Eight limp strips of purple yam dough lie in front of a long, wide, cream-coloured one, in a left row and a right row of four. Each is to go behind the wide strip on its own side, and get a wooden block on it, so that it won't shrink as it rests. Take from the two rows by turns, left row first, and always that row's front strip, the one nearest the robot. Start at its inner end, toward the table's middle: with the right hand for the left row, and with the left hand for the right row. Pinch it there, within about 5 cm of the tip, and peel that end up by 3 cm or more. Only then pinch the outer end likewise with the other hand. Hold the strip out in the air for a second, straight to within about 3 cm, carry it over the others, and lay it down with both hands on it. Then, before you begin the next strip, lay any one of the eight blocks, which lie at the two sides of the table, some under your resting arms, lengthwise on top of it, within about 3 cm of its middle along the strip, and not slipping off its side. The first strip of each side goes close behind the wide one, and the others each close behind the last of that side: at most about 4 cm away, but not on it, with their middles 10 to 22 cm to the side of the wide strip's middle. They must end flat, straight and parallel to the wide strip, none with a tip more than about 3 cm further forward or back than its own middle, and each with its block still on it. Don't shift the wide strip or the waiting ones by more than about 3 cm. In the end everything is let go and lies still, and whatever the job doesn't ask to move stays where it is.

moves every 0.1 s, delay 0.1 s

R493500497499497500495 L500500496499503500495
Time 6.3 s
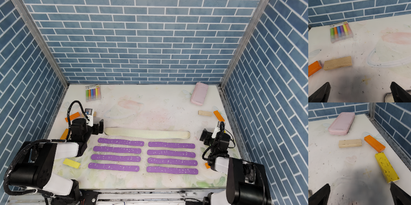C553 R585710356521547586597502476093 L415708373502545589599509493094

R485500494498493500495 L501500492497506500495
R464501485494483501492 L502500481493514500492
R445501477491474501492 L505499472490522500492
R428503469488466500492 L508501462486530502492
R420509464484462499492 L513507455483537503492
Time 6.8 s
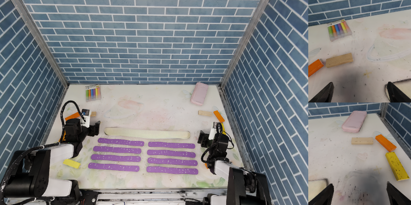C553 R575707353507548587600501491081 L412706369510550586598509484082

R416516459481459498492 L518510450480541504492
R417519455479459496492 L520507450481543504492
R419518454480459494492 L522505448482544505492
R420512457483459493492 L521506444482544506492
R422509459485460492492 L520510442483544507492
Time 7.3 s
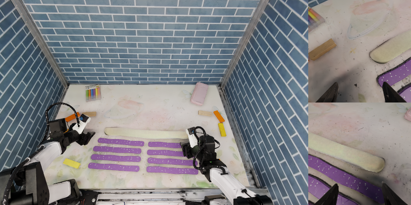C553 R541709339467563570591500542066 L412708354536568563582508444068

R424510460487461491492 L518513441484544507492
R425513460487461489492 L516517439484543508492
R427514460489462488492 L515516440486543509492
R427512461491462488492 L512514442488542511492
R428511462493462488492 L508514444490541513492
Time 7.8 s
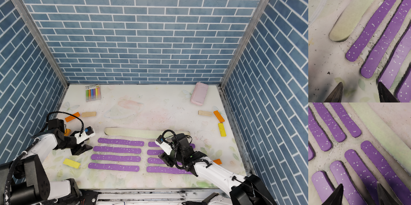C553 R512713326448576539560500580052 L416712337548582531549504413055

R433510464494464487494 L505513446491539514492
R439510466495466488500 L504513449492538514494
R456508472496474490500 L503511456493530511500
R472507478497480491500 L502508463494522508500
R490505485497489494500 L501503474495513504500
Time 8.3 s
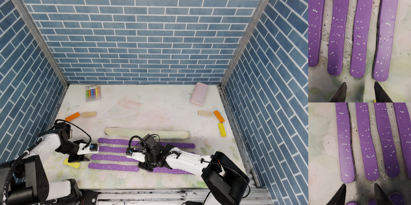C553 R481717314448585509515499599044 L417718322539592504503503400044

R499503490497494496500 L502501481495508502500
R503503493497497497500 L503500485495505500500
R502502494497497497500 L504499485495503499500
R501502494497497498500 L505499486495502498500
R500501495497498498500 L505499486495502498500
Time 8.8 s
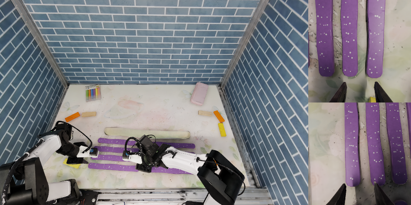C553 R480718312450587506509499600044 L416719319535594501495503400044

R500501496497498499500 L505499488495502498500
R499500497 L504499491497501499500
R500500497 L503499495
L501499498
hold
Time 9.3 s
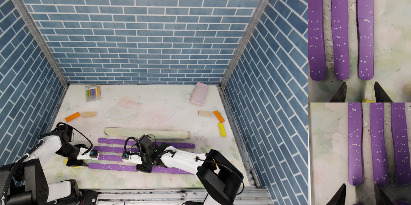C553 R480718311452587502507501600044 L417719316536593497493499400044

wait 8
R493506497501498500500 L501501500
R487513493501496500500 L502503499
R488517494501496500500 L505505496500501499500
R492517498 L508508493
R496512503 L508507494
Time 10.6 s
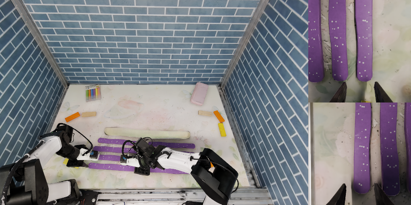C553 R478722308453588499503502600044 L418720315536593496493498400044

R498512503 L507505496502501500500
R502513501 L504502500
R505515498 L503501501
R506513497 L502501501
R506510498 L502501501
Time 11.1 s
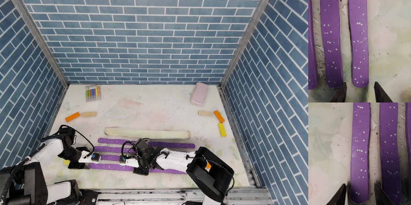C553 R476724309451587501503501600044 L419721313536593496491499400044

R505508499 L502501500
R505508498 L502501500
R505508497500500499495
R506508497499500498495
R506507498499500498492
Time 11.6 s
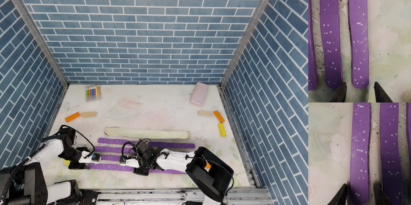C553 R476725309450587501503500600040 L419721313536593496491499400044

R503504499500500499492
R502502499500500499492
R502502499500500499492
R503502499500500499492
R503502499500500499495
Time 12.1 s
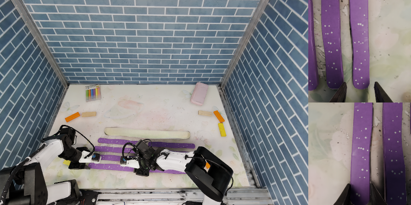C553 R476726309450587501502501600030 L419721313536593496491500400044

R503502499500500499495
R502496499500500499506
R501490499
R495477500
R488462502
R484457504
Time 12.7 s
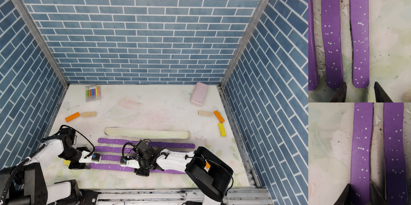C553 R477726308452588499502502600030 L419721313536593496491500400044

R481456505502501503500
R485466504502501503500
R490476503501502503500
R493480503501502503500
R493481504502502503500
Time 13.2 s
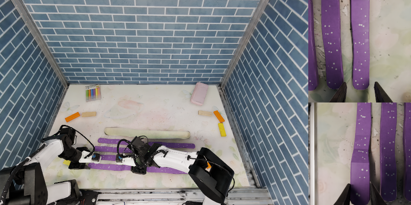C553 R474719308454589498501503600030 L419721313536593496491500400044

R491480505503501504500
R490480506503501505500
R490481506503501505500
R493485505502501504500
R496492502
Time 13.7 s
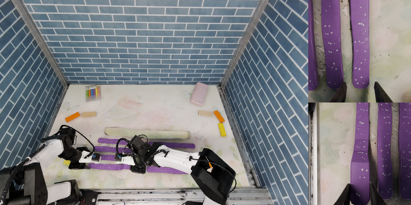C553 R473715309453588500502501600030 L419721313536593496491500400044

R499499501
R500502500
hold
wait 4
L503502499
L506504499
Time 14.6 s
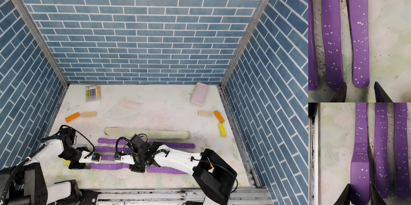C553 R472714310451587501503501600030 L420721313536593496491500400044

L505507499
L502508502
L500509503
L500510504
L500511502
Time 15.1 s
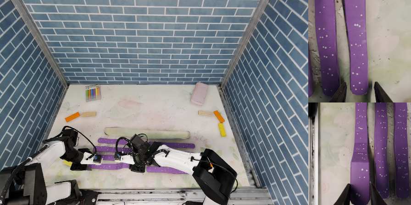C553 R472714310451587501503501600030 L421724312536593496490500400044

L500511501
L500507501
L499504502
L499502503
L500502502
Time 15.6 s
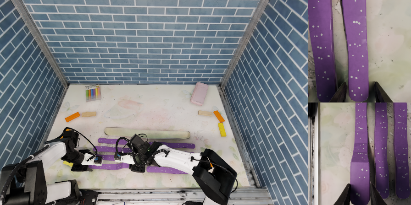C553 R472714310451587501503501600030 L421726312536593497491500400044

L500502501499499499495
L500502501499499499495
L499502501499499500492
L498502500499499501492
L498502500499499501492
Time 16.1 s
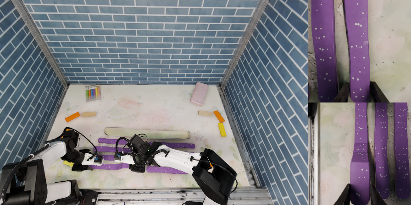C553 R472714310451587501503501600030 L422726312538592497491500400035

L497502499499500502492
L497502499499500502492
L497502499499500502492
L497502499499500502495
L497502499499500502495
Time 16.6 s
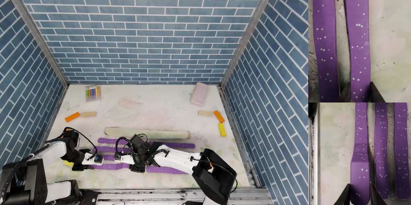C553 R472714310451587501503501600030 L422726313538592497491500400029

R503499499 L497495499499499502506
R506497499 L497488499
R513494499500502500500 L497471500499498502500
R519491497500503500500 L497454501500497502500
R520490497 L497453502500497502500
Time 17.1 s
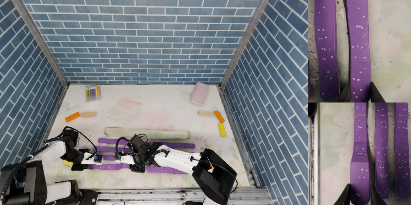C553 R473714309452588501503501600029 L422723313538592496492499400029

R517488499 L498462498499497501500
R512491499 L499479492496498501500
R511496497 L499489492496499501500
R510498497 L498492496
R510498497 L498492499
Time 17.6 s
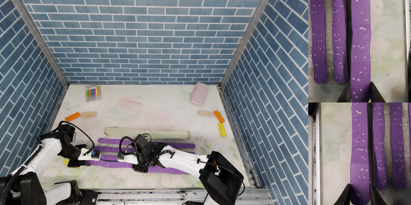C553 R476712310450587502505500600029 L422713313538592496494498400029

R509497497 L497493501
R509497497 L497493502
R507497498 L497494503
R506499498 L497496502
R505502498 L498499501
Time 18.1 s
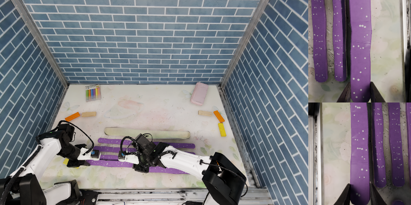C553 R476710310450586503505499600029 L422711313538592496494499400029

R504504498 L498500500
R504503498 L498501501
R504503499 L498501501
R504503499 L498501501
R504503499
R504503500
R503502500
R503502500
R503502500
R503502500
R503502500
R502502500
R502502500
R502502500
R502502500
R502502500
R502502500
R502501500
R502502499
R502501499
R503501507 L500500507
R504501514 L501500515
R506500534 L504499535
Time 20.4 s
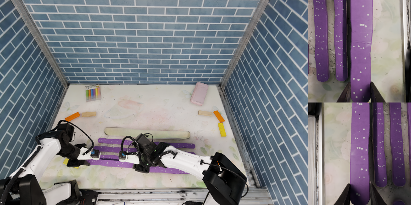C553 R477710310449586502505500600029 L422711313539592497494499400029

R508501550501500498500 L506498553502499501500
R509502565 L508499568503499501500
R510502570502498498500 L509499574503498501500
R510502573502497498500 L509500575502498501500
R509502573502496499500 L510501575502497501500
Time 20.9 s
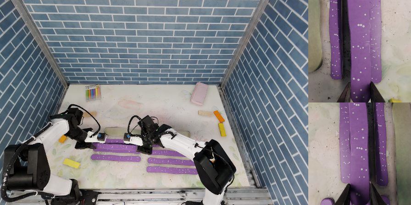C553 R481710333450587504508500600029 L425710337538592498492501400029

R509502573502496499500 L510502572
R508502573502496500500 L510502571
R508503569502496501500 L510503567500498500500
R507504566502497501500 L509505562
R505514550500497501500 L507514542496499500500
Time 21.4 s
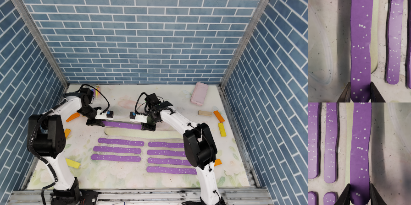C553 R485710362452587506507497600029 L430710367538592503494506400029

R502522536498498501500 L506523528494499500500
R499533517496498501500 L504534507492499500500
R497539509495498502500 L502540499491499500500
R496532507497499503500 L501534497493499500500
R495523509500500503500 L501527497495499500500
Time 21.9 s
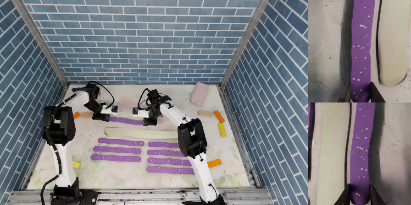C553 R487720373453588500504502600029 L432719380538593499494501400029

R496511512503501503500 L501517497497499500500
R496506514504501504500 L501511497
R496506513503501503500 L501510496
R496506512503501503500 L501510495497499499500
R496506511503501503500 L501510494496500499500
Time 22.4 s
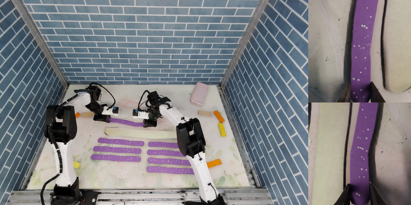C553 R487723373453588499504504600029 L432722381537593499495501400029

R496506511503501503500 L501510493496500499500
R496505510503501503500 L501509494496500499500
R496504508502500503500 L501506495
R495500505502500502500 L501502496
R495497504 L501500497
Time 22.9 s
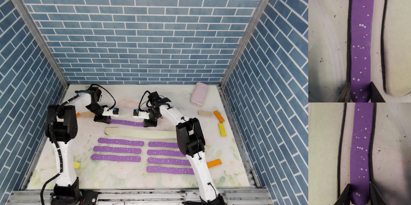C553 R487726375452588500505503600029 L432725380537593497495499400029

R495495504 L501499497
R496495503 L501499497
R496495503 L502499497
R497495502 L502499497
R497496501 L501499497
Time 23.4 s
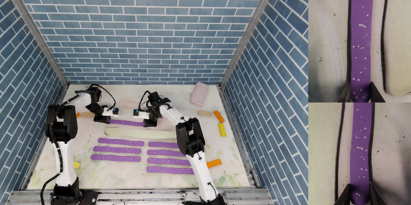C553 R487726376452588501505502600029 L432725380536593497495499400029

R497496501 L501499498
R497497501 L501499498
R498497500 L502500499
R498498499 L502499500
R499499499 L502499500
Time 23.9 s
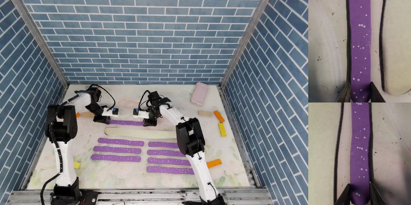C553 R487725376451587501505501600029 L431725380536593496495498400029

L502499500
L502500500
L502500500
L502499500
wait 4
R499501499500500501514 L502501500501500500514
R499502499500500501510 L502503500501500500510
R499496499501500501505 L502496501501500500505
R499490499 L502488504
R499472499504500500500 L502470504
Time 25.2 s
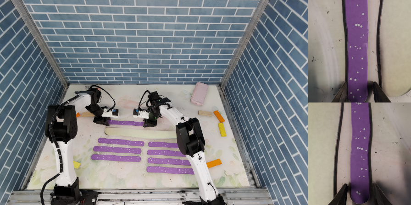C553 R487725376451587501505501600039 L431726378536593495495496400040

R499454500506500500500 L501454505
R504439496509500500500 L495445496503501502500
R508429494510500500500 L489443485503501504500
R523440477508500499500 L477455461502503508500
R537461460504499498500 L466470444502504512500
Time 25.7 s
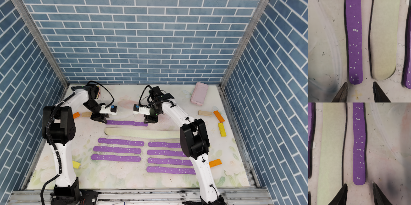C553 R488713376452587507506496600039 L430716377535593494495495400040

R551485444500499496500 L457485428500506516500
R558494445500499496500 L453491428501507518500
R560496447502500497504 L452492431503508519515
R559494448503499497500 L451492433504509519515
R558494446503498497500 L451494435505510520508
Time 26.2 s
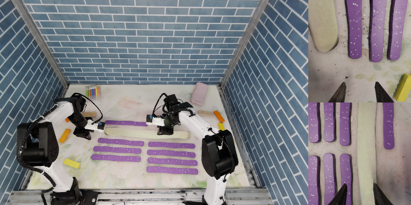C553 R510704350456590504507499600041 L413710345517598488492490401050

R557495445502497497500 L450495435504510520500
R559500441501497496500 L455503443504510518500
R560504437499497496500 L459509450503510517500
R560514434497496495500 L472517470502509513500
R560522432496495495500 L481522486503508509500
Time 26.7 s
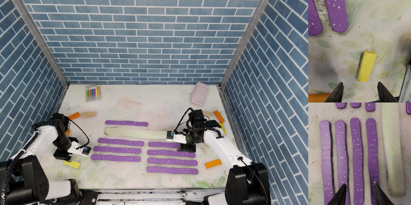C553 R532702330458591507509497599043 L398710319499599489488489401054

R551534438495494496500 L488518501504506506500
R543540444496493496500 L491514507505504505500
R526541461497492497500 L493506510505503504500
R515539476499492498500 L495502509504502503500
R506529492502493499500 L496500506503502502500
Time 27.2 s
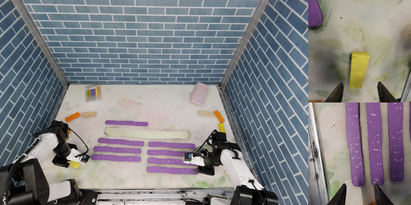C553 R553715307462592502511503599043 L394718315492599490483489402054

R503522499502495499500 L497500504502501502500
R502513501502496499500 L497500503
R502508499 L497500503
R501506497 L498500502
R500505494
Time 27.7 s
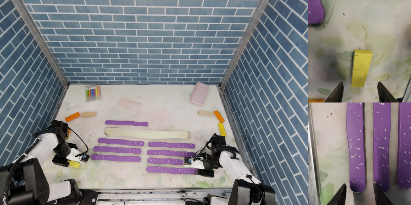C553 R554720307462593503506499600043 L393718316491599491483490402054

R500505493
R500505492
R500504493
R500503496
R500501498
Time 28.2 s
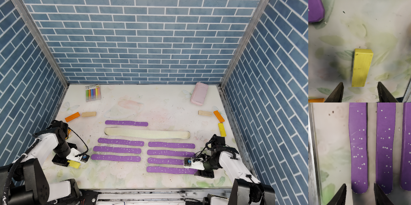C553 R554721306463593502505500600043 L393718316490599492483490402054

hold
hold
hold
L501507499
L502515498500498500500
L502520498
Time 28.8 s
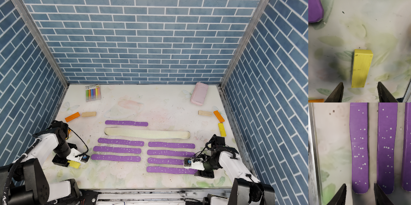C553 R554721306463593501504500600043 L393719315490599491483490402054

L501520501501497500500
L500516504501497500500
L499512505
L499507505
L500505503
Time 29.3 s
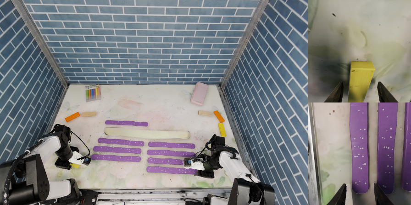C553 R554721306463593501504500600043 L393725314490599491484490402054

L501503502500498500495
L501503501500498500495
L501503500499498500492
L501502500499499500492
L501502500499499500492
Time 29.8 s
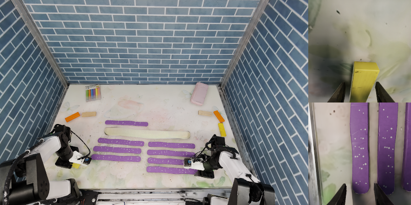C553 R554721306463593501504501600043 L393725315490599492485491402047

L500501500500500500492
L500500500500500500492
L500500500500500500492
L500500500500500500492
L500500500500500500492
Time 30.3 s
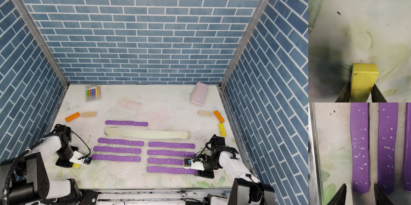C553 R554721305463593501504501600043 L393726315490599492485490402031

L500500500500500500492
L500500500500500500495
L500500500500500500495
L500494500500500500506
L500488500
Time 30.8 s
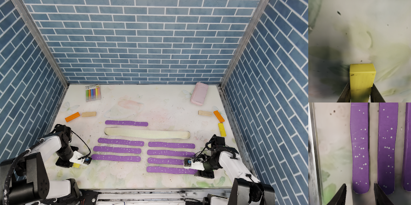C553 R554721305463593501504501600043 L393726315490599492485490402029

L502473501
L503459504
L514457517502499500500
L525464523501497499500
L543479534500495499500
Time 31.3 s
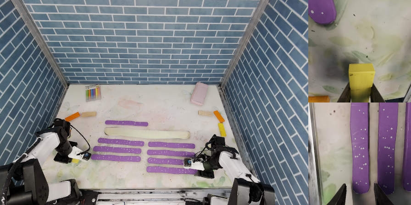C553 R554721305463593501504501600043 L396716319489599495484493402029

L553490544500492498500
L560495554501489498500
L562496560503487498500
L562495562505486497500
L563495561505486497500
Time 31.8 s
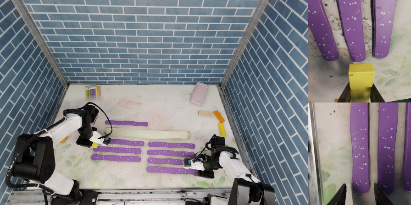C553 R554721305463593501504501600043 L418713339488599494485493401029

L562495560504487497500
L563495559503488498500
L562496558503489498500
L560496555502489498500
L550496545501490499500
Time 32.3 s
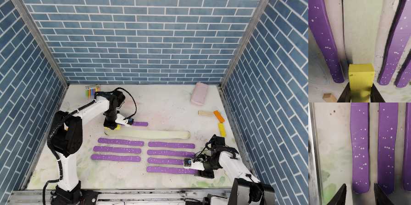C553 R554721305463593501504501600043 L445713367490599501495500400029

L541497536499491499500
L523501517497494500500
L511506505496495500500
L501513495495497501500
L501518497496498500500
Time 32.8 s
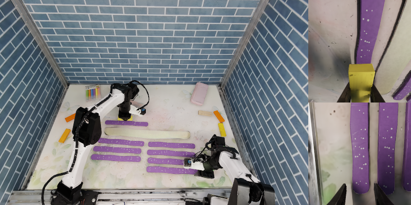C553 R554721305463593501504501600043 L458715379490599502502502400029

L502518500
L502518500
L503513501
L503508502
L503505502
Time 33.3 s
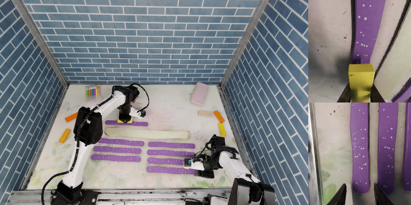C553 R554721305463593501504501600043 L457719378489599499503499400029

L503504502
L503504501
L503504501
L502504501
L502503501
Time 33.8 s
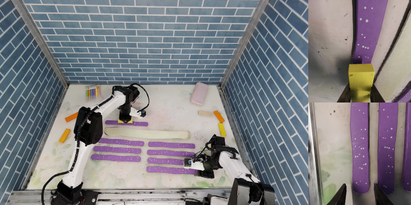C553 R554721305463593501504501600043 L458720379489599499503499400029

hold
hold
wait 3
L500503499499500500500
L500507497
L500508497
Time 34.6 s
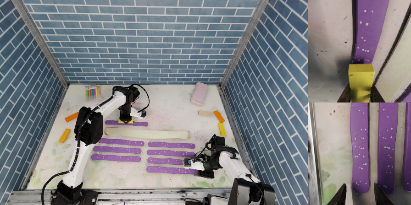C553 R554721305463593501504501600043 L459721379490600498503499400029

L499508497
L499504498499500500514
L499501498499500500510
L499494498
L500489498
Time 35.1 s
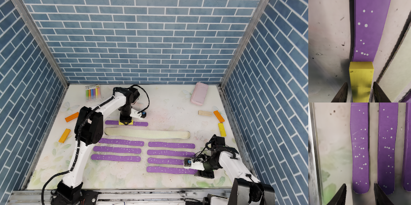C553 R554721305463593501504501600043 L459723378491600498503498400040

L500472498501500500500
L500457498
L502452491502500499500
L504450485502501497500
L515460463502502493500
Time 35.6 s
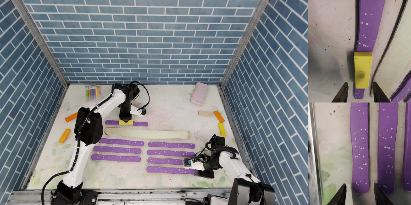C553 R554721305463593501504501600043 L459715379491600498504499400039

L526467446502502487500
L537475431502503482500
L548479431505503477500
L553483433506501474505
L555485434505500472505
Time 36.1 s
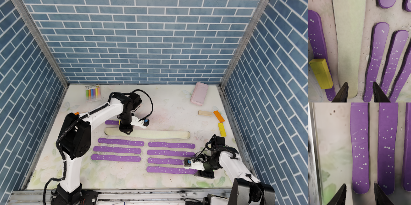C553 R554721305463593501504501600043 L466709356501600495500495400039

L556489435505500471500
L556493435504499471500
L555503436503499472500
L556510439503499472500
L549515455503497475500
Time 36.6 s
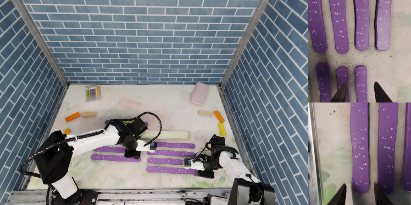C553 R554721305463593501504501600043 L482712323526596494494495400043

L542515470504497477500
L534505491504496481500
L526498504505496484500
L521492508504497488500
L513493506503498492500
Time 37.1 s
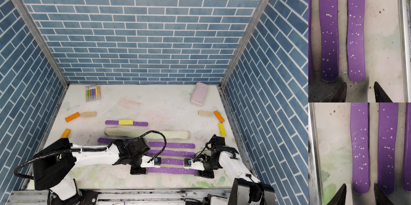C553 R554721305463593501504501600043 L493722308543590495495497400043

L508494503502499494500
L505496502502500496500
L504497501502500496500
L504496501502501497500
L503496501501501497500
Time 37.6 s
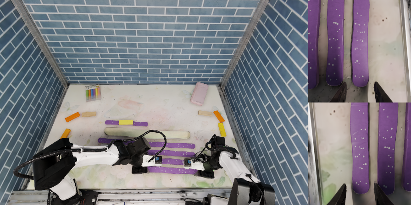C553 R554721305463593501504501600043 L494721309547588496496498400043

L503495501
L502496501
L501497501
L501497500
L500497500
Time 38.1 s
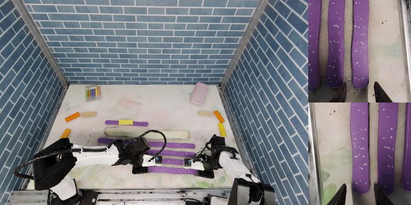C553 R554721305463593501504501600043 L495721309548588496496498400043

L500497500
L500498500
hold
hold
hold
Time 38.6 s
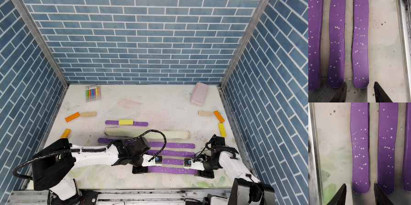C553 R554721305463593501504501600043 L496720309549587497496499400043

R501500500 L503503498
L508506497
R503500500 L508508497
R505500500 L506511498
R505500500 L504514501
R503500499 L502516501
L500519500
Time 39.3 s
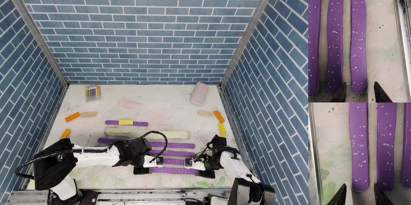C553 R555721306463593502506500600043 L497721308550586497494500400043

L498521500
L499518500
L500513501
L501509502
L501508501
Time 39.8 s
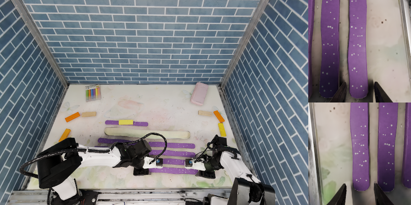C553 R555721305463593502505500600043 L497725308550587496494499400043

L500509501500498502495
L499509501499498502495
L499508500500498502492
L499505500500499502492
L499502501500499501492
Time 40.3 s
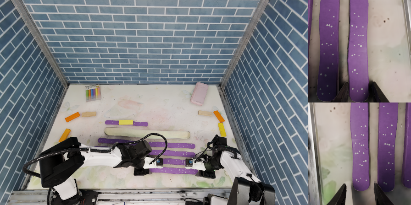C553 R555721305463593501505501600043 L497726308549587496495499400035

L499502500500500501492
L499502500500500501492
L499501500500500501492
L499501500500500501495
L499502500500500501495
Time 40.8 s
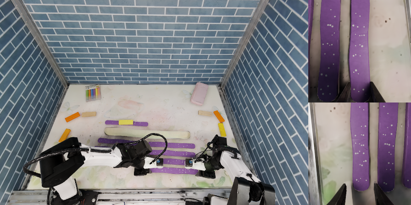C553 R555721305463593501505501600043 L497726308549587497495499400029

L500496500500500501506
L501490500
L507476500
L514462501
L518459502
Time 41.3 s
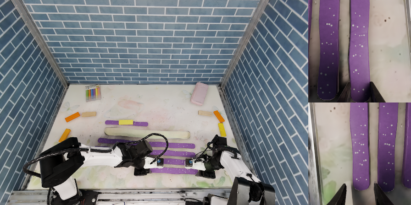C553 R555721305463593501505501600043 L497725308547588497495498400029

L518460502501500497500
L510471501
L504479501
L503482501
L504482501501500496500
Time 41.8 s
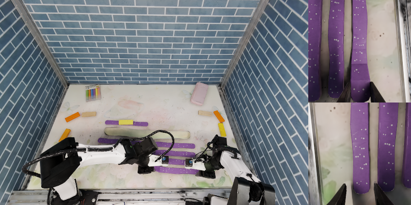C553 R555721305463593501505501600043 L501719308545589496495498400029

L505481502502500496500
L506481502502500495500
L506483502502500495500
L505488502501500496500
L503495502
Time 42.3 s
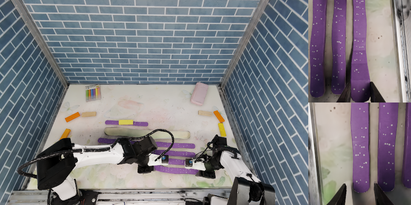C553 R555721305463593501505501600043 L502715308548588497495499400029

L502499501
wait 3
R501502500500502500500
R501505500500504500500
R500508500500503500500
R500511500
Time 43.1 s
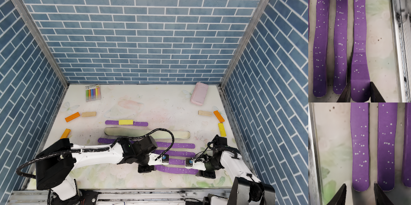C553 R556722306463593502506501600043 L503714309549587497495499400029

R499513499
R499514498
R499513498
R499513497
R499510497
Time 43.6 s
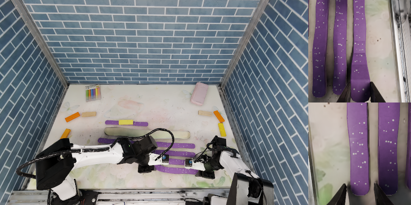C553 R556725306463593501506501600043 L503714308549587497495499400029

R499507498
R499505498500501500495
R499505498500501500495
R499505497500501500492
R499505497500501500492
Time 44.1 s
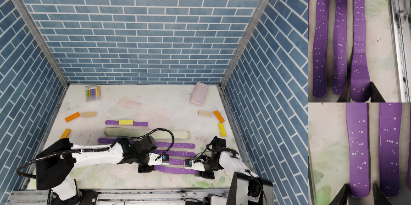C553 R556726306463593502507500600037 L503714308549587497495499400029

R499504497499501500492
R500502499500501500492
R500502499500500500492
R500502498500500500495
R500502498500500500495
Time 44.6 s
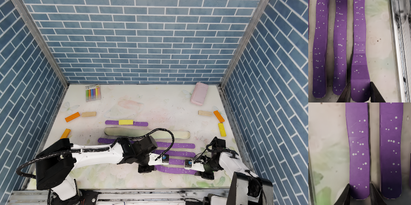C553 R556726306463593502508501600029 L503714308549587497495499400029

R500495499500499500506 L497499500
R499488499 L495497500
R499472499499497500500 L490494500
R499455500499496500500 L485491500500499501500
R500453502500496500500 L483490499
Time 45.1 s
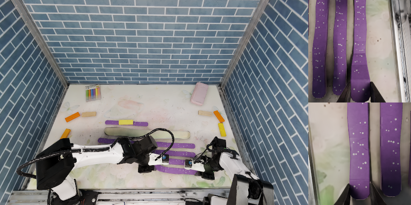C553 R556725305463593502508501600029 L503714308549587497495499400029

R499460499499496500500 L483490498
R497477492497496501500 L485495497
R497486491497497501500 L486500496
R498490494498497500500 L486503496
R499490498 L487502497
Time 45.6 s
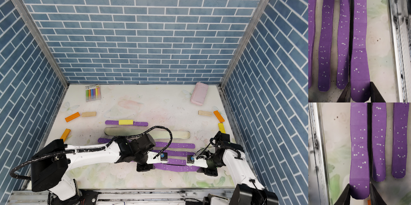C553 R556714306463593502507501600029 L501711309550586498496499400029

R499491500501497500500 L488502497
R500491501501497499500 L488501497
R500492502 L491501498
R500495501 L494500498
R501498501 L497501499
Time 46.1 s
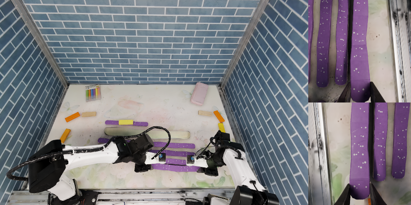C553 R555712306462593500505502600029 L499711309549587497496499400029

L497502499
L498501500
hold
hold
hold
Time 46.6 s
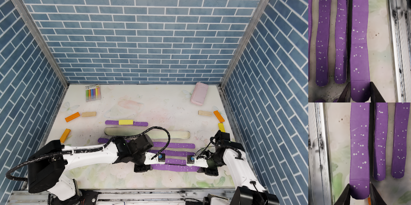C553 R555711305463593500504502600029 L498711308548587497496499400029

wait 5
R501500508 L501500507
R502500515 L502499515
R505499535501501500500 L505498535501500500500
R507499551 L508498551
R509500567504501500500 L509503565501501501500
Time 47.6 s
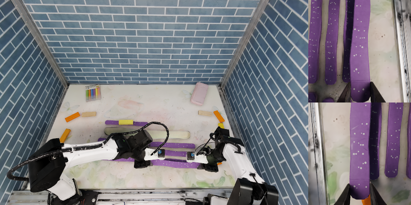C553 R556711312463593499503502600029 L499709315550587499498500400029

R509500574504501500500 L509506569501502502500
R509501575504502500500 L509506569501504502500
R509501575503502500500 L508507570501504502500
R509502573502502501500 L508508569500505502500
R509503572 L508509568499505502500
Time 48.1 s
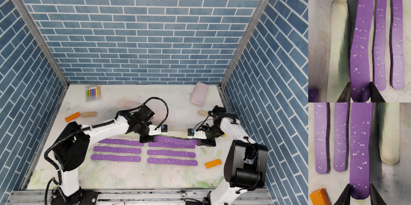C553 R561710343464593504503497600029 L503708347551586503500504400029

R507505565499502501500 L507511564498504503500
R506506559498502502500 L506514559497504503500
R503515541496502502500 L503524541495504503500
R502524526494502502500 L502533527493503503500
R499535506491502502500 L499545507491503503500
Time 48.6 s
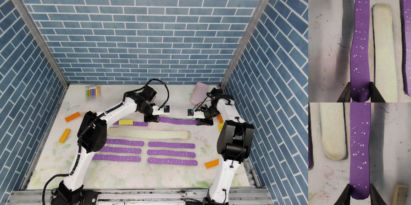C553 R565712372464593509503492600029 L507709375551586505498508400029

R498541498490502502500 L501550499491502502500
R498535495492502502500 L501543496493502501500
R499528497495502501500 L501536498494501500500
R499517499 L501526500496501500500
R499512499 L501521500497500500500
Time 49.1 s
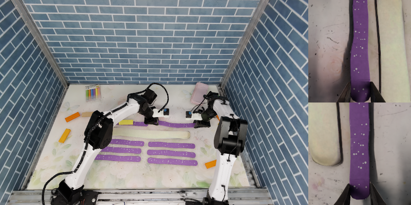C553 R564722373463593501503500600029 L507719375549587499496501400029

R499512497 L501518500
R500512496497501501500 L502517500
R500512496497501501500 L501517499
R500512496497501501500 L501517499
R500510496497501501500 L501515499
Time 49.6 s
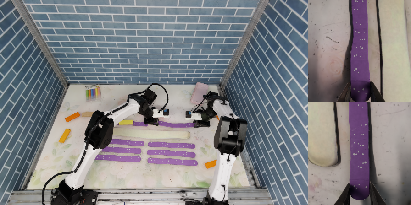C553 R564723373463593502504499600029 L507721376548587498496500400029

R499507496 L501511499
R499503497 L503504499
R499501498 L504499499
L504498499
L504498499
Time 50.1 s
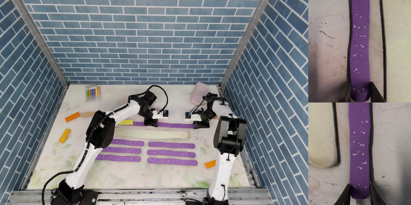C553 R564725373463593501504501600029 L506725376548588497496498400029

L503498499
L503498499
L502498500
L501499500
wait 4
R499501499500500501514 L501501500500500500514
R499503499500500501510 L500502501500500500510
R499497499500500501505 L500496501501500500505
R500490501 L498491500
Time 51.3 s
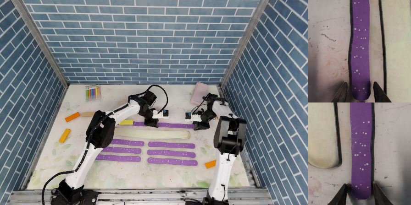C553 R564726372463593500504502600040 L507724376549587497496498400040

R500476502 L498474500504500501500
R501463503 L498457500506500501500
R509460514505501498500 L492440497509500501500
R517463522508502497500 L487424495511500501500
R534475537513505494500 L469428485511500502500
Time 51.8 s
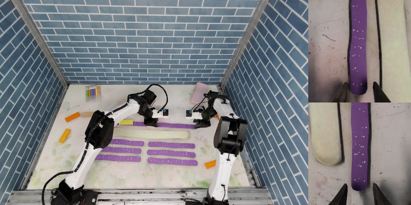C553 R565720374463593500505502600039 L506719375549587497496499400040

R549487549515507491500 L451445473508500504500
R556501556516508489514 L431472462504500506500
R558508558515508487514 L423485464504499507500
R545506546513506488508 L419490465504499506504
R533501536511505490500 L422488465505501505505
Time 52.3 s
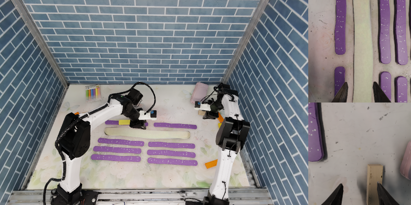C553 R582718391470594519514485598053 L485705360547588498497500400040

R519495521507503492500 L424487463505502505500
R513491516506502494500 L424488461504503505500
R510491511505501494500 L423492457502504505500
R509493508504501495500 L423497452500505506500
R508494507504501495500 L423507448499505506500
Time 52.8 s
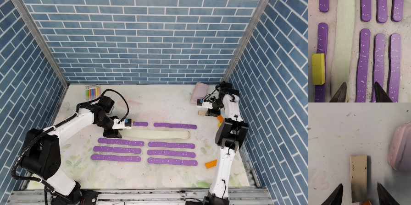C553 R586720397474594524516480597053 L457703348544590501500502400044

R508494507504501496500 L424516445498506506500
R507494507504501496500 L431527447497507506500
R505494505503500497500 L439534452497508505500
R503494503 L458536464499509504500
R502494502 L472534475500509504500
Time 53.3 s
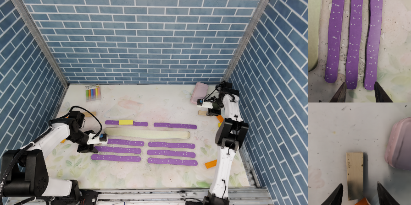C553 R588720398478594526516477596053 L426713329540591499503498400044

R501494501 L486524488502509504500
R500494501 L492518495502507505500
R500495501 L493511496501505504500
R500495501 L494506495500503504500
R500495501 L494504493498503504500
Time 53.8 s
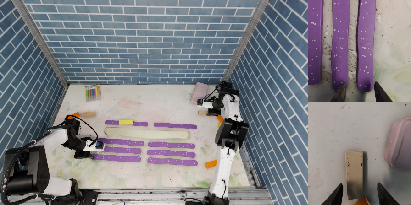C553 R588720398478594526516477596053 L422720327540592500497501400044

R500495501 L495503491497502504500
R500495501 L495503489497502504500
R500495501 L495503489497502504500
R500495501 L495502490497501503500
R500495501 L497500493497501502500
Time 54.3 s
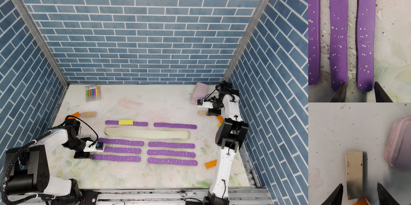C553 R588720398478594526516477596053 L421722326538592499495501400044

R500496501 L498499495
R500497500 L499498497
L500498499
L500498501
L500498502
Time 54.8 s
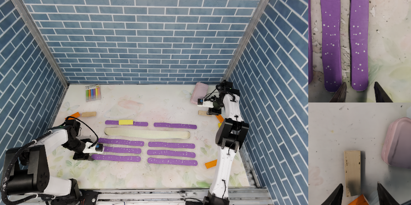C553 R588718399479594527515476596053 L421722324537593496494498400044

R499502499 L500498502
R499502499 L500499502
R499502499 L500499502
R499502499 L500499502
R499502499 L501499502
R499502499 L501499502
R499502499 L501499502
R497502498497506501500 L501499502
R495502496494511502500 L500499502
R494510495492515502500 L500499502
R494517495491517502500 L500499502
R495522497493513501500
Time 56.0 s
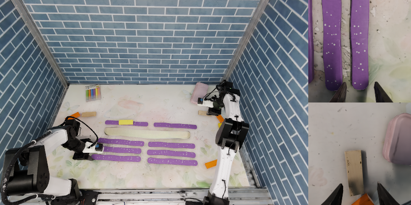C553 R588718398479594526524480595053 L421721324537593496495498400044

R495527497494508500500
R496526499496505499500
R498522502499503499500
R499517503
R499513503
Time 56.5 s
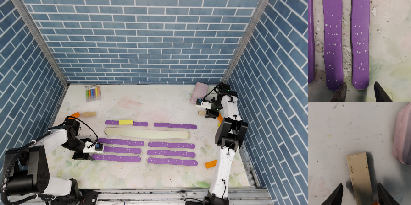C553 R587724396479595522532485593053 L421721325537593497495498400044

R499507504
R498506503
R498506502499501498495
R498506502499501499495
R498505501499500499492
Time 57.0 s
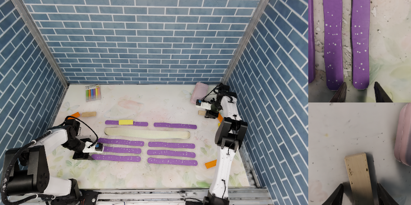C553 R587725396480595523533485593050 L421721325537593497495498400044

R498505501500500499492
R500505501500500499492
R500505500499500499492
R500504499499500500492
R500503499499500500492
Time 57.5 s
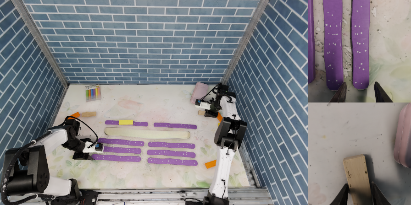C553 R587726397481595523533484593035 L421721325537593497495498400044

R499503499499500500492
R499503499499500501492
R499503499499500501492
R499503499499500500495
R499503499499500500495
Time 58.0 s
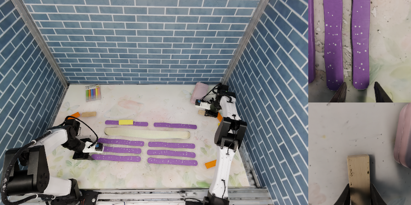C553 R587726397482596523533484593029 L421721325537593497495498400044

R499497499500500500506
R499491499
R498473499503500499500
R496456498505499498500
R482441492507498498500
R468426487508496498500
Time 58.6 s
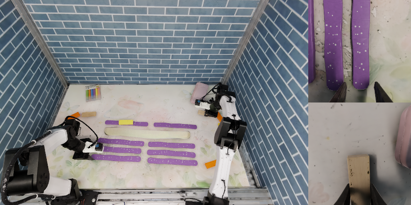C553 R586725396481596522533485593029 L421721325537593497495499400044

R447432477506494499500
R432446473505492500500
R424471465500491500500
R424486466498492501500
R430498469498493501500
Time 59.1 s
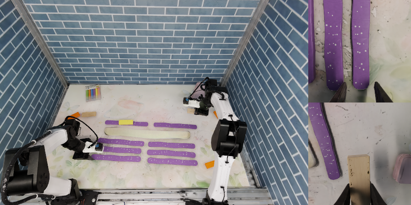C553 R560706385479596520521484596029 L421721325537593497495499400044

R435502471499494501500
R451510479501497501500
R464516488503499501500
R484520498505501501500
R497521505506502501500
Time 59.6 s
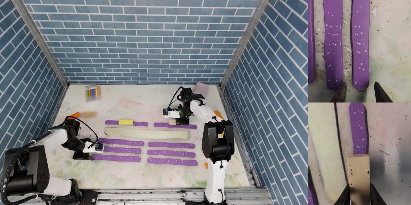C553 R535715372477597509510493599029 L421721325537593497495499400044

R503513510507502501500
R503508511506502500500
R503503509505501500500
R503502506503501500500
R503503503
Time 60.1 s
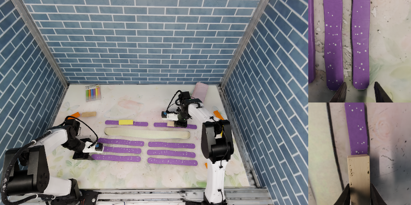C553 R534720373476596513511489599029 L421721325537593497495499400044

R504503501
R504503501
R504503501
R504503500
R503502500
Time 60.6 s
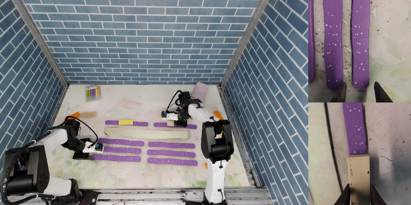C553 R534720374476596514512488599029 L421721325537593497495498400044

R503501500
hold
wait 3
R500502500
R500505500
R500508500
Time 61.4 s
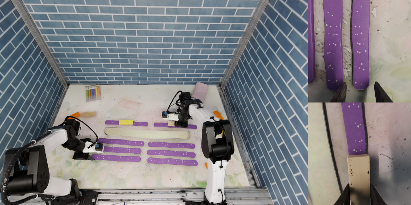C553 R535721374477596514512488599029 L421721325537593497495498400044

R500510500
R499508500
R499507501
R499503501500500500514
R499501501500500500511
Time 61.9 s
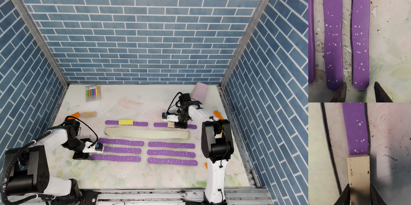C553 R535723373477596514512488599031 L421721325537593497495498400044

R500495500500500500506
R500489500
R499472500
R499456500
R494447498502500501500
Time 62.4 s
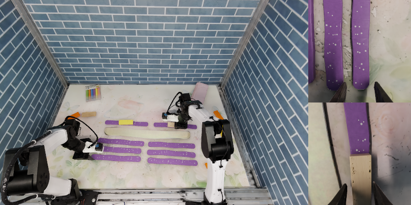C553 R535722373477596513512490599040 L421721325537593497495498400044

R489445492502499502500
R474456473501498504500
R458466460499498506500
R441477445498497509500
R431485439497497511500
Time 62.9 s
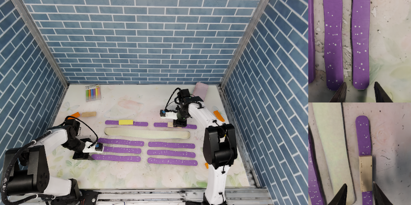C553 R529710366475596513511490599040 L421721325537593497495498400044

R429487440497498513500
R429485445498499515500
R428487447499500516500
R428491447499501516500
R430502448498501516500
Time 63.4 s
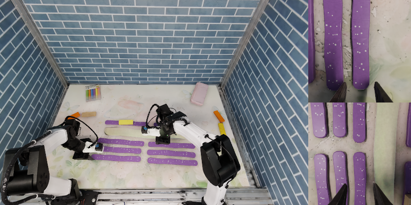C553 R503711340466594504505497600040 L421721325537593497495498400044

R432510452498502515500
R444515465498503514500
R454516478500503513500
R468511493501503511500
R480509501501503508500
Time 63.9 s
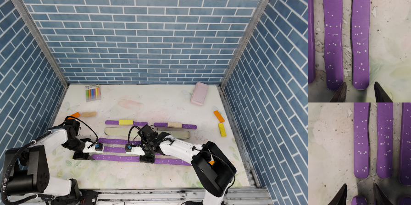C553 R484719321457590500503502600040 L421721325537593497495498400044

R486502503501502507500
R488497502501501506500
R490495501500500505500
R491495499500499504500
R493496499499499503500
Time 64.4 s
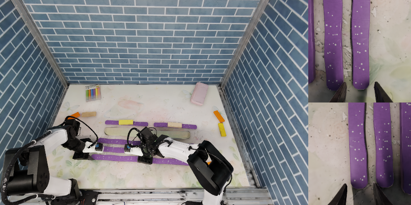C553 R481722322454589502506501600040 L421721325537593497495498400044

R492496498499499503500
R493496499499499503500
R494497499
R495497500
R497498500
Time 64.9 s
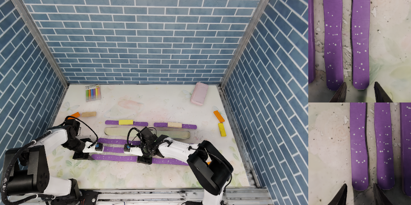C553 R480722321452588501506502600040 L421721325537593497495498400044

R498498501
R498498501
R499498501
R499498501
R499499502
R500499501
hold
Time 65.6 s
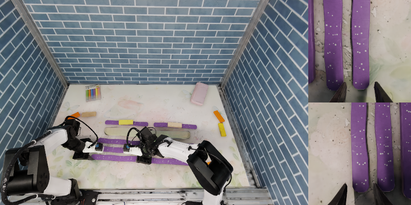C553 R480721322451587501506502600040 L421721325537593497495498400044

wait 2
R499503500501497500500
R498506499501495500500
R498509499500495500500
R498509499500496500500
R498508500
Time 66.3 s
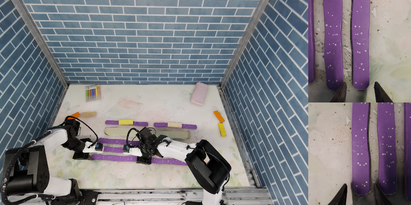C553 R479723321452588499503502600040 L421721325537593497495498400044

R498507501
R499508500
R501511499
R502509498
R504508497
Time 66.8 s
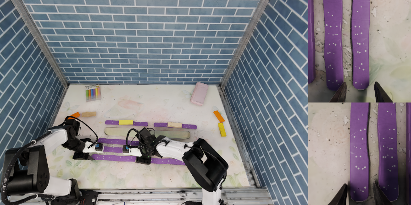C553 R478725322451587500502501600040 L421721325537593497495498400044

R505508495
R506508495
R506508495499499499495
R506508495499499499495
R505506496499499499492
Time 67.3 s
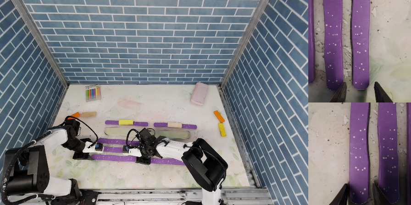C553 R478726322450587500502501600038 L421721325537593497495498400044

R503503498500500499492
R503503497499500499492
R503503497499500499492
R504503498499500498495
R503503498499500498495
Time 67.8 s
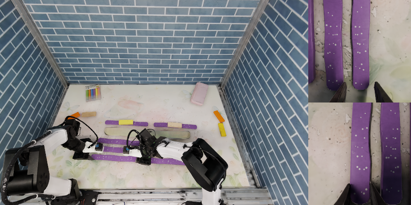C553 R478726321450587500501501600029 L421721325537593497495498400044

R503497498499500498506
R501491498
R494477500
R487463501
R482458503
R480458506503501502500
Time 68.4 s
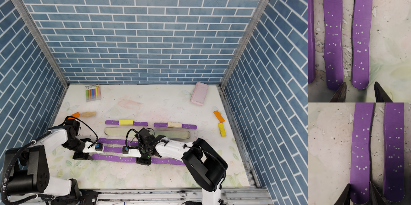C553 R478724320453588496500504600029 L421721325537593497495498400044

R486467506503502502500
R492475506503503502500
R493478507504502503500
R493478508504502503500
R492478509505502504500
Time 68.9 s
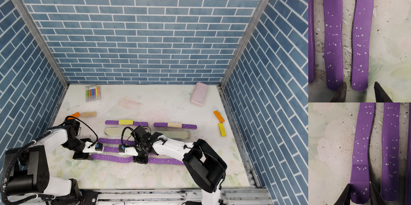C553 R475720320454589495500505600029 L421721325537593497495498400044

R491478509505502504500
R492479508505502504500
R493484507504501503500
R497493505
R499500502
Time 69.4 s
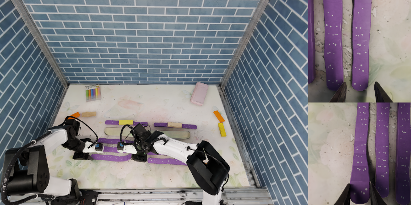C553 R473714321451587499501501600029 L421721325537593497495498400044

R501503500
R501502500
R501502500
R500502500
R500502500
R500502500
R500502500
R500502500
R500502500
R500502500 L500503500501502500500
R500502500 L499505500501504500500
L499508500500504500500
R500502500 L499510499
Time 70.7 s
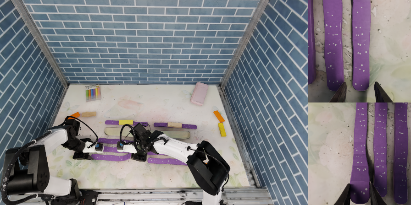C553 R473714322451587500501501600029 L421722325537593496493499400044

L499511499
L499511499
L500511496
L500511495
L500509495
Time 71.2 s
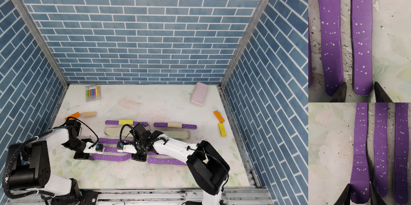C553 R473714322452587500501501600029 L420725326537593496492499400044

L500507496
L500505495500500501495
L500504495499500500495
L500503495499500500492
L500502496499500500492
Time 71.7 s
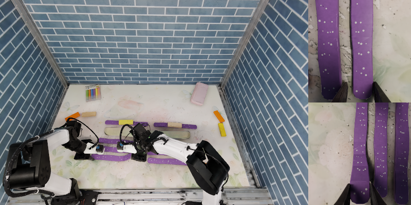C553 R473714322452588500501501600029 L420726326537593497492500400039

L500502495499501500492
L500502497500501500492
L499502496499500501492
L499502496499500501492
L499502496499500501495
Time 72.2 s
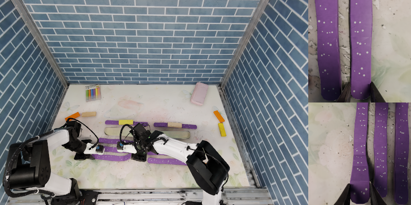C553 R473714322452587500501501600029 L421726325538593497491500400029

L499502496499500501495
R502499499 L499495496498500501506
R504497499500501500500 L500488497498499501500
R509494499500502500500 L500471498498498501500
R514491498500503500500 L500455502500496501500
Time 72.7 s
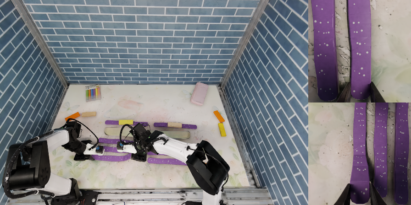C553 R473714322452588500501501600029 L421726324537593495491498400029

R515490497500503500500 L500452507502496501500
R516489498500504500500 L500459506501496500500
R513492498500503500500 L501475501499497500500
R511496497 L501485501
R511498497 L500488504
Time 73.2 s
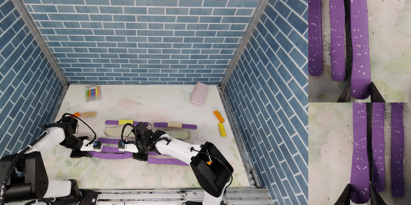C553 R475712322451587501502500600029 L420714324537593496495498400029

R510498497 L500488507
R509498497 L500489508503499500500
R507497498 L500489510504499500500
R504498499 L500490509504499500500
R503500499 L500494506
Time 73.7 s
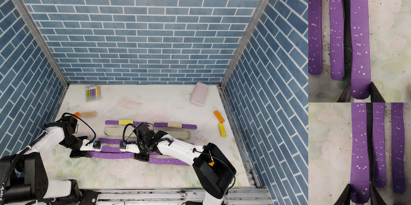C553 R477711321451587501504501600029 L420713324537593496495498400029

R503502499 L500497503
R502502499
hold
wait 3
R501500508 L501500508
R502500515 L502500515
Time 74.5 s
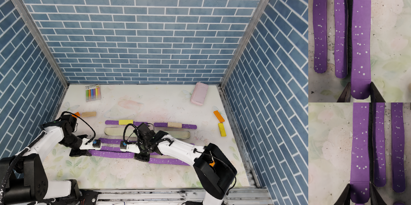C553 R477711321451587501504501600029 L420711325537593498496499400029

R505498535502500500500 L505500535502500500500
R506498552503499500500 L507501551503500501500
R508501566504498499500 L508502567505500501500
R509505569504497499500 L508502574506499501500
R509506569503495499500 L509503576506499501500
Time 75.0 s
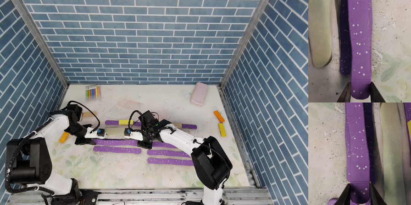C553 R481709340451587508509496599029 L424710342538593500494503400029

R509507568503495499500 L509504575505499501500
R510508568503495499500 L509505575505499500500
R510509567503495499500 L508506574505499500500
R510510564502495499500 L508508569504498500500
R509512561501495499500 L508510565503499501500
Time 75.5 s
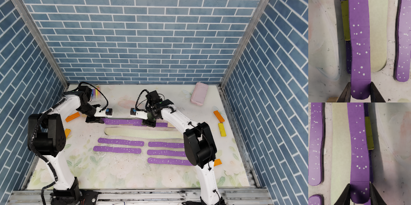C553 R486708372451586516509487599029 L428709375538592509494512401029

R507523543498495499500 L506519547499499501500
R506532527495495499500 L504528532497499501500
R503544506492495499500 L501539511493499501500
R499548497491496499500 L500545502492499501500
R497542494492497500500 L499538499494500501500
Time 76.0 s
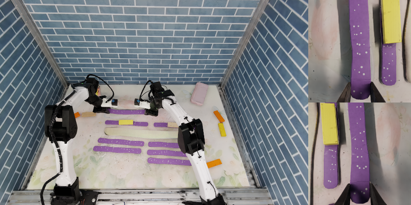C553 R489715390452586517507485599029 L432715392538592510495513401029

R496534496494497501500 L498530501496500501500
R496524498496498502500 L498520501
R496517499497498502500 L498515501
R496513500498498502500 L498512502
R496513500498498502500 L498512501
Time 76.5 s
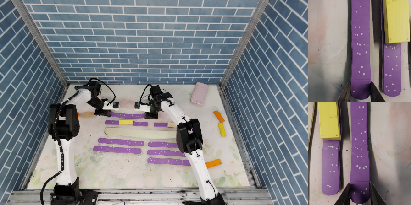C553 R489721388453587512506490599029 L432722392538592507495509401029

R496513500498498502500 L498512501
R496513500498498502500 L498512501
R497511500 L498511500
R496506500 L498508500
R495499499 L498504499
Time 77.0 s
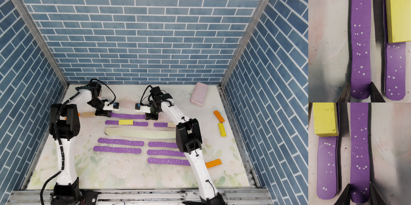C553 R489725388453588510506492599029 L432724392538592506495509401029

R495496499 L499501499
R495497499
R496497499
R497497500
R499499500
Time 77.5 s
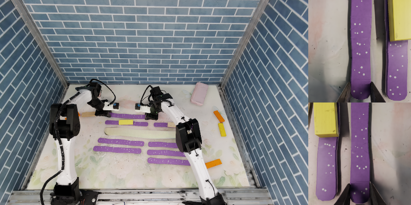C553 R489725389452587510505492600029 L431724392537593506495509401029

hold
hold
hold
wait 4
R500501499500500500514 L500501499500500500514
R500503499500500500510 L500502499500500500510
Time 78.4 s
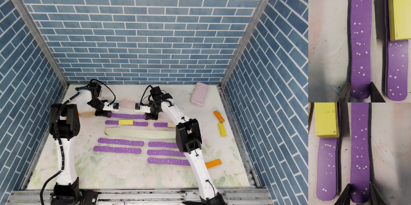C553 R489725388451587509505492600031 L431725392537593506495509401031

R501497500501500499505 L500496500501500500505
R502492500502501499500 L500488502
R502474500504501498500 L500473503503500500500
R502456501507501498500 L500459503505499500500
R506437497510501498500 L488454503505496501500
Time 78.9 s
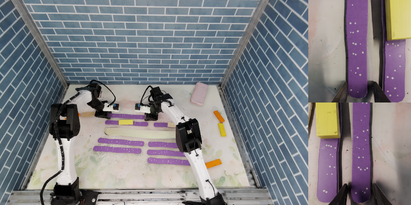C553 R488725388451587509505493600039 L431725391537593504495507400040

R511423494512501498500 L476451505506492501500
R527432479510501497500 L451460504503484503500
R541450465506501495500 L430472502500476504500
R556476451501502493500 L415481499497471506500
R564488450500502493500 L410484497496469506500
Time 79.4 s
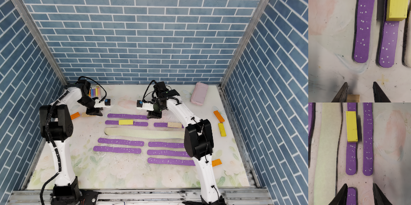C553 R494704377450586512504488599039 L416717391535593510511507401040

R568493450501503493505 L411484496495470506515
R567492449502502494505 L413483498495470506515
R564490447502500494500 L422490498494473505508
R563491446501499494500 L432502494491476503500
R564497443499499494500 L457514491491483501500
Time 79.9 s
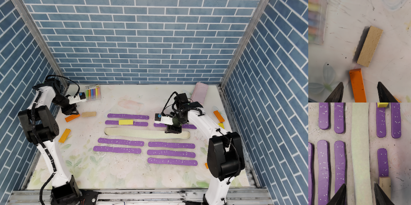C553 R520702354455589509507493600043 L380711391524595519548505412053

R565503436496499494500 L475518492492489501500
R565515432495498494500 L491514495495494501500
R563523430494497494500 L497511499497497501500
R555533435494496494500 L498508500498498501500
R548539442494495495500 L498507500
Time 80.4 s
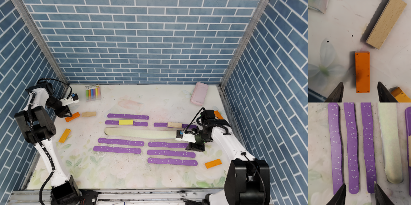C553 R546705330459591507511497599043 L371716388522596515558500419053

R532540459496494495500 L498506500
R522539474499494495500 L498506499
R513529489501494495500 L499505500
R509523495501496495500 L499503500
R508515497500498495500
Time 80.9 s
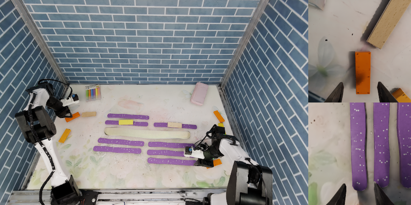C553 R554718317459591502507501600043 L371717388522597514559499419053

R508510495500499495500
R507507493498499495500
R507506492497499496500
R507506491497499496500
R506506491497500496500
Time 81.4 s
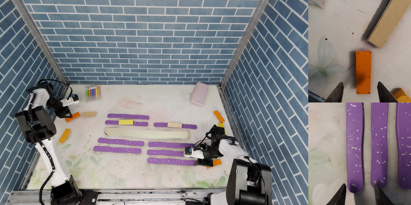C553 R555720319460591504506498600043 L370717388521597514559499419053

R505505491497500496500
R504503493497500497500
R503501496
R501500497
R500499498
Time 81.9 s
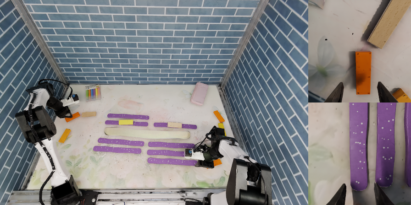C553 R557722317463593502506500600043 L371717388521597514559499419053

R499499498
R499499499
hold
hold
hold
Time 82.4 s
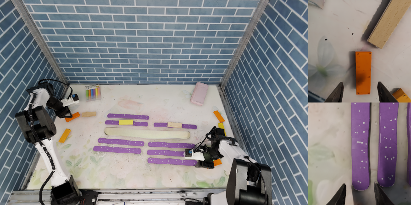C553 R557722316463593501506502600043 L371717388521597514559499419053

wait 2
L503508500
L506516499
L506521499
L504518502
L499510506503499501500
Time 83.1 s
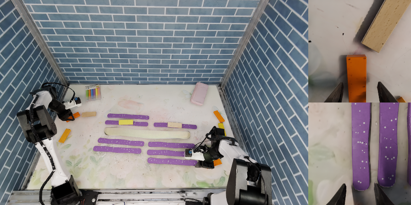C553 R557722316463593500506502600043 L373724386522597511558496419053

L498506506503499501500
L498503505
L499502503
L499501502501499500495
L499501501500499500495
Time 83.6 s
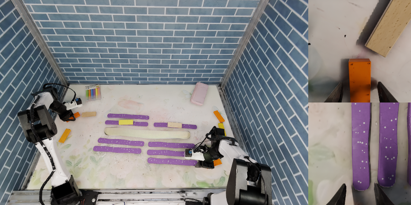C553 R557722316463593500506502600043 L373726388521597514559498419053

L500501500500499500492
L500501500500499500492
L500501500500499500492
L500500500500500500492
L500500500500500500492
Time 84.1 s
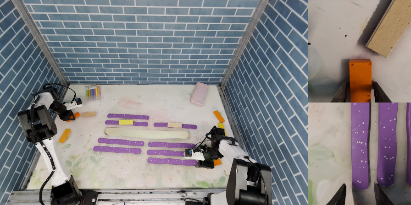C553 R557722316463593501506502600043 L372726388521597514559499419041

L500500500500500500492
L500500500500500500492
L500500500500500500492
L500500500500500500492
L500500500500500500492
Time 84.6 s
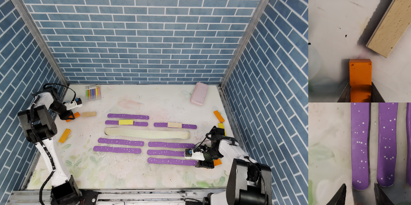C553 R557722317463593501506501600043 L372726388521597514559499420028

L500500500500500500495
L500500500500500500495
L500494500500500500506
L500488500
L502472500501501501500
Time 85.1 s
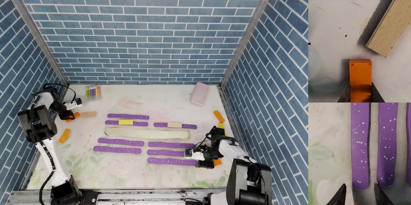C553 R557722317463593501506501600043 L372726388521597514559499420028

L504456500
L519449503503505502500
L534446504504508503500
L559455503504513502500
L575465503504517502500
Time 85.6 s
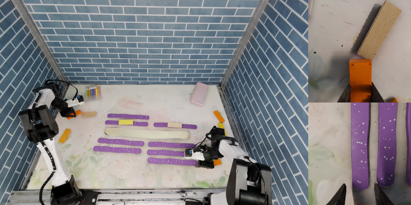C553 R557722317463593501506501600043 L380718388522597512555498416028

L584476501503519501500
L584483502504518501500
L581484504505517501500
L578482506506517501500
L579479509507517501500
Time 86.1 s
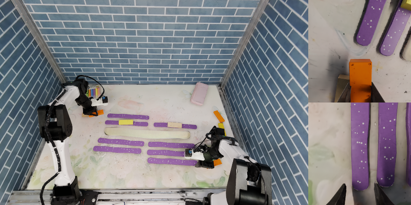C553 R557722317463593501506501600043 L416715388524597504529497404028

L579479510507517501500
L578482512507517500500
L576491508503516500500
L559500503500513501500
L545501501499510501500
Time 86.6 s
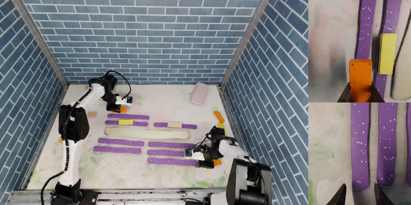C553 R557722317463593501506501600043 L451711391526596505502505400028

L521506499498505501500
L506509501498501501500
L496517501497499501500
L495523502496499501500
L496521503497499501500
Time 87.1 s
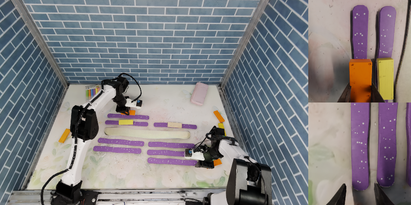C553 R557722317463593501506501600043 L461716390525597500494501400028

L496517503
L496506504
L496499505
L496498505
L496497504
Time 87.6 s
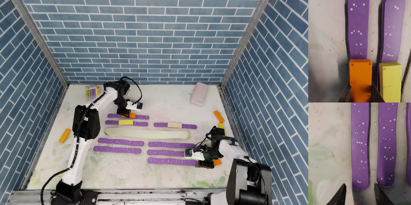C553 R557722317463593501506501600043 L461722390524597497494498400028

L496497504
L496497503
L496497503
L498497502
L499497501
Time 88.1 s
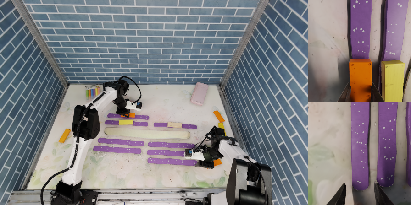C553 R557722317463593501506501600043 L460722391524597497495498400028

L501498501
L501498501
L501498501
L501498501
L501498501
L501498501
L501498501
L501498501
L501498501
L500502500499500500500
L500506500
L500507499
L500510498
L500509498497500500514
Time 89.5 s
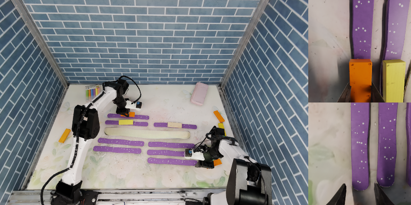C553 R557722317463593501506501600043 L460721391525597498495499400028

L500509497497500500510
L500503496498500500505
L500497494
L499480494500500500500
L499463495502500500500
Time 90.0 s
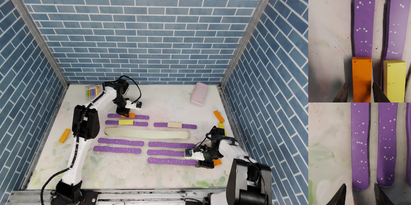C553 R557722317463593501506501600043 L460721391525597498495499400039

L503450491505500499500
L506440488508500498500
L516448469506500496500
L527465450503500495500
L538483434500501493500
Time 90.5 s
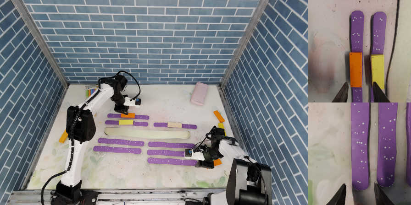C553 R557722317463593501506501600043 L461708385526597502495503400039

L546491430500500490500
L550492431501499488506
L551489434502498486506
L551493435502497485500
L551499434501496485500
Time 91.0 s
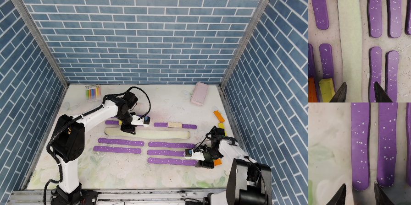C553 R557722317463593501506501600043 L477707353531595496491498400043

L550512434500496485500
L551521436500495485500
L544525450500495486500
L539523464501495487500
L529512486503494488500
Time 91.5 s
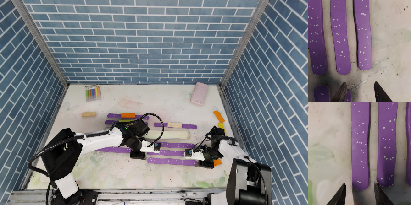C553 R557722317463593501506501600043 L491718322539592492490496401043

L521506499503495490500
L514501505503496492500
L509500505502497495500
L504502502501498497500
L502503501
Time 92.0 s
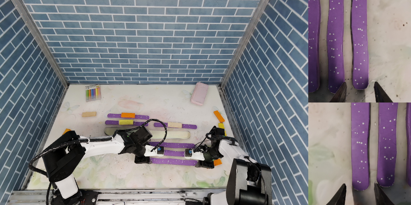C553 R557722317463593501506501600043 L497720321547588496494499400043

L501503500
L500503499
L500503499
hold
hold
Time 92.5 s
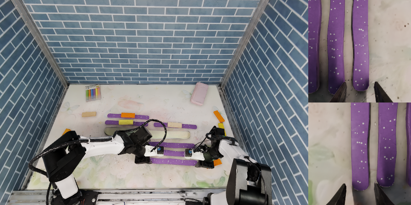C553 R557722317463593501506501600043 L497721321548588497495499400043

hold
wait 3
L500503497500504500500
L500505496500506500500
L500507496500506500500
L501508496500505500500
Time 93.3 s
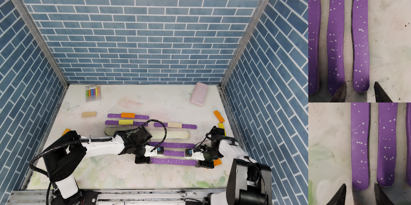C553 R557722317463593501506501600043 L498722321548588496494499400043

L501508498500504499500
L502507498500503499500
L501509498500503499500
L500511499
L501508499
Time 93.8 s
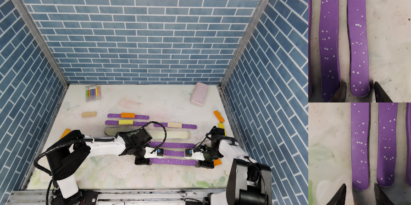C553 R557722317463593501506501600043 L497725320547588495492499400043

L501504500
L500502499
L499502499
L499502498499502500495
L499502498499502500495
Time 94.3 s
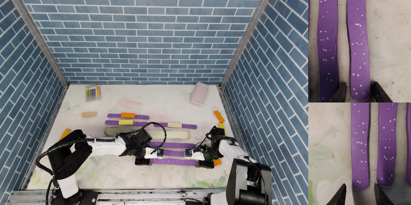C553 R557722317463593501506501600043 L498726320548587496491500400043

L499502498499501500492
L498502499499501500492
L498502499499500501492
L498502499499500501492
L498502498499500501492
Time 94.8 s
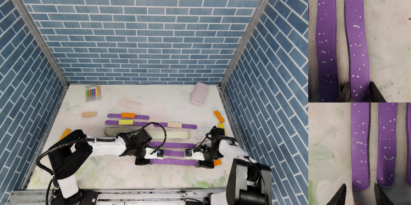C553 R557722317463593501506501600043 L498726320549587495489500401031

L498502498499500501492
L498502498499500501495
L498502498499500501506
L499496499
L500491499
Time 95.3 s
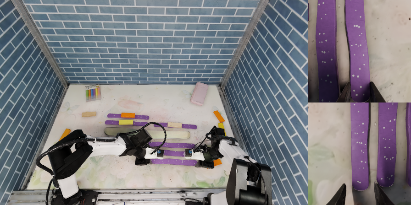C553 R557722317463593501506501600043 L498726320549587495489500401030

L507476499
L516462500
L520458503
L523458505503499497500
L516468505503498497500
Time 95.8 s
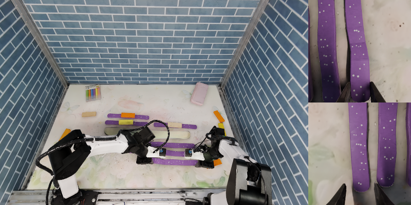C553 R557722317463593501506501600043 L500721319545589491488496401030

L511476505503498497500
L508480506504498496500
L509481507504498496500
L510480507505499495500
L511480508505499495500
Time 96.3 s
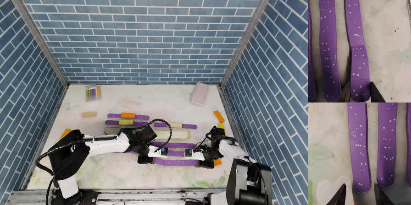C553 R557722317463593501506501600043 L501719318544589490489494401030

L510481508505499495500
L509482507505499495500
L506488506504499497500
L503495504502499498500
L502499503
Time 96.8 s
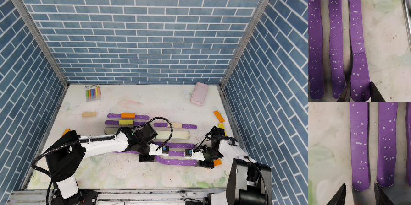C553 R557722317463593501506501600043 L503714319548588493489498401030

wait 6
L499502500
hold
L499502499
L499502499
L499502499
R497502499 L499502499
R495504498500499500500 L499502499
R496507498 L499502499
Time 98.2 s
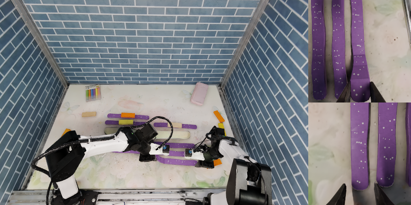C553 R557722317463593501506501600043 L504714320549587494489499401030

R497510497 L499502499
R498513495 L499502499
R498514495 L499502499
R498513495 L499502499
R498511495 L499502499
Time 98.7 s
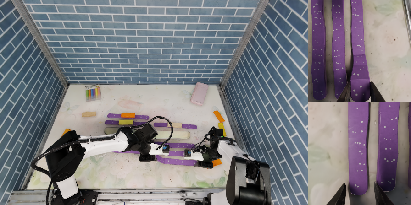C553 R556724317463593502505500600043 L504714320549587494489499401030

R498508495 L499502499
R498506495
R498505495499500501495 L499502499
R498504494498500501495
R498504494498500501492 L499502499
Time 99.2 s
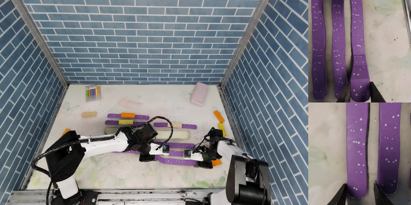C553 R556726318463593502505499600041 L504714320549587494489499401030

R498504493498500501492
R498503494498500501492
R498502496499500500492
R499502497499500500492
R500502497499500500492
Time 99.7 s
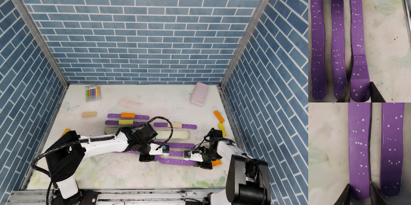C553 R556726317462593502505500600029 L504714320549587494489499401030

R500502497499500499495
R500502497499500499495
R500495497499500499506 L497499500
R500488498 L495498500500498500500
R500472498 L489495500500496500500
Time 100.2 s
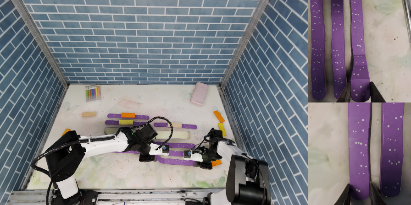C553 R556726317462593501505501600029 L503714320548587494489499401030

R501455500 L485490501501495500500
R502452503 L486484503502495499500
R502458503 L489480506503495498500
R501475497 L492484505502496498500
R501485496 L493491503501497500500
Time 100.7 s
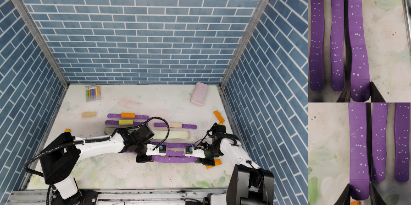C553 R556715318462593502505500600029 L500713319548587495493498400030

R501489498 L494494503
R502489502 L495493503
R502489504 L495493503
R502489504 L496493503
R503491504 L497493503
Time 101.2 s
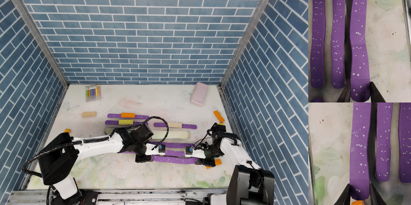C553 R555713316462592499505503600029 L499713319548587495494497400030

R503494502 L498494502
R502498501 L499497501
R502500501
R502501501
R502501501
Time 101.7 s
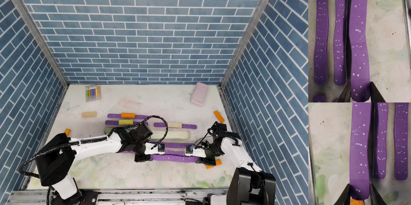C553 R555711317462592500505502600029 L498711320548587496495498400030

R502501501
hold
hold
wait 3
R501500508501499500500 L501499508
R502499515 L502499515502500500500
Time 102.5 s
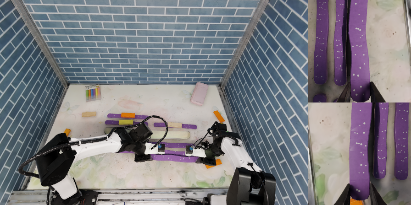C553 R555711317463593500505502600029 L498711320548587497496499400030

R505499535503499500500 L505498535503500500500
R507501550503500500500 L506502550503501501500
R508502565504500500500 L507506565504502502500
R509502573506500500500 L507508569504503502500
R509502575506500500500 L508508568503505502500
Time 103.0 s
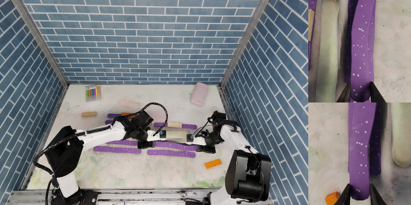C553 R558710334463593504505498600029 L501708339550587504500505400030

R509503574505500501500 L508509567503506502500
R508504573505500501500 L508510566502506502500
R508506571503500501500 L507512565502506502500
R507507565502500502500 L507514561501505502500
R506509561501500502500 L506517557500505502500
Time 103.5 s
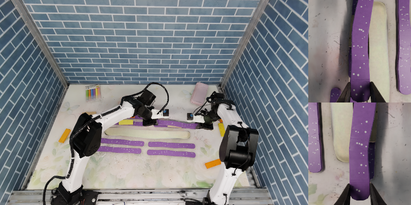C553 R563710368465593514504487599029 L506707372550586512500514401030

R503519543 L504527540497505502500
R500527528496500502500 L502536525495505502500
R497538509492500503500 L499547505491505502500
R497543500491500503500 L500552497491504502500
R497538496493501502500 L501544494492504501500
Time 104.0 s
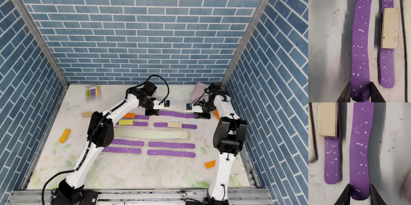C553 R565716385465592515503486599029 L508714389549586512498515401030

R498530497495501502500 L502535495494503500500
R499520499497501502500 L502525497496503499500
R499517499 L502519498497503498500
R499516498498501502500 L502517499497503498500
R499514499 L502517499497502498500
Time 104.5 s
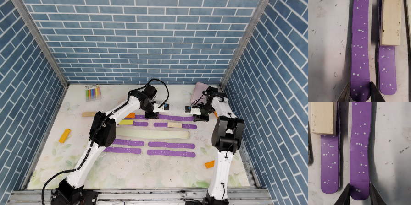C553 R565722384464593511504490599029 L507720387548588508497511401030

R499513499 L502517499498502499500
R499512498 L502517499498502499500
R499510497 L502516498498502499500
R499506497 L502511498
R499502498 L503505497
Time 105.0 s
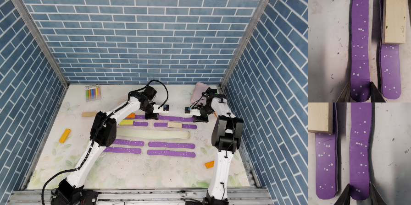C553 R565725384464593511504490599029 L507723388548587507497509400030

L503501497
R498499499 L503500497
R498499499 L503499497
R497499499 L502498498
R497499499 L501498499
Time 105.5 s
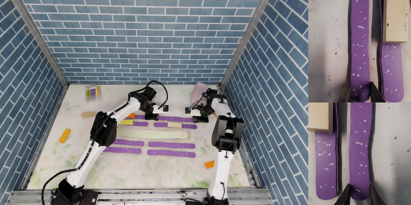C553 R565725384464593510505491599029 L507725388549587506496509400030

R497499500 L501498499
R497498500 L501497499
R498498500 L501498499
R498498500 L501497500
R498498500 L500497500
R498498500 L500497500
R498498500 L501497500
L501497500
L501497500
L501497500
R500500500500500500514 L501499500500500500514
R500502500500500500510 L501500500500500500510
R501496500500500499505 L500494501501500500505
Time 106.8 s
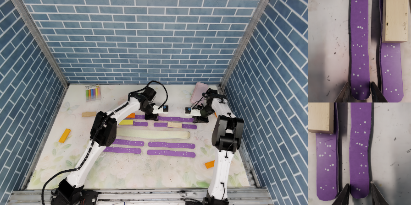C553 R565725384463592510505491599033 L507725387549587505496508400033

R502491500 L500488501
R503474500502500498500 L499471502505500501500
R504457501504500497500 L500454502508500500500
R507446492505499495500 L495436500510500500500
R510439481506498493500 L490423498512499500500
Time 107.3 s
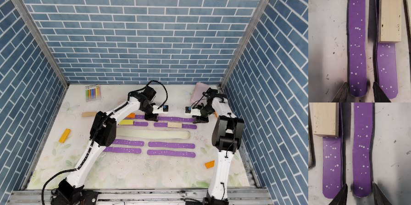C553 R564724383461592508505493600039 L507724386549587504495507400040

R517449457504497488500 L469434487510499502500
R523467435500496483500 L450454476506499505500
R532486421497495479500 L433479467502499507500
R538494422498494476500 L425490470501498506500
R541497424500493474515 L420495470501498505504
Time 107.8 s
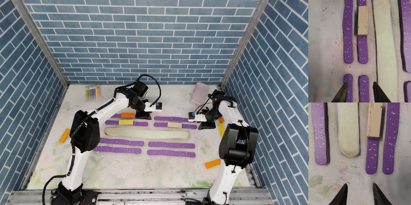C553 R566708360469595505501495600039 L493702374548587507494511401040

R541498425500492473515 L423493469501499504500
R541505426501491472508 L427491466501501504500
R542513427501491472500 L429491463500502503500
R538522439500491475500 L427497458498503504500
R535526454501492478500 L425503454497503505500
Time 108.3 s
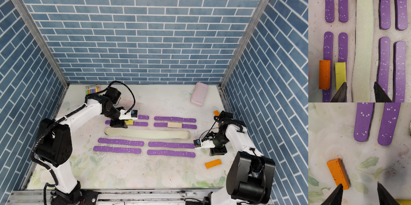C553 R575711325491600499493501600053 L461701360543590506498507400043

R529520479502494482500 L424514452496504505500
R524514493503495486500 L425523450495505505500
R520504505504496488500 L432533453494505505500
R517500505504498490500 L439539456495506505500
R514499502502498491500 L458539468497507504500
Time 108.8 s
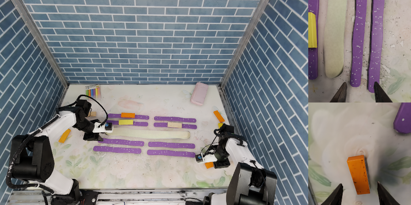C553 R580718316501600498487502599053 L430709343540592501500501400043

R513498500501499492500 L471537480499507504500
R512498500501499492500 L484527493501506504500
R512498499501499493500 L490522497501505504500
R510498499501499494500 L493515498499503504500
R507498499501499495500 L493511497498501504500
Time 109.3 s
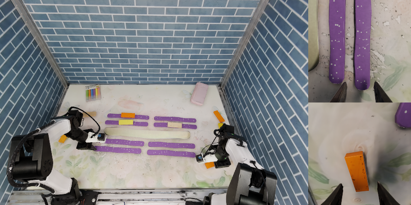C553 R582718316505600500487501599053 L423719337540592499495501400043

R505499500 L493508495497500504500
R502500500 L493507494496500504500
L493507492496500504500
L493507492496500504500
L494506492496500503500
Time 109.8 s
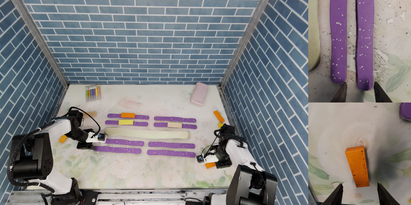C553 R583718316509600500486501599053 L422720338539592500494502400043

L496504494497500502500
L498502495
L500501496
L500500497
hold
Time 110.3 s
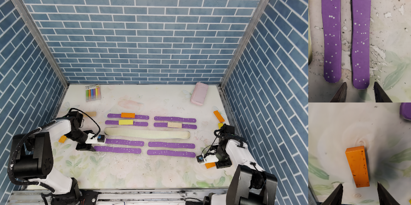C553 R583718316509600500486501599053 L421721336537593498494500400043

hold
hold
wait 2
R498508499
R495517499499501501500
R495521499
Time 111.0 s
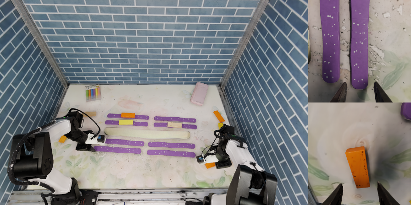C553 R583719316509600500486501599053 L421721336537593497494499400043

R495522502
R497517504
R498513505
R499508505
R499505504
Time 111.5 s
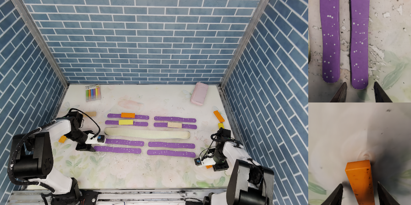C553 R582725315509600499487502599053 L421721336537593497494499400043

R498503503501501500495
R498503501500501500495
R498503500500501501492
R499502500499500501492
R499502500499500501492
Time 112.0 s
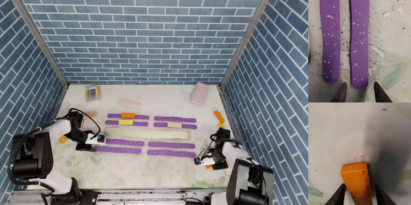C553 R582726316509600500487501599045 L421721336537593497494499400043

R499501500500500500492
R499500500500500500492
R499500500500500500492
R500500500500500500492
R500500500500500500492
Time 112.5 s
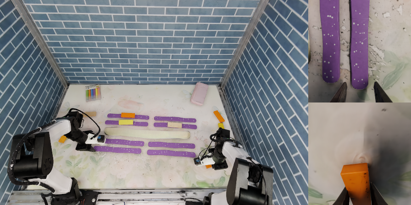C553 R582727316509600500488501599030 L421721336537593497494499400043

R500500500500500500492
R500500500500500500495
R500500500500500500495
R500494500500500500506
R500488500
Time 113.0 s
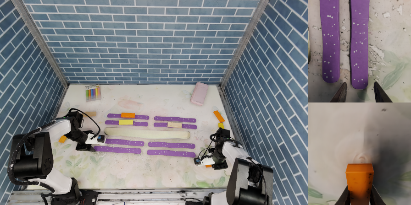C553 R582727316509600500488501599028 L421721336537593497494499400043

R499473501
R498458504
R489455520502502500500
R480461530502503500500
R467477543500506501500
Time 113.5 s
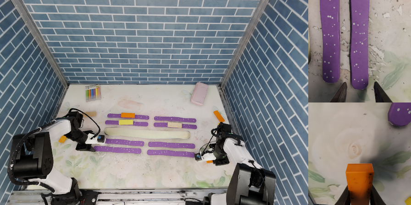C553 R581718319509600502487500599028 L421721336537593497494499400043

R460490553499509501500
R456496563500512501500
R456496568503514500500
R457494570504515500500
R457494570504515499500
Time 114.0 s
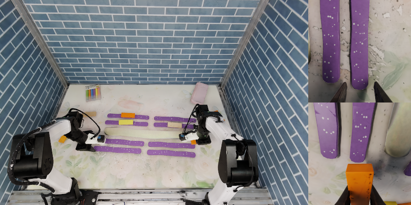C553 R564714342508600502490499600028 L421721336537593497494499400043

R458494569504514499500
R458495568503514499500
R461495562502513499500
R464496557501512498500
R476501538498510498500
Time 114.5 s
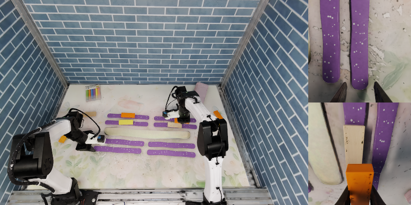C553 R542714378507599509505490599028 L421721336537593497494499400043

R486506522496508497500
R498514501493506497500
R504519493493504497500
R506517491494502498500
R505514495496501498500
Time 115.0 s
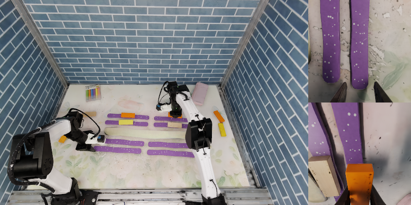C553 R535719387508599506512493599028 L421721336537593497494499400043

R504509499
R505507500
R505505501
R504503501
R504503501
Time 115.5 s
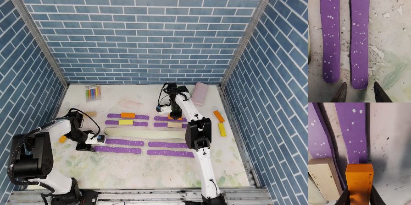C553 R535721386509600504512495599028 L421721336537593497494499400043

R504503501
R504501501
R502499502
R501497502
R500498501
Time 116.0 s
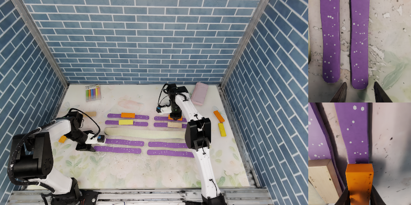C553 R536722386510599503512496599028 L421721336537593497494499400043

hold
hold
hold
R500504499
R501509499
R500509500
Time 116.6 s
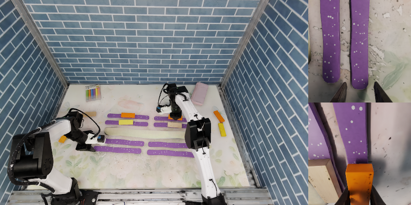C553 R536723385510599503512496599028 L421721336537593497494499400043

R499505503
R499499506502500501514
R499498506502500501510
R498492505503500501505
R499487503
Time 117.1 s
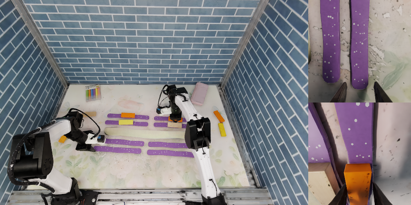C553 R536724385510599502512497599039 L421721336537593497494499400043

R499471501504500501500
R499454502506500500500
R495445497507500502500
R490437493508500504500
R474449475505499509500
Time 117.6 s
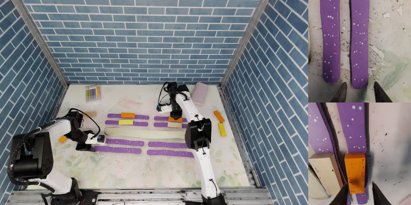C553 R536717385510599505513494599038 L421721336537593497494499400043

R458462461503497513500
R440478448501496519500
R427484450504496524500
R422486452505498528506
R421485454506499530506
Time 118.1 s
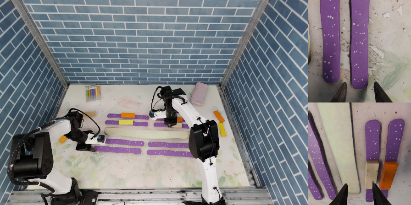C553 R521709364499600501509500600039 L421721336537593497494499400043

R420489455505500531500
R419494455504500531500
R421506456503500531500
R422514457503500531500
R435517469503501527500
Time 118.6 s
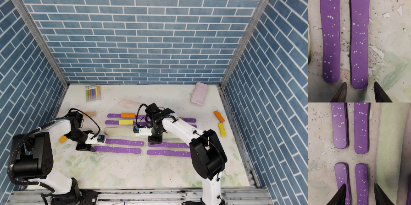C553 R496714340473596498505503600043 L421721336537593497494499400043

R444514482505502524500
R459503500506502520500
R471497508506502516500
R480491511505501513500
R486492507503500510500
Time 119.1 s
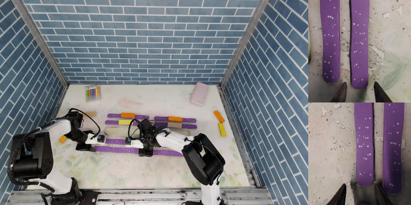C553 R483723331459591499506504600043 L421721336537593497494499400043

R490493503502499507500
R492494502501499506500
R493495501501499506500
R493495501501499506500
R494495501501499505500
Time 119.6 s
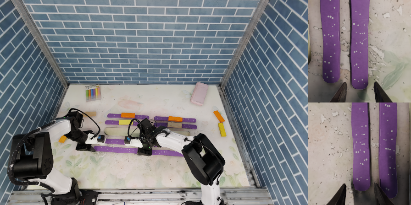C553 R481722332455589501506502600043 L421721336537593497494499400043

R495494502501500503500
R497494502
R499496501
R499496501
R500496501
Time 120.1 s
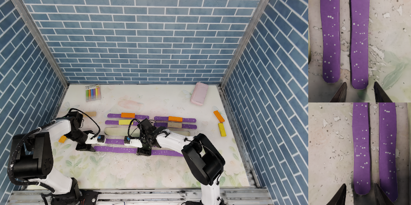C553 R479722332452588501506502600043 L421721336537593497494499400043

R500497501
R500497501
R500497501
R500498501
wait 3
R501502500500499500500
R501505500
R501508500
R501510500
R501513499
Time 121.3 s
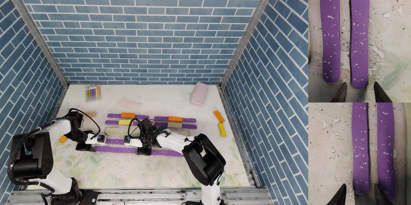C553 R479721333451587502506501600043 L421721336537593497494499400043

R501517498
R502520497
R503522497
R504521497
R504519497498498498500
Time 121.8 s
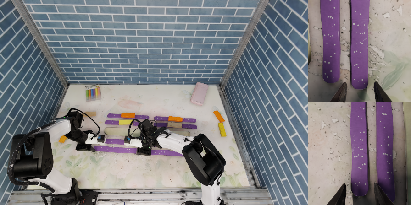C553 R479722333450587503506500600043 L421721336537593497494499400043

R503518497498498498500
R502517497498498498500
R502517496498498498495
R502516496498498498495
R502514496498499499492
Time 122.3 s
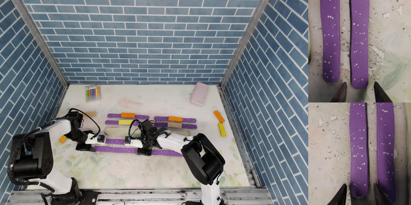C553 R479724333451587503506500600040 L421721336537593497494499400043

R502508497498499499492
R501503499499499500492
R501503498499500499492
R501503498499500499492
R501503498499500499492
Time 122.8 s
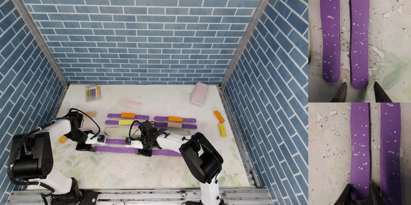C553 R480726333451587502504501600029 L421721336537593497494499400043

R501503498499500499495
R501502498499500499506
R500497498
R499491499
R491476501
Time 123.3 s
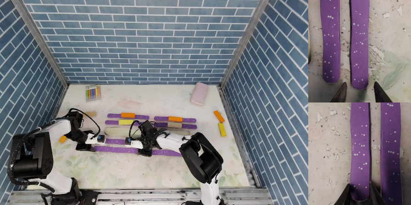C553 R480726333451587501504501600029 L421721336537593497494499400043

R484462503
R480458505
R480462504
R489475502
R496483502
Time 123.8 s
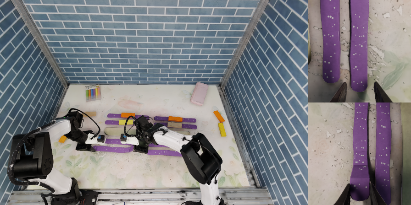C553 R475718333451587499503502600029 L421721336537593497494499400043

R498487503
R497487504503502501500
R496487505503502501500
R496486506504502501500
R496487506504501502500
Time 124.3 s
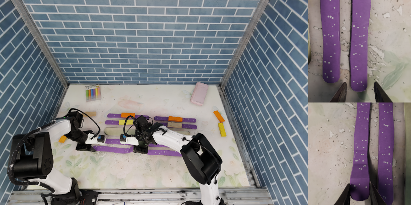C553 R475717332453588498504505600029 L421721336537593497494499400043

R496488506504501502500
R497489504503501502500
R497490504503501502500
R497490503502500502500
R498494502
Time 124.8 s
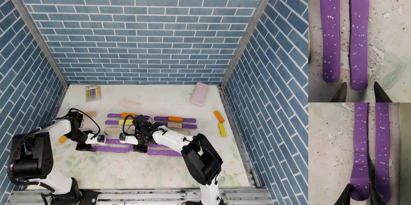C553 R475716333452588500505503600029 L421721336537593497494499400043

R499497502
hold
hold
hold
L500505501500498500500
L499510502500495500500
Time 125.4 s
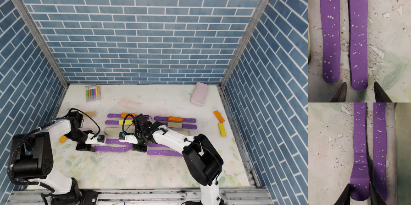C553 R474714334452588501505502600029 L421721336537593497494499400043

L499514501499495500500
L499515501499496500500
L499514501
L500513499
L500510498
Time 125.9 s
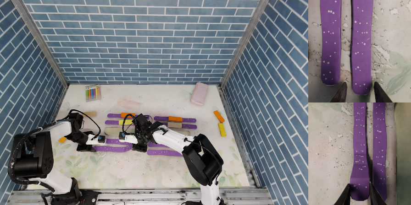C553 R474714334452587501505502600029 L421724337537593500497501400043

R500501499 L500508498
R500501498 L500507498497499500495
L500507497497499500495
L500506496497499500492
L500506497497499500492
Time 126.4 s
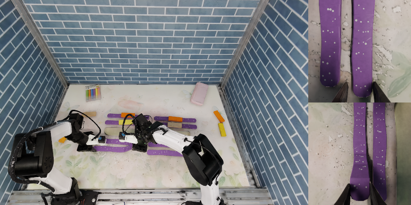C553 R474714334452587501505501600029 L420725337537593501497502400038

L500505497497499500492
L500504498498499500492
L500502499499499500492
L500502498499500500492
L499502498499500500495
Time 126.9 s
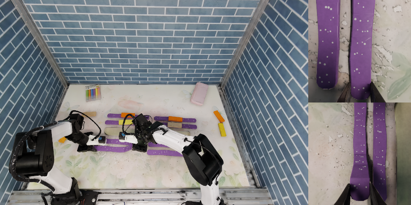C553 R474714334451587501505502600029 L421726337537593499498500400029

L500502498499500500506
R502500499 L500495498
R504499499 L500488499
R509496499 L500471499499502500500
R513492498 L501454500
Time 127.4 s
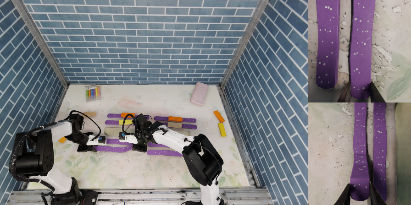C553 R474714333451587501505502600029 L421726336537593498498498400029

R515492498 L500450503502503501500
R515494498 L500455502503503501500
R511500497 L500471498501503501500
R509504496 L500482497
R508505497 L500486499502503501500
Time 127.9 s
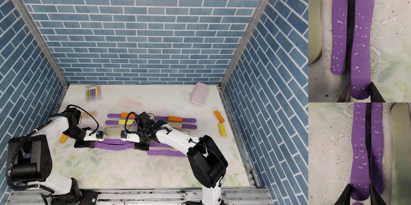C553 R476710334450586502504501600029 L421715337537593497498497400029

R508505497 L500487502503503501500
R507505498 L499487505504503501500
R507505498 L499489505504502501500
R506503499 L499492504504501501500
R504501500 L500497501
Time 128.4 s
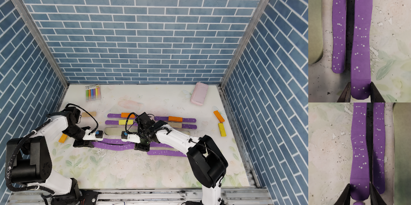C553 R477711333451587500504502600029 L421712336537593497497498400029

R502500500
hold
L499502500
L499502500
hold
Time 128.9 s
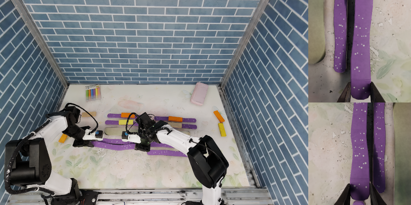C553 R478711333451587500504502600029 L421711336537593498496499400029

hold
hold
hold
hold
hold
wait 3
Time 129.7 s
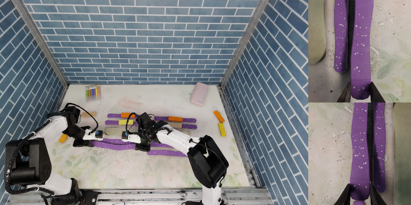C553 R478711333451587501504502600029 L421711337537593498496500400029

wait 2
R501500508501500500500 L501500507
R503499515503500500500 L502499514501500500500
R506498535506500500500 L505498535505500500500
R507497553509500500500 L507497555508500499500
R508498571511500499500 L509496573512500499500
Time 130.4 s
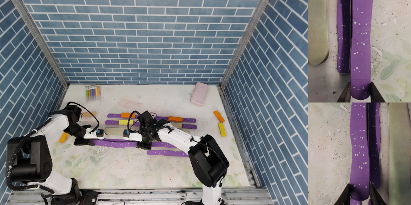C553 R479710338451587504505499600029 L421711341537593499495501400029

R511504576512499498500 L510496580513499499500
R513507576512498497500 L512497582514499498500
R514508575512498497500 L513497583514499498500
R514508575512498497500 L512498583514498498500
R514508576512498497500 L512498584514498498500
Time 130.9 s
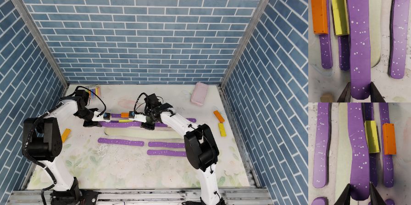C553 R484708368450585519507483598029 L426711370536592513494516402029

R514510573511498497500 L511500580513498498500
R515512570510498496500 L511501577512499498500
R512521554506498496500 L508510561509499498500
R510530539503498497500 L507518547506499498500
R507541518498499497500 L505528526501499498500
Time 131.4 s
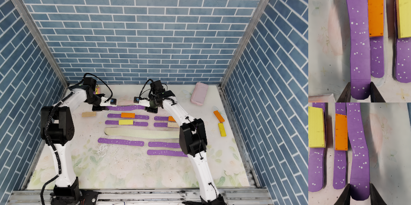C553 R488709397451581531506467594029 L430712399537589526494531405029

R503546507496499498500 L504533516498499499500
R501538503496499499500 L502527511
R500530504 L501519510
R500521505 L500509511
R499515506 L500505510
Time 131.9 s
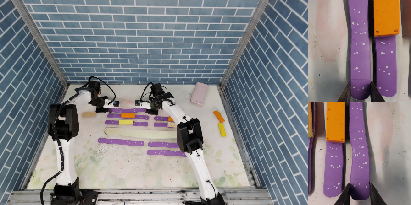C553 R489720399453584528504471596029 L431722401538590523493527404029

R500515505 L500505508
R500515504 L500506506
R500515504 L500506506
R500515504 L500506506
R500514503 L500506505
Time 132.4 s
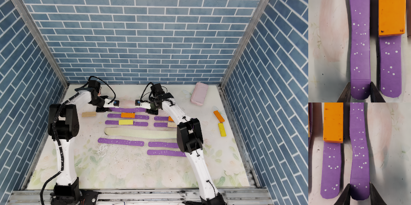C553 R489721399453583528504470595029 L431722402538589525494529405029

R499508502 L500504504
R497499502 L500499504
R496494501 L500497503
R496494501 L500497503
R497496500 L500498501
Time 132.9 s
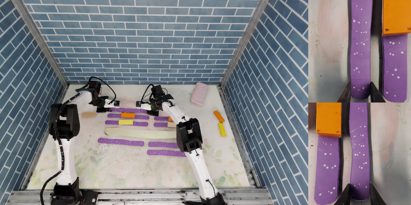C553 R490725400453584527505471596029 L431724403538589525495529404029

R497496500
R497496500
R498496500
R498497500
R499498500
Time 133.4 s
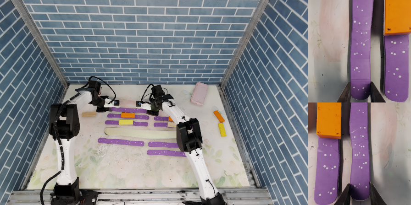C553 R490724400452584527504471596029 L431724404538589526495530405029

R499498500
R499500500500500500514 L500502499499500499514
R499501500500500500510 L500503499499500499510
R499496499500500500505 L501497499500500499505
R500491499501500499500 L501491498
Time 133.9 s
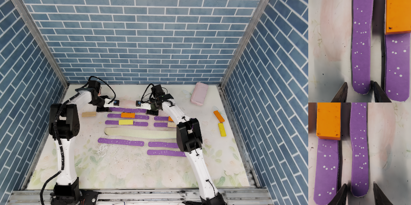C553 R490724400452583528504471596040 L431723404538589526495530405040

R500474499503500499500 L502474498503500499500
R500457499505500499500 L501457498505500499500
R506441494507501499500 L492445491506494500500
R512427490508501498500 L483436486507488501500
R527432474505502497500 L463447470504474502500
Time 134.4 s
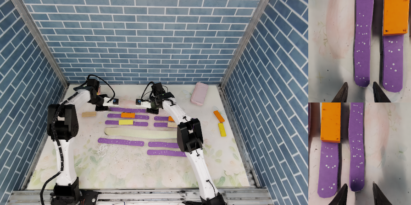C553 R490716400451582530504468595039 L430717403537588528498531405040

R541449460501502496500 L447467457499463503500
R554478443494502494500 L434486447494454503500
R564493441491503494500 L429493448493449503500
R566500440490503495505 L428493449494447502515
R563499437490502496505 L428492448494447502515
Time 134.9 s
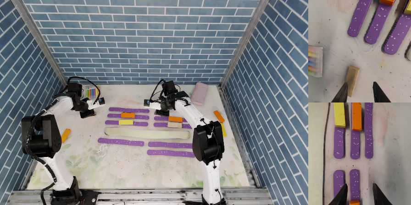C553 R506700382455585527505472596040 L408707384519591536542526413043

R560497433490500497500 L428494446495447501508
R558496430489499497500 L428497444494447500500
R559502427487499497500 L435508444493450498500
R559509423485499496500 L442516447493454498500
R559523420484498496500 L461525459495467498500
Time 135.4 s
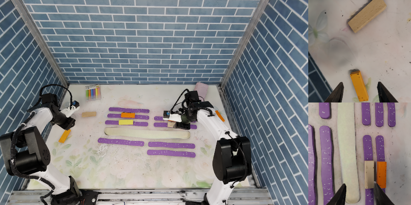C553 R531698359459589520508482598043 L379708364497595532588518457053

R558533418484497496500 L475528472497477500500
R550541426485496497500 L488520487500488502500
R541543435487496498500 L495514497502494503500
R525541454491495498500 L497509499501497503500
R513539469494495499500 L498507499500499503500
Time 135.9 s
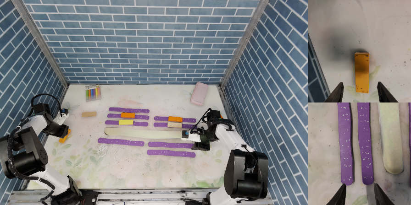C553 R553712334462592506510498599043 L371716355492596527597514479053

R505529483498496498500 L498505497
R502525488498497498500 L499505496
R501518489496498499500 L500504496
R501513488495499499500 L500505496
R501509486495499499500 L500504496
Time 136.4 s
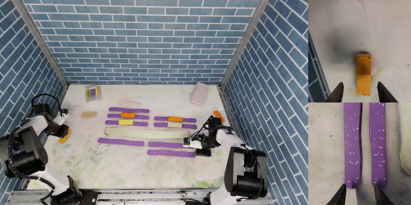C553 R555719331462592506507497600043 L370717356490596527597515480053

R501507485495500499500 L501502497
R501507484494500499500
R501507483494500499500
R501506485494500499500 L501498501
R501504488495500499500 L501498501
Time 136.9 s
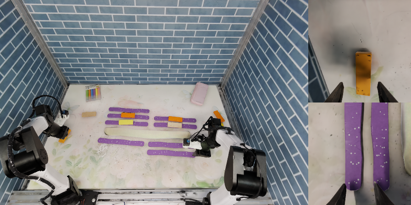C553 R555721330462592504506498600043 L370718355489596526597516480053

R501502492497500499500
R501501494
R501501496
hold
hold
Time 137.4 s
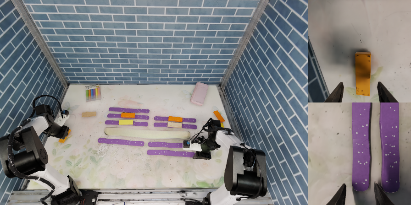C553 R555722328463593501506501600043 L370718355489596526597516480053

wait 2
L501505501
L501513502
L501518502
L501520503
L500520503
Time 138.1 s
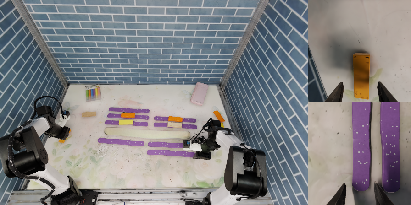C553 R555722327463593501506501600043 L371720355489596527596517480053

L500519502
L499514501
L499511501
L499509501
L500510499
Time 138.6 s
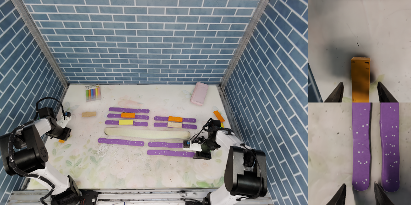C553 R555722327463593501506501600043 L371723356488595528596518480053

L500510498498500499495
L500510498498500498495
L500508498498500499492
L500504499499500499492
L500501500500500500492
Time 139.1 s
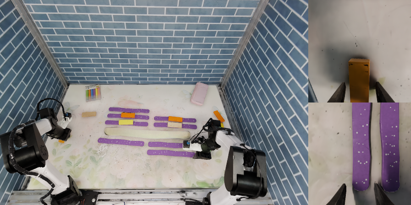C553 R555722328463593501506501600043 L371725355489596527597517480045

L500501499500500500492
L500501499500500500492
L500500499500500500492
L500500500500500500492
L500500500500500500492
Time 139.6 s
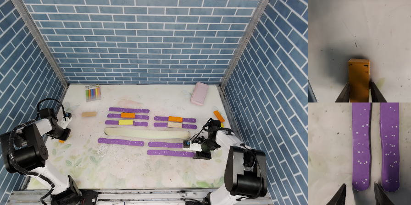C553 R555722328463593501506501600043 L371725355489596527596517480031

L500500500500500500492
L500500500500500500495
L500500500500500500495
L500494500500500500506
L500488500
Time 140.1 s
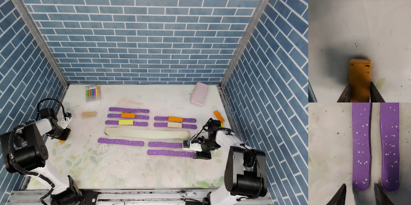C553 R555722328463593501506501600043 L371725355489596527596517480029

L502474501
L504460502500502500500
L517455512501508500500
L530456521503515501500
L554471530502525500500
L568483534501531500500
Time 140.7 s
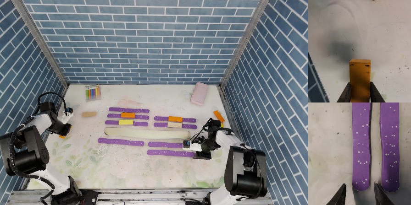C553 R555722328463593501506501600043 L375717358491596527595516475029

L576487540501535499500
L577491544501537499500
L577494544500537499500
L577494542500537499500
L578493541500538499500
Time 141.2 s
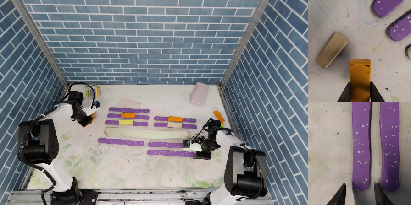C553 R555722328463593501506501600043 L407714375504596528572517432029

L578493540500538498500
L578494539500539498500
L579495537499539499500
L577496533499539499500
L575496529498538499500
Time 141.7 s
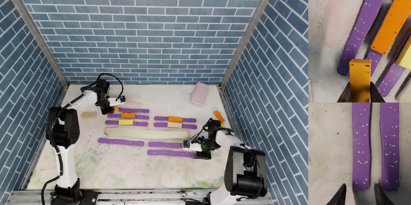C553 R555722328463593501506501600043 L439714395517595525532518407029

L559500518496532499500
L544504509494526499500
L522513494492517500500
L510518488491510500500
L502516484491506500500
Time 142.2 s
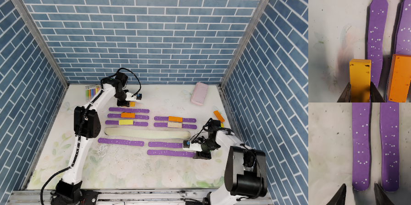C553 R555722328463593501506501600043 L460715407525595519500520402029

L502511490494504499500
L503504495497503498500
L504498498499502498500
L504497498499502498500
L504497498499502498500
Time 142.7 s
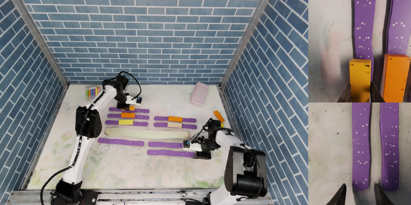C553 R555722328463593501506501600043 L459721403523597511496513401029

L504497498499502498500
L504497498499502498500
L503497498
L502499498
hold
hold
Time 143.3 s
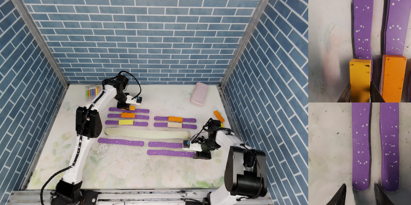C553 R555722328463593501506501600043 L460720403525596511495512401029

hold
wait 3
L500502501500499500500
L500506500498499500500
L500509499
L500510499
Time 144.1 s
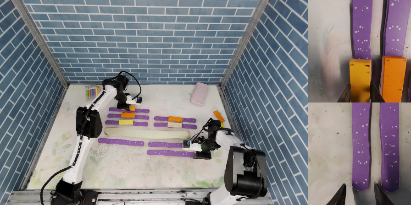C553 R555722328463593501506501600043 L460720403525596510495512401029

L499508497
L499507498
L499506498499500500514
L500503499500500500511
L499497497500500500506
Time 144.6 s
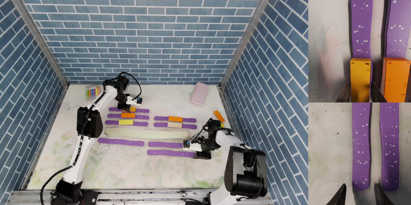C553 R555722328463593501506501600043 L461722403525596509495511401033

L499491496
L499470497503499500500
L500451499506499499500
L503437495508500498500
L506426491510500498500
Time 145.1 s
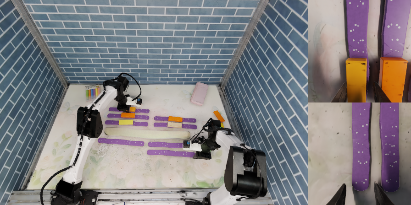C553 R555722328463593501506501600043 L460722402525597508495509401040

L516435472508500496500
L526453452503500495500
L537473434499500493500
L545481433499500490500
L547484432500499488504
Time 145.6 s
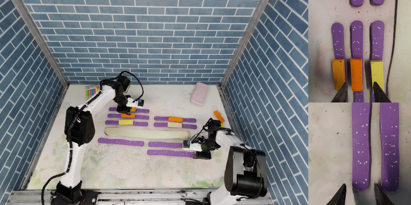C553 R555722328463593501506501600043 L465707387527596507493510401040

L547483435500498487500
L547489435500497487500
L548496435499496486500
L547510434498496487500
L547519435497495486500
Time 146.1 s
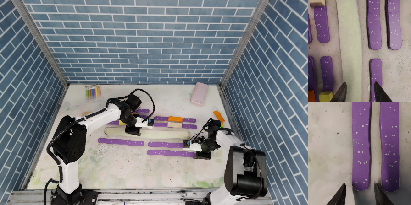C553 R555722328463593501506501600043 L483710351536593497490501401043

L541521450499495487500
L535519464500494488500
L527507488503494489500
L519500502504494490500
L513494508504495492500
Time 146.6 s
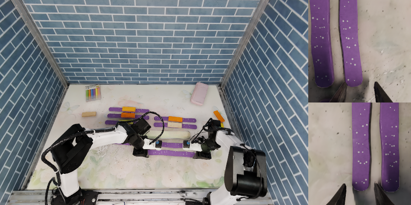C553 R555722328463593501506501600043 L494723329543590492491495401043

L508494506503497494500
L504495503502498496500
L502496502502498497500
L501496501
L501496501
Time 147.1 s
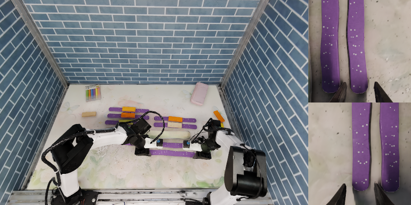C553 R555722328463593501506501600043 L497722331547588494493498400043

L501494502
L501493502
L501493502
L501494501
L500498501
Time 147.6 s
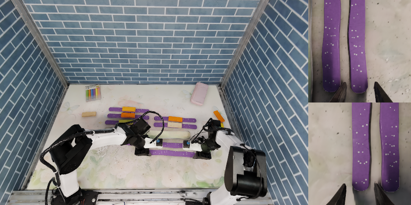C553 R555722328463593501506501600043 L497721331549587496494499400043

hold
L499502500
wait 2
L499506501500499501500
L499512501500498501500
L499515501
L499518501
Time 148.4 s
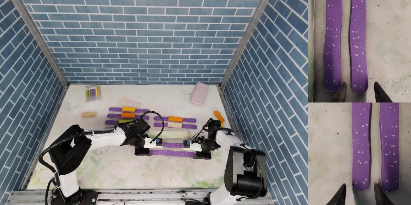C553 R555722328463593501506501600043 L497722331549587497495499400043

L498518502
L497519501
L497518500
L498515500
L498512501
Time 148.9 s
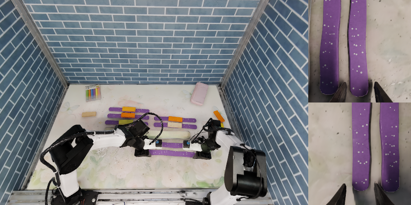C553 R555722328463593501506501600043 L497724331550586498495500400043

L498512501
L497512500499499503495
L498510499499499503495
L498506500499500502492
L499503500499500501492
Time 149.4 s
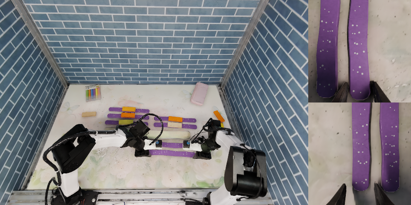C553 R555722328463593501506501600043 L496726331549587498496500400038

L498503499499500501492
L499503498499500501492
L498503498499500501492
L498503498499500501492
L498503498498500501495
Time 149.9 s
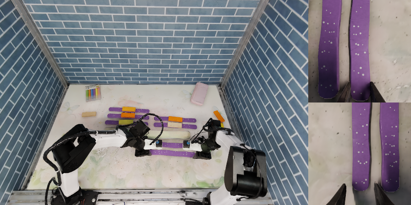C553 R555722328463593501506501600043 L497726332550587498496500400029

L498503498498500501495
L499497498499500501506
L500491497
L508477498
L515463500
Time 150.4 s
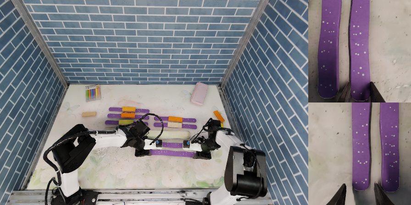C553 R555722328463593501506501600043 L496726331549587497496499400029

L520459502
L522460502502500497500
L515470502502500497500
L509478502502500497500
L507482502503500497500
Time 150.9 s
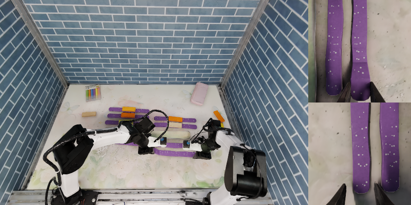C553 R555722328463593501506501600043 L500719331546589495496496400029

L507483503503500496500
L509482505504500495500
L509482505504500495500
L509482505504501495500
L508483505504500495500
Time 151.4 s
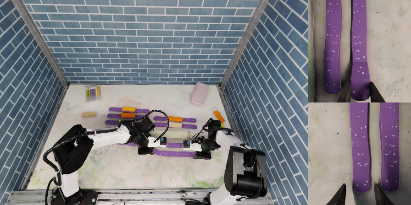C553 R555722328463593501506501600043 L500719330545589494497495400029

L506485504503500496500
L504489503502500497500
L503494502
hold
hold
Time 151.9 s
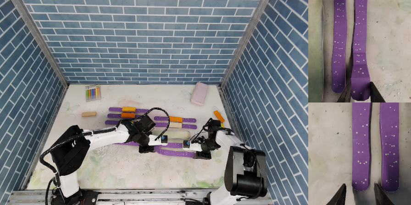C553 R555722328463593501506501600043 L502714332548588497497499400029

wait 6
R499504501500503500500
R498509501500506500500
R497513501500506500500
R498514501500504500500
R499511503
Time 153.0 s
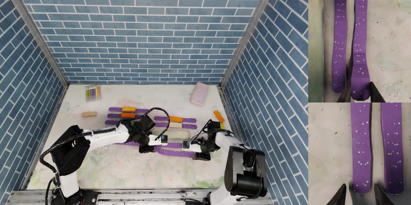C553 R555724327463593503510501600043 L502714332548588497497499400029

R499510502
R499509500
R499508498
R499507498498501501495
R498507498497501501495
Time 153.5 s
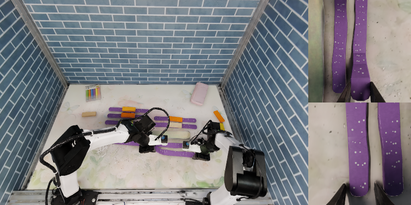C553 R556725328463593505511499599043 L502714332548588497497499400029

R498506498497501501492
R498506498497500501492
R499504499498500500492
R499502500499500500492
R500502500499500500492
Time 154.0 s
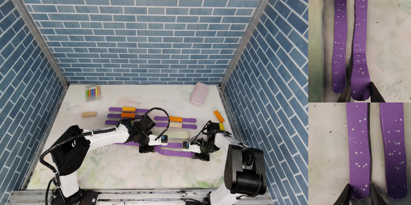C553 R555726328463593504511501599030 L502714332548588497497499400029

R500502500500500500492
R500502500500500500495
R500502499500500499495
R500495499499499499506 L498500500
R500488500 L495498500
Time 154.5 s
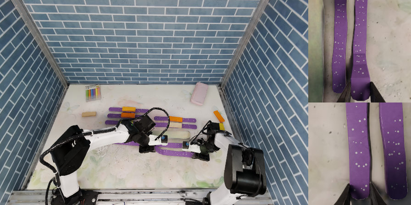C553 R555726328462593504512501599029 L502714332548588497497499400029

R500471500500497499500 L490495500
R501455501500495499500 L484492500500501500500
R501452500501494499500 L483491499
R501456498501494499500 L483493499
R500472493500496499500 L487497498
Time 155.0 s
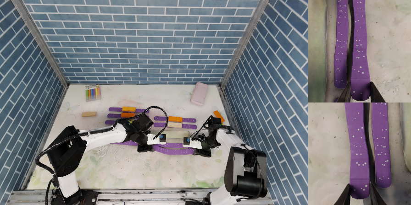C553 R555717330462592503509501600029 L500712332550587498497499400029

R500483491499497499500 L489502496499502503500
R501487493 L491503497499502503500
R502488497502498499500 L491503498
R502488499502498499500 L492502499
R502488500503498498500 L492502499
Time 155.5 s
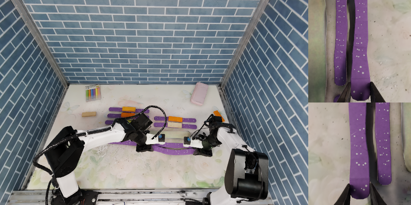C553 R555715328461592499507504600029 L499711332550587497495499400029

R502489501503498499500 L493502499
R502492501 L495501499
R502497501 L497500499
hold
hold
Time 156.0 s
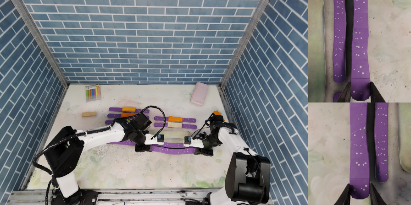C553 R555711328462592501505501600029 L498711331548587496494498400029

hold
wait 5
R501500507501500499500 L501500508502499500500
R502500515 L501500515
R506500534504501499500 L505498535505499500500
R509501550506501500500 L509497553508500500500
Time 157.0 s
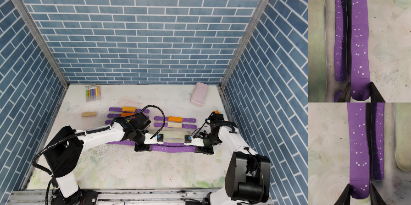C553 R555710331463593503505499600029 L497711333549587497495499400029

R511501564509501500500 L512500569510500500500
R512501573511500500500 L509506574511501502500
R513502576512500500500 L509509576511501503500
R513503576512500500500 L510508576512502503500
R514504576512500500500 L510508576512502503500
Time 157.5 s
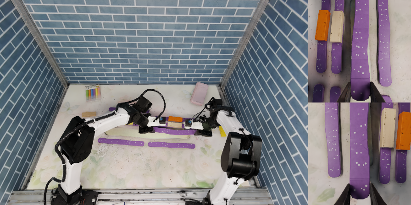C553 R559710357464592513504488599029 L502708361551585509497512401029

R514503575512500501500 L509510575512502503500
R514504573511500501500 L508512573511501503500
R513506570510500502500 L507515571510501503500
R510515554507500502500 L505524555506501503500
R507524538503500503500 L502533540502501504500
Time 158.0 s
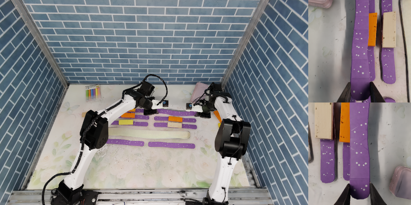C553 R565710389466590528503472596029 L507707391553582523497529404029

R503534517498500503500 L499545519497501505500
R502539508496500503500 L499549508496500504500
R501533502496500503500 L498544501495500503500
R501525503498501503500 L499535501497500502500
R501514505 L501526504
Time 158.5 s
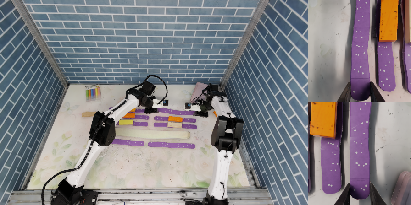C553 R565721394465591524503475597029 L507717398550584521495527404029

R502508506 L501523504
R502507505 L501521503
R502507505 L501521503
R502507504 L501521503
R502507503 L500521503
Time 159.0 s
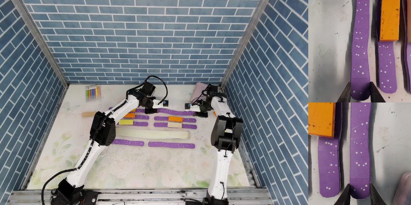C553 R565722395465590525503475597029 L507718398550584521495527404029

R502506502 L500518502
R501503500 L500510502
L501502502
L501497502
L501496502
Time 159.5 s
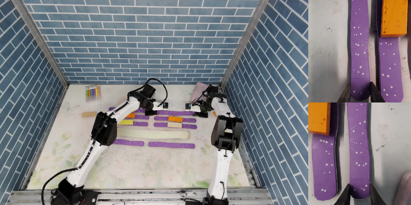C553 R566724396464590526504474596029 L507724398549585520495525403029

L501496501
L501496501
R499501498 L501498501
R499501498 L501498500
L500498500
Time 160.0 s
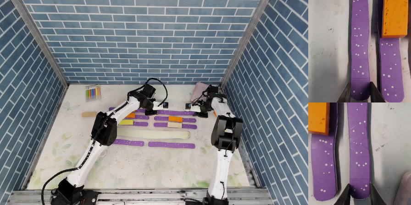C553 R566724396464590526505474596029 L507723399550584520495526404029

hold
hold
hold
R499500500500499500514 L500502499499500500514
R499502500500499500510 L500503499499500500510
R499496500501499500505 L500497499500500500505
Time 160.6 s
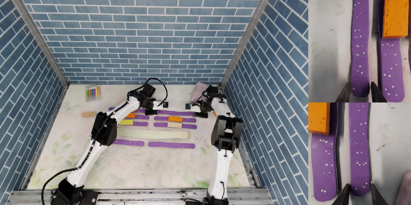C553 R566724396464590526505474597037 L507723399550584520495526404037

R499490500 L501491499501500500500
R499473500504500500500 L502474498504500500500
R500455500506500500500 L502456498506500500500
R508443495507508499500 L496439495508501500500
R515435491508517498500 L491421492509501499500
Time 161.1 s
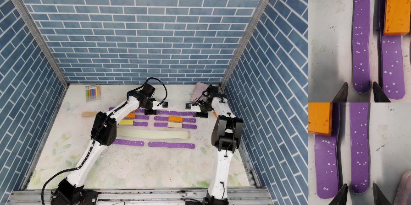C553 R566721395464589526505474596039 L506722399548585521496526404040

R532448481503535497500 L474422482507501499500
R547464477500550495500 L458436470503501500500
R560481473496562495500 L439462461498500502500
R567489471494569496500 L431477460496500502500
R570491471494573497515 L430486457494502502505
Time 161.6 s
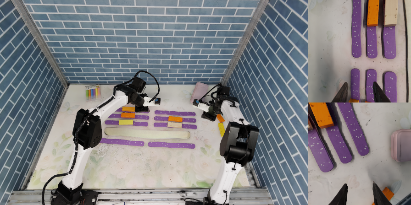C553 R578709382481592535549478584039 L490703389545587522496527404040

R571490470494575498515 L434487455493503501505
R565497471496570499508 L436485451493504500500
R558505471496565499500 L435486447492505500500
R542515476498549499500 L434491444491506501500
R529519486500535498500 L433498443490506501500
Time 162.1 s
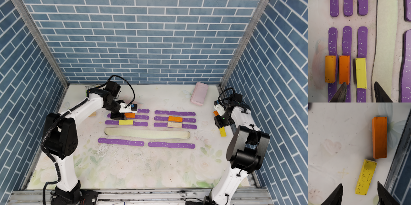C553 R601712369508596526597486522053 L458701374540591513497516401043

R517516495501520497500 L434512441489506501500
R511510503503511496500 L434522440488507501500
R510505507503505496500 L446530446490507501500
R508503506502503496500 L457533455492507500500
R508502505501502496500 L477532469496507499500
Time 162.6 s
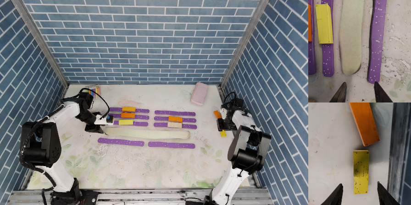C553 R605717366512597523599487500053 L428710355536593500498501400043

R507501504501502496500 L491531482499507499500
R507501504501501496500 L500524492501506499500
R507501503501501496500 L503520494501504499500
R506501503500501496500 L503513494
R504501501 L504507493
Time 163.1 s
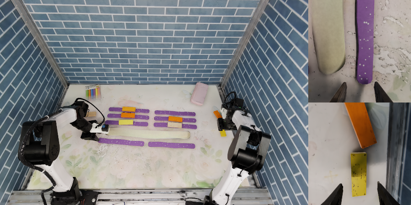C553 R606718367514596524599486499053 L423720351536593498493500400043

R502501501 L504504493
L504503491497502499500
L504503489496502499500
L504503489496502499500
L503503489496501499500
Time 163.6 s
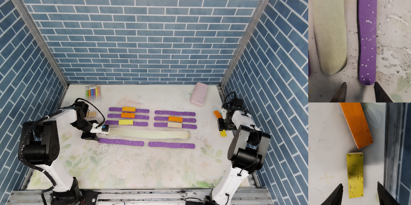C553 R607718367517596523599483498053 L423721352536593499492502400043

L503502491496501499500
L503501494
L502500497
L502499499
L502499500
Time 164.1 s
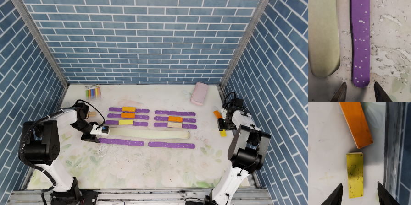C553 R607718367517596523599483498053 L423722349536593496492499400043

L502499501
L502499501
hold
hold
hold
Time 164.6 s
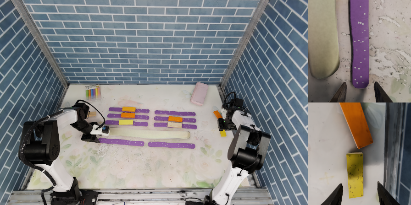C553 R607718367517596523599483498053 L424721349537593495491498400043

hold
R498506502
R497514503
R497518503
R496521502
R495519500
R496517499
R497512498
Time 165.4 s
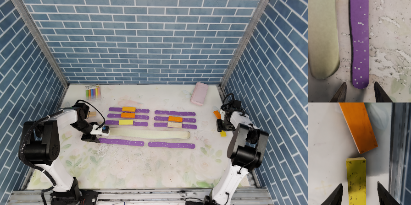C553 R607723368517596524599483497053 L424721349537593495491498400043

R497509498
R497507497
R497507497
R496507496499500501495
R496507496499500501495
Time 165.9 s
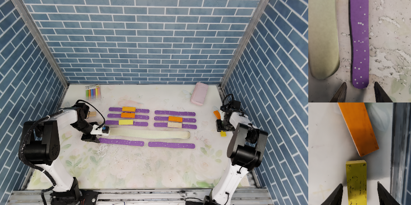C553 R607724368517595525598483497053 L424721349537593495491498400043

R496506496499500501492
R498503498499499500492
R499502499500499500492
R500501499499500500492
R500501498499500500492
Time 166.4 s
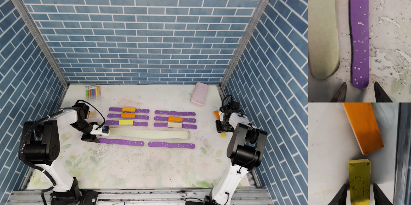C553 R606726368517596524599483497039 L424721349537593495491498400043

R500501498499500500492
R500501498499500500492
R500500499499500500492
R500500499499500500492
R500500499499500500495
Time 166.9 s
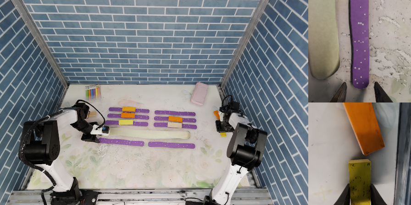C553 R606726368517596524599484497029 L424721349537593495491498400043

R500500499500500500495
R500494500500500500506
R500488500
R498474501500499500500
R497460502500497500500
R482456511502488499500
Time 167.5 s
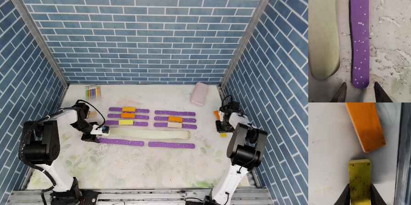C553 R606725367515596521599485498029 L424721349537593495491499400043

R468455520504478498500
R445463529505464498500
R430469536505453498500
R421474540506447499500
R418479542507444500500
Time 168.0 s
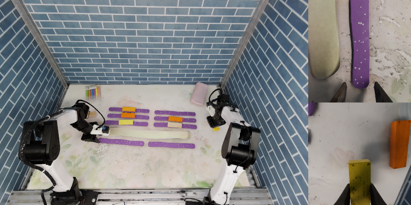C553 R592718373511597523595483527029 L424721349537593495491499400043

R418487541505442500500
R418494538504442501500
R418495536503442501500
R418492533503442502500
R429490527503449502500
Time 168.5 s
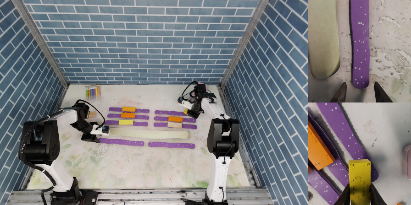C553 R556716392491595529548479585029 L424721349537593496491499400043

R441491518502456502500
R464496504499470502500
R480500497497482503500
R492508492496490503500
R496512495496495503500
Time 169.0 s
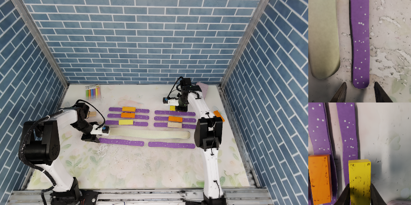C553 R538716399479595523507478597029 L424721349537593496491499400043

R497510498497497503500
R497509499498498504500
R497503500499498504500
R497495502501499504500
R497493502501499504500
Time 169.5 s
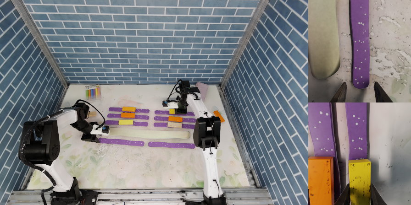C553 R537722398479596519505482598029 L424721349537593496491499400043

R497493502501499504500
R497493502501499504500
R497493502501499504500
R498494502501499503500
R499494502
R500496501
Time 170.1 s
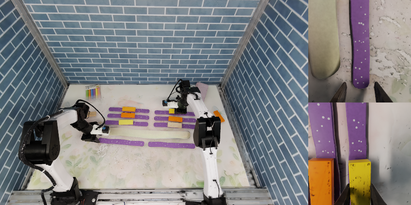C553 R536721398476595519504481598029 L424721349537593496491499400043

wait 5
R501504500
R500508499498500500500
R500511499
R501513499
R501510499
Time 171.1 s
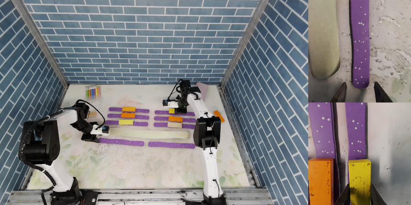C553 R536721398476595518504482598029 L424721349537593496491499400043

R501508500
R500507500500500500514
R500506500500500500512
R500500499500500500507
R500494497
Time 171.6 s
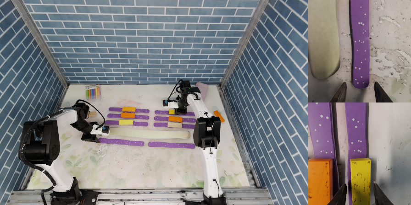C553 R537722398476595518504482598042 L424721349537593496491499400043

R500476498503500500500
R500459498505500500500
R495445493506500501500
R490433490508500501500
R474440476505500503500
R460455460501500505500
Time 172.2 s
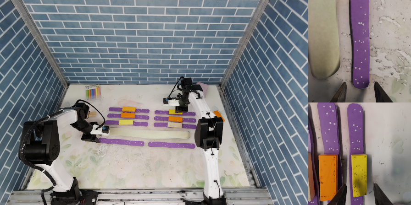C553 R536712397475594522504479598042 L424721349537593496491499400043

R443476445496500508500
R433485441494501510500
R432487443495502511500
R433485445496504512500
R434490446496505513500
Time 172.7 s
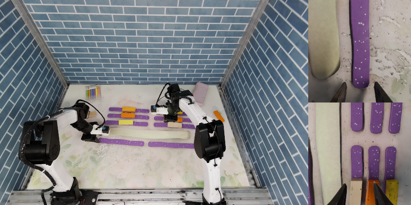C553 R515708373468594510502490599042 L424721349537593496491499400043

R433497446496505514500
R435509449496506514500
R437519452496506513500
R450521467498506512500
R460518481501506511500
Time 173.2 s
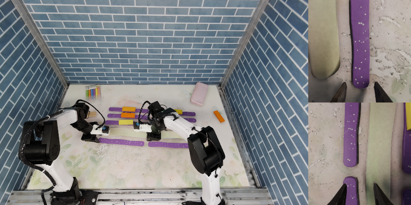C553 R493715349460591500503502600042 L424721349537593496491499400043

R474508497504506509500
R484503507505505507500
R489498508504504506500
R493497506503502504500
R495499502501502503500
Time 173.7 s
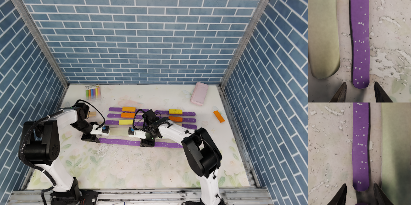C553 R484721343453588501507502600042 L424721349537593496491499400043

R497499500
R497499499
R498500499
R498499499
R498498500
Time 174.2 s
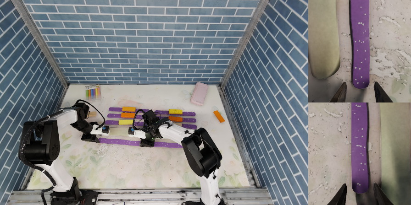C553 R483722344452588502509502600042 L424721349537593496491499400043

R498497500
R499497501
R500497501
R500497500
R500497500
R500503499501496500500
R501508499501493500500
R501511499501493500500
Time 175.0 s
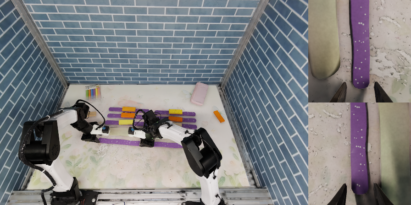C553 R483722344451587502509502600042 L424721349537593496491499400043

R501515499500494500500
R502519498500496499500
R504522497
R505520497
R503515499
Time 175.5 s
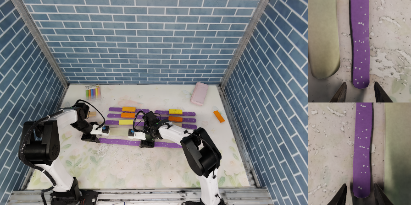C553 R483723343450587501504501600042 L424721349537593496491499400043

R502512501
R502511501
R503511500498499498495
R503511500498499498495
R503509500499500499492
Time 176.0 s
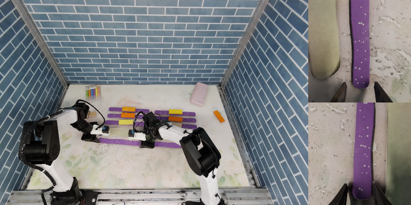C553 R483725343450587501503500600039 L424721349537593496491499400043

R501504501500500499492
R501503500499500499492
R501503499499500499492
R501503499499500499495
R501502500500500499495
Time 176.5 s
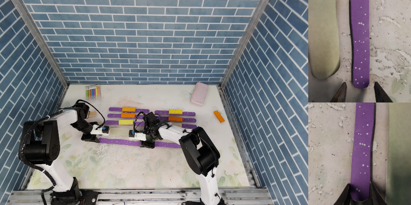C553 R483726343450587501503501600030 L424721349537593496491499400043

R500497500500500499506
R499491500
R491476501
R484463502
R482460504
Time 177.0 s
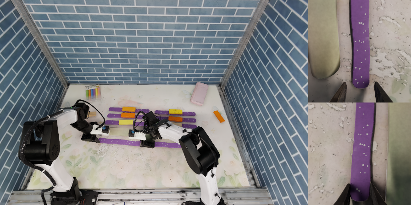C553 R483724344451587499502502600030 L424721349537593496491499400043

R482464502
R491477498
R497486498
R500491498
R499491500
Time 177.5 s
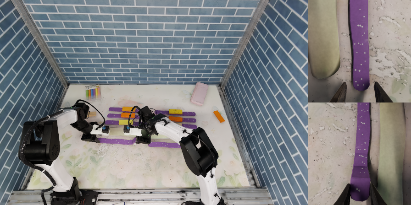C553 R478717344451587499501502600030 L424721349537593496491499400043

R498490501
R498490502
R497490502
R497490502
R497490502
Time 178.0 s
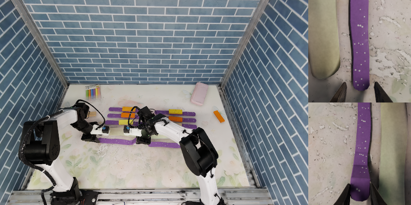C553 R478717344452588499503503600030 L424721349537593496491499400043

R499491502
R499491502
R499492502
R499494502
R500497501
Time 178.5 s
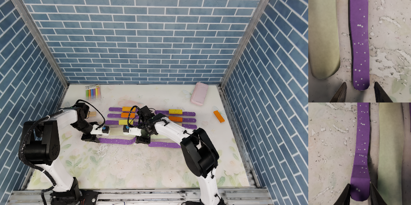C553 R478715344451587500503501600030 L424721349537593496491499400043

R500500501
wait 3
L500505499
L500510499500499500500
L500514499
L500517496
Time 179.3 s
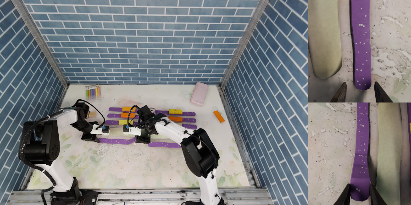C553 R477714345451587501503501600030 L424722350537593497491500400043

L500518494
L500517493
L500513494
L500510494
L499509494
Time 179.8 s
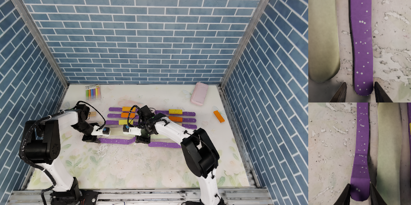C553 R477714345451587501503501600030 L424724350537593498491501400044

L500509493497499500500
L500509493497499500495
L499507494497499500495
L499504497498499500492
L499502499499499500492
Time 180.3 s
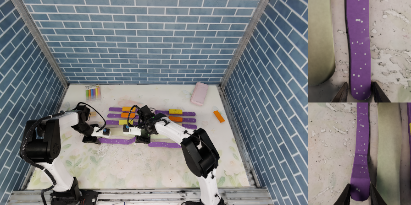C553 R477714345451587501503501600030 L424726349537593497492500400039

L499502498499499500492
L499502498499500500492
L500502497499500501492
L500502497499500501492
L499502497499500501495
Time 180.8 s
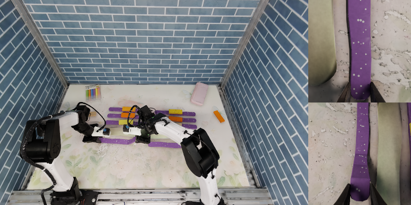C553 R477714345451587501503501600030 L424726349537593497492500400029

L499502498499500501495
R503499499499501500500 L499495498499500501506
R505498499 L499488498
R510495499499502500500 L499471498
R515492498500503500500 L500454499499499501500
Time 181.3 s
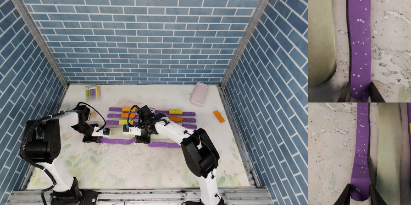C553 R478714344451587500503501600030 L424726348537593496492499400029

R516490498500504500500 L500448504
R516491497500504500500 L500449508504499500500
R512495497499503500500 L501465504503500500500
R510501496 L501477502
R508504496 L501483503503500500500
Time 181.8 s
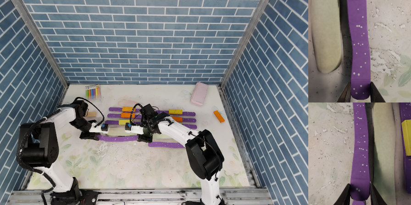C553 R480710345450587503505500600030 L424716348537593494494496400029

R508504496 L501483506505500500500
R508504496 L500483508506501500500
R506502497 L500483508506501500500
R503499499 L500484509506501500500
R501498500 L500489507505500500500
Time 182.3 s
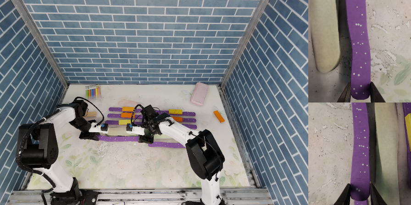C553 R482712344451587502507502600030 L424714347537593493494495400029

L500495504
hold
R501502499
R501502499
hold
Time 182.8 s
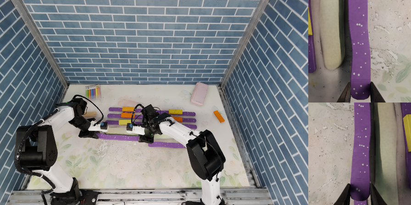C553 R482711344451587502507501600030 L424711349537593497494499400029

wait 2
R501500507502500500500 L501501508502500500500
R502499514504500500500 L501500515504500500500
R503498534509499499500 L503499534509500500500
R504497552514499499500 L504500551513500499500
R505498571518499498500 L505503567516499499500
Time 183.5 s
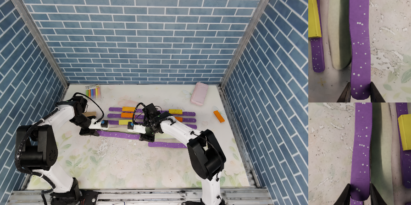C553 R483709348450586506507497600030 L425709354537593502493505400029

R508505577520499496500 L506504574518498499500
R509509580521499495500 L508504578519498499500
R508509581522499495500 L507504580521498499500
R508508582523498496500 L506504582521498498500
R507507584524498496500 L506505582522498498500
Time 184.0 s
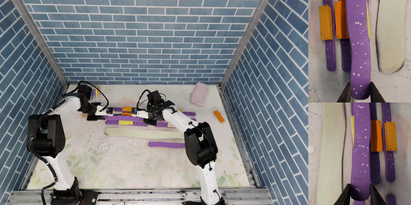C553 R486709377451583525507475597030 L429709381538590522493527404029

R507507582524498496500 L506505581522498498500
R506507581523499496500 L507506579521498498500
R505514568519499497500 L506512567517498498500
R504522555514500497500 L505519555513498498500
R502532534508500497500 L502528534507498499500
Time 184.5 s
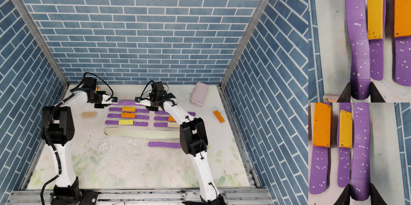C553 R489710405451576544505452588030 L431711409539581543494549413029

R499537521504500498500 L501534521502498499500
R498532512502500498500 L500530513
R498524511 L500523510
R498514511503500499500 L500514510
R498508512504500500500 L499509509
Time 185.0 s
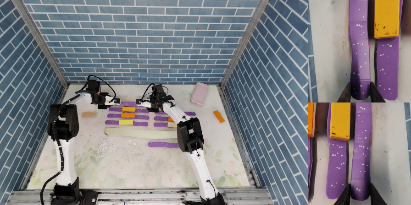C553 R490721409453577543503452588030 L432720413540581544494550413029

R498507511504501500500 L499510507
R498508509503501500500 L499511506
R498509509503501500500 L499511505
R498509509 L499511505
R499508508 L499510504
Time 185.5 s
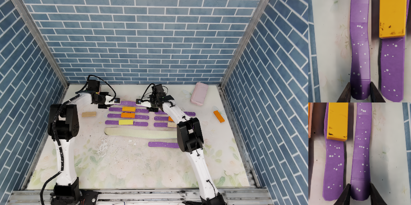C553 R490721410453576545503451587030 L432720415540580546495551414029

R499504506 L499507502
R498500503 L499503501
R497497502
R497497501
R498498500
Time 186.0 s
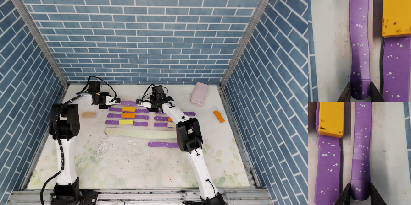C553 R490723412453575547504449586030 L432722416540579546496552415029

R498500499
R499501498
R499501498
R499501498
R499502498
R499501499
R500502499
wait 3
R500503499499500500514 L500502499499500500514
R501504499499500500509 L500504499499500500510
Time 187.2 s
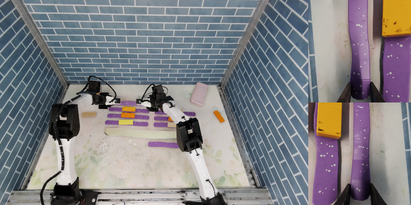C553 R490722412453575547504449586032 L432722416539579546496552415031

R500498499500500500500 L500498499500500500506
R500492499501500500500 L500490499
R500475499503500499500 L500472499503500500500
R500457500506500500500 L500454500506500500500
R505439495507500500500 L490442495505499501500
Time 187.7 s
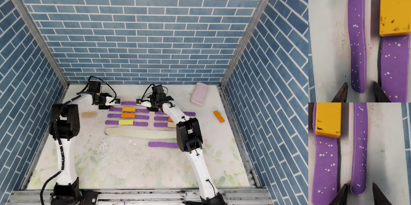C553 R490722412454575547504448586039 L432723415539580545496550414040

R509421490508499500500 L481431491504497501500
R523420474504499500500 L459442478495494503500
R537432461499500499500 L443460467486491505500
R551459444491500498500 L432487455478490506500
R561479438486501498500 L430507446472490507500
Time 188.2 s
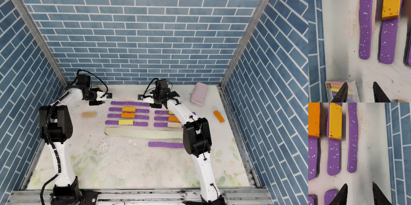C553 R495704406455574550504446584039 L421709412534582545501548412040

R565490432482500498505 L444518448473494505514
R562493429481499499505 L459524456476497504514
R557491427481497500500 L480526469482500502508
R555490424481496500500 L495522478487502501500
R555496422481496500500 L503509488493503500500
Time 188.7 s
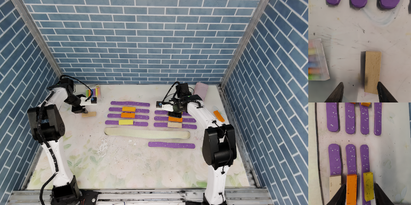C553 R521700383461585536508464593043 L396715397523594524513522403053

R555504419480496500500 L504499494497503500500
R555517418479496500500 L504496496499503500500
R554527418478495501500 L504496497
R545534426480495501500 L504496498
R536535435483494502500 L505496498
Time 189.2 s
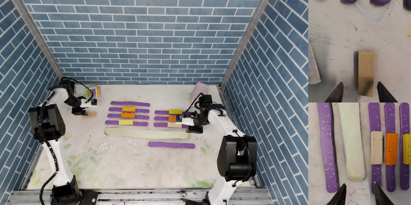C553 R547705358465592516510486599043 L395718395523595519512517402053

R518532454490494503500 L504496498
R507529469495494503500 L504497499
R500522483498495503500 L503497500
R497516490499496503500 L503497501
R497509493499497503500 L501497501
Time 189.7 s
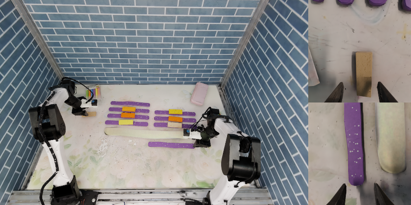C553 R558720343465594502507500600043 L396718394523596517510515402053

R497505490498498503500 L501498500
R496502489497498503500
R496502487497499503500
R496502486496499503500
R496502486496499503500
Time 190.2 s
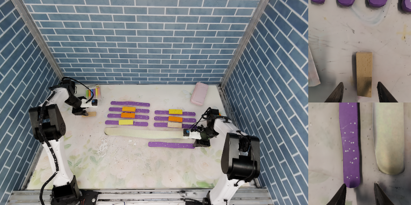C553 R558721344465594504506498600043 L396718394523596517510516402053

R496499489497499503500
R496498491497499503500
R497497493498499502500
R498497495
R499498498
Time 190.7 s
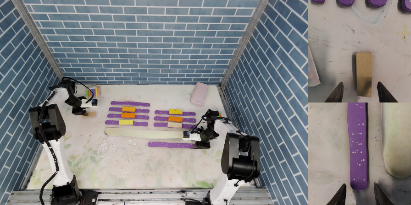C553 R557722341463593501504501600043 L396718394523596517510516402053

R500498500
R500498501
R500498501
R500498501
R500498501
L500498501
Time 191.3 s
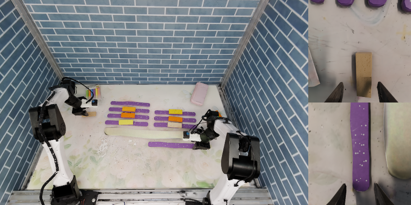C553 R557722340463593500504502600043 L396718394523596517510516402053

hold
hold
hold
L501507500
L501514498500499499500
L501519498
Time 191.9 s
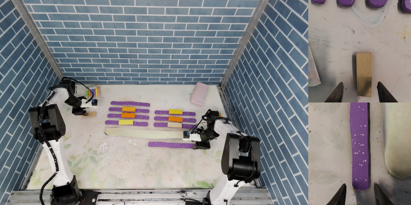C553 R557721341463593500504501600043 L396719394523596518510516402053

L501520499
L500515502
L499515502
L499512501
L500511500
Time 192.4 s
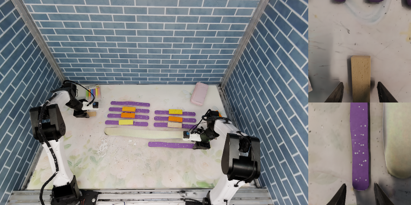C553 R557722340463593500504501600043 L397723393524595519510517402053

L500510499
L500509499
L500509498498498500495
L500509498498498500495
L500509498498499500492
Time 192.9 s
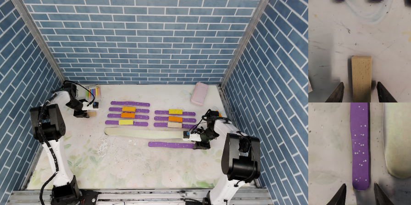C553 R557722340463593500504501600043 L397723394524595519510517402052

L500507498498499500492
L500506499498500500492
L500506498498500500492
L500506499498500500492
L500505500499500500492
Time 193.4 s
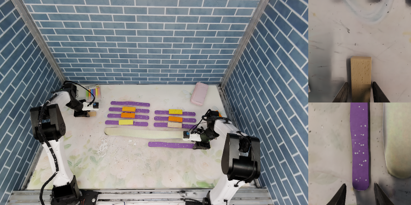C553 R557722340463593500504501600043 L397724393524595519511517402036

L500504500499500500492
L499500501500500500492
L499500501500500500492
L499500501500500501495
L499500501500500501495
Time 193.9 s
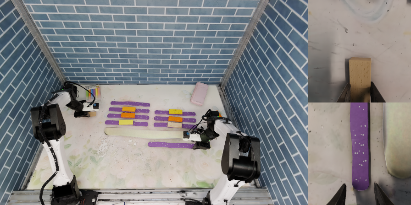C553 R557721340463593500504501600043 L397725393524595518511516402030

L500494501500500501506
L499488501
L501474501502500501500
L503461501503500501500
L518460506505501501500
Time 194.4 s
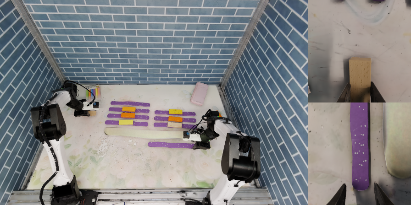C553 R557721340463593500504501600043 L397724394524595518511515402030

L532457512507502501500
L555462521510504502500
L569468528512504502500
L576473533513504502500
L576475537514502501500
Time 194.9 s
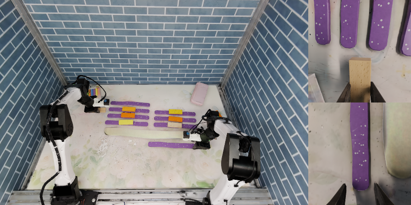C553 R557721340463593500504501600043 L417718398525595519503519402030

L573480540514501501500
L571492539512500500500
L566499535509500501500
L561499532508500501500
L543497525507499501500
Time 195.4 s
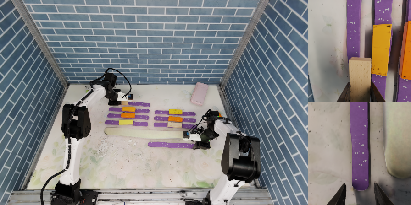C553 R557721341463593500504501600043 L451714411528591530495533406030

L525497517505498501500
L506503508501497501500
L496508507500496501500
L492509505500496501500
L492507505500497501500
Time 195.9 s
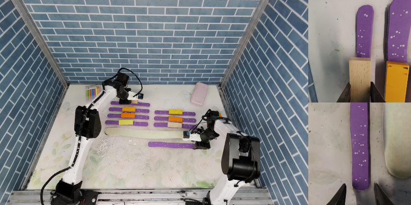C553 R557721341463593501504501600043 L463717415528591532493535407030

L493502506
L493501506
L493498506502498500500
L493494507503498500500
L493493507503498500500
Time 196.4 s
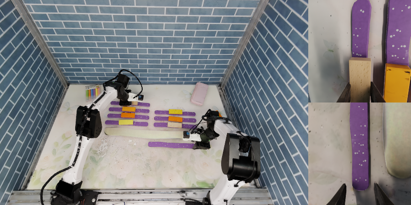C553 R557721341463593501504501600043 L463720415527591530494533406030

L493493507503498500500
L494493507503498500500
L496494505503499500500
L499494504
L501495501
L501495500
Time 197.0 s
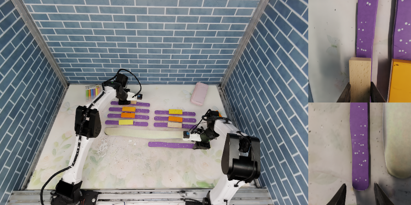C553 R557721341463593501504501600043 L461720417527591532495535406030

L501495499
L501495499
L501495499
L501494499
L501493500
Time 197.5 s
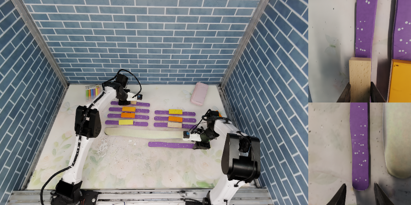C553 R557721341463593501504501600043 L461721416526591532495534406030

L501492501
L500494501
L500497501
hold
hold
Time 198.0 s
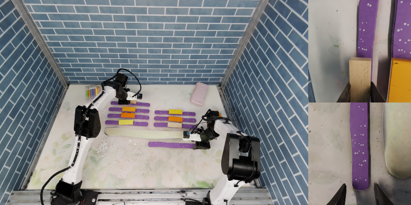C553 R557722341463593501504501600043 L461719417527591533495535407030

hold
L500505500499500500500
L500510499498500500500
L500512499
L501515499
L501516499
L501517499
L500516498497500500514
L500516497497500501514
L500510496497500501509
L500504496
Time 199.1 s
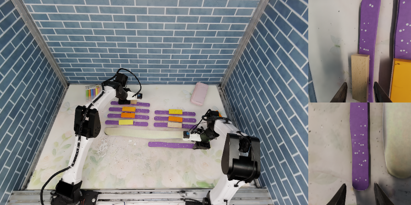C553 R557722341463593501504501600043 L461719417527590534495536407042

L499486496500500500500
L499469497503500500500
L502455492504500500500
L505443486505500499500
L516453467501501497500
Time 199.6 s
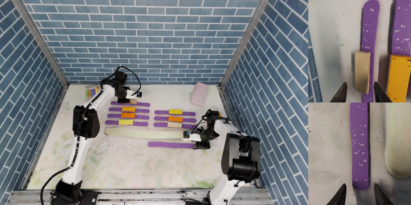C553 R557722341463593501504501600043 L461711416527589536496538408042

L527471448495502496500
L537491431489502494500
L545501425487502492500
L547505422485502490500
L547503424486501489500
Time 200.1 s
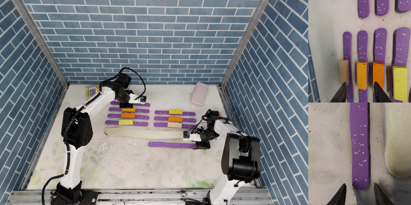C553 R557722341463593501504501600043 L471701393531591527493531405042

L547510425485500488500
L547518424484499488500
L546529424483498488500
L546536425482498488500
L541536438485497489500
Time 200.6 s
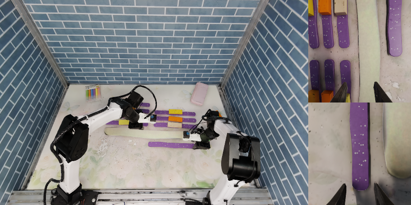C553 R557722341463593501504501600043 L487709360539592508492512401042

L536532452487497489500
L526521474492496491500
L517514489495496492500
L511508497497497495500
L506507497497499497500
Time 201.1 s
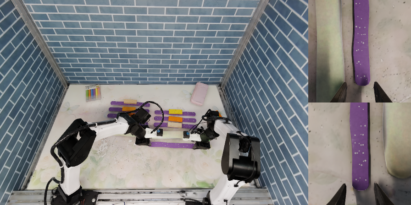C553 R557722341463593501504501600043 L497719345546589499495502400042

L504507496496500498500
L502508495496500499500
L501508494496500499500
L501509494496500500500
L500509495496500500500
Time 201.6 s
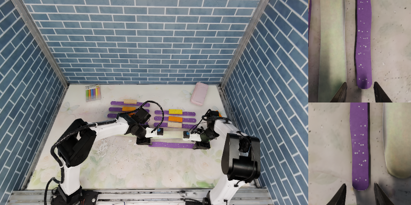C553 R557722341463593501504501600043 L498719345549587500496502400042

L500508496497500501500
L499508497
L499506498
L499503498
hold
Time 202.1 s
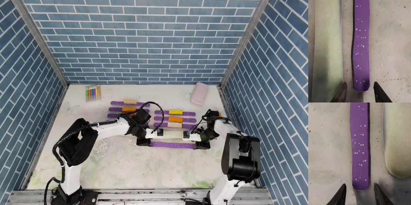C553 R557722341463593501504501600043 L498721344549587497496499400042

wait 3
L501505499
L501510498
L501514498
L501515500
L500511501
L500508502
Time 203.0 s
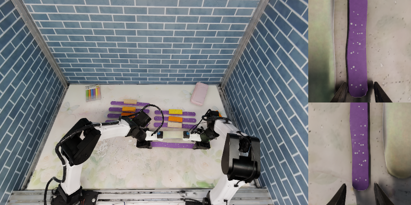C553 R557722341463593501504501600043 L497725342547588496496497400042

L500504502
L499504501
L498504500
L497504500
L497504500500499501495
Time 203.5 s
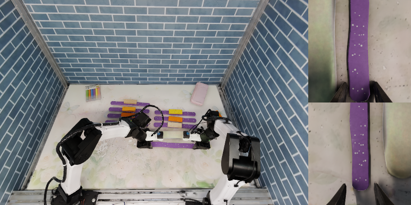C553 R557722341463593501504501600043 L498726343549587497496499400042

L497504500500499501495
L497504499499499501492
L496504499499499502492
L496504498499499502492
L496504498499499502492
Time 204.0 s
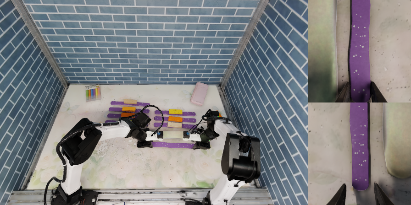C553 R557722341463593501504501600043 L499726344550586498496500400031

L495504498499499502492
L496503498499499502495
L496503498499499502495
L497497498499499502506
L498491499
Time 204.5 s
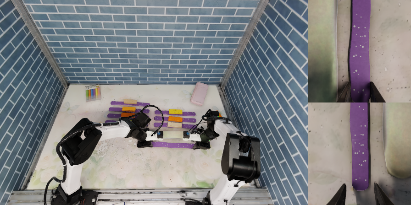C553 R557722341463593501504501600043 L499726344550586498496500400029

L506477499
L513463499
L518458501
L522456506503501498500
L518464508504500496500
L513472508504500495500
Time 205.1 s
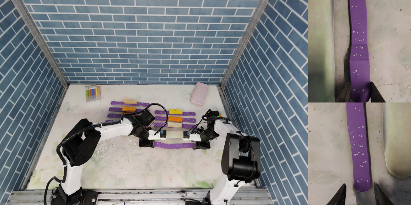C553 R557722341463593501504501600043 L500721341545589494497495400029

L510478508504500495500
L511478509505500495500
L511478510505501494500
L512478510506501494500
L512479510506501494500
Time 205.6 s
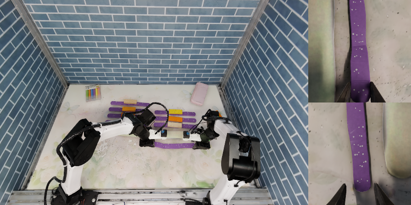C553 R557722341463593501504501600043 L501719341544590493498494400029

L510482508505501495500
L507485506504501496500
L505488504503501496500
L503493502502500498500
L501497500
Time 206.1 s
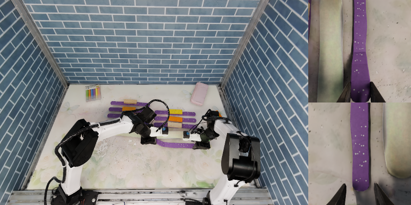C553 R557722341463593501504501600043 L503715343548588497498498400029

hold
L500502499
hold
L499502499
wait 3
L499502499
L499502499
L499502499
R499505501500502500500
R498510501500503500500
R498514501500503500500 L499502499
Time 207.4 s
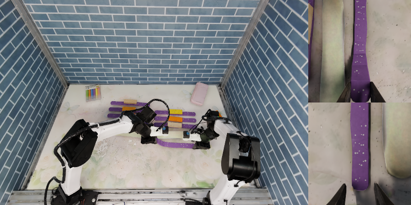C553 R557722341463593501504501600043 L504714343548587498497499400029

R499515501
R500514501
R500514499
R499512498
R499511498
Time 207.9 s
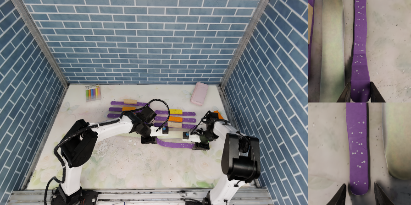C553 R557725341463593504507499600043 L504714343548587498497499400029

R499509499
R499509498497500501500
R499509497497500501495
R499508497497500501495
R499506498498500501492
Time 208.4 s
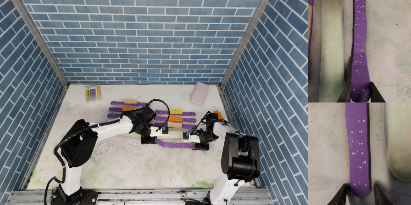C553 R557726341463593503507500600040 L504714343548588497497498400029

R499503499499500501492
R500503500499500500492
R500502500499500500492
R500502500499500500492
R500502500500500500492
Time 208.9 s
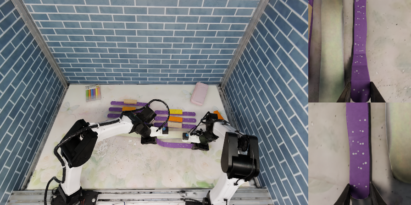C553 R557726340463593502507501600029 L504714343548588497497498400029

R500502500500500500495
R500502500499500500495
R500495500499500500506 L497499500
R500488500 L495497500
R500471501500498500500 L488494501
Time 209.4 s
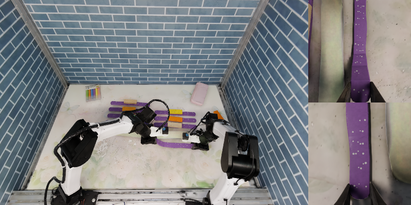C553 R557726340463593502507501600029 L503715343548588497497498400029

R500455501500496500500 L483489502
R500451501501496500500 L483487501
R500453499501496500500 L485486503
R499465495501497500500 L490490501
R499475494 L493495499
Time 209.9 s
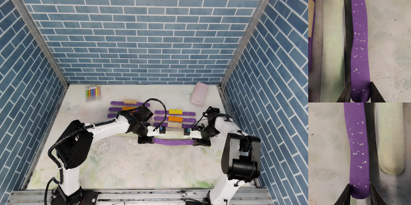C553 R557717342462593500505502600029 L500713343548588498498499400029

R499482494 L494497499
R500482497 L494497499
R500483499503499499500 L494497499
R500483500503499499500 L494497499
R500485501503499499500 L495497499
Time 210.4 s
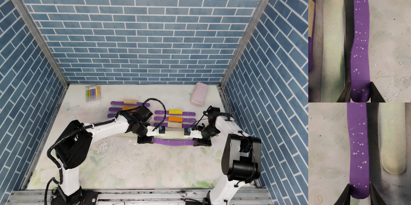C553 R557715341462592498504504600029 L499712343548588498497499400029

R501489502 L497497500
R501496501 L498499500
hold
hold
hold
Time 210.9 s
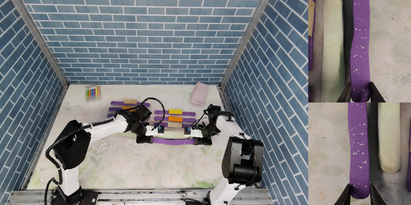C553 R556711341462593499503502600029 L498711343548587497496499400029

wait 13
R502500507502500500500 L501500507502499500500
R503499514504500500500 L502499514504500500500
R506498534509501500500 L505498535509500500500
R508498552513501500500 L507498553514500500500
R510501567516501500500 L508503568517500501500
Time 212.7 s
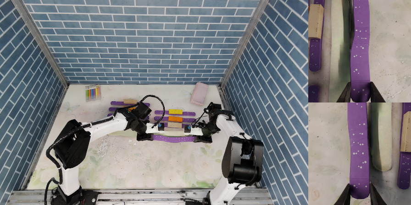C553 R556710344463593503502498600029 L499709346550587500497501400029

R511504572517501500500 L508506573519501502500
R512504575519501501500 L511506576521502502500
R512503577520501501500 L510506578523502502500
R513503578521501502500 L510506579524502501500
R512503579521501503500 L511506580524501501500
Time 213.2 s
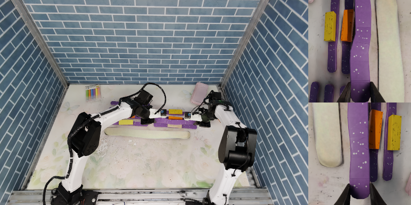C553 R561710374466590527502472596029 L503708377551584520497525403029

R512504578521501503500 L511506580523501501500
R512504577521501503500 L511507579523501501500
R510511565517501503500 L509513566519501501500
R508518553513501503500 L507521553515501501500
R505528532506501504500 L505529533508501502500
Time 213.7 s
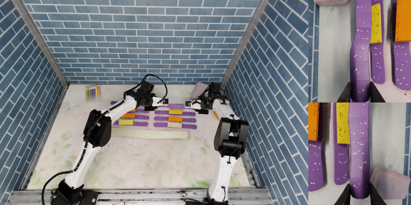C553 R565711400467582546501452588029 L507710403552576538496547412029

R503533519501501504500 L505535519504500502500
R502528510500501504500 L503530510
R501521508500501504500 L503523508502500500500
R501512507501501504500 L504514508503500499500
R501508507501501504500 L504511508503499499500
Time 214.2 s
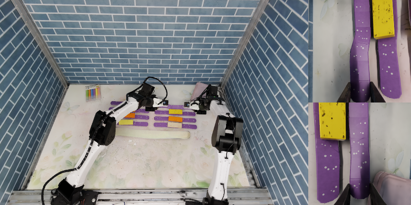C553 R566721406467581548501450586029 L508719409551576540495549413029

R501508506501501504500 L503510508
R501508505501501504500 L502510507
R501508505501501504500 L503510507
R501508504500501504500 L503510507
R501508503500501504500 L502510506
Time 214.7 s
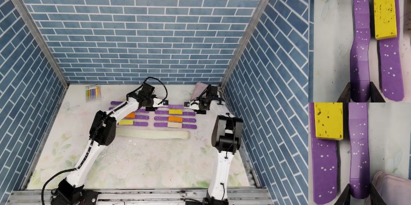C553 R566721407467581549502449586029 L508720410551576541495550414029

R500505502500500503500 L502506504
R499500501 L502499503
R498498501 L502495502
R498498501 L502495501
R498498501 L501496500
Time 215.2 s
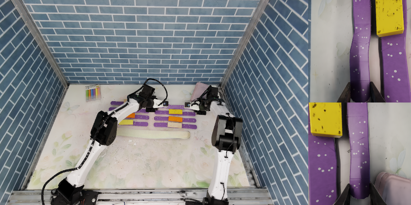C553 R566724408465580549504449586029 L508723411550576542495551414029

R499499500 L501497500
L501498499
L501498499
L501498499
L501498499
L501498499
R499502499499500500514 L501500499500501500514
R499504499499500500510 L501501499500501500510
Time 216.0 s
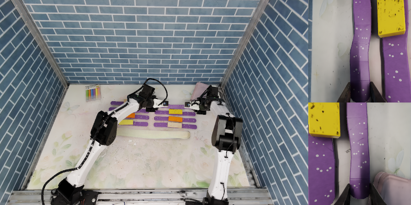C553 R566723408465580549504449586031 L508723411551575542496551414031

R499497499500500500505 L501495499501501500505
R499491499501500500500 L501489499
R499476499503500500500 L501472499504501500500
R500461499505500500500 L501454500507501500500
R510455495503509499500 L495436495508500500500
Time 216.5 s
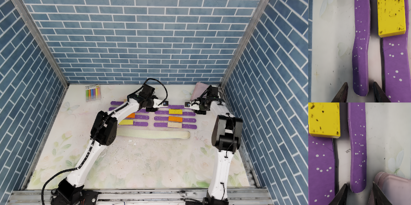C553 R566723408465580549504449586039 L508722411550575543496551414040

R520451492501517499500 L491420491509500500500
R541461483493535499500 L474425476505499500500
R559478475484549499500 L460442464499497501500
R574494467477561503500 L443470451492495502500
R580501462473568506500 L434486449489493502500
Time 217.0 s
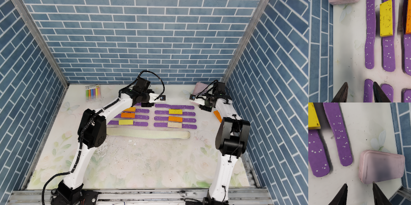C553 R577710405481582554530452583039 L499700404549574547498555416040

R579502462475568508514 L431495445486493501530
R574508464477565510514 L434495444486494500530
R554527464479551511508 L437493441485495498516
R535540466481539511500 L438493437484495498500
R514536474486523507500 L437496434483495497500
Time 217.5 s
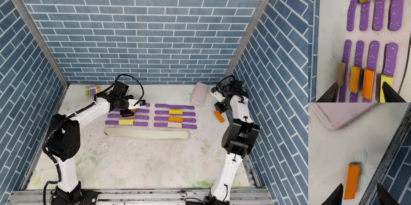C553 R606710397505592538586476546053 L469698385540582540508540409069

R504524484491513503500 L437499432482496497500
R498510493496506500500 L438501430480497497500
R498506495497503499500 L439503429480498497500
R498506494496502499500 L440504426479499497500
R498506495496501499500 L441505423479500497500
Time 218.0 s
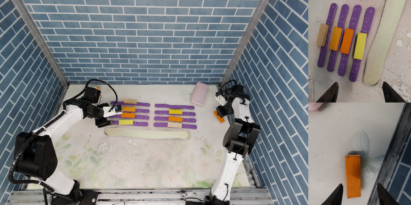C553 R609717392505595531593484534053 L440695365537588530523523405069

R498506495497501499500 L447509426480501496500
R498506495497501498500 L454514429481502495500
R498505496497501498500 L473522442484504494500
R497505496497500499500 L489526455488506494500
R498503497 L503521469492508495500
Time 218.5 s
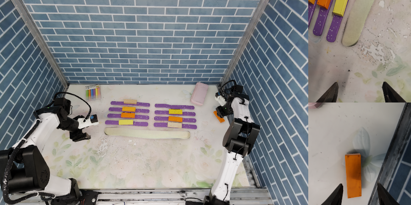C553 R609717392506595529593484533053 L415700346535592517533505406069

R499503497 L509515479495507495500
R500502498 L510508486497506495500
R500502498 L510506488497504495500
L509504488497504495500
L509504487496503495500
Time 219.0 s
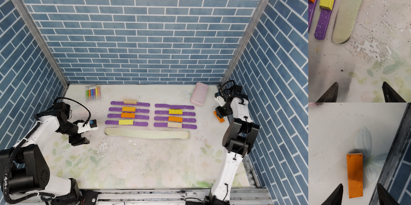C553 R609718391507596528593484533053 L414703343536592514529503404069

L510505486496503495500
L509505486496503495500
L508503488496502496500
L506500492497502497500
L504499495
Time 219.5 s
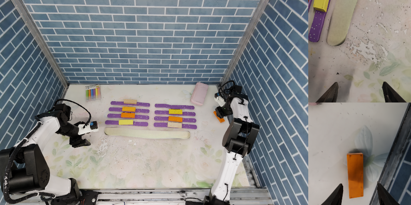C553 R608718391507596528593484533053 L416704341539591511527500404069

L502500497
L501500498
hold
hold
hold
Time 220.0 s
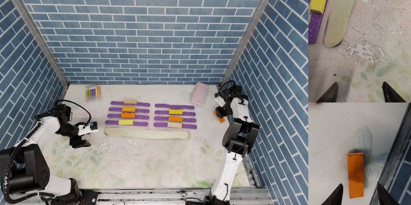C553 R608718391507596528593484533053 L417704340541591509526498403069

hold
R499507501495501498500
R497514502490502496500
R498518502489502495500
R496520500489502496500
R497515495491502497500
R501508496495503498500
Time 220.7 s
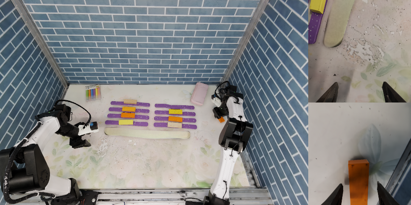C553 R607725392509598519592485535053 L417704339541591509526498403069

R502502497498503498500
R502502498
R502502498
R502502498
R502502498499501498495
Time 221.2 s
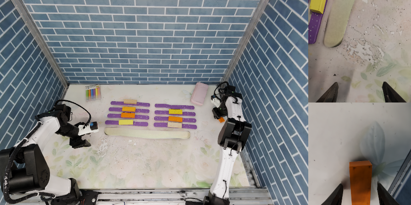C553 R607726392510598517593485534053 L417704339541591509526498403069

R502502498499501498495
R502502498499501498492
R502502499499501499492
R503501499499501499492
R502501499500500499492
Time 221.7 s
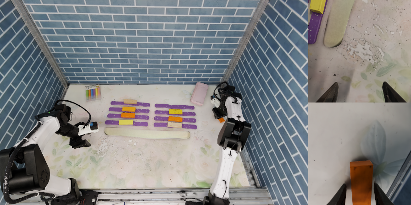C553 R607726392510598516593485534043 L417704339541591509526498403069

R500501500500500500492
R499501501500500501492
R499501501500500501492
R499500501501500501492
R499500501501500501492
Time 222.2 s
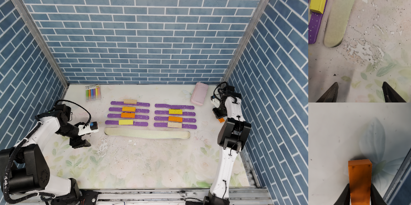C553 R607726392512598515593483533029 L417704339541591509526498403069

R499500501501500501495
R499500501500500501495
R498495501500500501506
R499488502
R497474502501499499500
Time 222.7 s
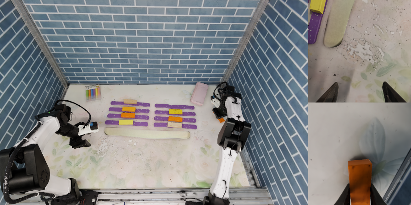C553 R607726392512598515593483533029 L417704339541591509526498403069

R495461502502498498500
R480459506503490496500
R465461509503482495500
R440467516505470493500
R424468521507462492500
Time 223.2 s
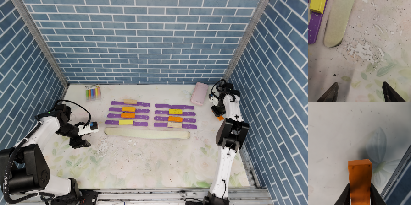C553 R602722393512598515589482541029 L417704339541591509526498403069

R417468527511457492500
R418468533515455492500
R421470535516454494500
R421471534516454495500
R421471534517455497500
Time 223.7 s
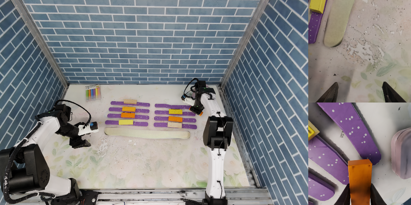C553 R567721399508597525554475581029 L417704339540591509526498403069

R420472534516455498500
R433476530514462500500
R447483527512469501500
R470499514506480501500
R486509508502488501500
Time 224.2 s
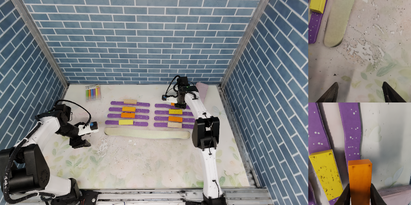C553 R539716409494592538511462592029 L417704340540591509526498403069

R495507506501494501500
R497503507502496501500
R497495508503497502500
R497490509504497502500
R497487509505498502500
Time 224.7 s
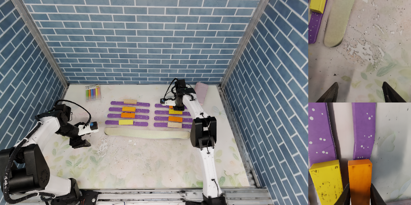C553 R538722408493593535505465594029 L417704340540591509526498403069

R498488508504498502500
R498489507504498502500
R498489507504498502500
R498489507504498502500
R499490506503499501500
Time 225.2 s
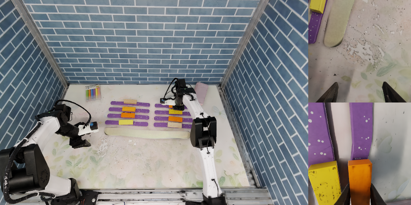C553 R537722409491593536504464593029 L417704340540591509526498403069

R500491504
R500495502
hold
R501501498
R501501498
hold
R501501498
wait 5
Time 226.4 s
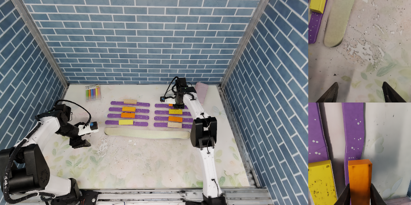C553 R537719411490592539504461592029 L417704340540591509526498403069

hold
hold
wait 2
R500504498498500500500
R500509496497500500500
R499511497
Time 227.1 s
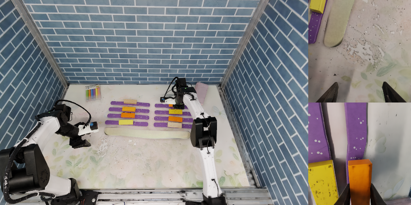C553 R537720410490592538504463593029 L417704340540591509526498403069

R499512499
R499513499
R499512500
R499509502500500501515
R498506503500500501515
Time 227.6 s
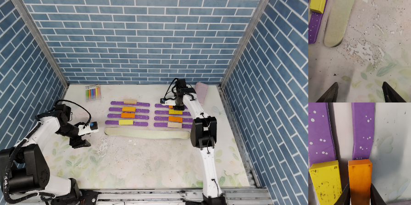C553 R537722409491593535504465594031 L417704340540591509526498403069

R499499502501500501509
R498494500
R498476500503500501500
R498459500505500500500
R500444495507500501500
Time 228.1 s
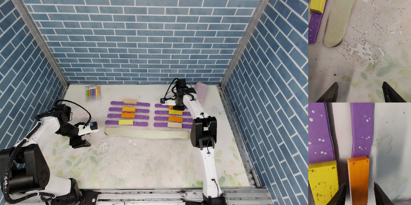C553 R538721409491593536504465593043 L417704340540591509526498403069

R503433491508501502500
R510442471504503504500
R517459453499505506500
R525481435493507508500
R527490430492509511500
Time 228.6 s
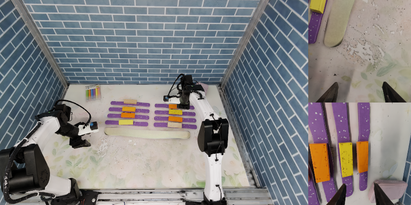C553 R540704399489592537506463593043 L417704340540591509526499403069

R526493430492510513527
R523492430493510514527
R521490430493510515513
R521491428493510515500
R521493426492510516500
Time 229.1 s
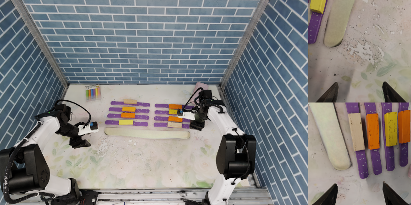C553 R554702366482595525522479595070 L417704340540591509526499403069

R521495422491510517500
R518498425491508516500
R515500429491506516500
R506506447493503513500
R500511462494501511500
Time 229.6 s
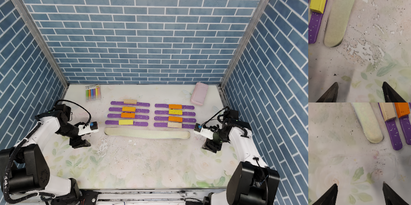C553 R568701334469593521543494590070 L417704340540591509526499403069

R494511480496498508500
R493509490498497506500
R494504496499498504500
R495502498499499503500
R495501500
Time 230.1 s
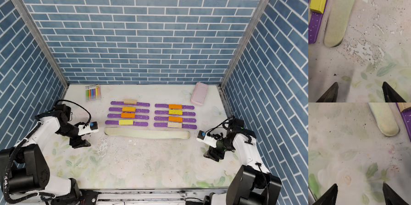C553 R568704326464592517543500590070 L417704340540591509526499403069

R495500500
R496500500
R495500500
R496500500
R497501499
R498501499
R499501499
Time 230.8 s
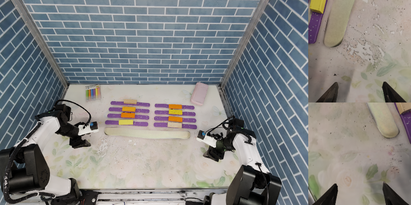C553 R567704327462591518543500590070 L417704340540591509526499403069

R499502499
hold
hold
hold
hold
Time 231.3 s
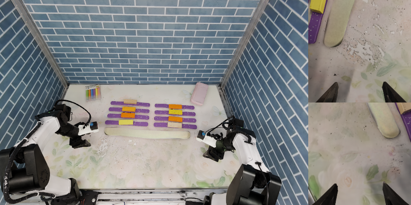C553 R567704327462591517543501590070 L417704340540591509526499403069

hold
hold
hold
hold
hold
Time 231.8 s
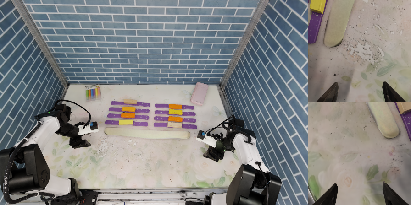C553 R567704327462591517543501590070 L417704340540591509526499403069

hold
hold
hold
hold
hold
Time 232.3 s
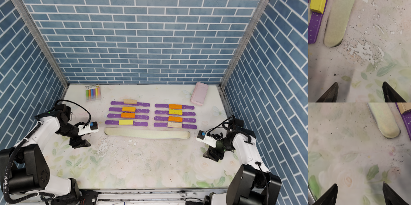C553 R567704327462591517543501590070 L417704340540591509526499403069

done
